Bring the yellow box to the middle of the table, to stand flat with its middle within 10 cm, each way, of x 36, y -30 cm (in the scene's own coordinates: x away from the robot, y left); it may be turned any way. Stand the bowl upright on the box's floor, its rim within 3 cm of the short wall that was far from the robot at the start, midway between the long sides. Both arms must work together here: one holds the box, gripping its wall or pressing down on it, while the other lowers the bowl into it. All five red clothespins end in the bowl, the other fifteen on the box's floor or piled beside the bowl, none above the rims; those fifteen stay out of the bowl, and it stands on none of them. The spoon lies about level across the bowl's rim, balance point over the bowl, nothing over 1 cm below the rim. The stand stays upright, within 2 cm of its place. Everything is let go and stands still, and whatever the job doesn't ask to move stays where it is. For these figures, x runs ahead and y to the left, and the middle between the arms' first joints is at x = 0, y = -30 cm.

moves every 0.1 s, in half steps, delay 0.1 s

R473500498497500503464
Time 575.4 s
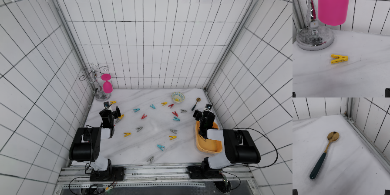C549 R610693383536536586593495463092 L431691390483531593598495519092

R445502496494500503464
R422500496493500504481
R418492494493502504500
R431484496496508504500
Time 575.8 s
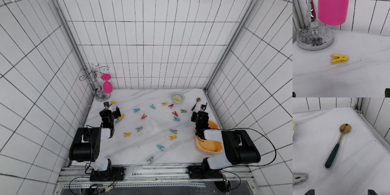C549 R597696382531542585595494469057 L431691390483531593598495519092

R434480499497510506500
R432482497494512505500
R434484496494512505500
R432488495493512504500
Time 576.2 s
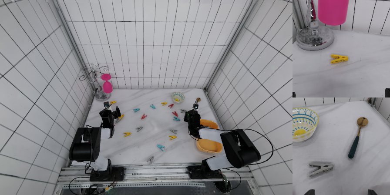C549 R583695382528546584596495471057 L431691390483531593598495519092

R432494492491512505500
R434502490490512504500
R431504490489512502500
R431504490489512502500
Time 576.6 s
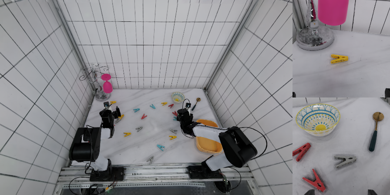C549 R569694381526551582596497471057 L431691390483531593598495519092

R432502492490510501500
R434502490490510501500
R432502489490510501500
R431500490490510501500
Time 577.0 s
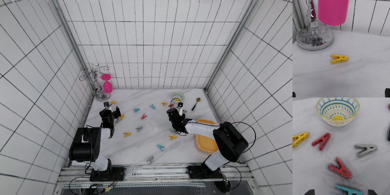C549 R555695380525556579596498472057 L431691390483531593598495519092

R430500489490508501500
R431502490492508500500
R434504490490508498500
R432504489490508498500
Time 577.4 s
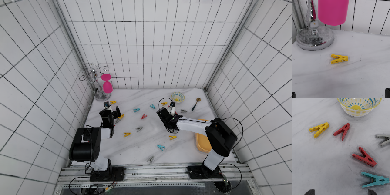C549 R540696380522561576596500472057 L431691390483531593598495519092

R430504489490508498500
R432502489490508498500
R430506489490506498500
R431508487489506497500
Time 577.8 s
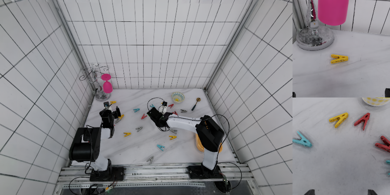C549 R526696379521565573596501472057 L431691390483531593598495519092

R431510487489504497500
R428514485487502498500
R428516485487502498500
R438516486486502497500
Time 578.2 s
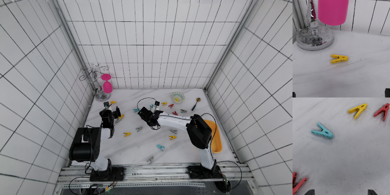C549 R512697379519569570596502472057 L431691390483531593598495519092

R437518485486502497500
R440520485486502497500
R457518486489502494500
R464520484489500494500
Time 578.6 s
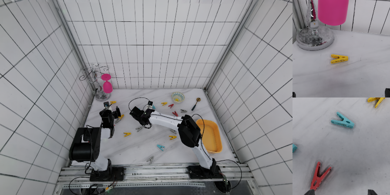C549 R500699379517572567596504472057 L431691390483531593598495519092

R472520485490500493500
R471518489492500494500
R482516489495500494500
R486518488493500493500
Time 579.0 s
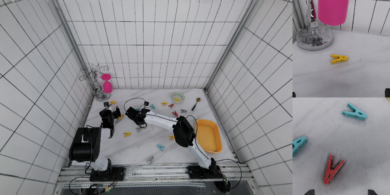C549 R495700378516574565596504472057 L431691390483531593598495519092

R490518490493500493500
R486516494495500494500
R488518492495500494500
R492516491496500493500
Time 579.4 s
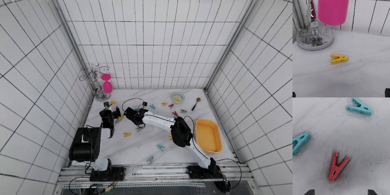C549 R492702378516576563596503472057 L431691390483531593598495519092

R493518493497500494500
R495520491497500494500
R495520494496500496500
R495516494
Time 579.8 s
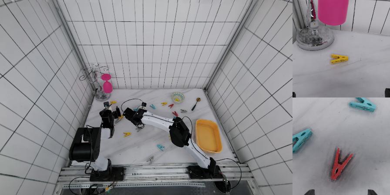C549 R491704378516576563596503472057 L431691390483531593598495519092

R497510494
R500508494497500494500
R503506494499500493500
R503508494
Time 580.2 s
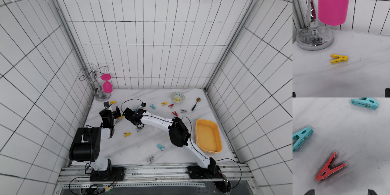C549 R490704378516577562596503472057 L431691390483531593598495519092

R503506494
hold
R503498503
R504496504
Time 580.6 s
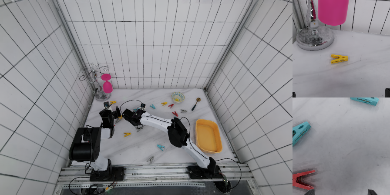C549 R491706377517577561596500472057 L431691390483531593598495519092

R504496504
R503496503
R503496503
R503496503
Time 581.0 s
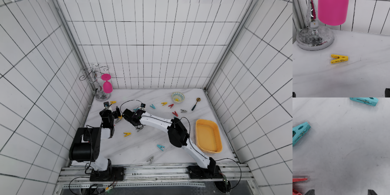C549 R491706377518577561596500472057 L431691390483531593598495519092

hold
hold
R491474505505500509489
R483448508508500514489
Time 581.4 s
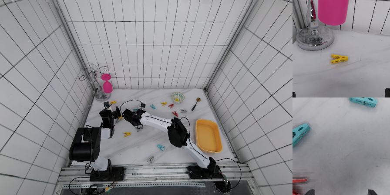C549 R491705377518577562596500472052 L431691390483531593598495519092

R463448516508490514494
R442450523505482514500
R443460520497468508500
R453490514489458500500
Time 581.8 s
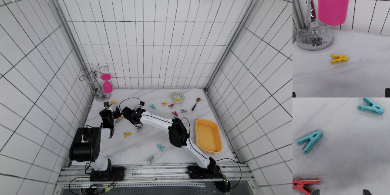C549 R485697381509574566597508477047 L431691390483531593598495519092

R467526503479450489500
R470532500476446486500
R474530505478444488500
R474528507479442492500
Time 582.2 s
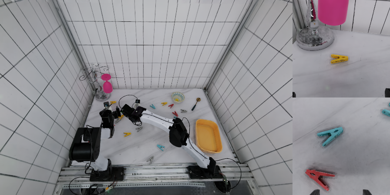C549 R481699381500579561600500499047 L431691390483531593598495519092

R473528506480442494500
R469520504483440497500
R463508504487438501500
R462510503489438502500
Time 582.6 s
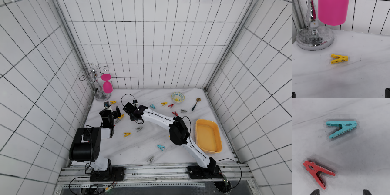C549 R479705382492585552597495524047 L431691390483531593598495519092

R465506503490436504500
R462500506493436507500
R463500504495436510500
R463496504498436510500
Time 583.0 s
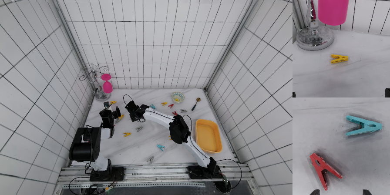C549 R477709383481588544587494549047 L431691390483531593598495519092

R462496503500436511500
R459488505502436514500
R459490505502436517500
R462498503505436517500
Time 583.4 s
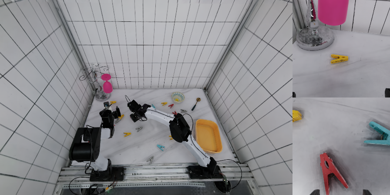C549 R475712384470589536571496570047 L431691390483531593598495519092

R462502503505438517500
R460506504506442519500
R457504504504456516500
R462512503501470513500
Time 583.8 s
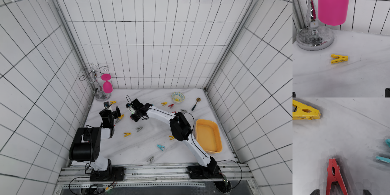C549 R472713385460587530553496585047 L431691390483531593598495519092

R467520500497480508500
R470516500495484507500
R473504500495488507500
R477502499494490505500
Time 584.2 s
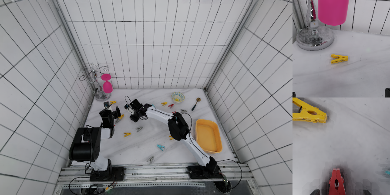C549 R469717386459587528549495587047 L431691390483531593598495519092

R482508495493490504500
R485510492493490504500
R488512490493490504500
R488506490491492505500
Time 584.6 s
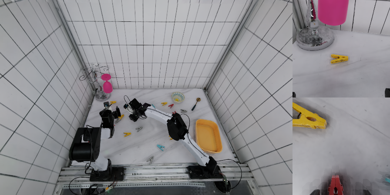C549 R469718387460588527549496587047 L431691390483531593598495519092

R485502492494492508500
R483498494494492508500
R485498492494492508500
R487498495495492507500
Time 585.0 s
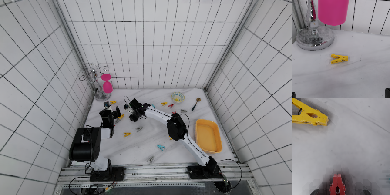C549 R468718386459588525547497588047 L431691390483531593598495519092

R492500497497494506500
R496500501
R498500504
R500498506
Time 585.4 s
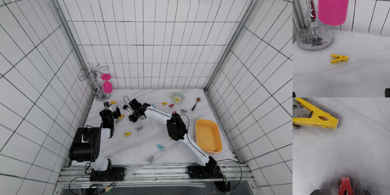C549 R467718385456587522545500589047 L431691390483531593598495519092

R500498506
R498498504
R498498504
hold
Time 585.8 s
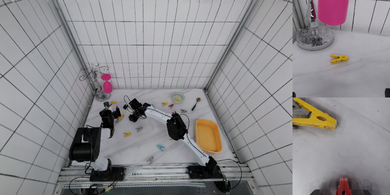C549 R467718386456587522545500589047 L431691390483531593598495519092

hold
hold
R500500500501502499463
R500500500501502499463
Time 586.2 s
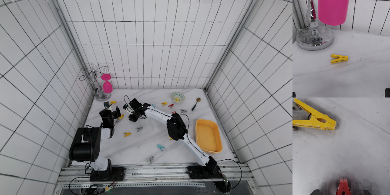C549 R467718386456587522545500589029 L431691390483531593598495519092

R501500501501502499480
R503500500501502499492
R501500499499500499492
R501502499499500499492
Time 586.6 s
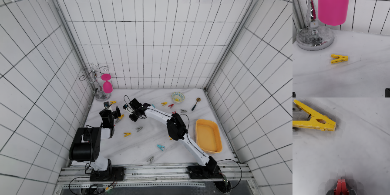C549 R467718386456587523545499589018 L431691390483531593598495519092

R496476504503500503490 L514504492490502507460
R491452508507500507490 L529508487478506515460
R518442519505504506490 L533508483472508517473
R546436529504506504490 L535502484472508520493
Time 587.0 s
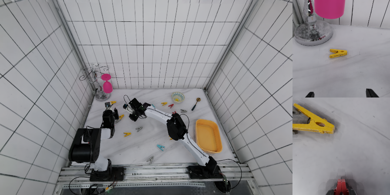C549 R466717387455586524545499589018 L434693388485538591599500516049

R562430535504508504490 L525502485474506519500
R575422543504512504490 L522510482472504520500
R576416544505514506490 L522512480471506522500
R569422537505514506490 L522508480472506520500
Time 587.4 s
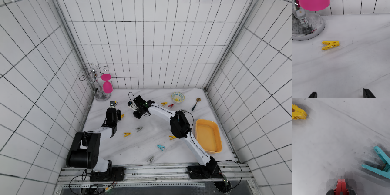C549 R478713393458587526552499585018 L440694386486548587599509511046

R570430531504514504490 L523504481472508520500
R571436532503516503490 L522502480474508519500
R571438532503518503490 L521502481474508519500
R578440534503520503490 L522504480474508519500
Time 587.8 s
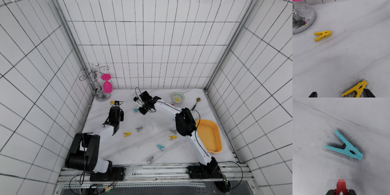C549 R489709399461587529559499581018 L444696384487558580598517503046

R584442532501520501490 L523504478474510519500
R581442529501520501490 L522504480475510517500
R581442529501520501490 L521504478474510519500
R582444527501520501490 L521506478474512519500
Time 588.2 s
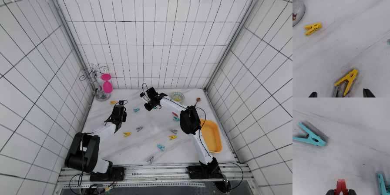C549 R502705406465587534567499574018 L449697381488567574597523494046

R580446524501520501490 L522508480474512519500
R583448524501520501490 L522514477471512519500
R584448523501522501490 L524518475470514517500
R583450522501520501490 L521518475470514517500
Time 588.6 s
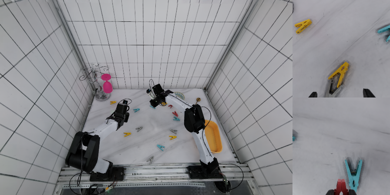C549 R514702412468587537574499567018 L454697379490574567595528484046

R584448523501520501490 L522516474470514517500
R584448523501520501490 L525516474471516516500
R581448523501520501490 L525516474471516516500
R581444526503520503490 L524516473470518514500
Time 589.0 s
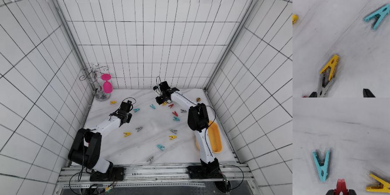C549 R527701417473588539581499559018 L459699377490581558592531474046

R580438530506522503490 L527516473468518513500
R575434531507520505490 L527516473470518512500
R577434533508520503490 L529516470468520510500
R578440531507520505490 L530518467468522510500
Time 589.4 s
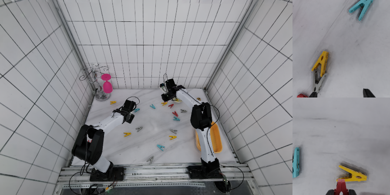C549 R540698423477588542587499550018 L463700375490587549588531463046

R577446530507520505490 L528516469470522509500
R577458530506520503490 L529516470470522509500
R580470530503520503490 L531516469469522507500
R575478528501520501490 L529514470469522507500
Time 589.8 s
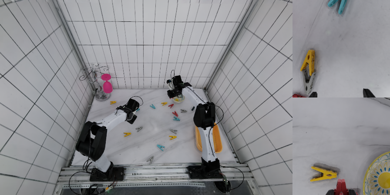C549 R552692429481586548592498540018 L468701372492592539582528451046

R577498530499520501490 L531514466469524507500
R577522527493520501490 L531516463466526507500
R564530519493518501490 L528514466470524506500
R550546516493516501490 L531516463467526506500
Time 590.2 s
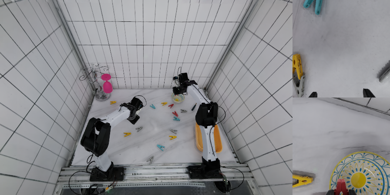C549 R565693435485585550595498530018 L473703370495596529576523439046

R536552513493512501490 L534516460464528506500
R521540511496508501490 L527512464469522504500
R510544510499506501490 L525514463470522503500
R505538512 L521512461470522503500
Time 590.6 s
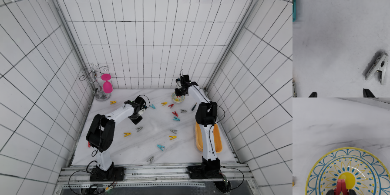C549 R569701436488587547597499526018 L478704368496598519569516430046

R502536511 L524512464470522503500
R504530507 L517510468476518503500
R503532506 L514508468477516502500
R504532504 L511508468479514503500
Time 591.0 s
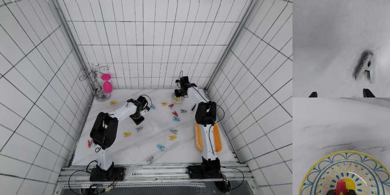C549 R569704438488586549597499526018 L481705366498599511563510423046

R504532504 L514506471480514502500
R504534502 L514508474480514502500
R504530499 L508506473483512502500
R504528499 L507506475483510502500
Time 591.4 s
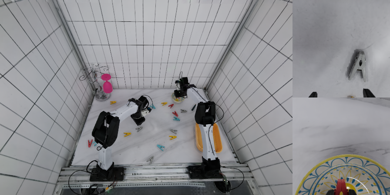C549 R569707439488586549597499526018 L483705365499600507559506420046

R506528500 L508506473483512502500
R504530502 L511506474483512502500
R504526499 L508506476483510502500
R504522496 L504506477486506502500
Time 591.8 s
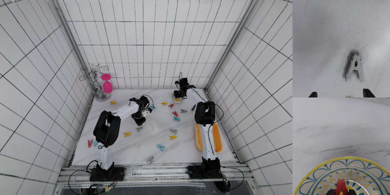C549 R569708439488586550597499526018 L485706364500600504556503417046

R506518495 L499504479487504504500
R506516495 L498504480489504502500
R506516495 L498504480489504502500
R506514495 L499504482490504504500
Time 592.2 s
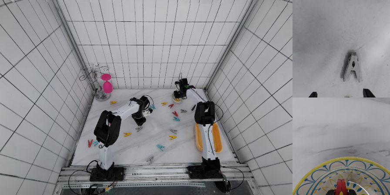C549 R569710439488586549597499525018 L485706363500600502555502417046

R504510496 L499504484491502502500
R504504499 L499502487494502503500
L499500493
hold
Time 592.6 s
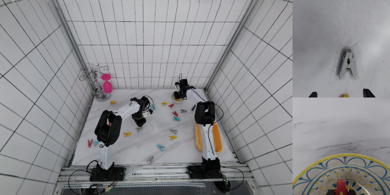C549 R570711439488586549597500524018 L485706361498600498555500416046

hold
hold
hold
R499500499499500501514
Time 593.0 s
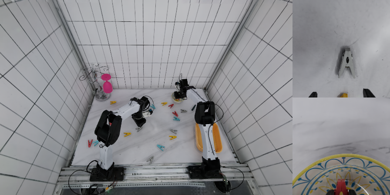C549 R570711439488586549597500524018 L485706361498600498554499416046

R497500500499500501510
R499500499499500501507
hold
hold
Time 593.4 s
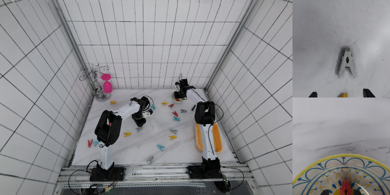C549 R570711439488586549597500524027 L485706361498600498554499416046

hold
R500472506503500500500
R499444514510500502500
R500418506511500500500
R503402492508500500500
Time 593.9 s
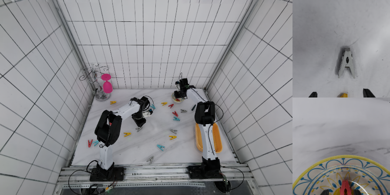C549 R570708440488586550597500524027 L485706361498600498554499416046

R505390479506500500500
R514368465507502502517
R523352457511504503518
R527360450513506505510
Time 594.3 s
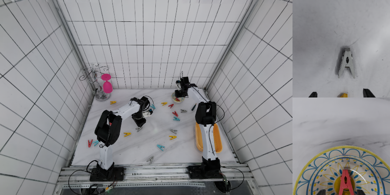C549 R571700435488587548597500523044 L485706361498600498554499416046

R535396435507506505500
R538432424503508506500
R538454421500506506500
R538454426504506507500
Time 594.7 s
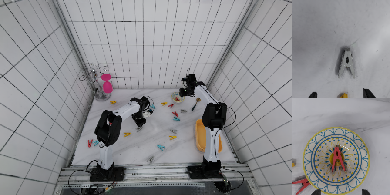C549 R578691423490588546598501518044 L485706361498600498554499416046

R538444432510506507500
R535440435512506508500
R535442435512506508500
R535448435512506508500
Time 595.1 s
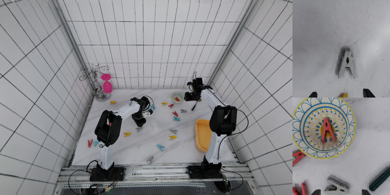C549 R586688411491589545599504513044 L485706361498600498554500416046

R537458433511506509500
R537462431510504507500
R537464431510504507500
R535466432510504505500
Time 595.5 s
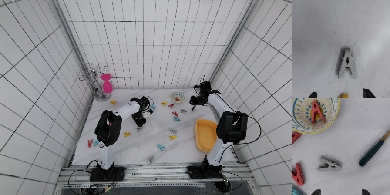C549 R594687398491589545600507506044 L485706361498600498554500416046

R534468431510502505500
R534472431510502505500
R534476431508500503500
R535478429508500503500
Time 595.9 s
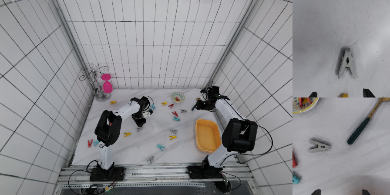C549 R602686386492589545600509500044 L485706361498600498554500416046

R534482428507500505500
R531484425506500503500
R531488422504498504500
R529492419503498503500
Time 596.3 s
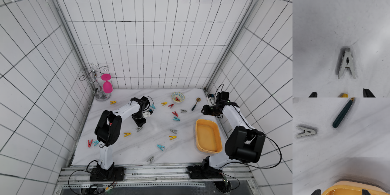C549 R610686375493589546599511495044 L485706361498600498554500416046

R529494419501498504500
R527498418501498504500
R526500419501496504500
R524502420500496503500
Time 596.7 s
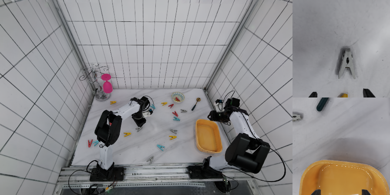C549 R618687363494589545599512489044 L485706361498600498554500416046

R521506420500496503500 L501508499
R521510420500496506500 L504518499
R519512420500496506500 L506524497
R516518423498494507500 L506534495
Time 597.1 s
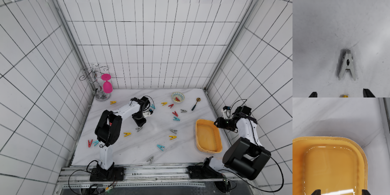C549 R626690350495590543598514483044 L486707362499600500554500416046

R513522425498492507500 L503542492
R507522434500492506500 L502540490
R499538449501492507500 L500542492
R489550464501492507500 L502540493
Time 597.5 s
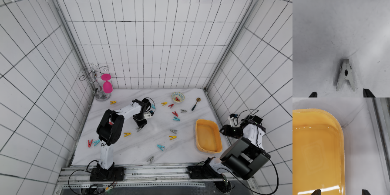C549 R632695339494591540597516479044 L487712362499600499553500415046

R485540481503492506500 L499532493
R483538502506492503500 L499530493
R485532516507492502500 L497526494
R482536519507492502500 L496526493
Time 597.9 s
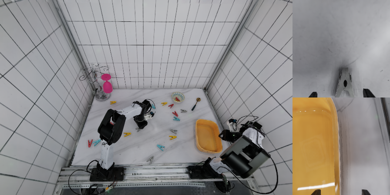C549 R631702336491592538596518479044 L488715362499600500553500415046

R484522518507494502500 L495522491
R482518519507494502500 L493520490
R484514518508496500500 L493518490
R482516516507496502500 L495520488
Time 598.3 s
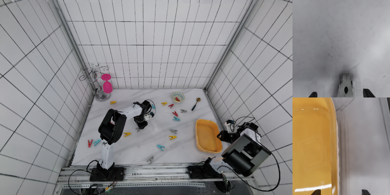C549 R631706338491592539597518481044 L488717362499600500553500415046

R480516513506496503500 L495520488
R482510513504496502500 L493518487
R482512513504496502500 L492518488
R483514511504496502500 L492518488
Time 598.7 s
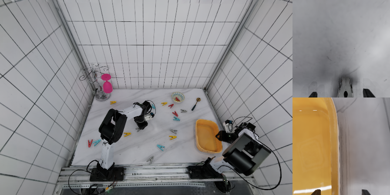C549 R630709339491592539597518481044 L488718362499600500553500415046

R483516511 L492516488
R483510508 L492516488
R486504508 L492514488
R487500504 L492512488
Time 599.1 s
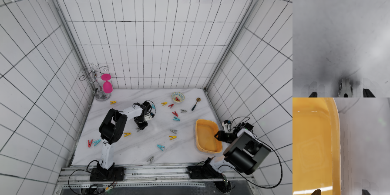C549 R629711340491591540597518481044 L488719362500600500553500415046

R486500502 L491512487
R484500501 L491512487
R484500501 L493510490
R486500502 L496504496
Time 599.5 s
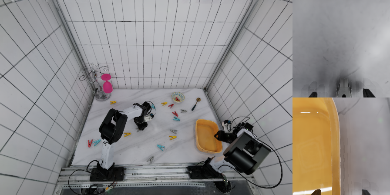C549 R629711340491591539597518481044 L488720361499600499554500416046

R490496504
R494494503
R497494503
R499496501
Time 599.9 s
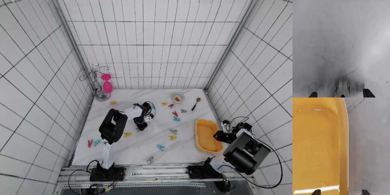C549 R628711340490591540597519483044 L487720361498600498554499416046

hold
hold
hold
R500500500500500500460 L500500500500502500463
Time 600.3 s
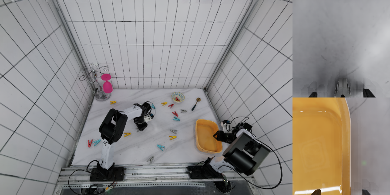C549 R628711340489591540597519483044 L487720361498600498554499416046

R500500500500500500460 L500500500500502500463
R500500500500500500476 L500500500500502500482
R501498499500500500495 L500500500500502500492
R501498499500500500496 L500500500500502500492
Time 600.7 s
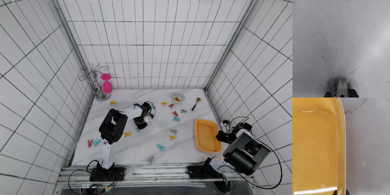C549 R628711340489591540597519483005 L487720361498600498554499416017

L500500500500502500492
R511476509506500495496 L504478510504502496490
R522452518510500488496 L508454520509500495490
R496428523509498489496 L478426523509500495490
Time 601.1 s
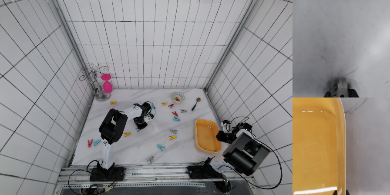C549 R628710340490591541597518483005 L487720361498600498554499416017

R471410524509498492496 L450396525509500495490
R440426526506498497496 L433392519507500496490
R424452518500500503496 L426400514
R423474514496502504496 L433420505501502499490
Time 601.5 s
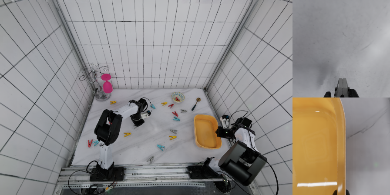C549 R620697345492588547598514490005 L479709364500600501555501417017

R423486511494504505496 L441436498
R425490510496506504496 L445440499499504501490
R427492510496508504496 L448438502500504500490
R427494513496510504496 L455436504
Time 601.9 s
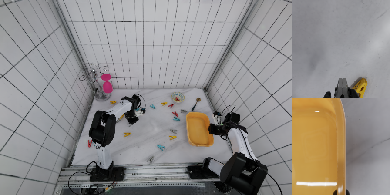C549 R605695348488588546598517495005 L470705363498600497555499417017

R430492516497510503496 L457438504
R431492517499510501496 L460440501503504497490
R434490520500512500496 L466442504
R435490524500512500496 L470444506
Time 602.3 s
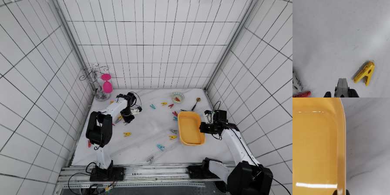C549 R590694349484589543598519498005 L463700364498600496554498416017

R438486530503512500496 L476448503
R436484537506512500496 L480452502506502497490
R435478544508512500496 L483454502506500497490
R431472553511512500496 L486454502507500499490
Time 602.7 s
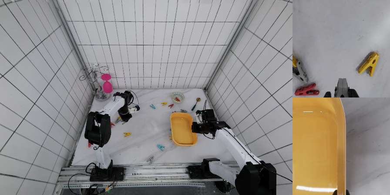C549 R577696349482591538598520499005 L460698364497600495554497416017

R430466557514512501496 L489458502509500498490
R427468559514512501496 L491460502509500498490
R426468558514510501496 L494464503509500498490
R423472558515510502496 L494466503507500499490
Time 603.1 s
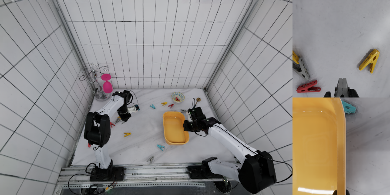C549 R563695352481591537598520501005 L460697364498600495554497416017

R421472556515510502496 L496466504507500499490
R419472556514510503496 L496466504507500499490
R416476556514508503496 L496470504506498497490
R414480558514508503496 L496480501
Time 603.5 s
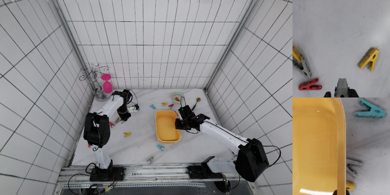C549 R550694355481591536598520502005 L459694365498600497554499416017

R414486555513508502496 L497492500
R414496552511508500496
R415504549511506500496 L503504500
R425506545513506499496 L504504502
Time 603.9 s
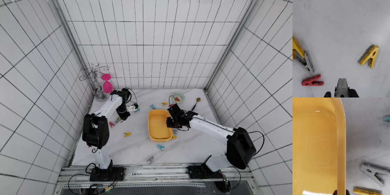C549 R537697358481592534598519503005 L459692365498600498554499416017

R427514545511506498496 L503504503
R429516547511506498496 L503504503
R442510546513506499496 L503504503
R449514542513506502496 L503504500
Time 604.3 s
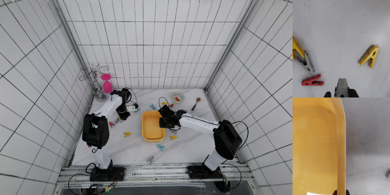C549 R527703359483593532599517504005 L459692365498600498554499416017

R457512539513504502496 L503504500
R457512539514504501496 L503504500
R465504538514504501496 L503504500
R469502537515504502496 L503504500
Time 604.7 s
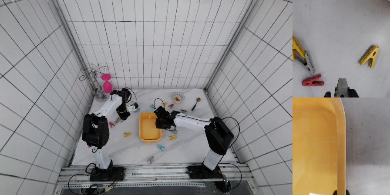C549 R523707360483594531599516505005 L459692365498600498554499416017

R475500537515506502496 L501504501
R475502537515506502496 L501504501
R475504534513506502496 L501504501
R476500533513504502496 L501504501
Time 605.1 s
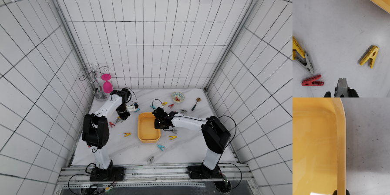C549 R521709361483593531599517504005 L459692365499600498554499416017

R480502532514504501496
R485508528513504499496
R486510526513504499496
R491510525510504499496
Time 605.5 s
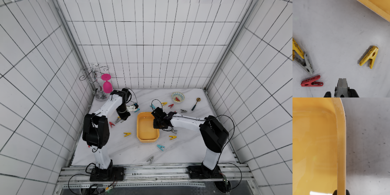C549 R519710362482593533598518504005 L459693365499600497554499416017

R493508522510504499496
R495506521509504498496
R496506520509504498496
R496506520509504498496
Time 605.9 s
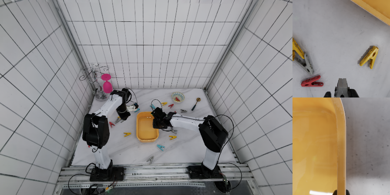C549 R519710362481592533598518505005 L459693365499600498554499416017

R498506521509504498496
R499504517507504496496
R500502511506504497496
R501500507
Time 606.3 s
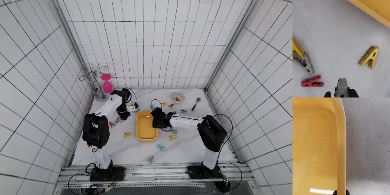C549 R518711364482591536598518504005 L459693365499600498554499416017

R501500504
R503498503
hold
hold
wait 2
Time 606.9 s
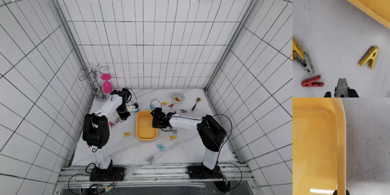C549 R518711365482591537598518503005 L459692365499600498554499416017

hold
hold
hold
R501500499499500499534
R501500499499500499534
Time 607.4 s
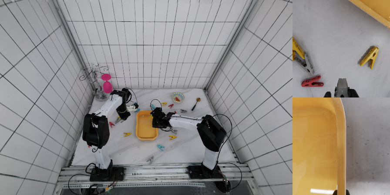C549 R518711365483591538599517503014 L459692365499600498554499416017

R499500499497498500523
R497502494
R497504494
R497504494
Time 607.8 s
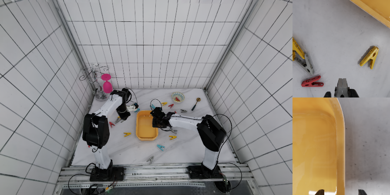C549 R519710365484591538599516502037 L459692365499600498554499416017

R491478502503498506500 L513498496501502499490
R484454509507498510500 L527496494501504499490
R494426508507498510500 L539496492502506496490
R506402503505498509500 L550494489502506496490
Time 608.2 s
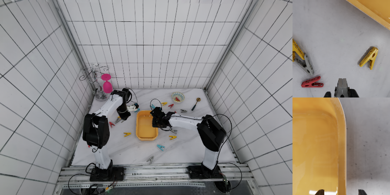C549 R518709366483591538599517503037 L461692364499600498552499415017

R516390496504498507500 L551492491500504494490
R535404511501508510500 L554492491502504493490
R558428531497520514500 L560494488500504494490
R567458534492526512500 L556496487499502496490
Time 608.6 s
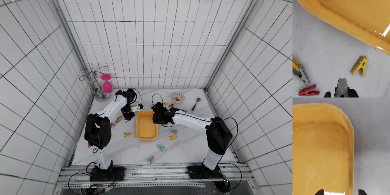C549 R520695368480589541598521501037 L469691363501600499548498413017

R569470539491530514500 L557498488499502493490
R562470543494530517500 L556500487499502493490
R552468544495528518500 L551500488499502493490
R556470552496530520500 L558502490500504494490
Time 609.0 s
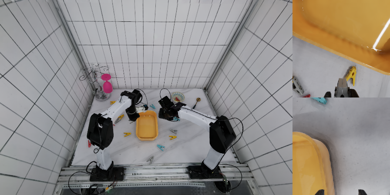C549 R532693376483591539596524484037 L478691361504600498545497411017

R557476553495532521500 L563504491500504494490
R552484550494530520500 L557506491500502494490
R555492553492532518500 L557510491500502494490
R555498553489532518500 L555514492502502493490
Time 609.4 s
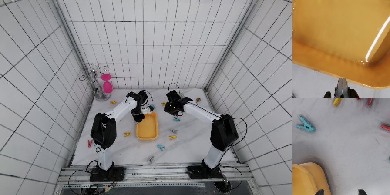C549 R541690385483590541589532468037 L487692360506600498542496409017

R552498547491530517500 L554514494502502493490
R555498550491530517500 L555518495502502493490
R557498550492532518500 L554522496502504493490
R550498549492530518500 L548524496502502493490
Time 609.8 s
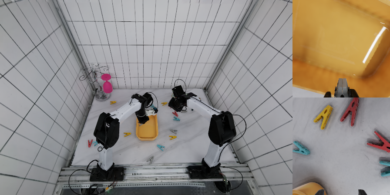C549 R551690394483590540580536453037 L495695358508600498539495408017

R555500550491532517500 L544526497502502493490
R556500552491532517500 L540532499502502493490
R552500547491530517500 L533536497500502494490
R556506546489532518500 L527544494499504496490
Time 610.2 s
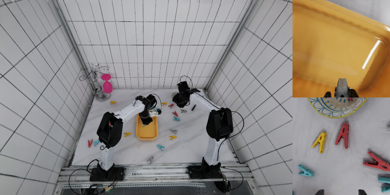C549 R560690403484590540569539439037 L501698358512599499537495407017

R559512546489534518500 L522548491
R552514542488532517500 L517544492
R554522543488532517500 L517544492
R554526543485534516500 L516544494
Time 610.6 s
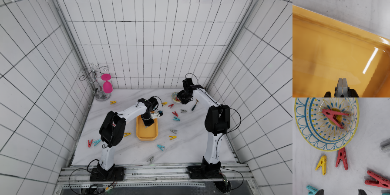C549 R569692411485591538555540427037 L504704358512599499535495406017

R548524537487530515500 L513540493
R538540533487528515500 L512542492
R529552525487524512500 L512540492
R516544518490518510500 L510534490
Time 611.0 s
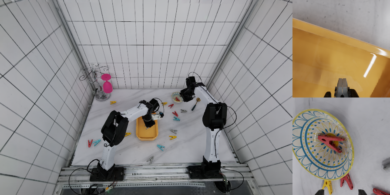C549 R576698419485592536542539418037 L505709359513599499535495406017

R507546513493512507500 L510532490
R504540510497506506500 L507530490
R502534514498504504500 L506530489
R502526511 L502526487
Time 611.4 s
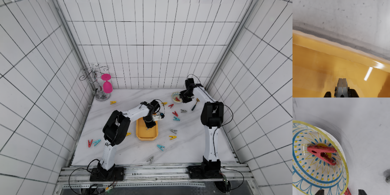C549 R576704420485593533539536415037 L507712359513599499535495406017

R504528513 L502524487
R502520514503504503500 L500522489
R502520517504504504500 L502522487
R501520516504504504500 L502524487
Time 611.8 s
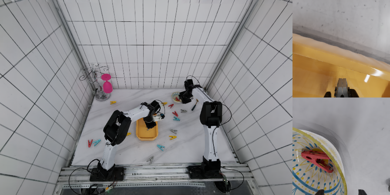C549 R576708421485593532538536415037 L507713359513599500535495406017

R502518511 L501522486
R501520510 L499520487
R502524509 L499520487
R501528507 L499522487
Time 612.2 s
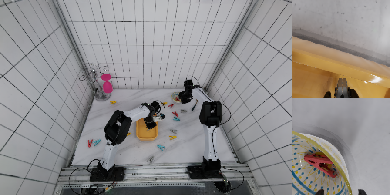C549 R576709422485593534538537415037 L508714359513599500535495406017

R503522506 L499520487
R501516504 L498518486
R503510503 L498516486
R503508503 L498514486
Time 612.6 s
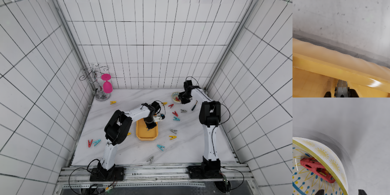C549 R576711423485593533538537415037 L508715359513599500535495407017

R503508503 L498514486
R501508501 L498512489
R501510501 L499508493
R503508500 L499504499
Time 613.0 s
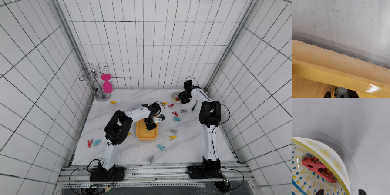C549 R575711423484593534537538415037 L508716357512599498535494407017

R503508497
R504508496
R502506496
R500504497
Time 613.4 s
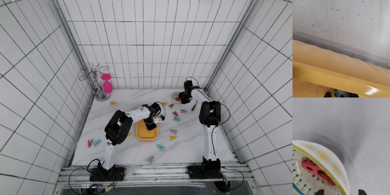C549 R576712423484593534536538415037 L508717357512599498535494407017

hold
hold
hold
R499500499499498499462 L500500500501500499514
R499500499499498499462 L500500500501500499510
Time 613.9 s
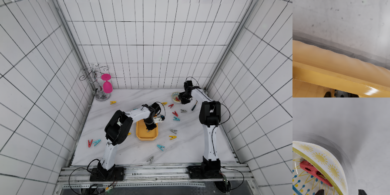C549 R576712423484593534536537415016 L508717357513599498535494407019

R500500500499500499484 L500500500501500499507
hold
L501496501
L500496500
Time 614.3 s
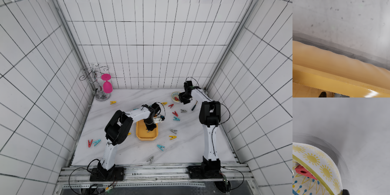C549 R576713423484593533536537414004 L508717357513599498535494407027

L500496500
R500476508506500500496 L505472509504500496500
R501454516511500500496 L512448516509500492500
R501420518514500501496 L504406516509500492500
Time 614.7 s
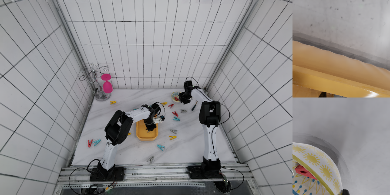C549 R576712423484593532536536414004 L508717357513599498535494407027

R499386523517500501496 L498368515509500492500
R487368512520498501496 L487372509513490493515
R475368496517498501496 L479398501514478495515
R478394482513498502496 L472440493510476499508
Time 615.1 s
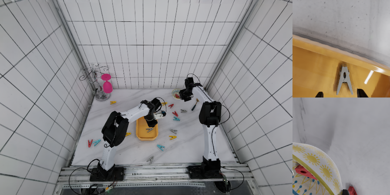C549 R576704424485593534536537415004 L510701359519598505538498407041

R459392467513498502496 L466470493510468502500
R442382464518498505496 L465480497513464502500
R443386465520498504496 L467478503514466501500
R438396459518498505496 L473466515520464495500
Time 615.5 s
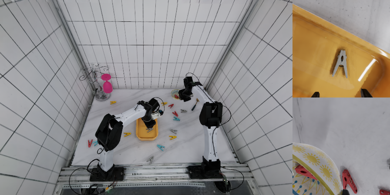C549 R570697417484594532538535414004 L504700356515599507551499414041

R438410457518500505496 L474464519523462492500
R449424460515502505496 L475468517521464494500
R445424461518502505496 L475468517523462492500
R439420464521502505496 L474470519524460491500
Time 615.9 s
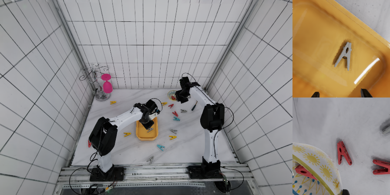C549 R561693409484594530539534414004 L501698355516597516564502423041

R447422467521502505496 L474472519523464492500
R440420465521502508496 L474470519524462491500
R439420464522502509496 L474470522526460490500
R447428467521504508496 L474474519523464490500
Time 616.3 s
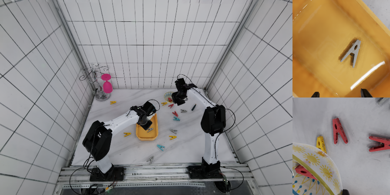C549 R553690400484594530540534415004 L497697355516596524576504435041

R443428462521504508496 L472474517525464488500
R439430461521504508496 L472474520526462487500
R448434464519504509496 L474474519523464490500
R445434461519504509496 L472472520525462488500
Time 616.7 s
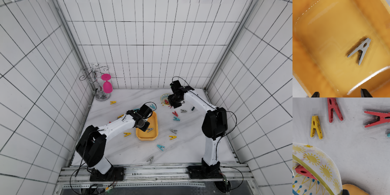C549 R543687392484594530541534415004 L493697354515593532585504448041

R442434458519504509496 L471474522526462484500
R450438464519504509496 L471476519523466487500
R445442458517504509496 L470474520525464485500
R442448455517504509496 L472474523528462483500
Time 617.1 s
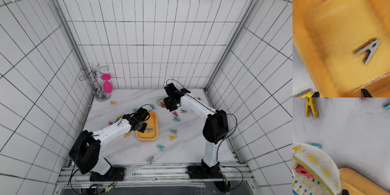C549 R535685384483594531541535416004 L490696353516590540592501461041

R453452461515506508496 L471478519525464485500
R449460454512504508496 L470476520525462483500
R451464453511506506496 L468474524528460480500
R463466460511506506496 L471476522526466484500
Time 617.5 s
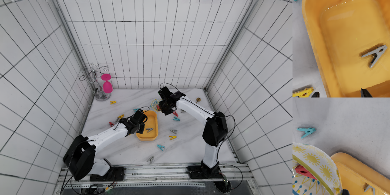C549 R526686376484594530542534416004 L486697352515587547597497475041

R461468457511504506496 L467480523528462480500
R461472455510506505496 L464482525529458476500
R458474452510506505496 L468502527528460477500
R457476450510504505496 L479514533526462478500
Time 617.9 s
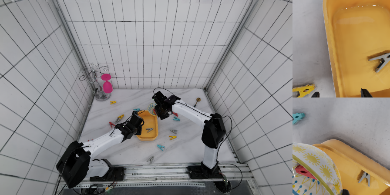C549 R518688368485595529543533416004 L480699351515582555599489490041

R476474468510504505496 L492504535523472484500
R484474480510506505496 L500506538520480489500
R488472487511508506496 L504506537519486494500
R488474487511506506496 L504514534514490498500
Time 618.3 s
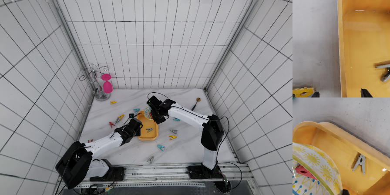C549 R514689363485595528543532416004 L480704353515579560599483498041

R489474488510504505496 L499506528513492499500
R489476488510502505496 L499500528514492501500
R490476493511504506496 L500498527514492501500
R492478494511504506496 L499502525513492502500
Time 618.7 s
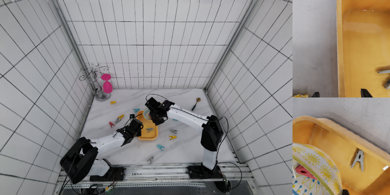C549 R512689361486595529543532415004 L481707355515578561599483498041

R490480493510502505496 L496506523511492500500
R492476497511502506496 L495498521511494500500
R492478500511502506496 L496498523511494500500
R491484502511502506496 L499500523511494500500
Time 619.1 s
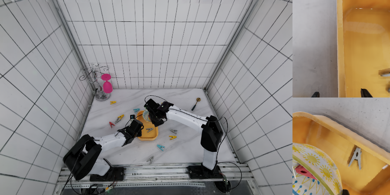C549 R511690359486595528543531415004 L482710355514578561598483499041

R493484501511502506496 L498500521510494502500
R493482504511502506496 L495496518510494502500
R494480505511502506496 L492490518510494502500
R494478505511502506496 L494488517510494502500
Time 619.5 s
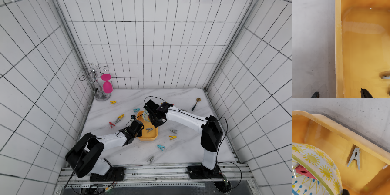C549 R511691358486595528543531415004 L482711356515578561598482499041

R494478505511502506496 L492490515510494502500
R496478504511502506496 L492490515508494503500
R496478504510500507496 L491492514508494503500
R498476504508500506496 L495494510506496503500
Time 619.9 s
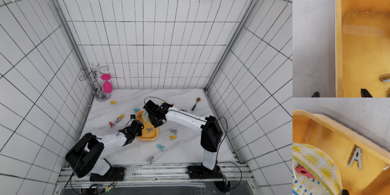C549 R510692358486594530542533416004 L482710357513576564599483500041

R498474504505500506496 L497496506
R498480504504500504496
R499490501
R499496501
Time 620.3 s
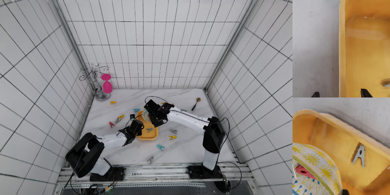C549 R510689359484593533541536416004 L481710358512575565599484501041

hold
hold
L503500500500500500460
L503500500500500500460
L500500500500500500481
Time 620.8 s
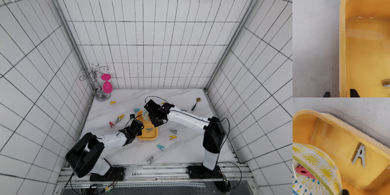C549 R510689359484593533541536416004 L481710358512575565599484501006

L500500500500500500495
L500500500500500500495
L500500500499500499495
R493526507
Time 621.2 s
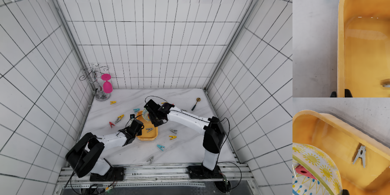C549 R510688359484593533541537417004 L481710358512575565599484501006

R487550512500502500496
R478578518500504500496
R478600518497506497496
R485600514495506494496
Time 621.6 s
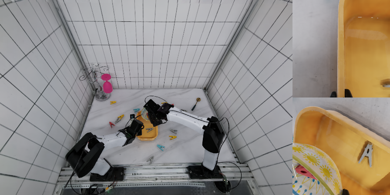C549 R507692361482592535540539417004 L481710358512575565599484501006

R490592510496506496496
R491576508
R493570507
R496562504
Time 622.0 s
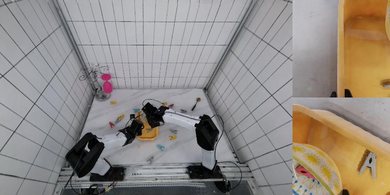C549 R505700363482592534538539416004 L481710358512575565599484501006

R501562501497502494496
R503560500497502494496
R504560499496502493496
R506562497496502493496
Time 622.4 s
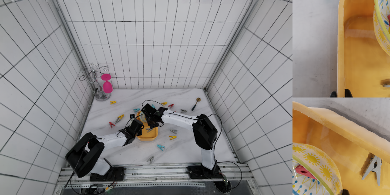C549 R504703364481592535538540416004 L481710358512575565599484501006

R507558496496502493496
R509558495496502493496
R509558495496502493496
R509556495496502493496
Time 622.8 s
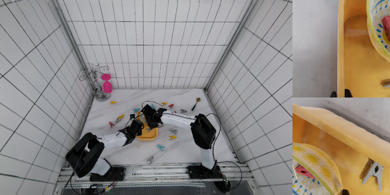C549 R504705364481592535538540416004 L481710358512575565599484501006

R510552493496502493496
R510548493496502493496
R510544493496502493496
R512544492495502491496
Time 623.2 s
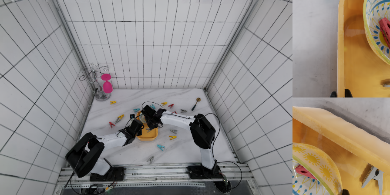C549 R503706364481592535537540416004 L481710358512575565599484501006

R512544492495502491496
R512540492495502491496
R507524493497500494496
R500506497
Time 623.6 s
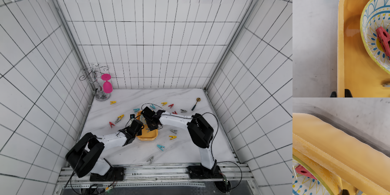C549 R505711364485593534538537415004 L481710358512575565599484501006

R501502499
hold
hold
R503502497499500499522
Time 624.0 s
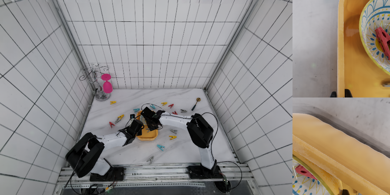C549 R505712364485593534538537415004 L481710358512575565599484501006

R503502497499500499522
R502502496499500499517
R503502494
R502504493
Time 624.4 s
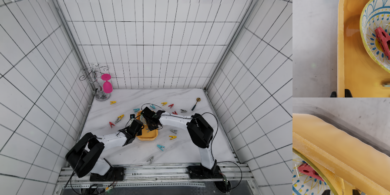C549 R504711364485592535538538416025 L481710358512575565599484501006

R503504494
R497486500500500503500
R490468507503500506500
R494440497508500512500 L500500500500500500535
R498414486512498516500 L500500500500500500535
R498416486512498516500 L499500501501500501524
R503406483512498516520 L497498503
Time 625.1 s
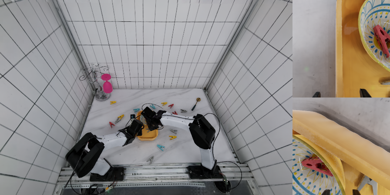C549 R504705362481591538537542417025 L482710358513576564599483500039

R509410481511500512520 L497498503
R515432481508500506511 L497498503
R533436500507498496500 L502474509507498499500
R553440522509494486500 L506450516512498495500
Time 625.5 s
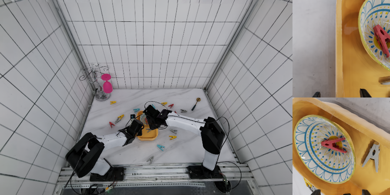C549 R505694360476588542536548420045 L482710358513576564599483500039

R565452544508492479500 L501422510512498495500
R566452562511492479500 L493402504509498498500
R557454562512492483500 L487412495
R556468563511490479500 L482446489494510514506
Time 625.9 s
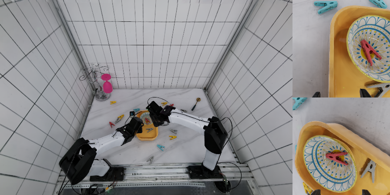C549 R514691366484589543543545422045 L483695359517570569597477499039

R557480567509488478500 L479482484485520525506
R547486560509490481500 L481504482483522526500
R548498564507490478500 L485502481483528526500
R551506567504490475500 L488498481483534526500
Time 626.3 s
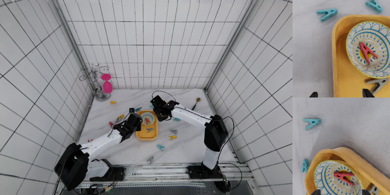C549 R522690374491589545550543425045 L481693358515576564599487492045

R540502561505490479500 L491492487488530522500
R548502567507492478500 L488494487489534521500
R551502567505490476500 L485500484486538521500
R540500561506490480500 L486500485487534518500
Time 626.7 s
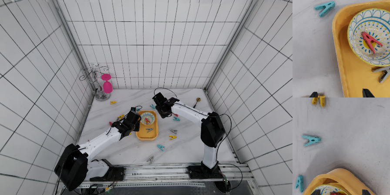C549 R528692383499589546557538427045 L478693356515581557598496479045

R548504567505490479500 L489500485488536517500
R551508570505490476500 L489504485489542518500
R540504564506492480500 L489506485490536515500
R546508567507492478500 L489508485490538515500
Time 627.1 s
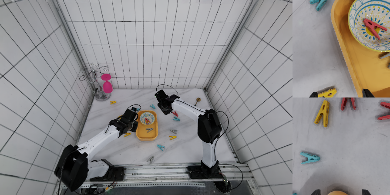C549 R535695392506588546563532430045 L475693355516585550594503465045

R547512571505490476500 L491508487487542515500
R540506567506492480500 L493508490490536512500
R547516568505492479500 L492514488488540514500
R551522567502492476500 L491520484485544514500
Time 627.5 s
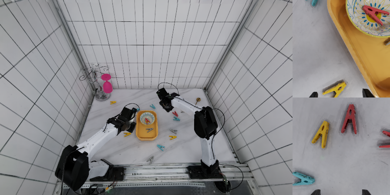C549 R541699399514588546569525432045 L472694354517588544587507451045

R539516560504492480500 L492516488487538512500
R540522561504494480500 L492516488487542509500
R544526560502492479500 L492518486485546511500
R544530565499494479500 L488522484484552509500
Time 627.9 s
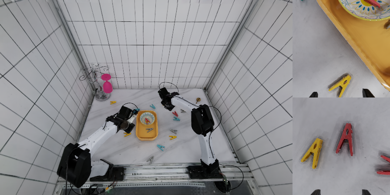C549 R546704406521587545574516434045 L469697353518592536577510437045

R548536564497494476500 L487526482483556511500
R547534554494494479500 L488524481483560508500
R544532541491494478500 L491520481484558506500
R534518528494496484500 L498514483489546502500
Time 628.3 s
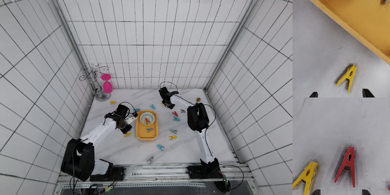C549 R552711414528586543577506436045 L465700351519595524560509420045

R530514524493498487500 L499512482489546500500
R527514521493500490500 L501512483487544498500
R526514522496500493500 L498512486487540498500
R528518518495502494500 L499514484489540497500
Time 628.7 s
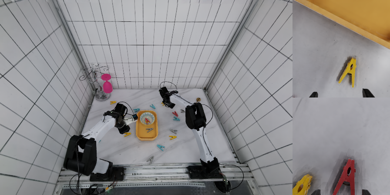C549 R554714417531586541578501437045 L463702350520596517544507410045

R525516512495502494500 L499514482489540497500
R522514515496502496500 L499514482487540495500
R519510512 L502510485489532494500
R519510512 L502508485489532494500
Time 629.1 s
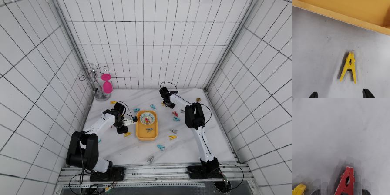C549 R555717417533586538578498437045 L461704350521597512529505404045

R519512512497502497500 L501510483489534494500
R518510511 L502508485489528494500
R517508512 L505508485490520493500
R515502508 L509504483490514493500
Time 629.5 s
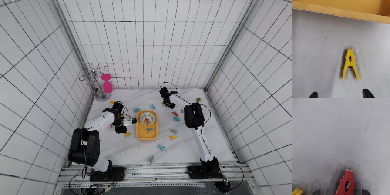C549 R556718417534587537578497437045 L459705350522597508518504402045

R514500509 L510502485490508493500
R514500509 L509502486490506493500
R515500510 L509502486490504493500
R514500509 L508502488492504494500
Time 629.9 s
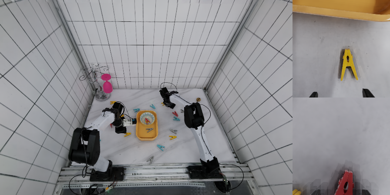C549 R556718418534586537577497437045 L460705349524597505515502401045

R508500506 L506500492496502496500
L504498496
hold
hold
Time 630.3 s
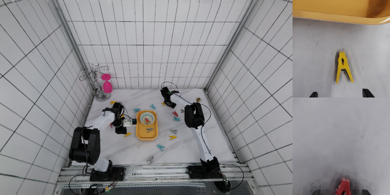C549 R558718419534586537577497436045 L460705348526597503514499401045

hold
hold
R497500500500500500464
R497500500500500500464
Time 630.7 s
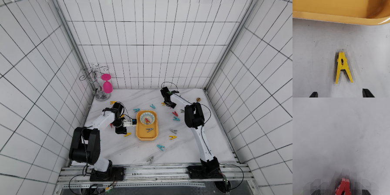C549 R558718419534586537577497436029 L460705348526597503514499401045

R500500500500500500481
R500502500500500500491
R500500500500500500491
R499500499500500500491
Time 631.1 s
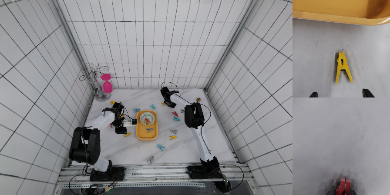C549 R558718419535586537577497436018 L460705348526597503514499401045

R495474507506500503490
R491448514511500506490
R477426502512498508490
R465406489515498510490
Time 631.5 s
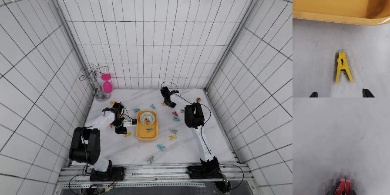C549 R558717419534586538577497436018 L460705348526597503514499401045

R457392474514496512490
R441386462512494516490
R432396454506494519490
R433418448501494518490
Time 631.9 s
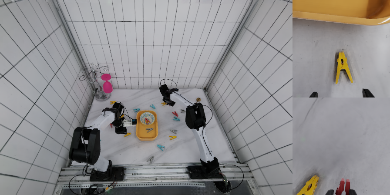C549 R551704416530585543579503439018 L460705348526597503514499401045

R430436442496494520490
R426438441495494521490
R423428443498494524490
R417422443499494525490
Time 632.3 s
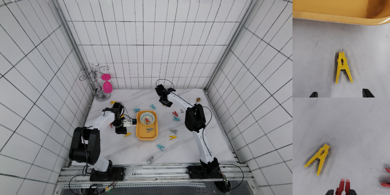C549 R541701408525588540581503442018 L460705348526597503514499401045

R416422442500496527490
R417428443499496525490
R417438440496496525490
R418442437496496525490
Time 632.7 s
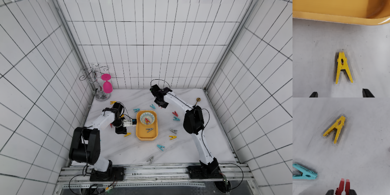C549 R529695401517590539583509444018 L460705348526597503514499401045

R420448437495496524490
R418458435493496525490 L501510501499498501500
R416462436493496525490 L506520500499496501500
R419472436492496524490 L506528500499494501500
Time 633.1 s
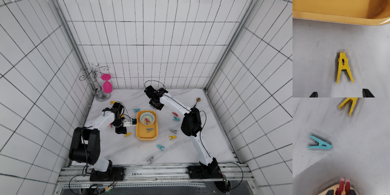C549 R517692393509592537584513447018 L460705349526597504514501401045

R420484437492496521490 L507540496497492500500
R419498439491496519490 L512550492494492500500
R428506446489496518490 L512548492493492501500
R439532455487496515490 L512552495493490501500
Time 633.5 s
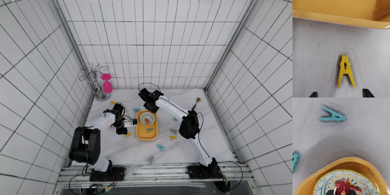C549 R506691385501593536584518450018 L462709348526596505518501402045

R452554466485498511490 L510552496496490501500
R465554477488500508490 L507546493494492503500
R477560484488500505490 L507542493494496503500
R483558488490500504490 L506538495496498501500
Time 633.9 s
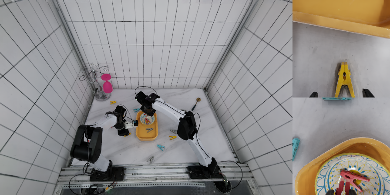C549 R502698382500595531584517449018 L463713349525596507522501402045

R486552491493500504490 L506538492493498501500
R488540490493500504490 L503534489493498501500
R488536490493500504490 L503532489493500501500
R488530492494500505490 L502530487493500501500
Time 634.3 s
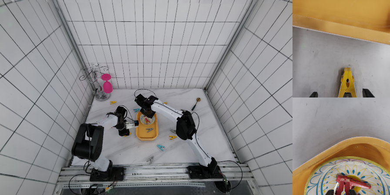C549 R501703382501595530585515449018 L464716350526596508523502403045

R489532491493500504490 L502532485491500502500
R490534490493500504490 L502532485491500502500
R492530491493500504490 L502530485491500502500
R493528490493500504490 L502528485491500502500
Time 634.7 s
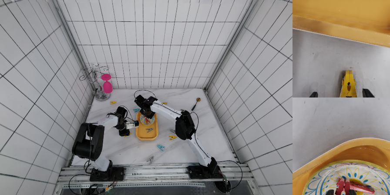C549 R501706382501596529585515449018 L464717350526596508523502403045

R492528491491500502490 L502528485491500502500
R495530491491500502490 L502530482491500502500
R495526491493500501490 L499528482491500502500
R492512491496502504490 L499526482491500502500
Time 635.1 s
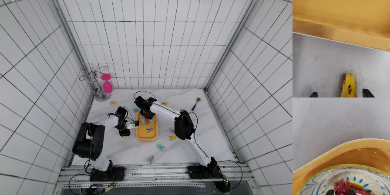C549 R501710382502596528585513449018 L464718350526596508523502403045

R492504491497502506490 L499524484491502502500
R493504493497502506490 L499524484491502502500
R493504493497500506490 L501524483491502502500
R495504491496500504490 L499520484493500501500
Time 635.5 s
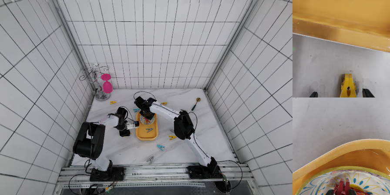C549 R501710382502596528585514449018 L464719349525597506523500403045

R495504491496500504490 L499510490
R495498494 L500504497
R496498496
hold
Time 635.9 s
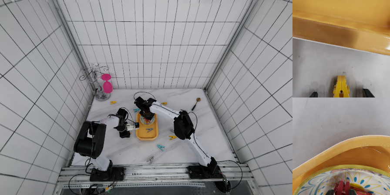C549 R500711381500596526584514448018 L464721348525597505522499403045

hold
hold
hold
R501498499500500500514 L499500499500500500464
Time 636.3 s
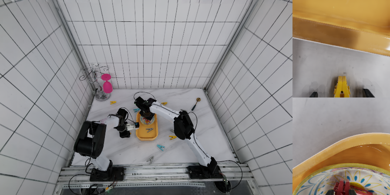C549 R500711381500597526584514448018 L464721348525597505523499403045

R501498499500500500510 L500500500500500500464
R500498500500500500507 L500500500500502500481
R499494501 L500500500499500501493
R499494501 L500500500499500501494
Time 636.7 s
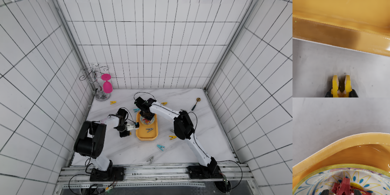C549 R500711381500597526584513448028 L464721348525597505523499403016

R499494501 L500498500500500500494
R494470505505500506500
R488444511508500509500
R494416505508500509500
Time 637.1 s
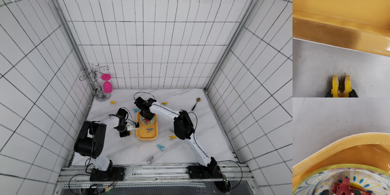C549 R500711381500597526584514448028 L464721348525597505523499403016

R500390500508500509500
R509386492505500506500
R532384473498510507518 L504478513504500499490
R553386457493520507518 L506456524511500498490
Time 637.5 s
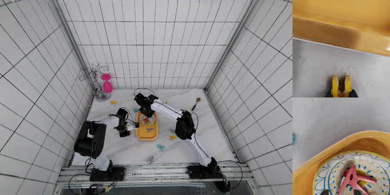C549 R500697381496596529583519448035 L464721348525597505523499403016

R574416442487526507510 L505428523511502498490
R584448438484528506500 L504406516510502499490
R584478441483528505500 L503398506507502499490
R580500454486530505500 L503398494503506503490
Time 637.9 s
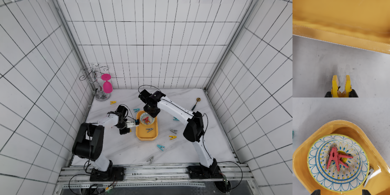C549 R511686371497597523576517438045 L465710352526596510523504403016

R574510459488530508500 L505404485498510507490
R567512460491528511500 L506408480497512508490
R564512463494528511500 L529426481497512508490
R559514467495528513500 L549442479497512508490
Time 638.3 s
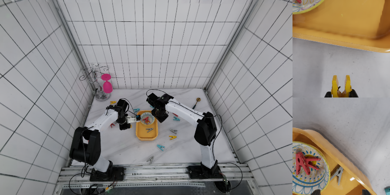C549 R523689362499599515567512427045 L468697353524597509518505402016

R558520468494528511500 L563456483497512508490
R558530468493528510500 L567480487494508508490
R555538468491528508500 L567502493493504510490
R552540468491526505500 L565514494493502510490
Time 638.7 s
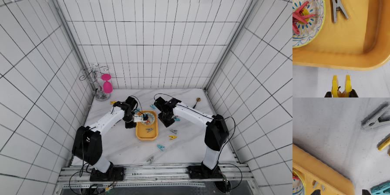C549 R533695355499600510556509418045 L480693350521598505508503400016

R549544468491526505500 L565524497495502510490
R549548468491526505500 L564528501498504510490
R542542475493522504500 L552526506500502508490
R541546476491522502500 L536538510500502506490
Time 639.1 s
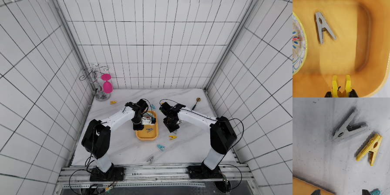C549 R542703348500600504546503411045 L491699347515599498503498400016

R535548479494522503500 L522544512
R529538481494518503500 L514536512504500502490
R525534485494516503500 L505540509
R519528494498514504500 L501542504
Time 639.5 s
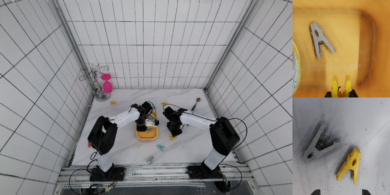C549 R546710344500600499538499408045 L494705348513599498502498400016

R519530491497512503500 L496544504
R514522492499510501500 L497530506
R510518496500506503500 L498524507
R510518499 L498520507
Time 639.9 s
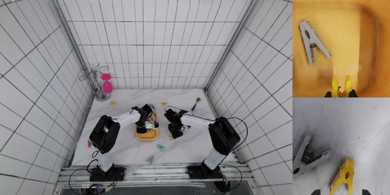C549 R548714343499600499535499406045 L493710348513599498502498400016

R513520496 L496522504
R513518496 L494524505
R510512496 L494518505
R510514496 L494518505
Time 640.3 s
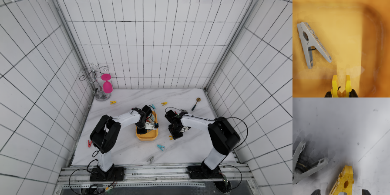C549 R549717343499600499534499406045 L493713348513599498502498400016

R510516496 L496518504
R512518495 L494518503
R510514496 L494516503
R510508496 L494510503
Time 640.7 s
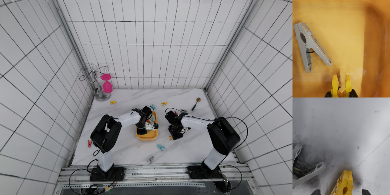C549 R549718342498600500534500406045 L493715348513599499502498400016

R510506496 L496506504
R512508495 L494506503
R510506493 L494506503
R509506495 L496506501
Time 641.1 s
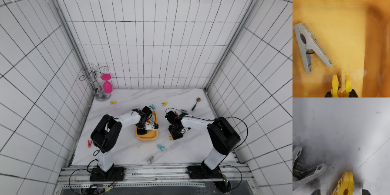C549 R550719343498600500533500406045 L493715348513599499502499400016

R504504496 L496504501
R504504496 L496502501
R503502497
R503502497
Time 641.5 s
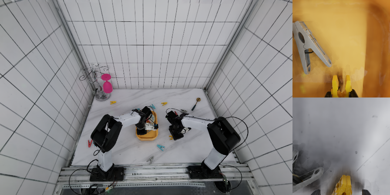C549 R550719342498600499533500406045 L493716348513599499502499400016

hold
hold
R501502499499500499464 L500500500500500500514
R501500499499500499464 L500500500500498500512
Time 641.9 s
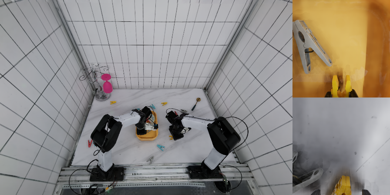C549 R550719342498600499533500406029 L493716348513599499502499400018

R501500499499500499481 L500498500500498500509
R501500499499500499491
R500500500499500499491
R500500500499500499491
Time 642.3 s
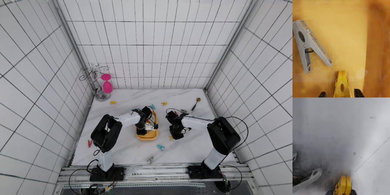C549 R550719342498600499533499406019 L493716348513599499502499400028

R493482510504500502490 L505474509504500496500
R485462519508500506490 L511450517507500493500
R479424519508498506490 L508406517507498493500
R471390519507498507490 L504364516509498492500
R453372514503494506490 L473356527506484497518
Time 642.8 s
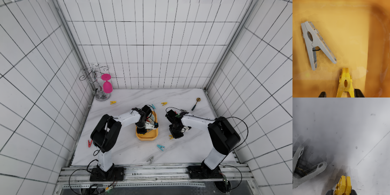C549 R549713344498600499533500405019 L494709351514599501503501400028

R440372506496494504490 L441370533500472503518
R432402495491492502490 L419422539493466507510
R434434485487494498490 L412462538490468510500
R440458482485496495490 L421486535488472511500
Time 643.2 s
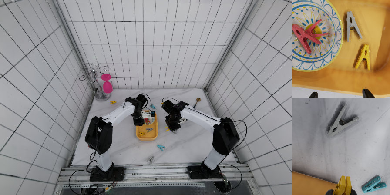C549 R537695349494600500537502407019 L484693360514599506518503402045

R434468488485496495490 L431500540490474510500
R428470496489498500490 L436508548494474508500
R424474497490498501490 L436510551495474507500
R424488494489498500490 L437514553495474507500
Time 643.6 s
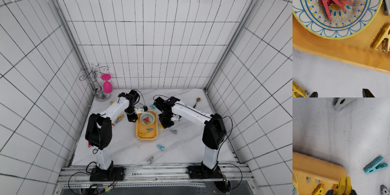C549 R526691350496600494540496409019 L472695367509600503533500405045

R422498496487498498490 L440518556498472507500
R424508494487496498490 L440522553497472508500
R432520495489498497490 L443530550495474507500
R441528492489498497490 L444536552497474506500
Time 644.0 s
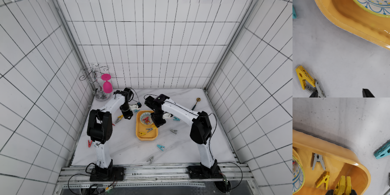C549 R514693351498599488543490410019 L462700375505600501546499411045

R449530492490498498490 L450536546497476506500
R466542490493498498490 L453540546498474507500
R482548489494500500490 L459542547500476506500
R490540490 L469532540501480504500
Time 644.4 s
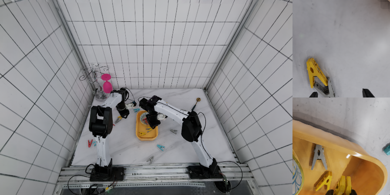C549 R509700351501599483544485412018 L453709381501600497557497418045

R490542493 L473532533501482504500
R489540497 L478528532504484504500
R489536500501500504490 L482526530504486504500
R486522502 L488518525503488503500
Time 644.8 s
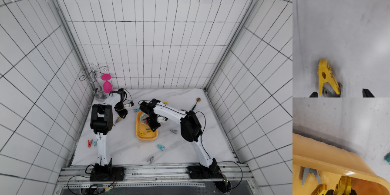C549 R511707349502598481544482412018 L449715384500600496564497423045

R486518502504500504490 L492514524504492502500
R490522501 L493512522506496500500
R493524498 L495512521
R493522498 L494516520
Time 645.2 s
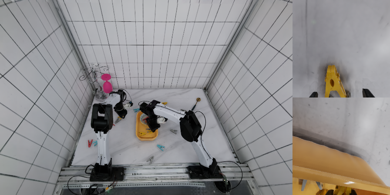C549 R510709350501598482544483412018 L448717386499600497566498425045

R492518500 L495516513
R493518498 L498516510
R492518500 L498516507
R494520500 L498518507
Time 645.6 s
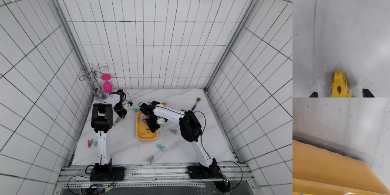C549 R510711350501598482544483412018 L447719387499600498566499425045

R494516500 L497518503
R493512498 L497516500
R493510498 L499510499
R493508498 L500508497
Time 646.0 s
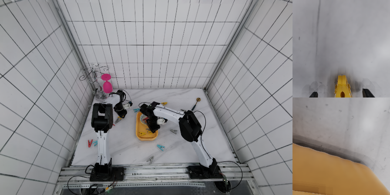C549 R510712350501598482544484412018 L447720388499600499566500425045

R494508497 L500508497
R494508497 L500508497
R496506498 L500506497
R496504498
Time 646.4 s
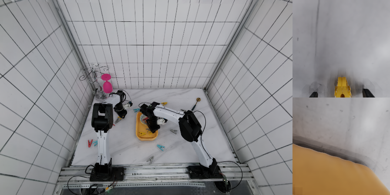C549 R510713350500598483544484412018 L447721388499600498566499425045

R496502498
R497500497
hold
hold
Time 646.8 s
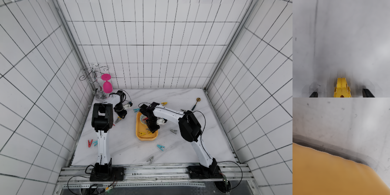C549 R509713350500599483544485412018 L447721388499600498566499425045

hold
hold
R501500499500500500514 L500500500500500500464
R501500499500500500509 L500498500500500500464
R500500500500500500506 L500498500500500500481
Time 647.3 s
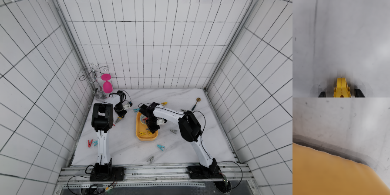C549 R510713349501598482544484412029 L447721388499600498566499425017

L500500500500500500493
R499498501 L500500500500500500493
R499498501 L500498500500500500493
R499498501
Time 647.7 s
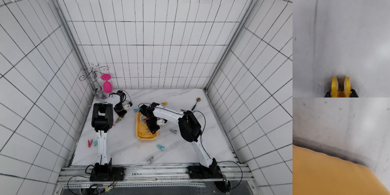C549 R510713349501598482544484412027 L447721388499600498566499425016

R490472510504500507500 L502478511506500500490
R482448516508500512500 L503458521510500499490
R478406520511500515500 L508424514511506500490
R477370522514500515500 L515394508511512500490
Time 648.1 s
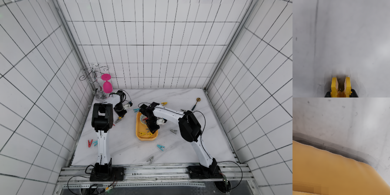C549 R508711351498599485544487411027 L447720388499600499566500425016

R501366545521496505528 L529378490511524500490
R526378566528492495528 L543370476514536501490
R551418578529490484516 L554384467514540501490
R567456585528488477500 L554404464513540499490
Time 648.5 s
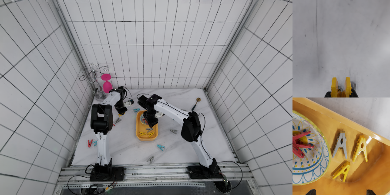C549 R504691360492600499547503412055 L452706387499600503555503417016

R572490586522490474500 L548430461508536500490
R570506588521488473500 L547448457506534503490
R560502591525488474500 L550452457507532502490
R556496593528486477500 L551452458508532500490
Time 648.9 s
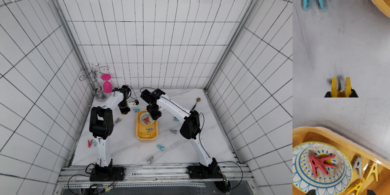C549 R513691372503600508550506414055 L460700381499600505539505408016

R554496594529486478500 L553450460511532500490
R556498598529486478500 L553452460511532500490
R551500602530488480500 L551458461511530500490
R550502607532488479500 L554464461511530500490
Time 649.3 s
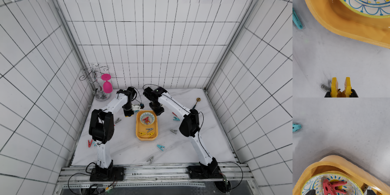C549 R520692383511598519556510417055 L468697374499600507523507403016

R550504607532488479500 L555468463511530500490
R548502605532488479500 L554468467513530499490
R548508605532488479500 L556472467514530501490
R550514607531488477500 L556474467516530499490
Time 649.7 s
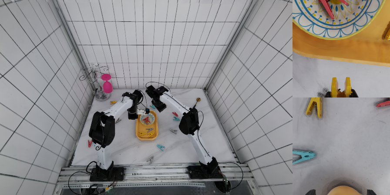C549 R527695395519594530561513422055 L476696367498600508506508401016

R547520601529488476500 L555478468513530499490
R550536595525490474500 L558486468513530499490
R552544591525490474500 L559494467513532499490
R545538581522490477500 L552496468511528500490
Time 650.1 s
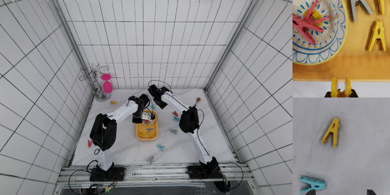C549 R533701407526588540566514426055 L485698360497599510489509401016

R545538581522492477500 L552506468511530500490
R542538584524492475500 L552516471513532499490
R534528566521494481500 L539510483511524498490
R535532558515496481500 L521520497510518496490
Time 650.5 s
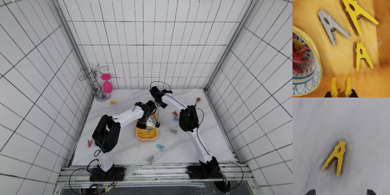C549 R537709415532583546571512430055 L492704353495599510472509404016

R533528554515496484500 L509526513510512496490
R526520549515498486500 L505524512507508496490
R525516545512500489500 L502524514507504496490
R525514539509500492500 L502526517506502495490
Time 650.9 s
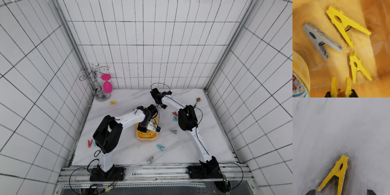C549 R540714419535580549573510432055 L492708352496599512467510406016

R524512538507502493500 L498530515
R520498533509502495500 L499520514
R519496532509502495500 L501516513
R519498526507502496500 L502512511
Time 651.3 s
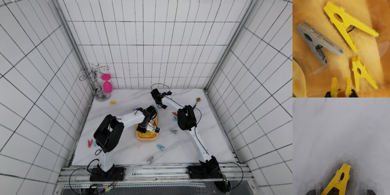C549 R541718421536580548573508432055 L492712354496599514467512406016

R516498526507502496500 L501516510
R517496528507502496500 L501516510
R516492526509502498500 L501516510
R516492523507502496500 L500516511
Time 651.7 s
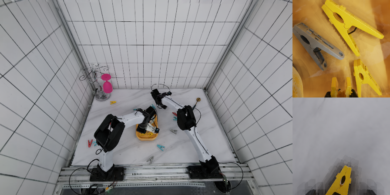C549 R541719422536580548573508432055 L491715354496599514467512406016

R516492520507502496500 L501510510
R516492520507502496500 L501506507
R516492520507502496500 L503500506
R515492519507502496500 L503498506
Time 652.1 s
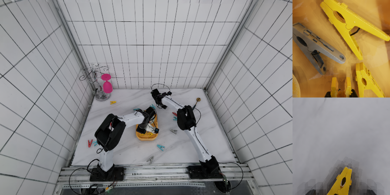C549 R542719422536580548573508432055 L491717354497599514467512407016

R513492518506502497500 L503498506
R508492514506502500500 L501498504
R502492509 L501498504
R498494504
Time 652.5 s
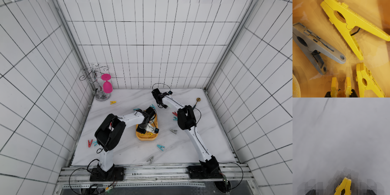C549 R544719424538578550572509431055 L491717355497599514467512406016

R496496501
R497496500
R497496500
R497498500
R497498500
R499498499
R497498497
hold
R499500499500500500477
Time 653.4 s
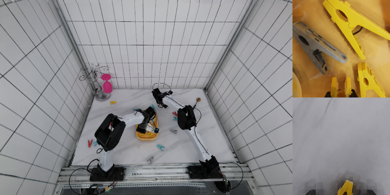C549 R544718425538578550572509431055 L491717355497599514467513406016

R500504500500500500477
R500504500500500500464 L500498500500500500514
R500504500500500500476 L500500500500500500512
R500504497499500499488 L500498500500500500509
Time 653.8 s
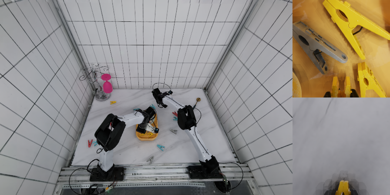C549 R543718425538578551572510432018 L491717355497599514467513406028

R500504497499500499491
R500504497499500499491
R501504499499500499491
R501502499 L510476507504500496500
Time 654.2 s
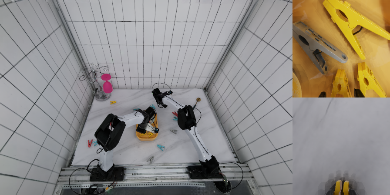C549 R544718425538578550572510432018 L491717355497599515467513406028

R501498499 L515454513510500493500
L515428502510500493500
L515402489509500492500
L508394482507500493500
L497398497505492493518
L485408514499484493518
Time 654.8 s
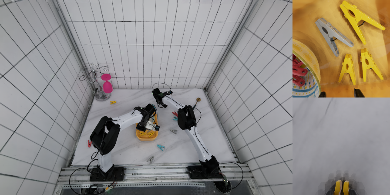C549 R544718425538578550572509431018 L492703355501598520467519407035

L479422525496480493510
R501504499 L473432539496478490500
L469440545493478490500
L473446550492478488500
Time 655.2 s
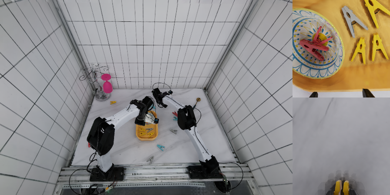C549 R544718425538578550572509431018 L488692362504598521478521405045

L477458557492478488500
L477470557489480488500
L480476554488480490500
R497482503504500502490 L479480560486480488500
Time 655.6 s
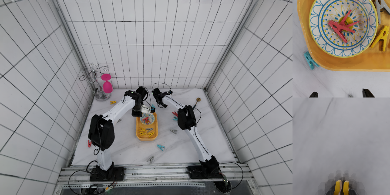C549 R544718425538578550572509431018 L483685374508598520491520403045

R494464508507500505490 L481486564488480487500
R491450511511500506490 L482492563488480487500
R486430502511494506490 L482508563488478487500
R481412491510488505490 L486518565486478485500
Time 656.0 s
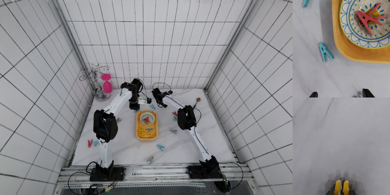C549 R544718425538578550572509432018 L479682387511598519503519402045

R475398482510484505490 L491526560486480485500
R467390479507478505490 L495546554485478487500
R461396479501472504490 L500562544485478487500
R464414479496470504490 L504566537485480487500
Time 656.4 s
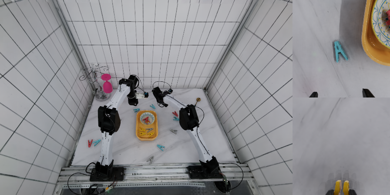C549 R542708422535577554578508438018 L476688398515598516514514402045

R467430468487466501490 L509574533485480487500
R468438456480462499490 L511578533488478487500
R469444458480466499490 L512566527492480488500
R462438450480462499490 L515570525493480487500
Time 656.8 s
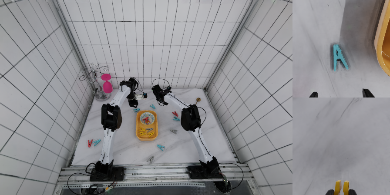C549 R539702418531580552586500449018 L476700402518598510524505403045

R460434445477458499490 L516580520491480487500
R454428439476454500490 L515588516491480487500
R453422434474452502490 L515592513489482488500
R453422434476450503490 L514578509492486491500
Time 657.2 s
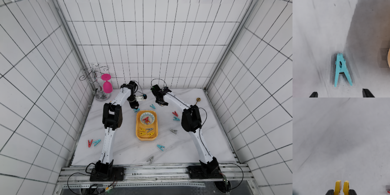C549 R535699411526586545594489467018 L477711403521598507532500405045

R453426432476450503490 L517564512499490493500
R455432427476448503490 L515550510500494494500
R452436427476448506490 L514542509500496494500
R453440426477448508490 L514528509
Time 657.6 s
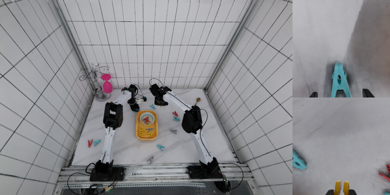C549 R531695403519591537598483492018 L478718404522597508535500406045

R452442425478448509490 L511524503
R453444423480446511490 L510522499
R454450420478446509490 L509522498494498497500
R456460418477446510490 L509522495494498497500
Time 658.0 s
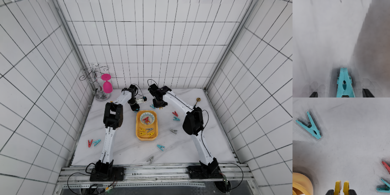C549 R525691394511594531597483517018 L478718405523597509535501406045

R456466418477446510490 L509522495494498497500
R457470415478444512490 L507518496
R457468415480444513490 L506510497
R455466416481444515490 L503504497
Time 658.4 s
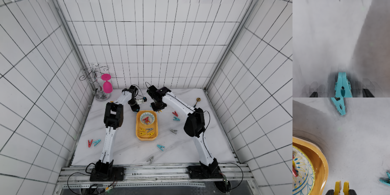C549 R520691385505598521589486543018 L479721405524597508536498407045

R454466418481444518490
R455470416482444519490
R457474415482444519490
R455474416485444522490
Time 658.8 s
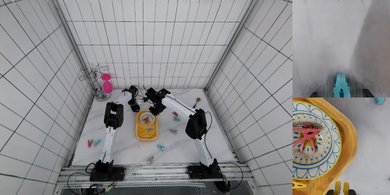C549 R516691375498599512576493565018 L479721405524597507536498407045

R451474420488444525490
R451480420486444526490
R449482422488444528490
R451490420486444529490
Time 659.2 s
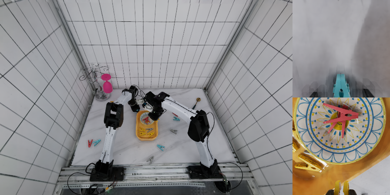C549 R511693365492600503557502582018 L479721404524597507536498407045

R452494419487444531490
R454496420486446532490
R453498423487446533490
R459510432487450531490
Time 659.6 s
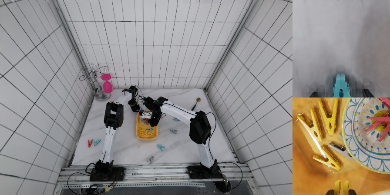C549 R508699355486599492534512593018 L479721404524597507536498407045

R464520438488454528490
R469506455491466525490
R473506465491478519490
R477508469490488515490
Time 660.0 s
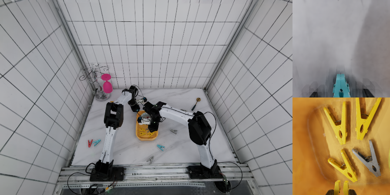C549 R506705350483598486517517597018 L479721404524597507536498407045

R483518467488492511490
R486514467488494508490
R487516468487496507490
R486518470487496507490
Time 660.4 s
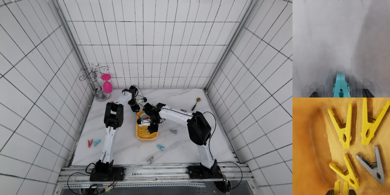C549 R505707349483597485515517597018 L479721404524597507536498407045

R488520470486496505490
R490520468486498505490
R488514470486498505490
R488512470487498507490
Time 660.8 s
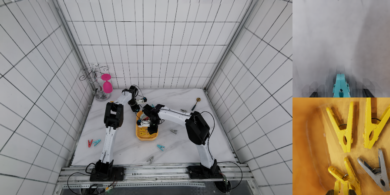C549 R505710348485597484515518597018 L479721404524597507536498407045

R488514470486498505490
R490514468486498505490
R488510470486498505490
R488504470487498507490
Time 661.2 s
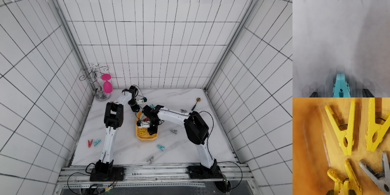C549 R505713348486597483515519597018 L479721404524597507536498407045

R490500471488498508490
R488498473488498508490
R490498471488498508490
R488496473488498508490
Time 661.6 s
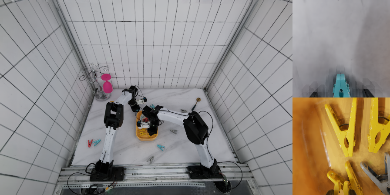C549 R505713347485597482514520597018 L479721404524597507536498407045

R491496476490498507490
R492492483493500504490
R495492491
R497492497
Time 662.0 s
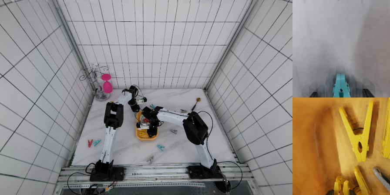C549 R504714344483596478513524596018 L479721404524597507536498407045

R499494501
R500494503
R500494503
R500494503
R500496503
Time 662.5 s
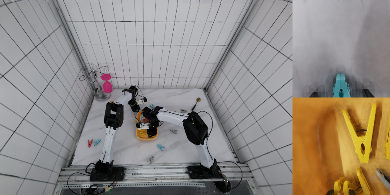C549 R504714344483596478513525596018 L479721404524597507536498407045

R500496503
R500496503
R500496503
R500496503
R500496503
R500496503501500501514 L499500501501500501464
R500496503501500501510 L501500501501500501464
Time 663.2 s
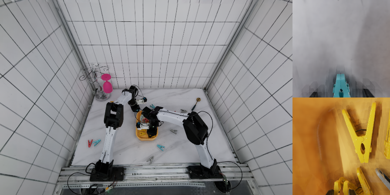C549 R504714344483596478513525596020 L479721404524597507536498407028

R500496503501500501507 L500500503501500501481
R500496503 L499498501501500501493
R500496503 L497498503501500501493
R500496503 L499498501501500501493
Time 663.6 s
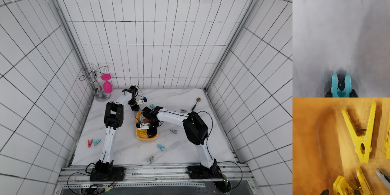C549 R504713344483596478513525596028 L479721404524597507536498407016

R493474510505500506500 L501476513506500500490
R487454518508500509500 L503454521511500498490
R493420528508500509500 L502416517516498496490
R502394534505500506500 L501382510517498495490
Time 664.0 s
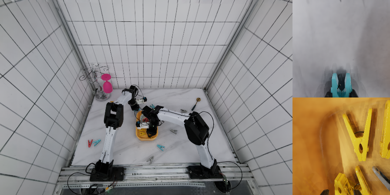C549 R502708346479596481513522597028 L479719406524597509536500407016

R527388535504504496518 L499354501514504498490
R552394536503508486518 L496342496511510500490
R584436526502512479511 L501368475504512504490
R603474520502512476500 L504402442494514508490
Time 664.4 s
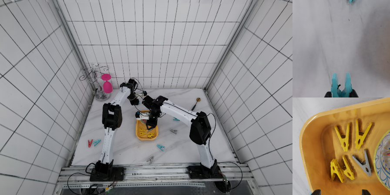C549 R504689353477596487516517597045 L479697409526595519534509406016

R603502514501510477500 L506434427487514509490
R600526514502510479500 L516452417488516508490
R593540515504510480500 L522458415493516507490
R586546516506510483500 L522462415495514507490
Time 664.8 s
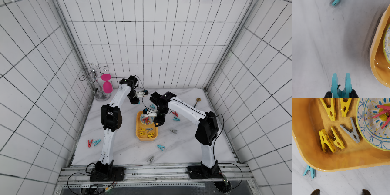C549 R520689354486598489525515596046 L480690397523597510528504404016

R577552521508510485500 L526470419498514504490
R573558523509508486500 L527482420498514504490
R567560520510508488500 L526494425498512504490
R564562517510508488500 L528498427500512503490
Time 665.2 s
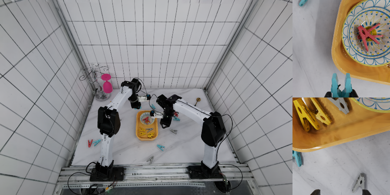C549 R532696355492599491531511594046 L484688382520598505521500402016

R559562516510508488500 L530500429500512503490
R552556518510506490500 L528500436501510501490
R548556516507506490500 L531504436501510501490
R546556515507506490500 L530510432500508503490
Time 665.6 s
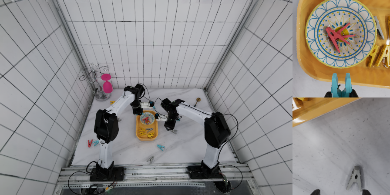C549 R540704356497600494536507593046 L488689370518598501513499401016

R542550513507506490500 L528512436500508503490
R539548510507504493500 L527518435497508503490
R536546510507504493500 L525524436497508503490
R532542508506504495500 L521526443496506501490
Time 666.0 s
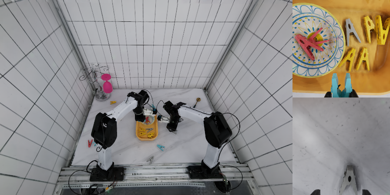C549 R545710356500600496539503592046 L492693358516599498507497400016

R527542508506502495500 L521532440494506503490
R524544508 L521534440494506503490
R520536506 L517526454
R517534506 L514534465497502503490
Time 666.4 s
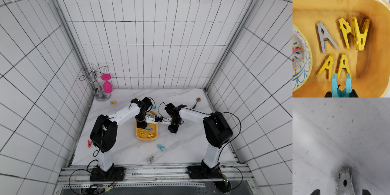C549 R548715357501600498541501591046 L494699347512599492502492400016

R514532503 L507540478499500501490
R514532501 L505536485
R516528496496498496500 L503536489499500501490
R516526496496498496500 L504530496499500501490
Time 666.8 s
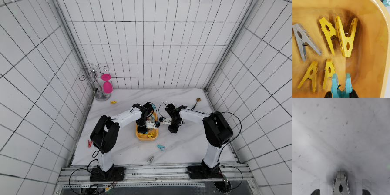C549 R548716358500600500540500592046 L494705344511599491501490400016

R514526495495500494500 L503534494
R514526492495500494500 L503528494
R514524492495500494500 L502530493
R514524492495500494500 L503528494496500504490
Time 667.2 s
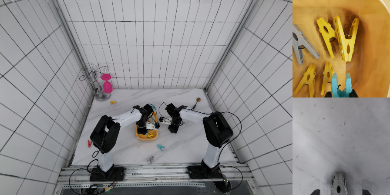C549 R549717358500600500540500592046 L494708344512599492501491400016

R509518495496500496500 L500532492494500505490
R506512497 L499534490494500505490
R501504499 L498538489493500507490
L498536489493500507490
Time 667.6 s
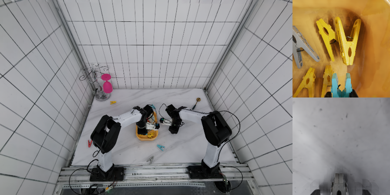C549 R550719357502600499540500592046 L494710343511599491501491400016

L500532492494500505490
L500526492494500505490
L500522492494500505490
L500520492494500505490
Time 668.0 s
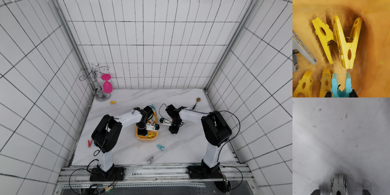C549 R550719357502600499540500592046 L494712343511599491501491400016

L499518490493500504490
L499518490493498504490
L499514493496498504490
L500508494
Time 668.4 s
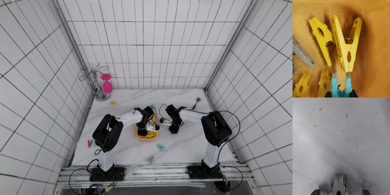C549 R550719357502600499540500592046 L494714343509599489501489401016

L499502496
hold
hold
hold
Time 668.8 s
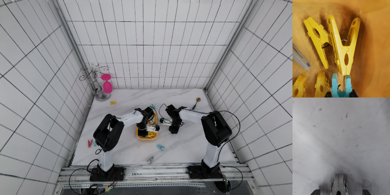C549 R550719357502600499540500592046 L494714342509599489501488401016

hold
R499500501500500500463 L500500500500500500514
R499500501500500500463 L500500500500500500511
R499500501500500500481 L500500500500500500508
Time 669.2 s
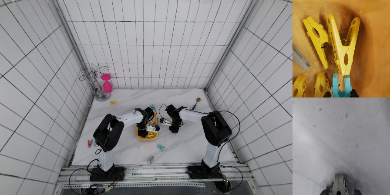C549 R550719357502600499540500592017 L494714342509599489501488401027

R499500501500500500493
R499500501500500500493
R499500501500500500493
L505478512504500496500
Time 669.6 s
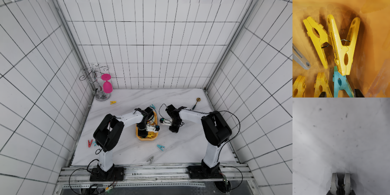C549 R550719357502600499540500592017 L494714342509599489501488401027

L511456520509500492500
L503428524507500493500
L496400528507502493500
L489390524507502493500
R492476512506500503490 L459394527504488499519
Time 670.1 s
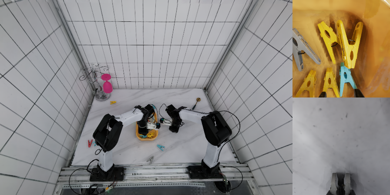C549 R550719357502600499540500592017 L495706346511599492502491400027

R486452521511500506490 L432406530501474504519
R478426520511498506490 L418434535500468508510
R471404510510498505490 L414454536500466508500
R470392500510498505490 L422468531501468507500
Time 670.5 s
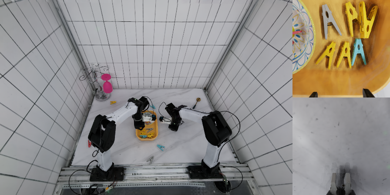C549 R548714361501600502540498592016 L485697352509599493517491402045

R458396490508498503490 L428476534505470506500
R448406482507498502490 L431480540507470505500
R443418479506498500490 L430482543507470505500
R436430481 L429488544507468505500
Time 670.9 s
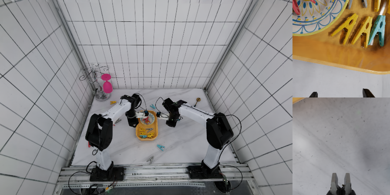C549 R539700361498600507537495593016 L473697358507600493533491406045

R431442482504500499490 L430494545508468506500
R428454485 L434500547508468506500
R427470483503502497490 L436512548507468505500
R426476484503502497490 L436522548505468506500
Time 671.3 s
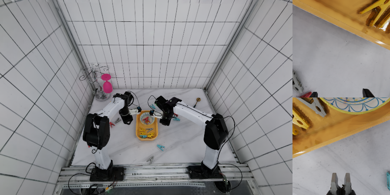C549 R526692359497600509534493594016 L462698363504600496549494413045

R424478486504502496490 L434528547505468506500
R420482490506502497490 L437532544505470506500
R420490490506502497490 L440534542504470504500
R424496489504502496490 L443536536503472506500
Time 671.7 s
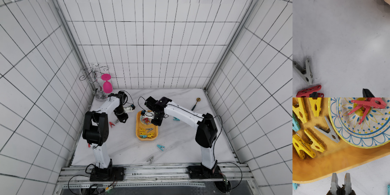C549 R512691358498599511532490594016 L452704369502600497563496422045

R424506489503502494490 L448542532501472504500
R423512490505502493490 L451542529503474506500
R435514489505502493490 L458538525503476503500
R445530491503502494490 L461542523503478503500
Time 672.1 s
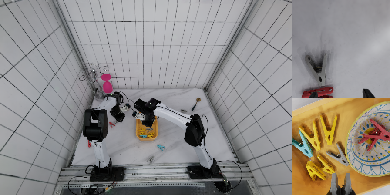C549 R497694357499599513531488594016 L445710372501600496573497431045

R459540494502502493490 L464544523503480503500
R473532500503502494490 L472536517503484503500
R483534502 L478532515503490503500
R490530501 L485526514503496503500
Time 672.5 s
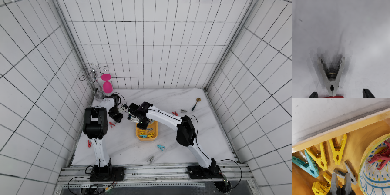C549 R493701356503599512530488595016 L441716374500600496578498438045

R490530504 L485524514
R493526501 L487520509
R491522502 L488518505
R490522504 L490514504
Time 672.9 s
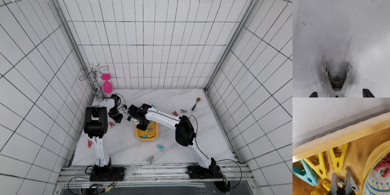C549 R492704357503599513530487594016 L440719375500600497579498438045

R491524502 L491514502
R494528500 L491514502
R496524498 L491512502
R496522498 L491510502
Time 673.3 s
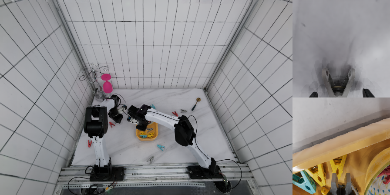C549 R492707357502599513531487594016 L440720376500600497579499438045

R494520500 L491508502
R496522501 L491506502
R497518500 L493506501
R499514499 L492506500
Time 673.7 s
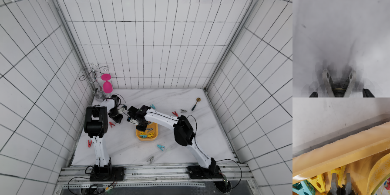C549 R491709358502599514531487594016 L440721376500600497579499438045

R500510497 L493504501
R500508497 L496502501
R500506497
hold
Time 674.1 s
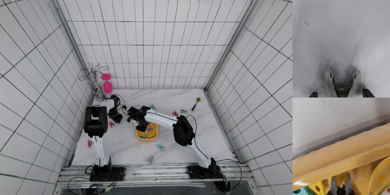C549 R491710358502599514531486594016 L439721376500600497579499439045

R497500497
hold
hold
hold
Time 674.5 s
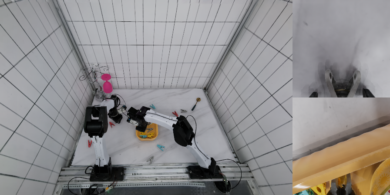C549 R491710358502599515531486594016 L439721376500600497579499438045

hold
R501500499499500499514 L501500501500500500464
R501500499499500499511 L500500500500500500464
R500500500499500499509 L500500500500500500481
L501498501500500500493
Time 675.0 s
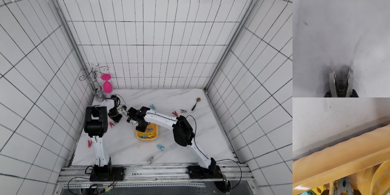C549 R491711357503599514531486594027 L439721376499600497579499438017

R500494500 L501498501500500500493
R497492503 L500498500500500500493
R488466505504500507500
R480442508508500512500
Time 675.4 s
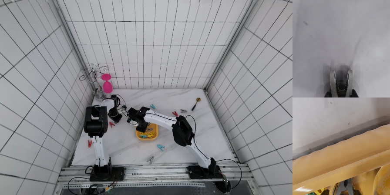C549 R491711357504599514531486594027 L439721376499600497579499438017

R480420496507500510500
R485404484504500507500
R491400473
R518406502502506509519 L501478513507500499490
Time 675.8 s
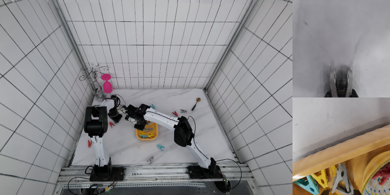C549 R486699357498598517531484594027 L439721376499600497579499438016

R545416534502514511519 L502456523513500499490
R560430559504516516510 L512432516511506500490
R562430579506518521500 L521412505510510499490
R554434578508516523500 L526400493508514500490
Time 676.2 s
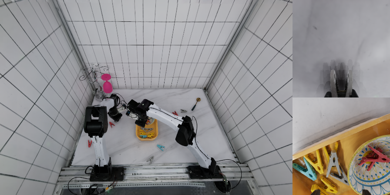C549 R494691363497598518539485591045 L439717378499600499578500438016

R539444578509512524500 L543402482506524500490
R531454575510508526500 L558410474506530500490
R528458572509508527500 L559424467503532500490
R534458578510508529500 L564434463500534500490
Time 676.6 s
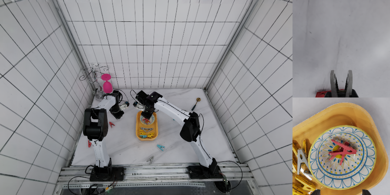C549 R501689375491597521548486587045 L447706375499600501569502428016

R531456583512508530500 L564436463503534500490
R529460582513508529500 L564440466504534499490
R525468583512506530500 L568444464504534499490
R522476583510506529500 L569448463504534499490
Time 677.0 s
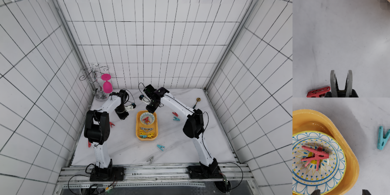C549 R508687388484596524556489582045 L457700370499600500555501417016

R521486581510506529500 L568452464504532499490
R517506580509506527500 L571454465506532497490
R511528580507506526500 L571456465506532497490
R509548571505504523500 L569458466506532497490
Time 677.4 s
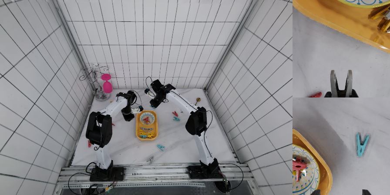C549 R513686400475592529563492578045 L469697364498600500539500408016

R506568563501504521500 L572466463506532497490
R502574558501506521500 L574474459504534499490
R497562552502506520500 L565480461503530497490
R494560546503506521500 L564490460501530499490
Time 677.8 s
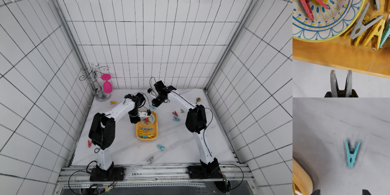C549 R516698407471592528566498575045 L481697358498600499521500402016

R493562542505506523500 L564502460501532499490
R493552534503506521500 L552506465501526499490
R492552535505506520500 L535530470500524500490
R490548534505506520500 L516552477499518501490
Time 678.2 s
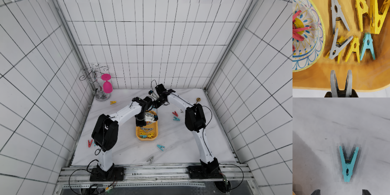C549 R516708410467590529569502573045 L490697352498600500506500400016

R490536528505504517500 L506550483499512501490
R492534524504502513500 L503548492500508500490
R492528521504502510500 L504542496
R495526518504500510500 L503542494
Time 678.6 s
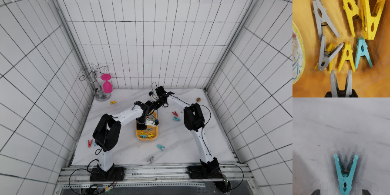C549 R515714412464589530570504571045 L489705350497600498502498400016

R497520514502500509500 L502532496
R498518513502500509500 L504526499
R500516511502500509500 L504524499
R500518511501500507500 L502526496
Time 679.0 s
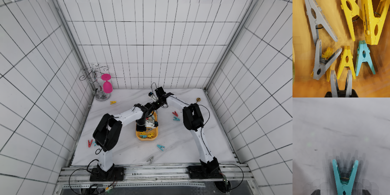C549 R514716413463588531570504571045 L489709350497600499502499400016

R501520510501500507500 L499528493
R501516510501500507500 L500520494
R501510510503500506500 L500520494
R501506510503500506500 L500520494
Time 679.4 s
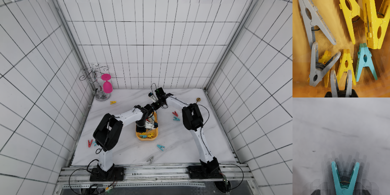C549 R514717413463588530570505571045 L489711350497600499502499400016

R502506509503500506500 L499522493
R502506509503500506500 L500516494
R503506506 L502512496
R503502506 L502508496
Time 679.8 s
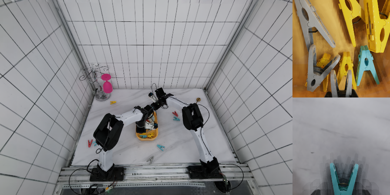C549 R515718414462587531570505571045 L488713349497600499502499400016

L500508494
L499508493
L499508493
L499506493
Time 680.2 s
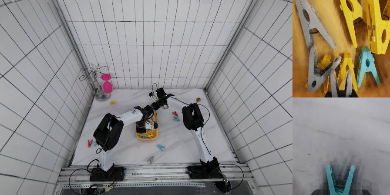C549 R515718415461586532570506571045 L488714349497600499502499400016

hold
hold
hold
hold
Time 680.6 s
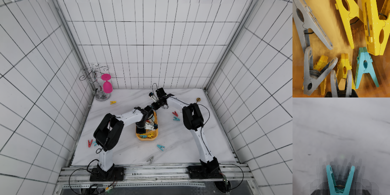C549 R515718415461586532570506571045 L488714349497600499501499400016

hold
R500502497499500499464 L500498500500500500514
R500502497499500499464 L500498500500500500512
R500500497499500499480 L500498500500500500509
R500500497499500499491
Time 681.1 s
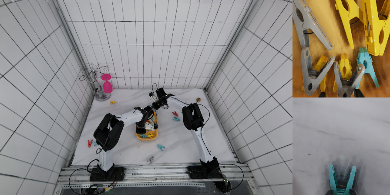C549 R515718415461586532570506571019 L488714349497600499501499400028

R500500497499500499491
R500500497499500499491
R497476506504500502490 L505478509504500496500
R494452517510500505490 L512456516507500493500
R497410511512500508490 L511418515507500493500
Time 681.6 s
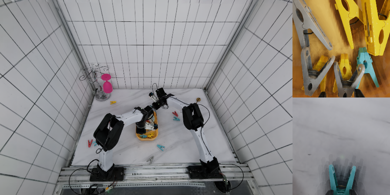C549 R515718415461587532570506571019 L488714349497600499501499400028

R501372507515500508490 L509382513507498493500
R503334500514492503490 L477376499507492493518
R500342506515492505490 L471408492504492496518
R500330503514484501490 L441428478497484500510
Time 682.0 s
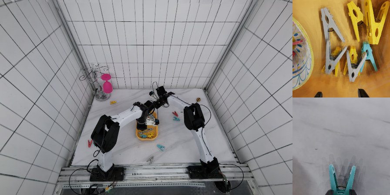C549 R515707415461586532569505572019 L489699351501600504501504400045

R504360472505480493490 L424458480496480501500
R506380445498476489490 L409470481497476500500
R507414431493476487490 L412478478500478500500
R508438411489474485490 L415486478500480500500
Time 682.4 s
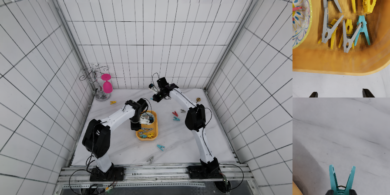C549 R516691412462588529563502577019 L477695348499600502512503401045

R495434401492472488490 L419494483501482499500
R488424402496472493490 L420498484501482499500
R486428399497472494490 L420500487503482497500
R487444398497472494490 L423500490506484497500
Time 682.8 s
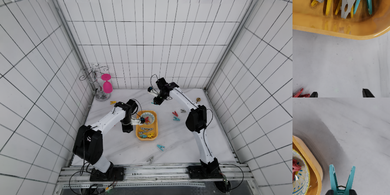C549 R515687399465592519554503584018 L464695345498600501523501403045

R491458402495474494490 L425502493506484497500
R488468402495474494490 L425504493506484497500
R487468403496474496490 L424508494507484499500
R488468405496474498490 L427510494507486499500
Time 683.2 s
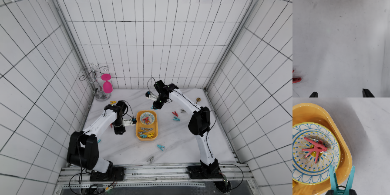C549 R513687384469595509544506589018 L451698342498600500533501406045

R487468406496474498490 L427510494507486499500
R487470406496474501490 L425512496507486499500
R487476409496474501490 L427512497507486499500
R487484406493474501490 L428518493507488499500
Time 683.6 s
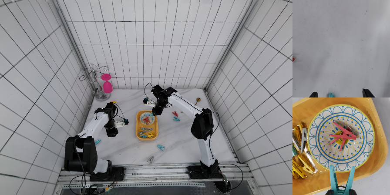C549 R512687371473596500534510594018 L438701340498600499543500410045

R487490406493474501490 L430522492506488500500
R488494410492474500490 L434524490504488499500
R489500412490474501490 L434526493504488499500
R488502413490474501490 L434530493503488500500
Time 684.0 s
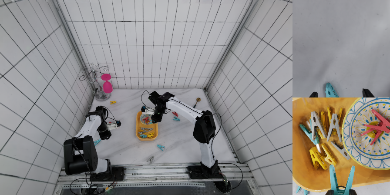C549 R510691357477597490523515596018 L427705337498600499551500414045

R492500426491480502490 L448530494503492500500
R488508437493482504490 L449536492501492499500
R489516450493484504490 L449538492501490499500
R490508466497486506490 L458532496501492499500
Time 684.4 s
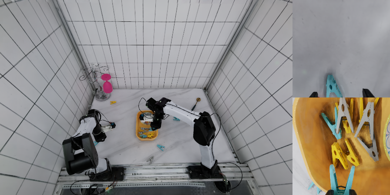C549 R509697347482597481516522596018 L418710335498600498557499418045

R490512477498490507490 L466530499501494499500
R488516484500492506490 L473528500503496500500
R489522485498494504490 L475528499501496499500
R489512488498494504490 L480520499
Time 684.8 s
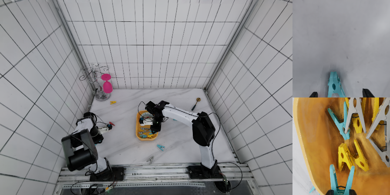C549 R509701345483596480514523596018 L413715333499600497559498420045

R489514491498496504490 L484516501
R490518490 L489516502
R493522487497496500490 L489518500
R492522486 L489520500
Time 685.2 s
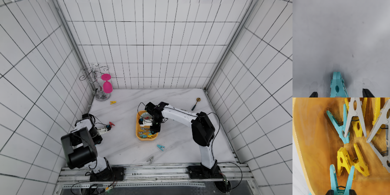C549 R508703345482596480513522597018 L411717334499600497559498420045

R493516487 L490514498
R495516488 L492514500
R496516490 L494516500
R496516490497498500490 L496516498
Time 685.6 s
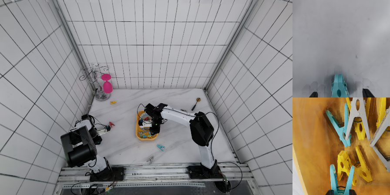C549 R508706345482596480513523597018 L410719334499600498559499419045

R496512490 L496512498
R495508488 L496506498
R496504490 L497504500
R498502489 L499504499
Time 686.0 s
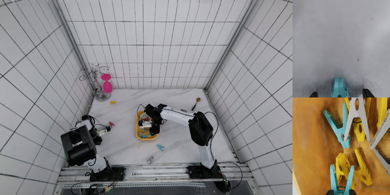C549 R508707345483596480512523597018 L410720334499600498559499419045

R498502489 L497504497
R498502489 L499504499
R499500490
R499500493
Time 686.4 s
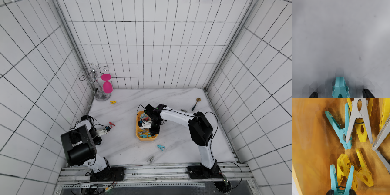C549 R507707344483596479512523597018 L410721333499600498560499420045

R499500496
hold
hold
hold
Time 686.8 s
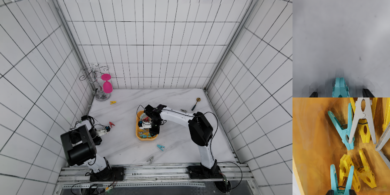C549 R507707343483596478512524596018 L410721333499600498560499420045

hold
hold
R500498500500500500514 L501500499500498500464
R500498500500500500510 L501500499500498500464
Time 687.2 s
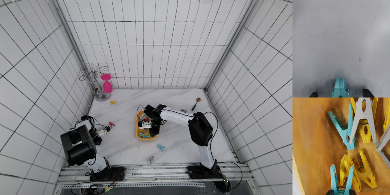C549 R507707343483596478512524596020 L410721333499600498560499420028

R500498500500500500507 L500500500500498500481
L500498500501500501492
L500498500501500501492
L500498500501500501493
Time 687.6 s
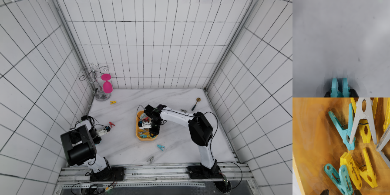C549 R507707343483596478512524596028 L410721333499600498560499420017

R495474510504500504500 L500478511506500503490
R491452517508500509500 L499456523511500506490
R505416528508500509518 L536434527510504505490
R520386539510498507518 L571416530508510503490
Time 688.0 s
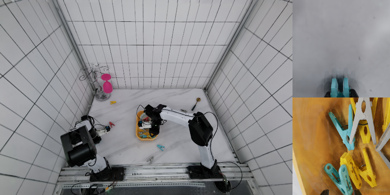C549 R507705344482596479511523597035 L411718335498600500560501420017

R545398548510498505510 L591422525506514500490
R570426555510498499500 L590436512501510499490
R587454553509498495500 L582450503497506497490
R586470554509496492500 L579454506497506500490
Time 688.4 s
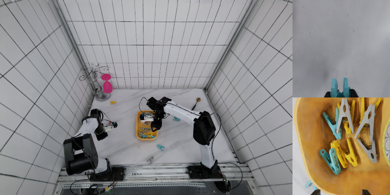C549 R513695352480596481512522597045 L426709338498600503550504414017

R581472558513494493500 L580452510500508500490
R580470563516492494500 L580452513501508499490
R578474564516492494500 L579452514503508500490
R581476564516492494500 L579454514503508500490
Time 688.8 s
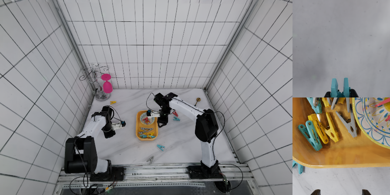C549 R524695360483597483513519597045 L440704340499600502542502409017

R581480564514492492500 L580456513501508499490
R582486563513492491500 L580462513500508500490
R581490564513492491500 L580466513500508500490
R581498561512492489500 L583470513499508501490
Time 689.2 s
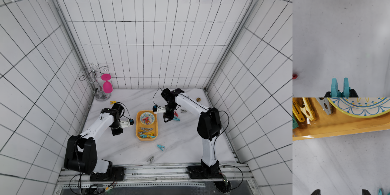C549 R535693369484598489512513598045 L454699342500600503534503406017

R583506560510492488500 L583470513500508500490
R584508561509494486500 L583470516500510500490
R584506561509494486500 L582470514500510500490
R584506561509494486500 L583472516500510500490
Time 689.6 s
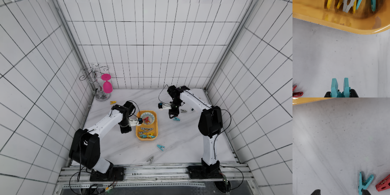C549 R546694378488599492512509599045 L468696344501600503526503403017

R584508558508492488500 L586474516500510500490
R584510558508492488500 L586478513499512501490
R584516556508492488500 L586482513499512501490
R584520553506494486500 L587486512499512501490
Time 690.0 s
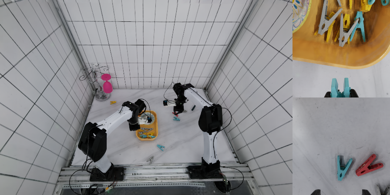C549 R557697387491600495511506599045 L482694347501600503517502402017

R583522554506494486500 L584488512499512501490
R580528557505494487500 L586498510497514503490
R579532555505494487500 L585506509497514503490
R573532547505494487500 L575512507497514506490
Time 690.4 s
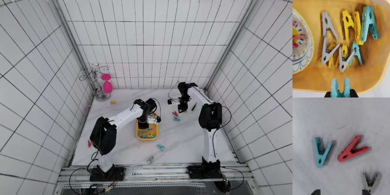C549 R567702394495600496511505599045 L497694349501600501509501400016

R570538544505494487500 L564532504497512506490
R568540544506494489500 L552546503497512506490
R554530537505494490500 L535540503498508504490
R550530533505496490500 L528540510
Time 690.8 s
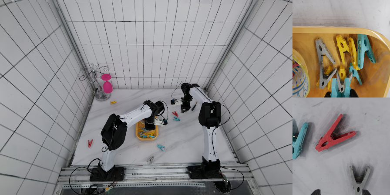C549 R575709399498600496510504599045 L504702348496600497503497400016

R543528529506496492500 L524534511504502496490
R540526526506496492500 L521536511
R535520520505496493500 L513532505
R532524514502498493500 L514532503
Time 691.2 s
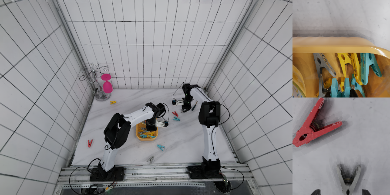C549 R578712402499600498509502600045 L506706349498600498502498400016

R529524511499498493500 L514528503
R527526508499498493500 L515528502
R528524507499500493500 L513528502
R528516510500500494500 L511522500
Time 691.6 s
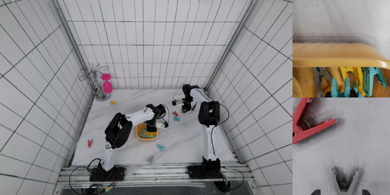C549 R579716403499600498508502600045 L507710349498600498502498400016

R528516507 L511522500
R527520502 L511522500
R524522502 L511524500
R523518501 L508520500
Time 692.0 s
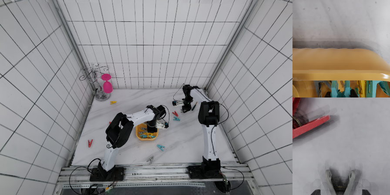C549 R580717404499600499508501600045 L507712349498600499502499400016

R523516498497500494500 L507514499
R523514498497500494500 L507510499
R521512497497500494500 L507508499
R523512495497500494500 L507508499
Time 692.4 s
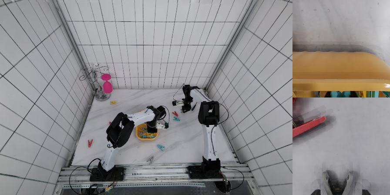C549 R580717405499600500508500600045 L508713349499600499502499400016

R523512495497500494500 L504508499
R520510495497500494500 L504506499
R513506499
R506504500
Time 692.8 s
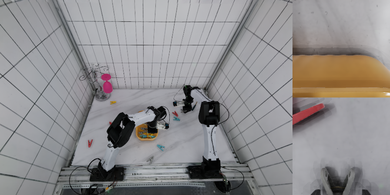C549 R582719404502600498508501600045 L508714349498600498502498400016

hold
hold
hold
R497496500
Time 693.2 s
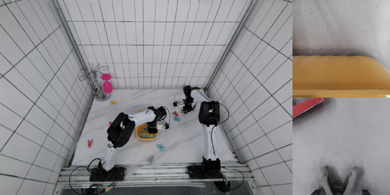C549 R583719404502600498508502600045 L508714349498600498502498400016

R497496500
R497496500
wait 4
R500496500500500500464 L500498503501500501514
R500498500500500500464 L500498503501500501511
R500498500500500500481 L500498503501500501509
R500498500500500500491
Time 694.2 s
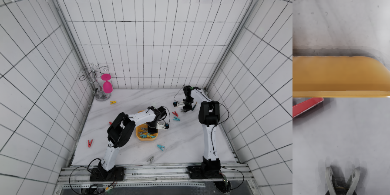C549 R583719404502600498508502600019 L508714349498600499502499400027

R500498500500500500491
R500498500500500500491
R500480511506500500490 L507474505503500497500
R499462520511500500490 L512450510506500492500
R485436511511498500490 L508410509506500492500
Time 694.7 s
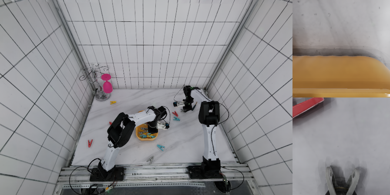C549 R583719404502600498508501600018 L509712350499600500502500400027

R470414497511498500490 L499380501503498494500
R454406480508494500490 L464388490503484497518
R437402471511490500490 L430410480501472499518
R442420472510492499490 L416442474499470501510
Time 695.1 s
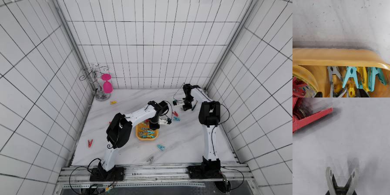C549 R578710403502600501505499600018 L510698351502600503506503400044

R443440462507492499490 L405468477497464503500
R445456458504492496490 L403484481497460503500
R452464460504494496490 L414488481499464501500
R445458464507494496490 L416484485501462499500
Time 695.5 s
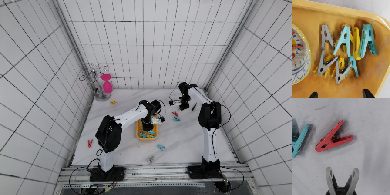C549 R568704397503600502498498600018 L496696348499600500524500403045

R442454464509494498490 L416484485503460497500
R450458467509494498490 L423488487503464497500
R446460463507494499490 L421490488506462497500
R444462460507494499490 L420492490506462497500
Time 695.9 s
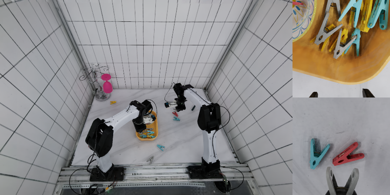C549 R559700391504600504492496600018 L484695345498600499541500409045

R449464463507494499490 L424494489506466497500
R444464460507494499490 L421494491507464499500
R442464458509494498490 L418498488507462499500
R449468463507494496490 L424500489507466499500
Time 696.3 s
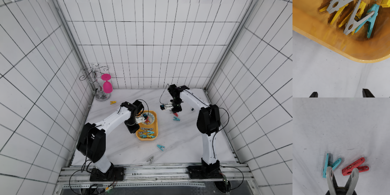C549 R549697385505600506487495599018 L471695344497600499558500418045

R445470458506494497490 L420500490507464499500
R444470460506494497490 L420500490507464499500
R452470463507496499490 L424502489507466499500
R446468460507494499490 L421504486507466502500
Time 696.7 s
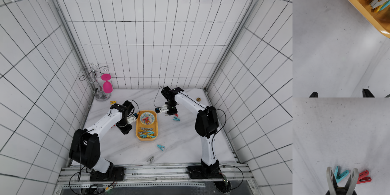C549 R540696379507600506480495598018 L458696342497600499573501432045

R444464460508494500490 L418506486507466502500
R449466463507496499490 L425506487507468502500
R443468462508494500490 L421508488507468502500
R440464465510494499490 L420510487507466502500
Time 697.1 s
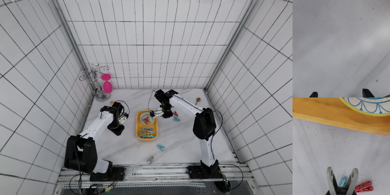C549 R531694372508599507475496597018 L447697340496600499584503446045

R445468470510496502490 L424510486507470502500
R442474467508496500490 L421510486508470503500
R442486464506496497490 L421512486508470503500
R447492467504496496490 L428512487508474503500
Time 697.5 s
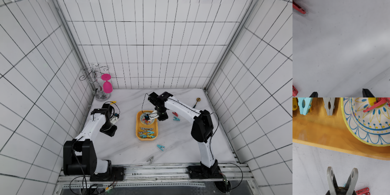C549 R521691366508599510470493595018 L434699339496600499593503465045

R446504465502494496490 L424516486507472505500
R449518465500496494490 L423520484507472505500
R456520470499496493490 L427520486506474503500
R458526476502496493490 L426526482504474504500
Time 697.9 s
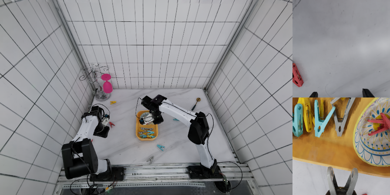C549 R513692359510599510465494593018 L421702336495600499599505484045

R465530480503496494490 L427534483503474503500
R474532486 L434538482500476503500
R485544495503500497490 L433544480500474503500
R494554503 L436546483501474501500
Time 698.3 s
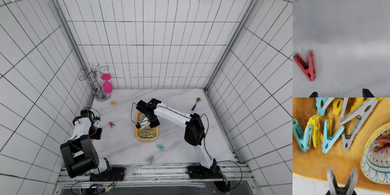C549 R508696356512599510462495592018 L410706334495600497600505500045

R500552506 L448540485501478501500
R498548510 L457538488503482503500
R495542513 L465536492503486503500
R497540511503502500490 L469536490503486503500
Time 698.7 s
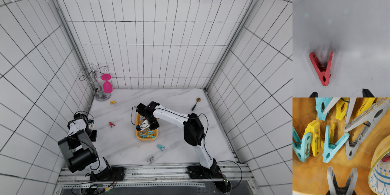C549 R509702355513599510462496592018 L403712332495600496599505512045

R495530510 L476528489503488503500
R495528510 L482524492503494503500
R500528508 L486522494
R503528506 L486526494
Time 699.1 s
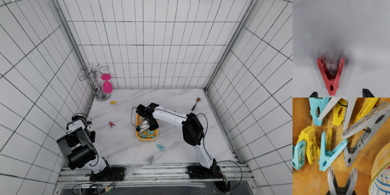C549 R508705356512599510462495592018 L399715332495600497598506517045

R503530506 L489526491
R501524507 L492520491
R502524509 L492520491
R502526509 L495520491
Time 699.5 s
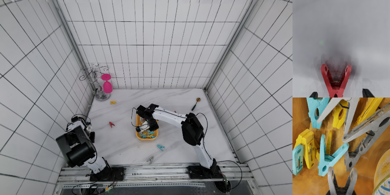C549 R508707356512599510462495592018 L398718332495600497598506518045

R504528507 L496524490
R504522507 L496518490
R504518507 L498512491
R504516507 L498508491
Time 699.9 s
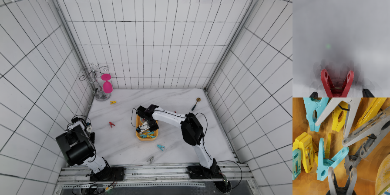C549 R508708356512599510462495592017 L398720332495600497598506518045

R504516507 L499506490
R505516506 L500508489
R505512506 L500508489
R504508504 L500504492
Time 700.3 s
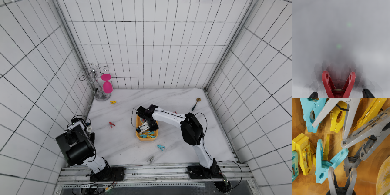C549 R509710356513599510462495592017 L398721331495600497598506518045

R501502504
hold
hold
hold
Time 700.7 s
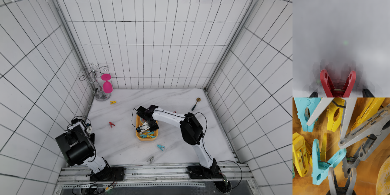C549 R509710357513599511462495592017 L398721331495600497598506517045

hold
R500500500500500500514 L499498499501498501464
R500500500500500500510 L499498499500498500464
R499500499500500500507 L500498500500498500481
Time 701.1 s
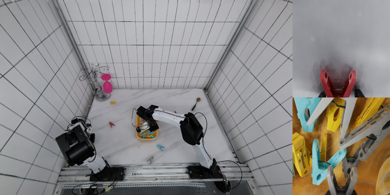C549 R509710357513599511462495592028 L398721330495600497598506517017

L500498503500500500492
L500498503500500500492
L500498503500500500492
R493484504504500504500 L501480516506500503490
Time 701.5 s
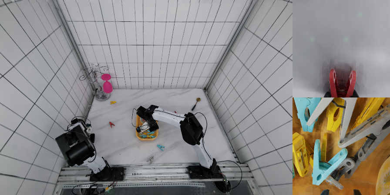C549 R509710357513599511462495592027 L398721330495600497598506517017

R485468511505500509500 L502460528510500507490
R487448504505500509500 L527452535510502505490
R490428498505500509500 L552450542508506503490
R493416490504500507500 L571458538501506499490
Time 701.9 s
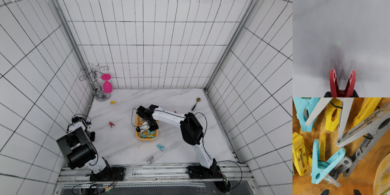C549 R508709358512599511462494592027 L400716335491600502599509514017

R498406483505502509519 L580464530499506496490
R499398479507506510519 L578466528499506496490
R501396475507508513510 L577466527499506496490
R501406469506512516500 L578466528500506497490
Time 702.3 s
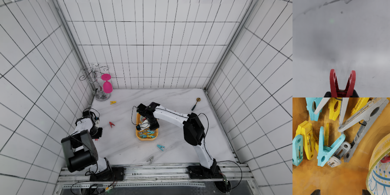C549 R510700356512599512465493593045 L414711340492600502600507506017

R503418462505516517500 L580466530500506497490
R506428459505520517500 L580466530500508497490
R509440454502522517500 L578466528500506497490
R509448451501524518500 L578468528497506497490
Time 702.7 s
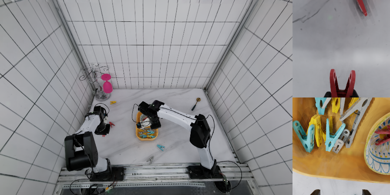C549 R511692353508599514474488596045 L427706345493600504600507497017

R508452449501524521500 L578472528497506497490
R506454448502524523500 L580476527494508497490
R503456451502524526500 L581480526494508497490
R499458452502524526500 L580482524493508498490
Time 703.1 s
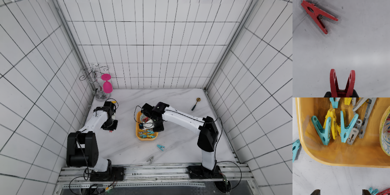C549 R516689346506599512486488598045 L440701351494600505599506489017

R498468453502524526500 L581482526494508497490
R498476453502524526500 L581482526493508498490
R499482452502524526500 L581484526493510498490
R496492457503524527500 L582484527493510498490
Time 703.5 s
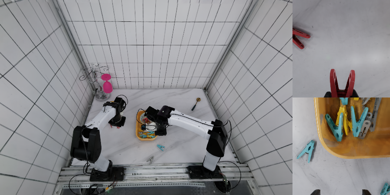C549 R519688339502599512499488599045 L453697356496600506598506480017

R494500462503526527500 L581486526493510498490
R491508464502526528500 L583486524493510498490
R487514471500526527500 L584490523493510498490
R483518475502526528500 L584490523492512500490
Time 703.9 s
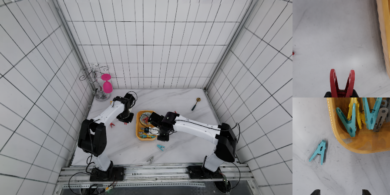C549 R523693333498599511512489599045 L467693362497600507596505472017

R481518479502524528500 L584492523492512500490
R478520482502524528500 L584496523492512500490
R476520486502524528500 L584500520490512501490
R474522489502524531500 L583504519490512501490
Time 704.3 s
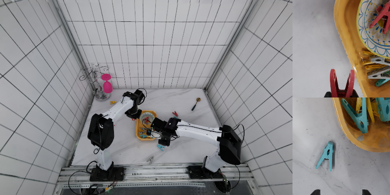C549 R525701329495599511525491596045 L480691367497600507593505464017

R475522491500524530500 L584514517489514502490
R472520493500524530500 L583524516487514504490
R468514497503522530500 L576530511487514504490
R469516499503522530500 L566550507486512505490
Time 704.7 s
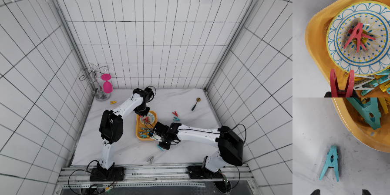C549 R526710327491599510537495593045 L494692373497600506590505456017

R469516499502520528500 L557562502486512505490
R469504502503516527500 L540556499488510505490
R467500503503510524500 L526560495490506504490
R467500506503506521500 L517556495493504501490
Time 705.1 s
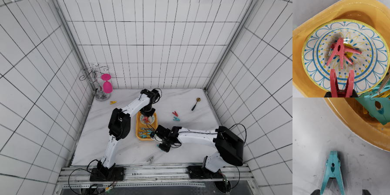C549 R527715326487599510546497589045 L500699373495600502588505452017

R472502505504504519500 L514558498494504500490
R473498503504502516500 L513554496493502501490
R477500502504500513500 L516552496493502501490
R477500502502500511500 L516552496494502500490
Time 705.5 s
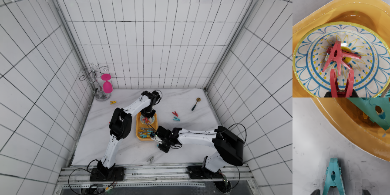C549 R525717327483598511548498588045 L501702373495600502588505452017

R480502502501500510500 L514552495494502500490
R482504501501500510500 L513552493493504501490
R483500499502500509500 L514544495494504500490
R483500499502498509500 L513544493494502500490
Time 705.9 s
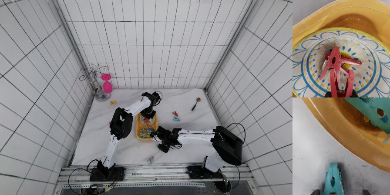C549 R525718327483598511548498588045 L501706374495600503588505452017

R482500501502498509500 L513546491493502501490
R482502501502498509500 L513546491493502501490
R483500499502498509500 L512542492493502501490
R483496499502498509500 L510538490493502501490
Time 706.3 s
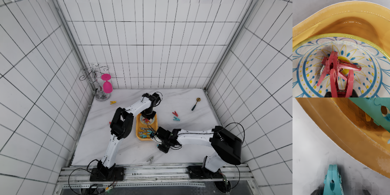C549 R525720327483598511548498588045 L502708374496600503587505452017

R482492501502498509500 L507534490493502501490
R482492501502498509500 L507532490493502501490
R482492501502498509500 L506532489493502501490
R482492501502498509500 L507530490493502501490
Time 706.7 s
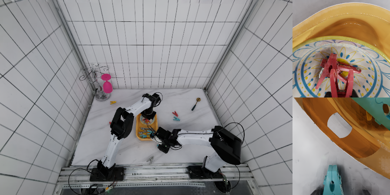C549 R525720327482598512548498588045 L502709374496600503587505452017

R483492499501498507500 L506528489494502503490
R489494497 L506518492
R493494498 L504506496
R496494498
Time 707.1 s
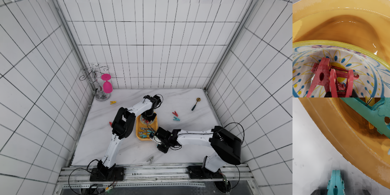C549 R523720327480597512547499588045 L503713372494600500587505451017

R497496500 L500496503
R499496501 L500496503
R499496501 L500496503
R499496501 L500496503
R499496501 L500496503
R499496501 L500496503
R499496501 L500496503
R499496501
R499496501
R499496501
R499496501501500501464 L499498501500500500514
R500498500500500500464 L499498501500500500511
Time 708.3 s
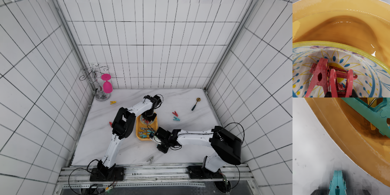C549 R523719327479597512547499588029 L503712373495600500587505451018

R500498500500500500481 L499500499500500500508
R500500500500500500493 L499500499
R500500500500500500493
R500500500500500500493
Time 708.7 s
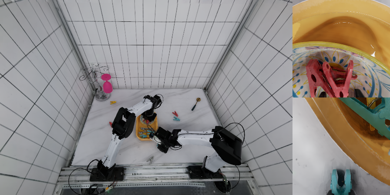C549 R523719327479597512547499588016 L503712373495600500587505451027

R490486507503500503490 L504474507503500497500
R481472512505500509490 L508450514507500493500
R484444512505500509490 L499410517507498493500
R490422510504500507490 L487384515504498496500
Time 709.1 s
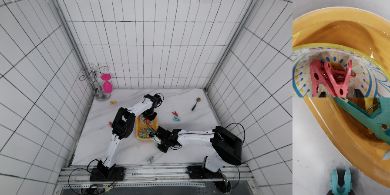C549 R522716327477596513547499588016 L505708375497600503587504451027

R500412503503494503490 L455396504503484497519
R510416499500488497490 L422424496499470499519
R519446494497488494490 L421462483494472503510
R519454494496480490490 L420472484496466501500
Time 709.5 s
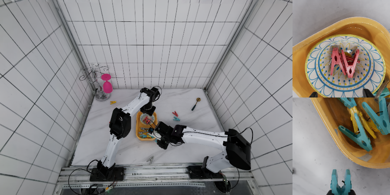C549 R519701328471594516544499590016 L497696377498600504592503460045

R517452495495474488490 L423478487500464497500
R513456499498476491490 L435480489502470496500
R494456511499474493490 L434478496506466495500
R485466516498470491490 L428480504509462495500
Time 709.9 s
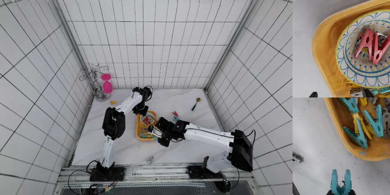C549 R519693328472595512535498594016 L486695375497600500597503476045

R482474519498474491490 L438484500509468495500
R471492527498472491490 L433486502509464495500
R466506526496468490490 L432488503509462495500
R468508527496472493490 L443490501509468495500
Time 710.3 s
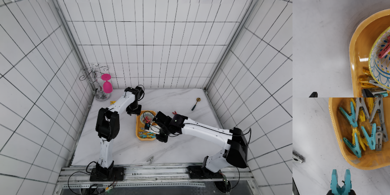C549 R513687333472596509522497598016 L474695375498600500600502494045

R462514530496470493490 L433492502509466495500
R461520531496468493490 L431496502509464495500
R464522528496472493490 L441494501509468495500
R462532527495472494490 L435498503509466495500
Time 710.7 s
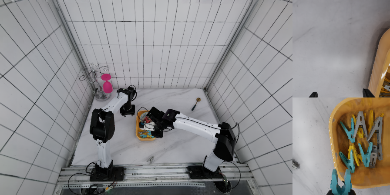C549 R505687338472596506508496600016 L462697375499600500599501513045

R462538527495470494490 L431500502509464495500
R465534527495474494490 L443500501507470496500
R466542526495472494490 L436506499506466497500
R471546522495472494490 L435514497506464497500
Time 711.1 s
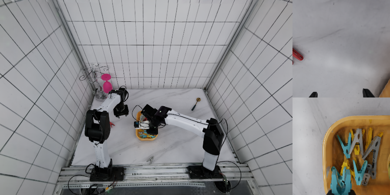C549 R499691342474596502496497600016 L451699375500600500595500531045

R475544517493476495490 L444514495504468499500
R483554511493480495490 L439520493504466499500
R488560505493484495490 L438524498504466499500
R493556504494488497490 L446524495504470499500
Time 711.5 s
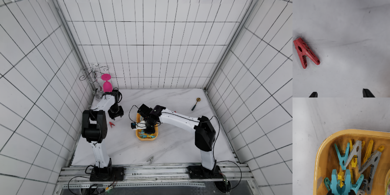C549 R495696343475597498485498599016 L442704374501600498588501547045

R490560504494492497490 L444532495504466499500
R493564501494496497490 L449540495504468499500
R496562498493498495490 L463534496503474500500
R499564496493498495490 L469534499503476500500
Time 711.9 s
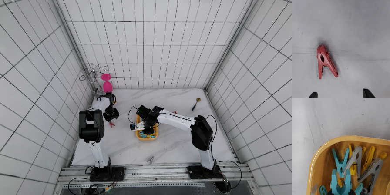C549 R493700344475597498483498599016 L432710372501600498579500561045

R497558497493498495490 L476536500501480499500
R497556497494498497490 L477544496499482499500
R499550496494498497490 L483538494497488500500
R500550494493498495490 L487534495497492500500
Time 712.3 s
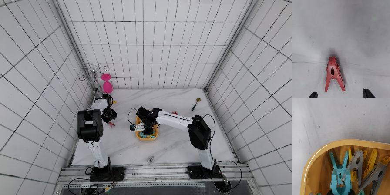C549 R492704345474597498483498599016 L429714373502600499574499568045

R502548493493498495490 L493530495
R500548492493498495490 L492530494
R502548490493498495490 L492532491
R502544490493498495490 L492528491
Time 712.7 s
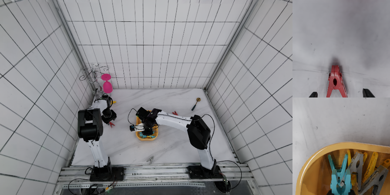C549 R492705345474597498483497599016 L428717373502600499573499569045

R502546490492498494490 L495526494
R502548490492498494490 L495528494
R503548489492498494490 L496528493
R503542489493498495490 L496524490
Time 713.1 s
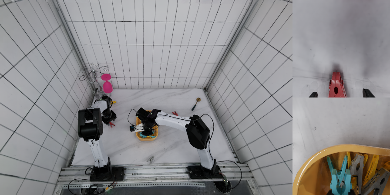C549 R491707345474597498483498599016 L428719374502600499572499569045

R503538489493498495490 L498518491
R505536487493498495490 L498514491
R505534487493500495490 L498512491
R505536487492500494490 L496512490
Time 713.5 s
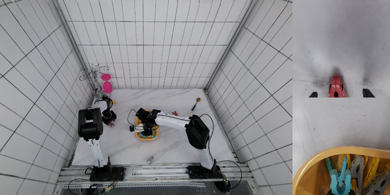C549 R491708345474597498483498599016 L428720374502600500572499569045

R505530490493500495490 L498512491
R502522493496500496490 L499508493
R502508496 L500504497
hold
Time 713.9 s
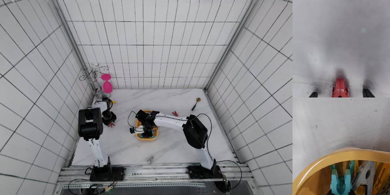C549 R492712344477597495483501598016 L427721372502600498572500569045

hold
hold
hold
R501498501500500500514 L500500500500500500463
R501498501500500500511 L500500500500500500463
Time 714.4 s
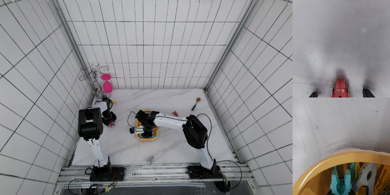C549 R492712343477597495483501599018 L427721372502600498572500569028

R501498501500500500509 L500500500500500500482
L500500500500500500493
L500498500500500500493
L500500500500500500493
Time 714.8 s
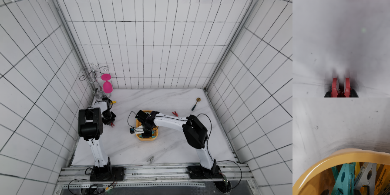C549 R492712343477597495483501599027 L427721372502600498572500569017

R494474508503500506500 L500482511507500502490
R487450515507500510500 L498464524513500502490
R500412524505500509500 L519438523511498500490
R513376532505500509500 L540412520511496500490
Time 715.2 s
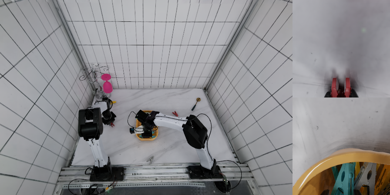C549 R491710344476597495483501599027 L427721373502600498572500569016

R538368544504512504512 L566396518511492500490
R567378552499524499512 L589392511508488500490
R586416554495532494506 L590408503504484499490
R591448552492536488500 L582424498501480499490
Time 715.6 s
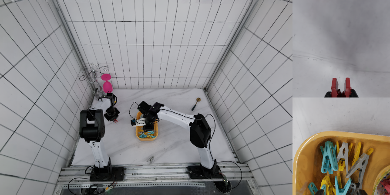C549 R497694353474597498492500600038 L440709376502600503572497569016

R581470540492532488500 L564438493501480499490
R575472543495532491500 L564440493501480499490
R573474550499534493500 L568438497503480497490
R569476551502532493500 L565438500504482499490
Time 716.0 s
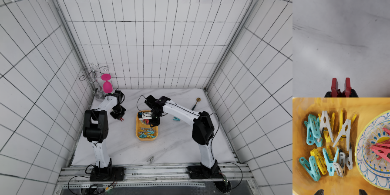C549 R509694359480598495509507599038 L451703376502600501568498574016

R571478557502534493500 L569442498504482499490
R573482555502536490500 L572450496501480499490
R567484552503534492500 L567456495500480497490
R570490555502534490500 L570462496499480499490
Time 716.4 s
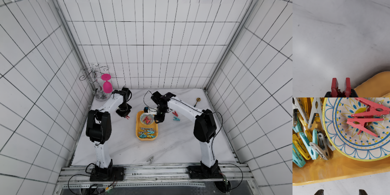C549 R519694367483598497526508596038 L463696377503600505564494577016

R574498557500536489500 L571470494496480498490
R569500554500534489500 L567476493494482500490
R573512555499534487500 L571480491494482500490
R574518554499536487500 L574482489494482500490
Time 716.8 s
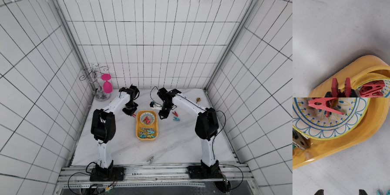C549 R529694375485599499542507590038 L474693378504600504560494580016

R569518551499534487500 L568484488494482500490
R570520552499534487500 L568492488493482501490
R572524554499536487500 L568498488491482502490
R567524549499532487500 L561502490491482502490
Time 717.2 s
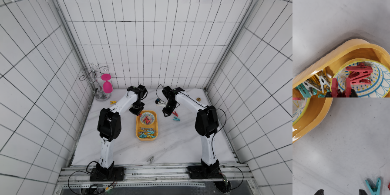C549 R539698382490599499557507582038 L486692378504600503555495583016

R572532548498534486500 L557514488491484502490
R572536548498534486500 L550522486493484504490
R563532542499530487500 L540520487494486503490
R565538541499532487500 L527532488494488503490
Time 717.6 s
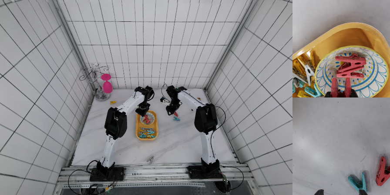C549 R549705387495600497570506571038 L495697377502600500551499586016

R561538542500532489500 L517538492496490501490
R548528537502526490500 L510532496499490501490
R543528534502522490500 L507538496499492501490
R537524531505518490500 L507538496
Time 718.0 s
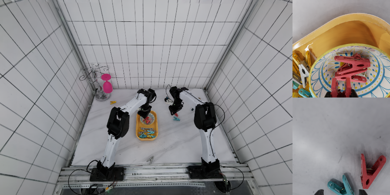C549 R556711391498600495579505561038 L496702376501600499548500588016

R533524530505516490500 L507536496
R529518525505514493500 L507524499
R526518522505510493500 L508518500
R525516521503506494500 L508518500
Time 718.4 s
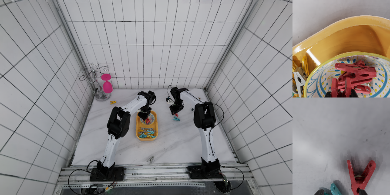C549 R558714393499600495583504556038 L496706376502600499547500588016

R522518518503504494500 L507520496
R523520516503502494500 L506522495
R521514514503502494500 L506516495
R521516511502502493500 L505516493
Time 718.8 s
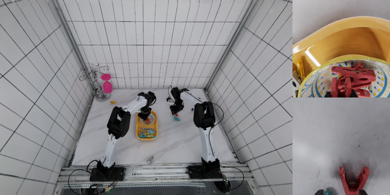C549 R559716395498600497584503555038 L496708377502600499547500588016

R520522506500502494500 L506516495
R521524505499502493500 L505518493
R521522502497502494500 L505512493
R520516501497502494500 L505510493
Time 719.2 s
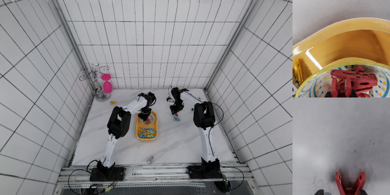C549 R559717396498600497584503555038 L496710377502600499547500588016

R520514501497500494500 L505506493
R520514501497500494500 L505506493
R520514501499500493500 L505506493
R518514499497500494500 L503506492
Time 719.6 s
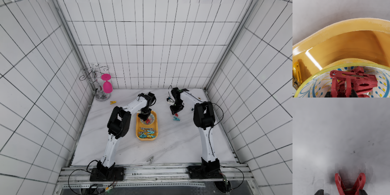C549 R560717396498600498584503555038 L496710377502600500547499588016

R516514499 L502504493
R511512498 L500502494
R507512496
R507512496
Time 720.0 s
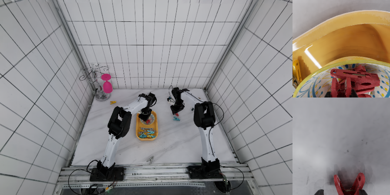C549 R561717397500600498584501555038 L497710376502600499547500588016

R502512496
R497508494
R489492497
R487488498
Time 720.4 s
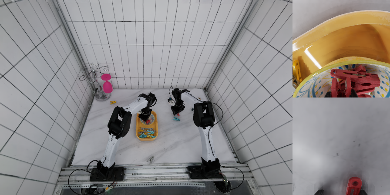C549 R563720397502600497584500554038 L497710376502600499546500589016

R490488498
R493488498
R494488500
R494490500
R494490500
R494490500
R494490500503500503507 L499500501500500500514
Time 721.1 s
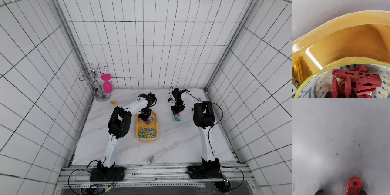C549 R563720397502600497584500554038 L497710376501600499546501589016

R494490500503500503507 L499500501500500500512
R496490501501500501505 L501500501500500500509
R498492504 L501500501
R498492504 L500500503
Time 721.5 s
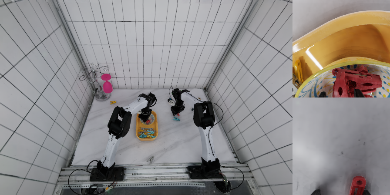C549 R563720396501600496584501554045 L497711376501600498546501589028

R500492506
R500482511 L505472509506500495500
R498474518 L511444517510500493500
R499470525 L504416519512500495500
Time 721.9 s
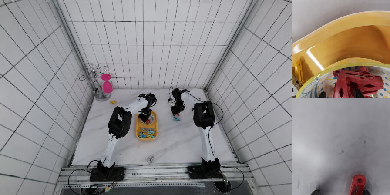C549 R562718397501600496584501554045 L496710375501600498546501589028

R503480524 L498394521513500499500
R508498514 L487394512511500503500
R515512510494500497500 L458418520509498513528
R519522512492500497500 L434446531512496522528
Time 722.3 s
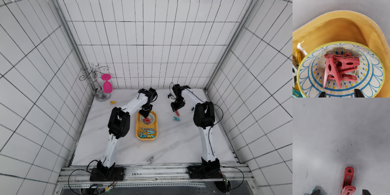C549 R561711401500600501584500554045 L497697379502600504546496589040

R521522514492500497500 L419466542512496527515
R525522518494502497500 L407484553514494530500
R532522517494502497500 L406496560513494532500
R533522515494502497500 L410502559514496533500
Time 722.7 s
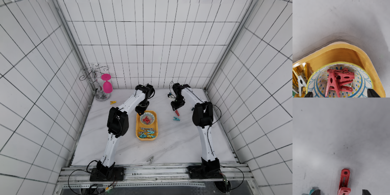C549 R563710403500600500584500555045 L486694386489599509543497590055

R535522517 L414504563516498532500
R533522515494500497500 L415502565519498532500
R533522515494498497500 L418500568520498530500
R532522514 L418502573523498531500
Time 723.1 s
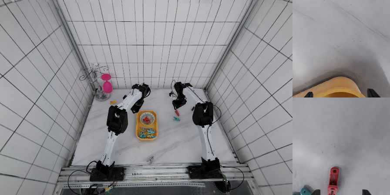C549 R566710405500600500584500555045 L473697392474596512541500591055

R533520513494500497500 L418502576524498529500
R534520510494502497500 L419504578524498529500
R534518510496506498500 L418506579523498531500
R535516508497510497500 L418510576524498532500
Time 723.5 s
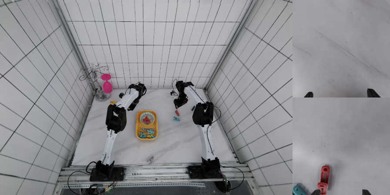C549 R569708407500600500584500554045 L461700401461590517539499592055

R534516507497512497500 L419508578524498532500
R530510505499516499500 L419506578524500532500
R528504504501520499500 L418512573523498533500
R527498502503524500500 L418516570521498532500
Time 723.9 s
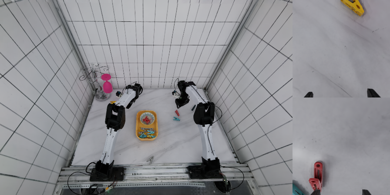C549 R572708407500600499586500550045 L450703410449583523538497592055

R523492498503526500500 L418520568521498532500
R521480499507528499500 L418524565520498533500
R517470503511526500500 L427524559517498530500
R515472505511524500500 L428528558517500530500
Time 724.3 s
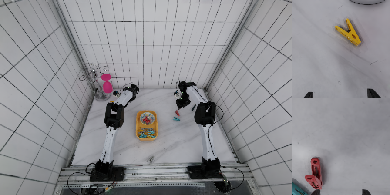C549 R573708404500600497591501541045 L439709417438574527537497593055

R514476506511522500500 L430526557517500530500
R515486508508518500500 L443514547516500526500
R514494509506514500500 L447510546516498523500
R514494512506510500500 L453508541515498522500
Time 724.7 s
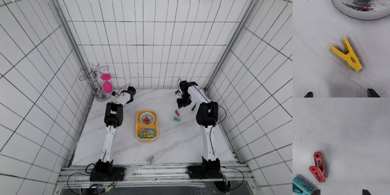C549 R573706403500600499594500535045 L431715422431566529537498593055

R514496512506508500500 L456508538513498520500
R514496512506508500500 L465500530512498516500
R514496512506506500500 L469494529511500512500
R512496510504506499500 L472490529511500509500
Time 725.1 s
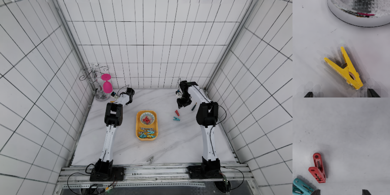C549 R574706403500600500594500533045 L427719425428562530538499593055

R507496507 L473492527511500509500
R503496503 L472498526510498507500
R500496503 L477496522508498506500
R500496503 L477496522508498506500
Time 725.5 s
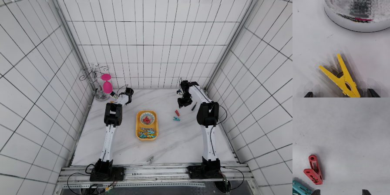C549 R575705404500600501595500531045 L425720427427561531538499592055

L479494525510498505500
R500496500 L479496525510498505500
R499496501 L481496520508498503500
L484498518508498503500
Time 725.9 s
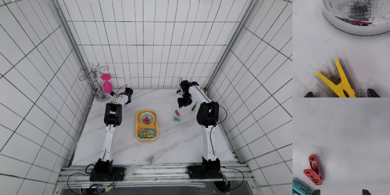C549 R575705404500600501595500531045 L423720428426560531538498592055

L487498515507498502500
L487496515507498502500
L488498514507498502500
L488498514507498502500
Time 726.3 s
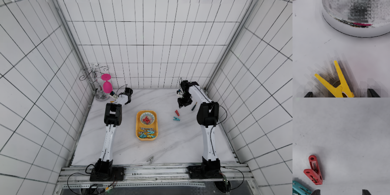C549 R575705404500600501595500531045 L423720429426559532538498593055

L488498511506498500500
L493498507
L497498503
L501500501
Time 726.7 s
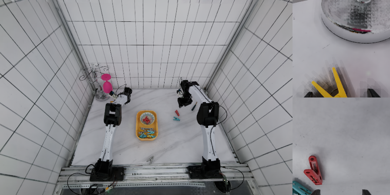C549 R575705405500600501595500531045 L421720430425558532537496593055

L504500502
L504500502
hold
hold
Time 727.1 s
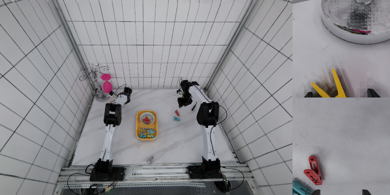C549 R575705405500600501595500531045 L421720430425558532537496593055

hold
R500500500500498500493 L503500500500502500460
R500502500500498500493 L503500500500500500460
L501500499500500500473
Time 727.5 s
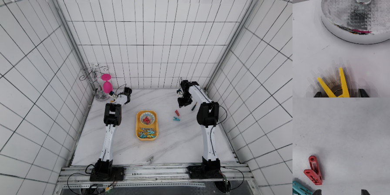C549 R575705405500600501595500531039 L421720430425558532537496593019

L500500500500500500490
L499500499500500500491
L499500499500500500491
R500510500 L503476506504500499490
R497520503497494500500 L507450513510500499490
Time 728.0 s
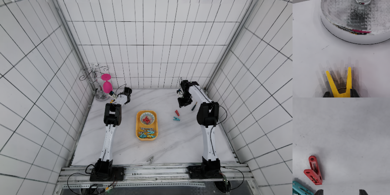C549 R575705405500600501595500531039 L421720430425558532537496593019

R497526506496492498500 L524436494507504496490
R497532506494492500500 L539422475503508494490
R497538506493492498500 L550416459502512493490
R497552500489492500500 L563402456502518490490
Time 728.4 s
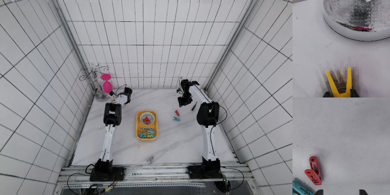C549 R575703406500600504594499534039 L424718426426560532539499592019

R499562496487490498500 L566402453502522487490
R499564496485490498500 L563414453499524487490
R496562496487490498500 L560424450496526487490
R495562494487490498500 L560434447495528486490
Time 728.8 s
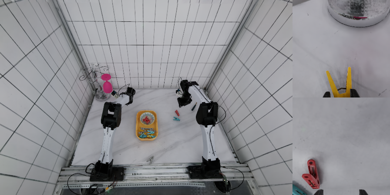C549 R575707407500600502593499537039 L433709417433565537549500587019

R492560491489492500500 L562438446493528487490
R489560488489494500500 L563438444496530487490
R484564485489496500500 L564436443496532487490
R481562482489496500500 L562442443496530487490
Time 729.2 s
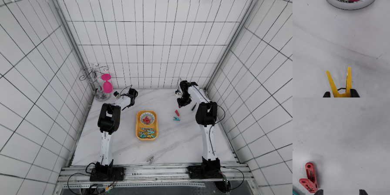C549 R575709406500600501592500539039 L443704407443571541561504579019

R477556481490496498500 L562442443499530487490
R475548482492498500500 L562446440499532487490
R474538483494500500500 L560450439498532489490
R475528485 L563448439500532489490
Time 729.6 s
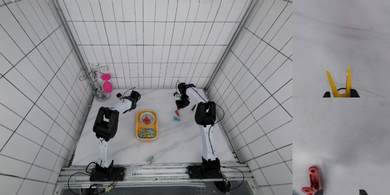C549 R572713404500600498591500541039 L452700397453576545572504569019

R477522484497500500500 L563450439500532489490
R478512485 L561454436500532489490
R478504485499496501500 L559456434500532489490
R476498486500492500500 L559458432502532490490
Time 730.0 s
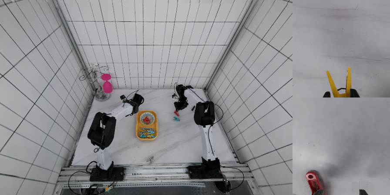C549 R569716402501600497591501542039 L461695387464578550582502557019

R478498485500490500500 L558460433500532492490
R478500479499488501500 L558462433502532490490
R480502478497486500500 L558466430502532490490
R481504479497484500500 L554470428502532493490
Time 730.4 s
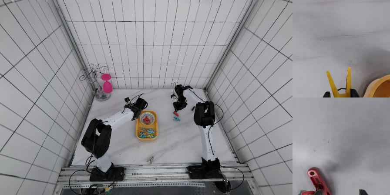C549 R567714400501600497589501546039 L471692377475580555591499542019

R480504481499482501500 L555474427502532493490
R481504479499482501500 L554480426503532494490
R481502479500482500500 L550484427503530494490
R484502482500482500500 L550492427503530494490
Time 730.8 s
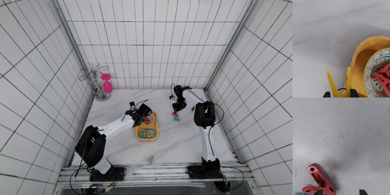C549 R565714398501600497585501552039 L480691365486581558597498526019

R484502485500484500500 L549496430503530494490
R486506488499488501500 L543498441505526493490
R490508490497492500500 L540512449507526493490
R493508490497494500500 L537522460509524492490
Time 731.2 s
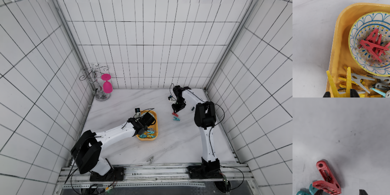C549 R563713397501600498582501557039 L487694354494581558599499511019

R493508490 L529516473507518493490
R493508490 L522514491509512492490
R493508490 L517512506509506489490
R495508491 L511522506506504492490
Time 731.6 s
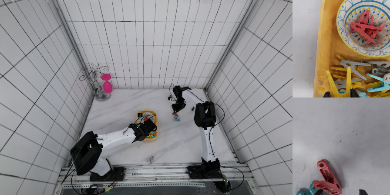C549 R563713397501600497581501558039 L490700350498581559600499504019

R496504496 L508514506505504493490
L510512507505504493490
L508512506505502493490
L507514505504502496490
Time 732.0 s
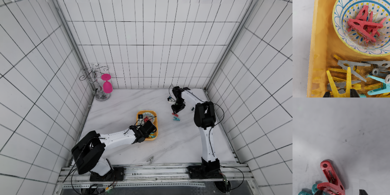C549 R562714396501600496581501559039 L491703351500580560600498502019

L506514503
L504508504503502494490
L504506504505500493490
L504508504503500494490
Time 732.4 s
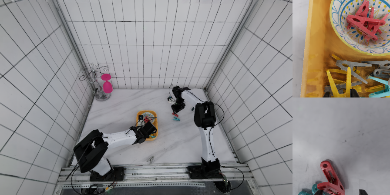C549 R562714396501600497581501559039 L491706351500580560600498502019

L503510506
L501506504
hold
L501496501
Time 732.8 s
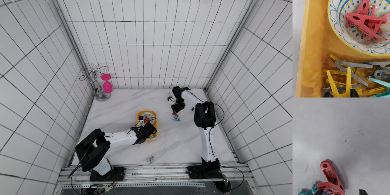C549 R562714396501600497581501559039 L491708351500580560600498502019

L501496501
L500496500
L500496500
L501494501
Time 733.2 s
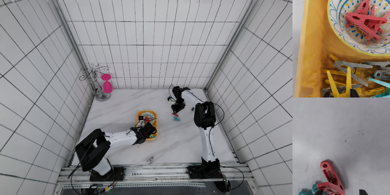C549 R562714396501600497581501559039 L491708351501580560600498502019

L501492501
L501492501
L501492501
L501492501
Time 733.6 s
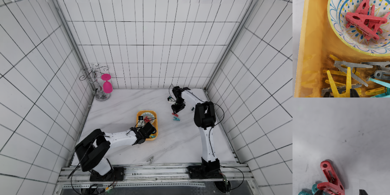C549 R562714396501600497581501559039 L491708351501580560600497502019

L500496500
hold
hold
hold
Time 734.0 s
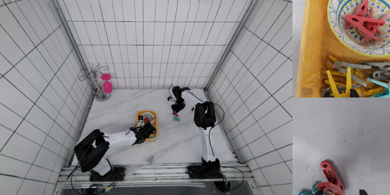C549 R562714396501600497581501559039 L491707351502579561600496502019

hold
L500500500500500500514
L500500500500500500509
L500500500500500500506
hold
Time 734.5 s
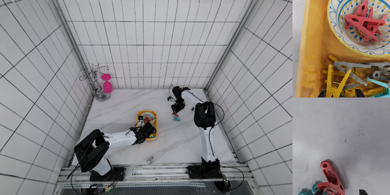C549 R562714396501600497581501559039 L491707351502579561600496502028

hold
hold
hold
R499500499500492500500 L507474502504500496500
R496500498500482500500 L514450503507500490500
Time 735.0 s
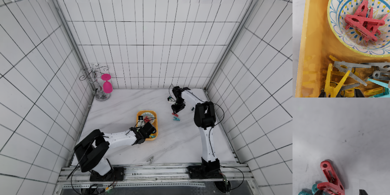C549 R562714396501600497581501559039 L491707351502579561600496502028

R494498497500476500500 L513426491502504496518
R493498495500472500500 L511412476496508501518
R492498497500476500500 L508424471491508505510
R492498497500474500494 L511454444481518515500
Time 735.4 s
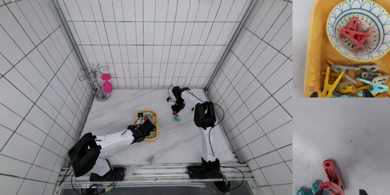C549 R562714396502600496574501567039 L494693351507577563600491500045

R493498498503472500494 L512482421468524524500
R493500498503468500490 L519504406461530528500
R493500498503466500493 L524516402458534528500
R493504501501470501500 L522534403458534528500
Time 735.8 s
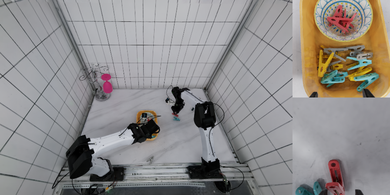C549 R561714395502600497565501576028 L498689340509585551599498486045

R493510501500474500500 L521546402456536529500
R494512500500480500500 L522552406458538528500
R494518500500486500500 L523554410459538524500
R496516498500490500500 L515540437470526517500
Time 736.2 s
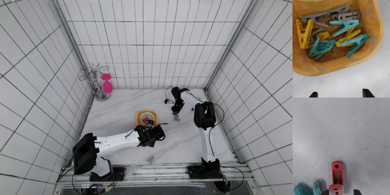C549 R560715395502600498557501582027 L502697326506594532594505468045

R497514500500494500500 L514542438471526516500
R497512500 L517546436468530516500
R496510501 L516540447474526513500
R497508500 L516550444471528513500
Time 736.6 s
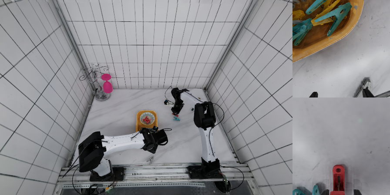C549 R560717395502600498555501583027 L504703317504598519589505455045

R497506500 L515552445470528512500
R497506500 L513548450474526510500
R497504500 L512550454476524509500
R497504500 L509548459477522508500
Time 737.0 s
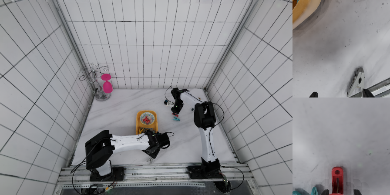C549 R560717395502600498555501583027 L506709311502600507583502444045

R499504499 L504550463478520509500
R500504500 L498542469484516509500
R500504500 L500538473488512508500
R500504500 L500534476491508505500
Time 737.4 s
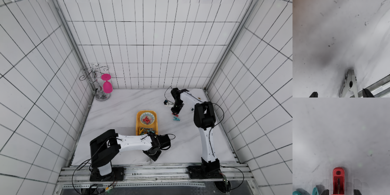C549 R560717395502600498554501584027 L508714308502600501579499438045

L498536480494504505500
L495536480495502507500
L496532484495502507500
L498532486495502507500
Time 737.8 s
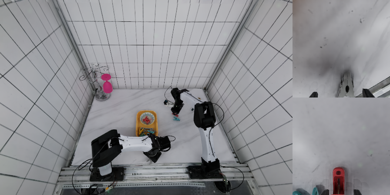C549 R560717395502600498554501584027 L508717307502600500577498437045

L496532487495500507500
L492532486494500508500
L492526486494500508500
L492520486495500507500
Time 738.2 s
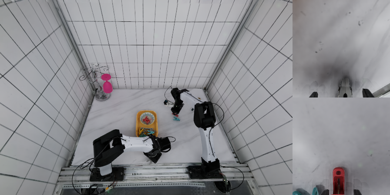C549 R560717395502600498554501584027 L509719307502600500577498437045

L491518487495500507500
L491518487497500508500
L491516487497500508500
L491516487497500508500
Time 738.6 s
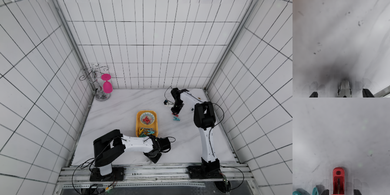C549 R560717395502600498554501584027 L509719307502600500577498436045

L490512490495500507500
L492508494497498506500
L493504495
L494502497
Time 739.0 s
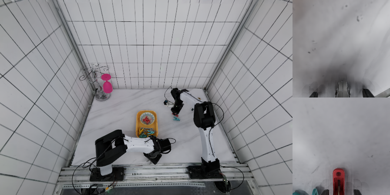C549 R560717395502600498554501584027 L508721306500600499577499436045

L494502497
L496500498
hold
hold
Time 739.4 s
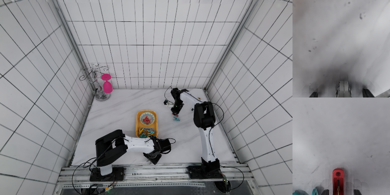C549 R560717395502600498554501584027 L508721305499600498578499437045

hold
hold
hold
R500500500500500500480 L501500501500502500464
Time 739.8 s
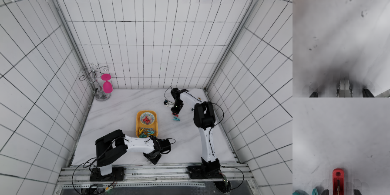C549 R560717395502600498554501584027 L508721305499600498578500437045

R500500500500500500480 L501500501500502500464
R500500500500500500490 L501500501500502500481
L501500501500500500492
L501500501500500500492
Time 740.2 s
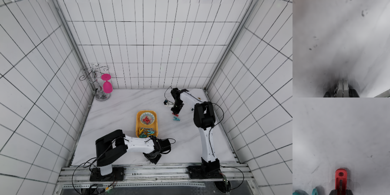C549 R560717395502600498554501584011 L507721305499600498578500437018

L501500501500500500491
R507490507512500492504 L513476505502500493490
R511480515525500483500 L524454508503500489490
R515478519533500477500 L522426518503494489490
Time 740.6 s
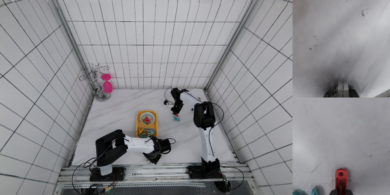C549 R560717395504600500554498584011 L508721305498600498578500437018

R518476522538502476500 L520402525505488487490
R520474530539504477500 L510392529503482489490
R524474535539504477500 L498398542502474493490
R524472538542504478500 L491410555500468497490
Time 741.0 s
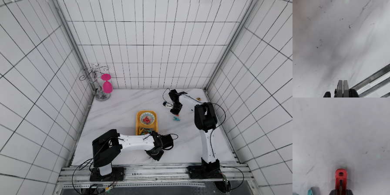C549 R561717396515598513551481584011 L512708309504600499581497441018

R523472536543504479500 L486418559500464500490
R521472535543504479500 L488430566500464500490
R520474536543504479500 L489442570500464500490
R520474536545504480500 L489456576499464501490
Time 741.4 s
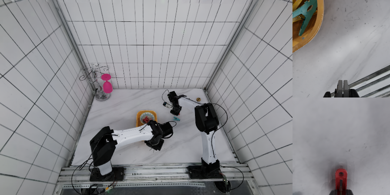C549 R563716399525593528547463580011 L511696321505600500590495456018

R520476536545504480500 L490472580498464504490
R518478535545504480500 L493480583498466504490
R518480535542504480500 L493484583499466501490
R519482532540502482500 L491494585499466501490
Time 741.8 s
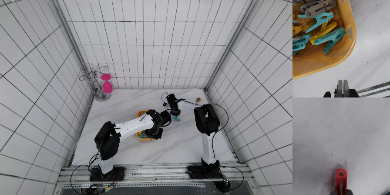C549 R565716402535583543542445572012 L511694335503600500596497473018

R517486528536502483500 L492504586499464501490
R518488522532502484500 L496508575499468501490
R513488518525502488500 L497522571499468501490
R512490513522500491500 L496530569499468501490
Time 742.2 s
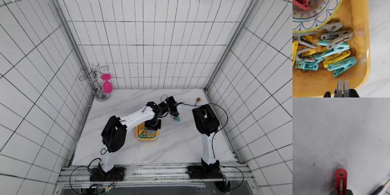C549 R567717405541574553538433564012 L510697348501600498599498489018

R511490512519500494514 L497542549499474501490
R508492509516502494500 L497552530500482500490
R507490507513502496508 L502550514501490499490
R505486509511502498500 L505548509503494497490
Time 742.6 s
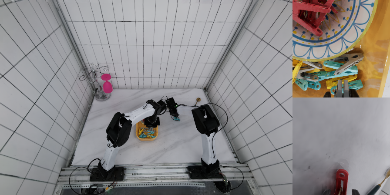C549 R567717405542571556535430562024 L508704353499600496600501499018

R501486501510502499500 L507542510504494496490
R499482496509502498500 L507534510504496496490
R495474488507502499500 L508520512504496496490
R491462487508502500500 L508510512504496496490
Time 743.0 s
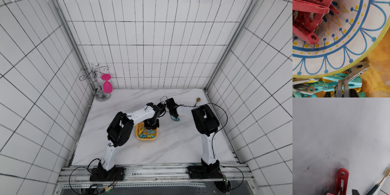C549 R567717405543570557534429561024 L508710354499600496600501499018

R490450477500502503500 L504506510504496496490
R488438470493500507500 L501504507
R489436464481498515500 L500504506
R489440464471496522500 L501502504
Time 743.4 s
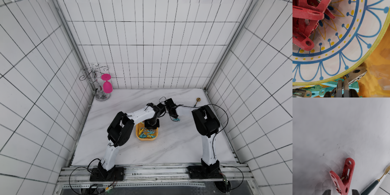C549 R565714401542573553533433566024 L509710354500600497600500499018

R489452461465494527522
R493464452459492527522
R502478443455492528512
R505482441452490528500
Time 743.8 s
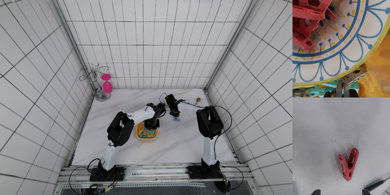C549 R563710396532586540537450579045 L509710354501600497600499500018

R502484441454488529500
R498486442455488531500
R496494446455486531500
R496500449455486534500
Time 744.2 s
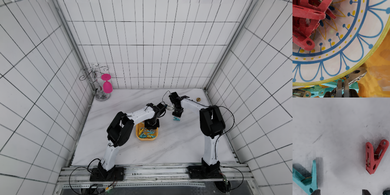C549 R564710389520596520537474589045 L509710354501600497600499501018

R496516455456486532500
R496532457458486528500
R494532462465488521500
R493526469477492516500
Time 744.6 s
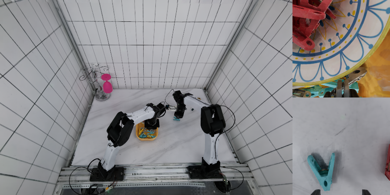C549 R564714385507600504534494594045 L509710354501600497600499501018

R492516480487496512500
R495514488493498510500
R499518490494500508500
R502520490494500505500
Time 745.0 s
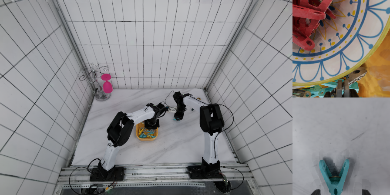C549 R563715384504600501532498595045 L509710354501600497600499501018

R503522489494500505500
R505526487494502505500
R505524487494502505500
R503518489494502505500
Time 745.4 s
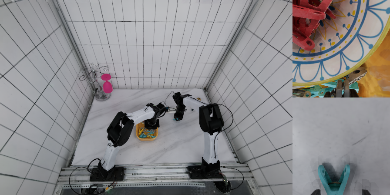C549 R563718384504600501532498595045 L509710354501600497600499501018

R503512492496502504500
R503510489496502504500
R503508489494502505500
R505508487493502504500
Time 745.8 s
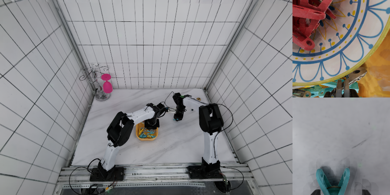C549 R563719384503600501532498595045 L509710354501600497600499501018

R505506490494502503500
R502504490
R502504490
R500502492
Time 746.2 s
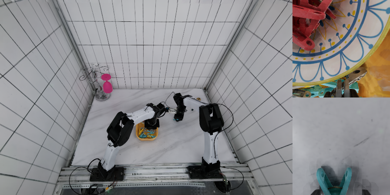C549 R563719383502600499533500594045 L509710354501600497600499501018

R500502494
hold
hold
hold
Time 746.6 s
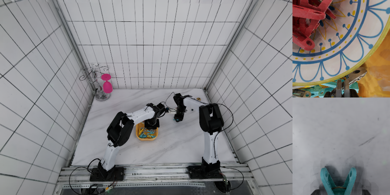C549 R563719383502600498533501594045 L509710354501600497600499501018

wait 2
R500500500500500500464 L500500500500500503514
R500500500500500500464 L499500501500500503510
R500500500500500500481 L499500501500500500507
R501500501500500500492
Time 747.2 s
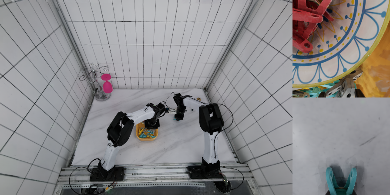C549 R563719383502600498533501594018 L509710355502600498600498501028

R500500500500500500492
R500500500500500500492
R497476511507500502490 L504478504503500497500
R492450521511500503490 L511458512507500493500
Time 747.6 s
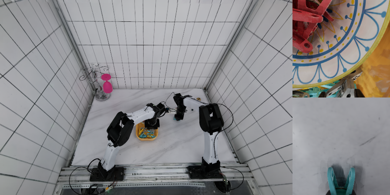C549 R563719383502600498533501594017 L509710355502600498600498501028

R474416507511508503490 L507420510507500493500
R456380497513518505490 L502384509507498493500
R438374483513528505490 L474388507507496493500
R425380472511532506490 L445408499506492495500
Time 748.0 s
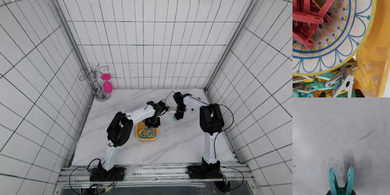C549 R560711382502600499538501592017 L511702356503600500600497501028

R426402465508536506490 L421432494503488497500
R428422460504540504490 L411450495501488499500
R428430460505542506490 L415462497503490500500
R425428463508542506490 L421466497504492499500
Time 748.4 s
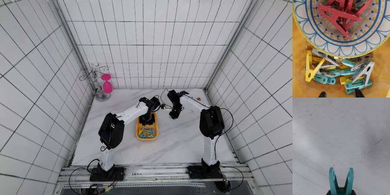C549 R549702375502600497551501586017 L497697356502600499600498509028

R422428463510542507490 L422464498506492497500
R419430466512544508490 L424464500507492496500
R419432466511544509490 L423464503509492495500
R419438463511544509490 L425468504509494495500
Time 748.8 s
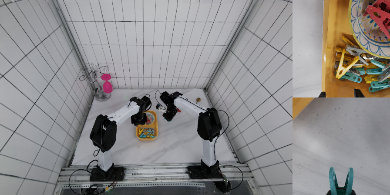C549 R537698367502600497564501576017 L484696355501600498599499516028

R418440464511544509490 L426470506509494495500
R419446463510544507490 L429472506509494495500
R418454461508544509490 L429476503507494496500
R417466460505544506490 L429478503507494496500
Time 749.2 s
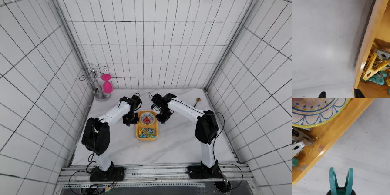C549 R524693360500600499577500564017 L470695355501600498597500523028

R419478460504544504490 L431480502506496497500
R419492460501544501490 L432482500506496497500
R422502457501544501490 L434484499506496497500
R431504463501540501490 L443484498506498497500
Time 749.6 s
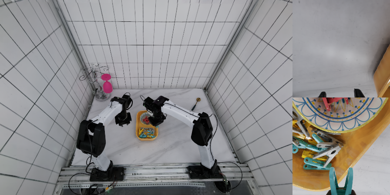C549 R512693352501600498587500550017 L458695355501600496596501528028

R435514465501540501490 L442484499506498497500
R437520471504540502490 L442482499507498499500
R450516481504532502490 L453482500507498499500
R461522490506524503490 L460480501507498499500
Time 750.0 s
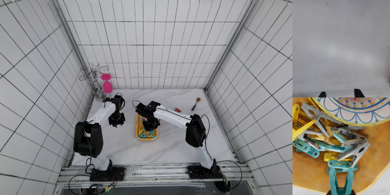C549 R505698345504600494593498536017 L448696354500600494594501533028

R469522502508516506490 L467478503509500498500
R476526506510512507490 L469480502507500499500
R481522504508506506490 L477480499507500499500
R480518502507504505490 L483480499507502499500
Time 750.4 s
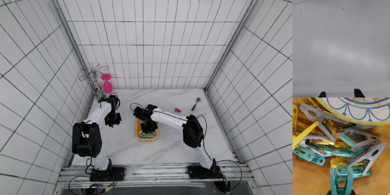C549 R504703344504600494595498530016 L443696354500600494594502535028

R477512505508502506490 L484478501509502498500
R479514503508502506490 L482478501509500498500
R483518502507502505490 L483478499509500498500
R483514502506502503490 L490478501509500498500
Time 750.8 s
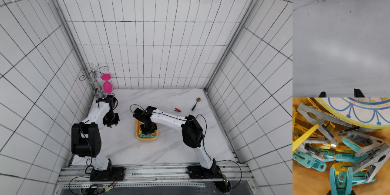C549 R503706343503600495596499530016 L440696354501600494594501535028

R481512504507502505490 L490478501507500499500
R483514502507500505490 L490478501507500499500
R484514501507500505490 L489478502509500498500
R483508502507500505490 L491478502507500499500
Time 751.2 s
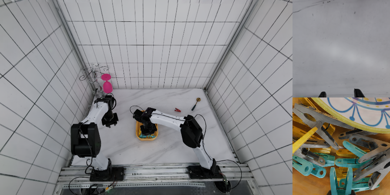C549 R503709343503600495596498529016 L438696354501600494593501536028

R483500505507500505490 L496478501507500499500
R484498504506500503490 L499478501507502499500
R487498504506502503490 L500478503509502498500
R486498502506502503490 L500478503507502499500
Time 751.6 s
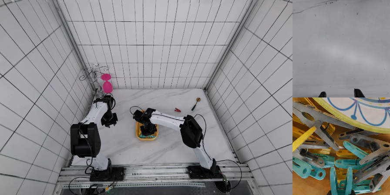C549 R503709343503600495596499530016 L438696354501600494593501536028

R484498504506500503490 L500478503507500499500
R487498504506500503490 L500480503507500499500
R490498504 L500484503506500497500
R494498505 L500490503
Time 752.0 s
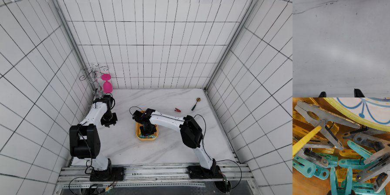C549 R501709342502600496596499530016 L438694354501600497593501536028

R498498507 L503494503
R501496507 L504496504
R501496507 L504498504
R501498504 L504500504
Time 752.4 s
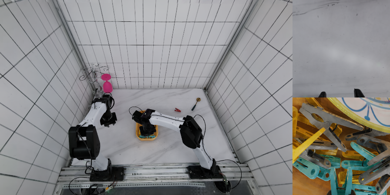C549 R501709343502600497596499529016 L437693354501600498593500536028

R501496504
R500496503
hold
hold
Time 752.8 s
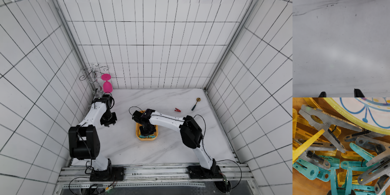C549 R501709343502600497596499529016 L437693354501600498593500536028

hold
hold
hold
R500500500500500500514
R500500500500500500511
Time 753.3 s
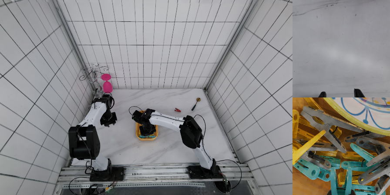C549 R501709343502600498596499529018 L437693354501600498593500536028

R500500500500500500509
hold
hold
hold
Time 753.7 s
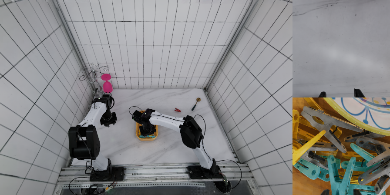C549 R501709343502600498596499529027 L437693354501600498593500536028

R493476504503500506500
R486450508507500510500
R494414511505498509500
R507384510504496507500
R537400523503488503519
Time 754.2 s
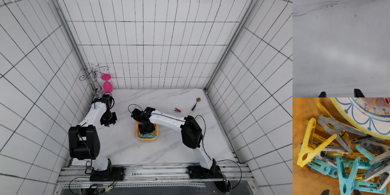C549 R497701345497600501595503530027 L437693354501600498593500536028

R568430535501482501519
R586456543501478499510
R587472547501476499500
R580480546503470500500
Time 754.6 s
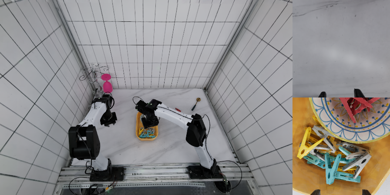C549 R507693354496600502594503535045 L437693354501600498593500536028

R573484541504468502500
R572484545504468502500
R569484551505468506500
R563484551507468507500
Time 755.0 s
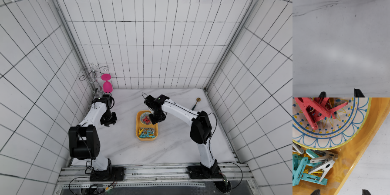C549 R518694362498600501589501546045 L437693354501600498593500536028

R565488549507468507500
R563488548507466507500
R559488546507466507500
R560490548507466507500
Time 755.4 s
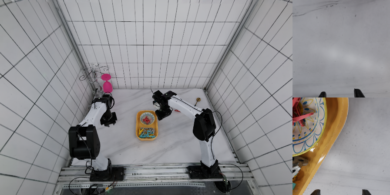C549 R530695372498600503583501556045 L437693354501600498593500536028

R560492548507466507500
R556494546507466507500
R556500546507466507500
R555506547504466507500
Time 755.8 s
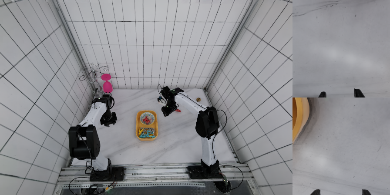C549 R541695381496600505576499565045 L437693354501600498593500536028

R552510547504468507500
R552520550503468506500
R552526553503466506500
R548526551501466507500
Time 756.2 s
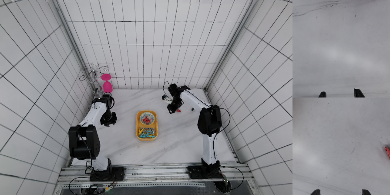C549 R551698389495600506568499574045 L437693354501600498593500536028

R548532549501468507500
R549536547501468507500
R538532538500470506500
R537538537500470508500
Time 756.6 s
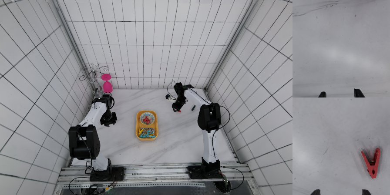C549 R561703397494600505559499581045 L437693354501600498593500536028

R533540535500472508500
R522532523500476508500
R518534519500480508500
R511530517500482508500
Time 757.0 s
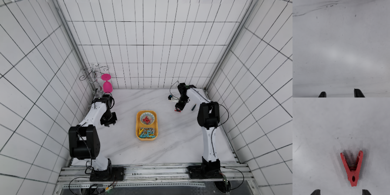C549 R568709402494600504550500586045 L437693354501600498593500536028

R508530517501484510500
R504522513500488508500
R500520506500492508500
R496518504501494507500
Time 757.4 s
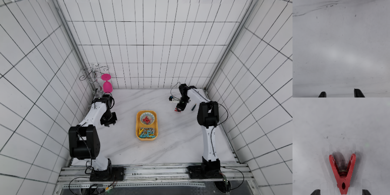C549 R570713404493600503546500589045 L437693354501600498593500536028

R494520503501494507500
R496526498498496507500
R496528493495496507500
R498532489493498507500
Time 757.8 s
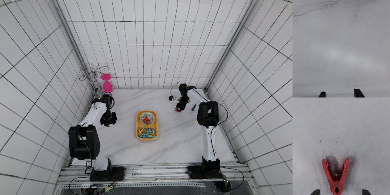C549 R569714406493600507545497589045 L437693354501600498593500536028

R498534489493498507500
R499532487493498507500
R498528486494498508500
R496522487494498508500
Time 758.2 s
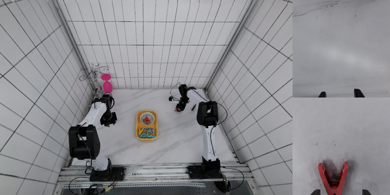C549 R570717406493600506545498589045 L437693354501600498593500536028

R495518486494498508500
R495514488495498507500
R495514488495498507500
R495514486493498507500
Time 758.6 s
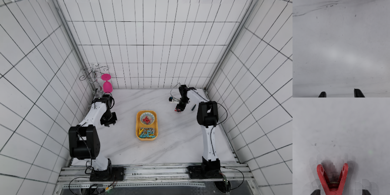C549 R570717406492599506545498589045 L437693354501600498593500536028

R496510487494498505500
R498506491
R499506493
R499504496
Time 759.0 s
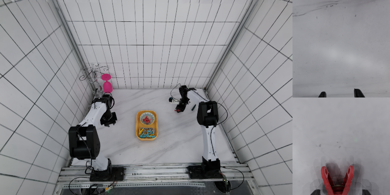C549 R569718405489599504544501590045 L437693354501600498593500536028

R500502497
hold
hold
hold
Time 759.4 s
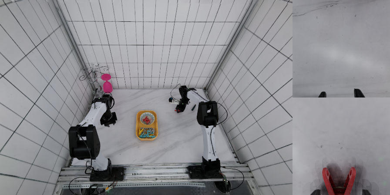C549 R569719405489599504544501590045 L437693354501600498593500536028

hold
R500500500500500500464
R500500500500500500464
R500500500500500500480
R500500500500500500492
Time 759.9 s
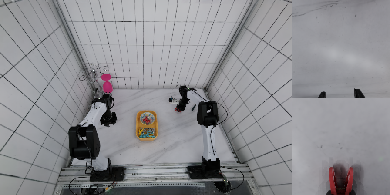C549 R569719405489599504544501590017 L437693354501600498593500536028

R500500500500500500493
R500500500500500500493
hold
R498476510507500502490
R495450518513500502490
R470422506518500502490
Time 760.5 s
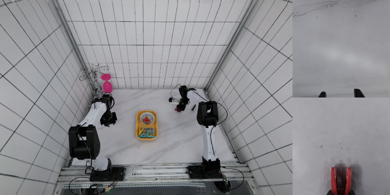C549 R569719405489599504544501590016 L437693354501600498593500536028

R442394494523500504490
R416376480523500504490
R389370472521500505490
R392394466517500503490
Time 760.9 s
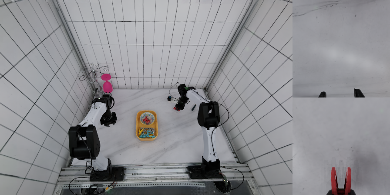C549 R559707403487599510542496591016 L437693354501600498593500536028

R409418464510504502490
R429432468507506502490
R435434471508508500490
R430426475511506500490
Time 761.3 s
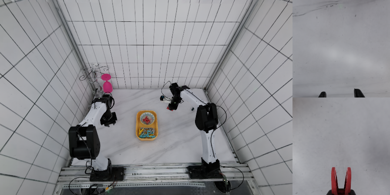C549 R546703396487599508541498591016 L437693354501600498593500536028

R424416477514506503490
R419414480515504505490
R419418477515506505490
R423422476514506503490
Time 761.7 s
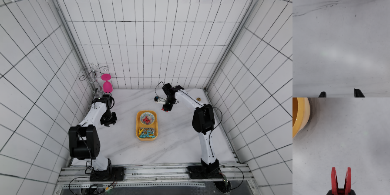C549 R533697391486599509540497592016 L437693354501600498593500536028

R422434472513506502490
R420444470510506502490
R425458472507506502490
R423478473506506500490
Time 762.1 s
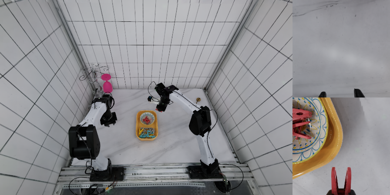C549 R520690386485598512539495592016 L437693354501600498593500536028

R425500472503506497490
R436510475502506496490
R443526479500506494490
R451532488502506496490
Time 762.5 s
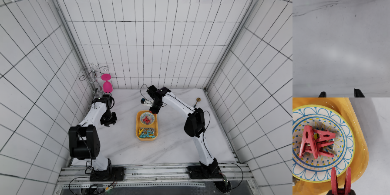C549 R509693380487599510538496592016 L437693354501600498593500536028

R465524497503506497490
R476526503504504499490
R481520509507504499490
R484520512508504500490
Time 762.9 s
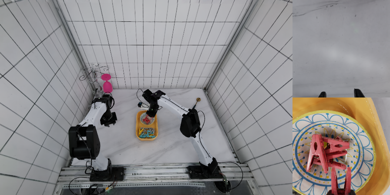C549 R506699379489599507539498592016 L437693354501600498593500536028

R487518509507502499490
R488524505
R488522505504502499490
R488520505
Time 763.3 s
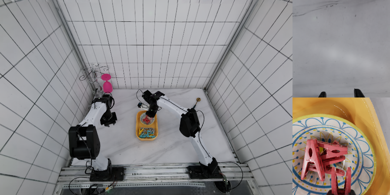C549 R506703379490599507540497592016 L437693354501600498593500536028

R487518507
R488512505
R488512505504502499490
R487514504
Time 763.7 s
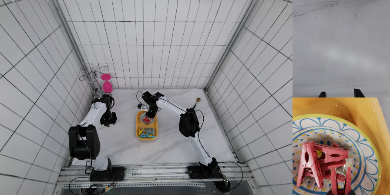C549 R506705380491599507540498592016 L437693354501600498593500536028

R488514505
R487506507506500500490
R487498507506500500490
R487498504506500500490
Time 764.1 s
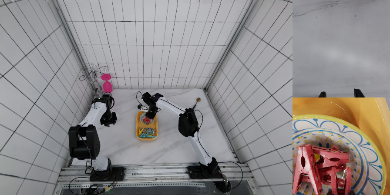C549 R506708380492599506540498592016 L437693354501600498593500536028

R488496505506500500490
R488492505507502502490
R488492505507502502490
R490492504507500502490
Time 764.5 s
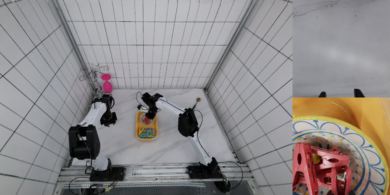C549 R505708380492599506540498592016 L437693354501600498593500536028

R491492505
R496492504
R497494503
R499494501
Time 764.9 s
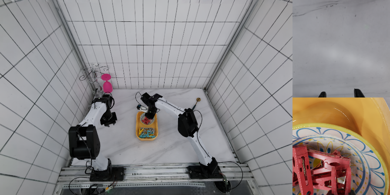C549 R504708380491599508540496592016 L437693354501600498593500536028

R500494500
R501494499
R501494499
R501496499
R501496499
R501496499
R501494499
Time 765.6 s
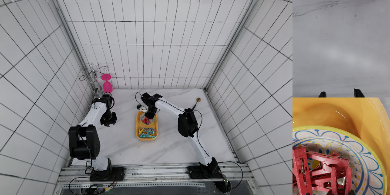C549 R504708380491599508540496591016 L437693354501600498593500536028

R500494500
R500494500
R500494500
R500494500
R500494500500500500514
R500494500500500500511
R500494500500500500509
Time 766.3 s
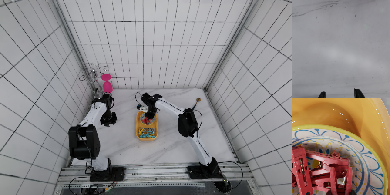C549 R504708380491599508540496591027 L437693354501600498593500536028

R500496500
R500494500
R499494501
R495468507506500503500
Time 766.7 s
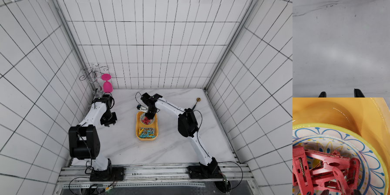C549 R505708380492599507540497592027 L437693354501600498593500536028

R490442512510500507500
R497406511510506507500
R508382503505510506500
R541406506501522501509
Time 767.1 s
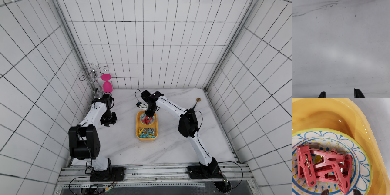C549 R503696382487598513542493591027 L437693354501600498593500536028

R573444508494532497508
R582490506489534491505
R594512522489540491500
R597522528490542493500
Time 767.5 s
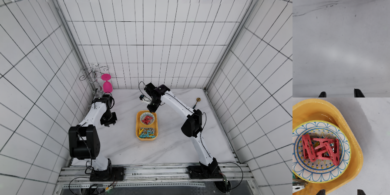C549 R511685383488598515554494584035 L437693354501600498593500536028

R583520524493538495500
R578510531499538499500
R578506537501540501500
R568510535501536501500
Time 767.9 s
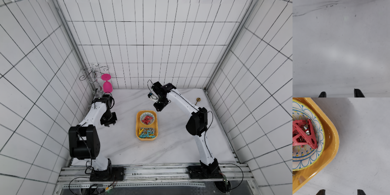C549 R525686386493599513568495573035 L437693354501600498593500536028

R575514540503540500500
R579518541503542500500
R571518535501536499500
R576518538503538500500
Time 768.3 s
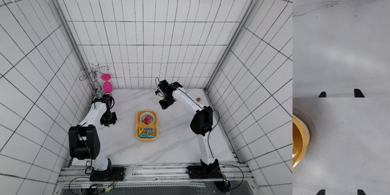C549 R536687391496599514581495558035 L437693354501600498593500536028

R581518540503540500500
R572518534503536500500
R578518537503538500500
R581520537506540500500
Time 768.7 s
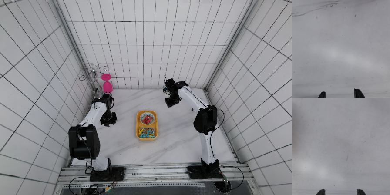C549 R548688395499599516590494543035 L437693354501600498593500536028

R574520533504536502500
R579522536506540500500
R582522539506540500500
R572522534506536500500
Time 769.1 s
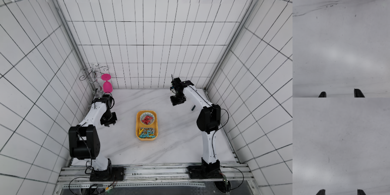C549 R559690399501599517597494525035 L437693354501600498593500536028

R578524534506538500500
R582530536504540499500
R575530534504538499500
R579534536503540500500
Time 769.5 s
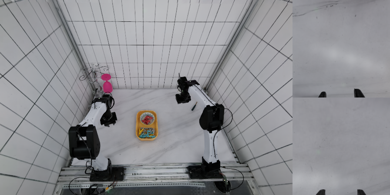C549 R571690403504598520600494507035 L437693354501600498593500536028

R585542539503540500500
R575546537503536500500
R579554541503538500500
R580562543503540500500
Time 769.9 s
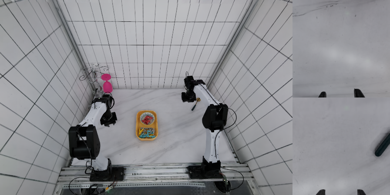C549 R582691406507597521599496488035 L437693354501600498593500536028

R573564541500536500500
R579570541500538500500
R581572540500540500500
R575572534500538500500
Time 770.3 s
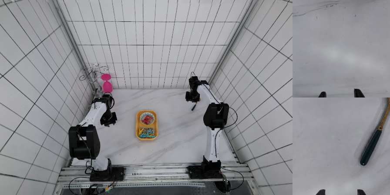C549 R593696411510597521596497471035 L437693354501600498593500536028

R577578533500538500500
R575582531503538500500
R561574528501532499500
R554574526501528499500
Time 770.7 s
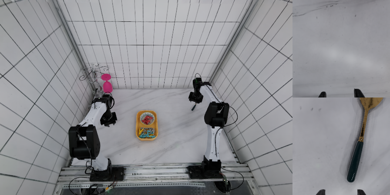C549 R602702414512597520589498454035 L437693354501600498593500536028

R546574523500524500500
R543572523500522500500
R536560518500518500500
R532558517499512499500
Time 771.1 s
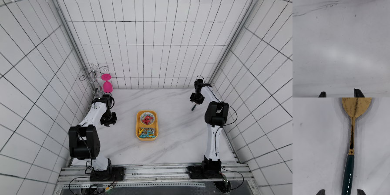C549 R606708415513597520584499446035 L437693354501600498593500536028

R526558514500508497500
R524560514497506497500
R524564511497506497500
R524566505494506497500
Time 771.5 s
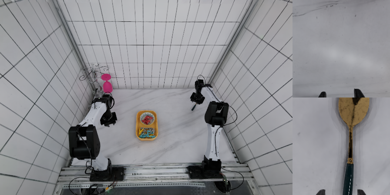C549 R607709417513597522584501445035 L437693354501600498593500536028

R523566504494506497500
R523568501493506498500
R521572499493506498500
R521570497492504497500
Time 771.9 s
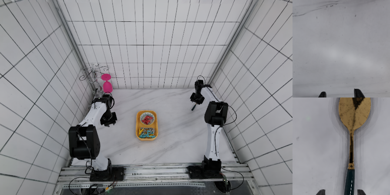C549 R608710418514596523583501445035 L437693354501600498593500536028

R520566495492504497500
R519562494490504498500
R517560492490504498500
R517560492490504498500
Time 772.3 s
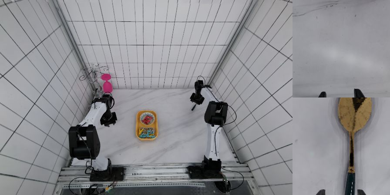C549 R608711419514596523583501445035 L437693354501600498593500536028

R517558492490504498500
R517552492493504498500
R512534492
R504510499
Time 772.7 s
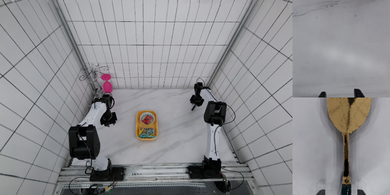C549 R610719417515597518582498443035 L437693354501600498593500536028

R500496506
R498492507
R498494504
R497494503
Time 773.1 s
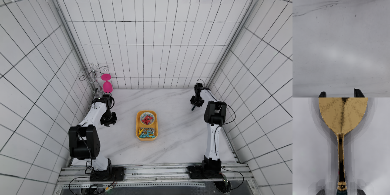C549 R611719417515597519582498443035 L437693354501600498593500536028

R497494503
R497494503
R499494501
R499494501
R499494501
R499494501
R500496500
R500496500
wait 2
R500496500500500500472
R500498500500500500472
R500498500500500500486
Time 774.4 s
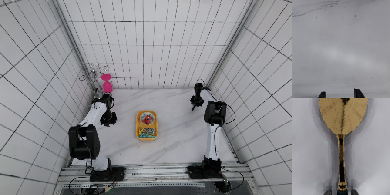C549 R611719418515597519582498443012 L437693354501600498593500536028

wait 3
R497474508506500500504
R495448515510500499500
R470440503510494499500
R447436487507490499500
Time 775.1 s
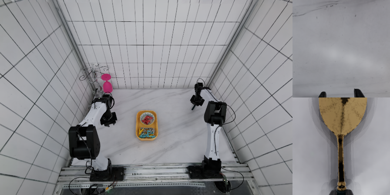C549 R611716419515597521582499443012 L437693354501600498593500536028

R426440473503484500500
R415444467503478500500
R414454463500474500500
R420462457499472501500
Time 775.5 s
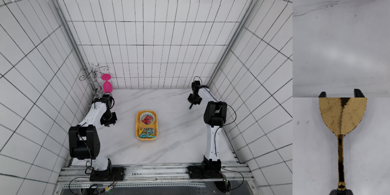C549 R599709414514597522587499450012 L437693354501600498593500536028

R421464462499468501500
R417464460499466501500
R417464460497466503500
R413466456497464503500
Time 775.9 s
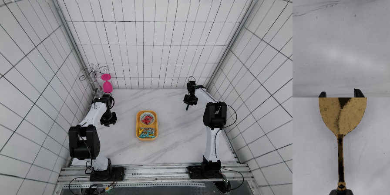C549 R587704409511597523593498463012 L437693354501600498593500536028

R414468454497464503500
R416470450497464503500
R414470451498464504500
R414470451498464504500
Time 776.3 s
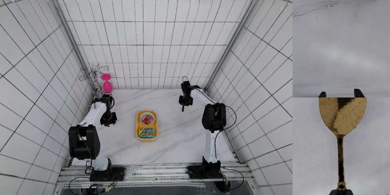C549 R574700404506597523598498479012 L437693354501600498593500536028

R417472452498466504500
R417474452498466504500
R416474450497466503500
R417476449497466503500
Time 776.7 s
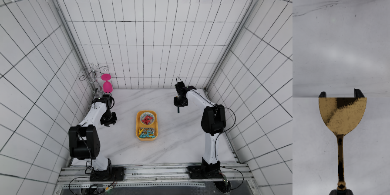C549 R561696398502597524600499495012 L437693354501600498593500536028

R416476447497464503500
R416474447498464504500
R419474447500466503500
R419474447500466503500
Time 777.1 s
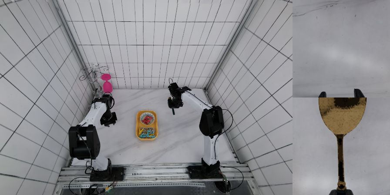C549 R548693392498597523599499512012 L437693354501600498593500536028

R419476447500466503500
R420476449501466504500
R418476450501464504500
R417474452503464506500
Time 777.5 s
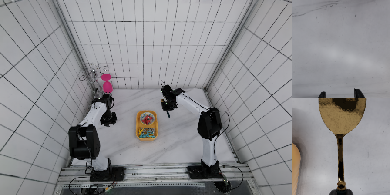C549 R535692385495597522596499528012 L437693354501600498593500536028

R417472454503466506500
R415476456503466506500
R415484456504466504500
R424496456500468503500
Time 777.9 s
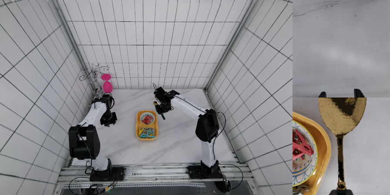C549 R522689379490597522590499543012 L437693354501600498593500536028

R424512456499468501500
R426520462499468501500
R440528471497474500500
R451542477497478500500
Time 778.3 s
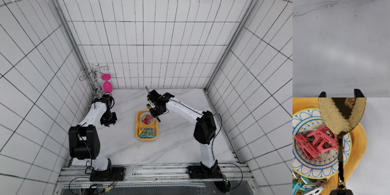C549 R512690372487597521583499556012 L437693354501600498593500536028

R460546486500480500500
R465546489501482501500
R474552489499484501500
R483554491497488500500
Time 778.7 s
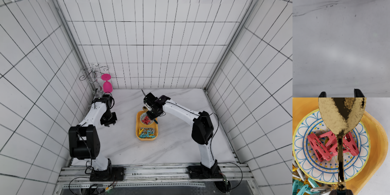C549 R508693371486597521579498561012 L437693354501600498593500536028

R489552494497492500500
R489548494497492500500
R489540494497494500500
R489540494497494500500
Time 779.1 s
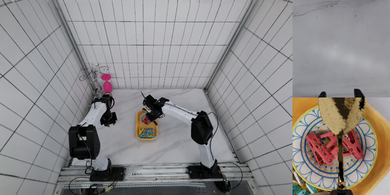C549 R508697371486597521579498562012 L437693354501600498593500536028

R490542493496494501500
R492546491496494501500
R492540491494494500500
R492534491496494498500
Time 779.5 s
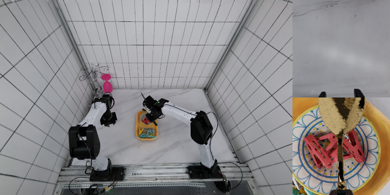C549 R508699371486597521579498562012 L437693354501600498593500536028

R492528491497494500500
R492524491497494500500
R492524491496494501500
R493524490496494501500
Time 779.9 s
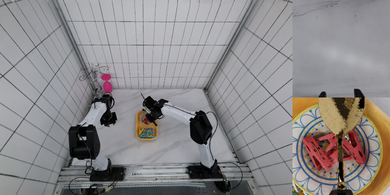C549 R507700371486597521578498562012 L437693354501600498593500536028

R495522491497494500500
R496516493
R496508496
hold
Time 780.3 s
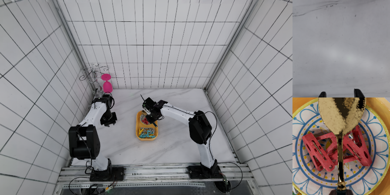C549 R507703370485597520577499564012 L437693354501600498593500536028

hold
hold
hold
R503498500499502499523
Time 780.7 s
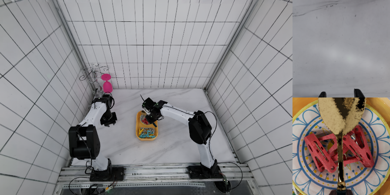C549 R507703370485597520577499564012 L437693354501600498593500536028

R503498500500502500523
R501498501500502500515
hold
hold
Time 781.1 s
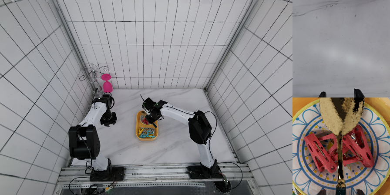C549 R507703370485597520577499564033 L437693354501600498593500536028

hold
R496472504503500503500
R490444510507500507500
R510410507504504507500
R532382503501510507500
R564392495497514503500
R588408489493516501500
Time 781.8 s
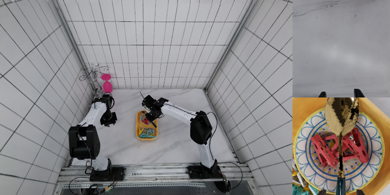C549 R508693370484597520578500563033 L437693354501600498593500536028

R601430488492518500500
R604452486490518498500
R603470478489516497500
R601478477489514497500
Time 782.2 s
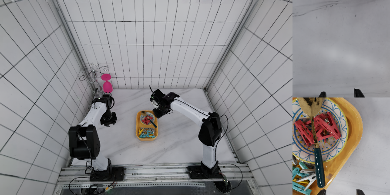C549 R523685370487598518584501555033 L437693354501600498593500536028

R598478480489514497500
R598476483492514497500
R597478481492512497500
R600482478492512497500
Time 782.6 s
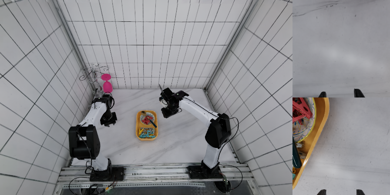C549 R538684368491599513589502546033 L437693354501600498593500536028

R599484477492512497500
R597486478490512495500
R596490477490510495500
R594496475487510495500
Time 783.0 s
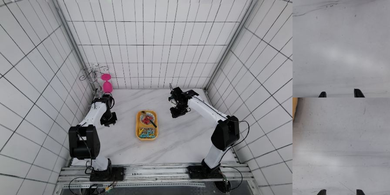C549 R553684367494599510592502538033 L437693354501600498593500536028

R587498471487508495500
R587498471487508495500
R583498469487508495500
R568496473492506497500
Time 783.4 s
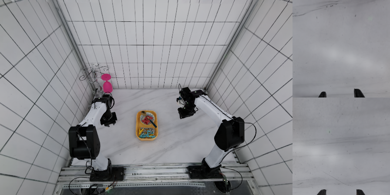C549 R567685365498600503595501531033 L437693354501600498593500536028

R560494474492504497500
R552494477494504497500
R550492478494504497500
R539492480
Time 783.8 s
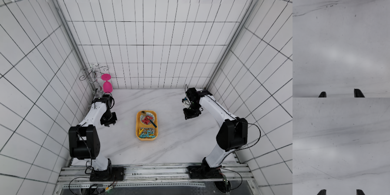C549 R575686364498600500596501527033 L437693354501600498593500536028

R532488481497500497500
R529488481497500497500
R532488481
R532488481497502497500
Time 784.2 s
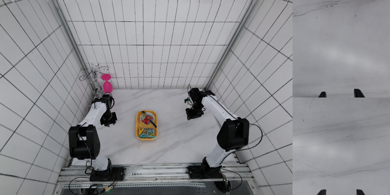C549 R578686364499600499597502526033 L437693354501600498593500536028

R526488481
R526488481497502497500
R526488481
R529488481
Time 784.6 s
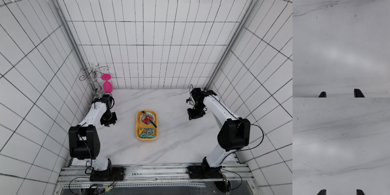C549 R581686363499600498597502524033 L437693354501600498593500536028

R522488482
R516490482
R512488483
R512488483
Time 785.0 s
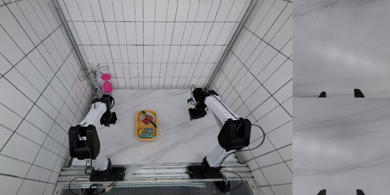C549 R582687363499600498597502524033 L437693354501600498593500536028

R510488485
R510488485
R509490486
R507494490
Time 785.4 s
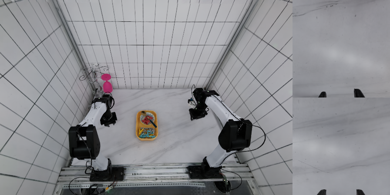C549 R583685362499600498597501524033 L437693354501600498593500536028

R505500493
hold
hold
hold
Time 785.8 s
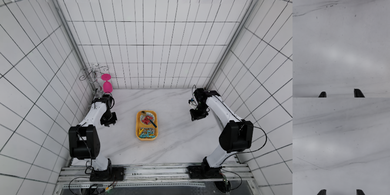C549 R584685361500600497597501524033 L437693354501600498593500536028

hold
hold
hold
hold
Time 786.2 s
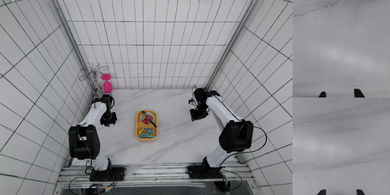C549 R584685361500600497597501524033 L437693354501600498593500536028

hold
hold
hold
hold
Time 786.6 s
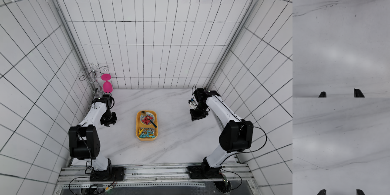C549 R584685361500600497597501524033 L437693354501600498593500536028

hold
hold
hold
hold
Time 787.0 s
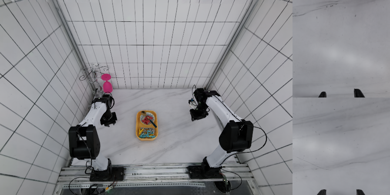C549 R584685361500600497597501524033 L437693354501600498593500536028

done
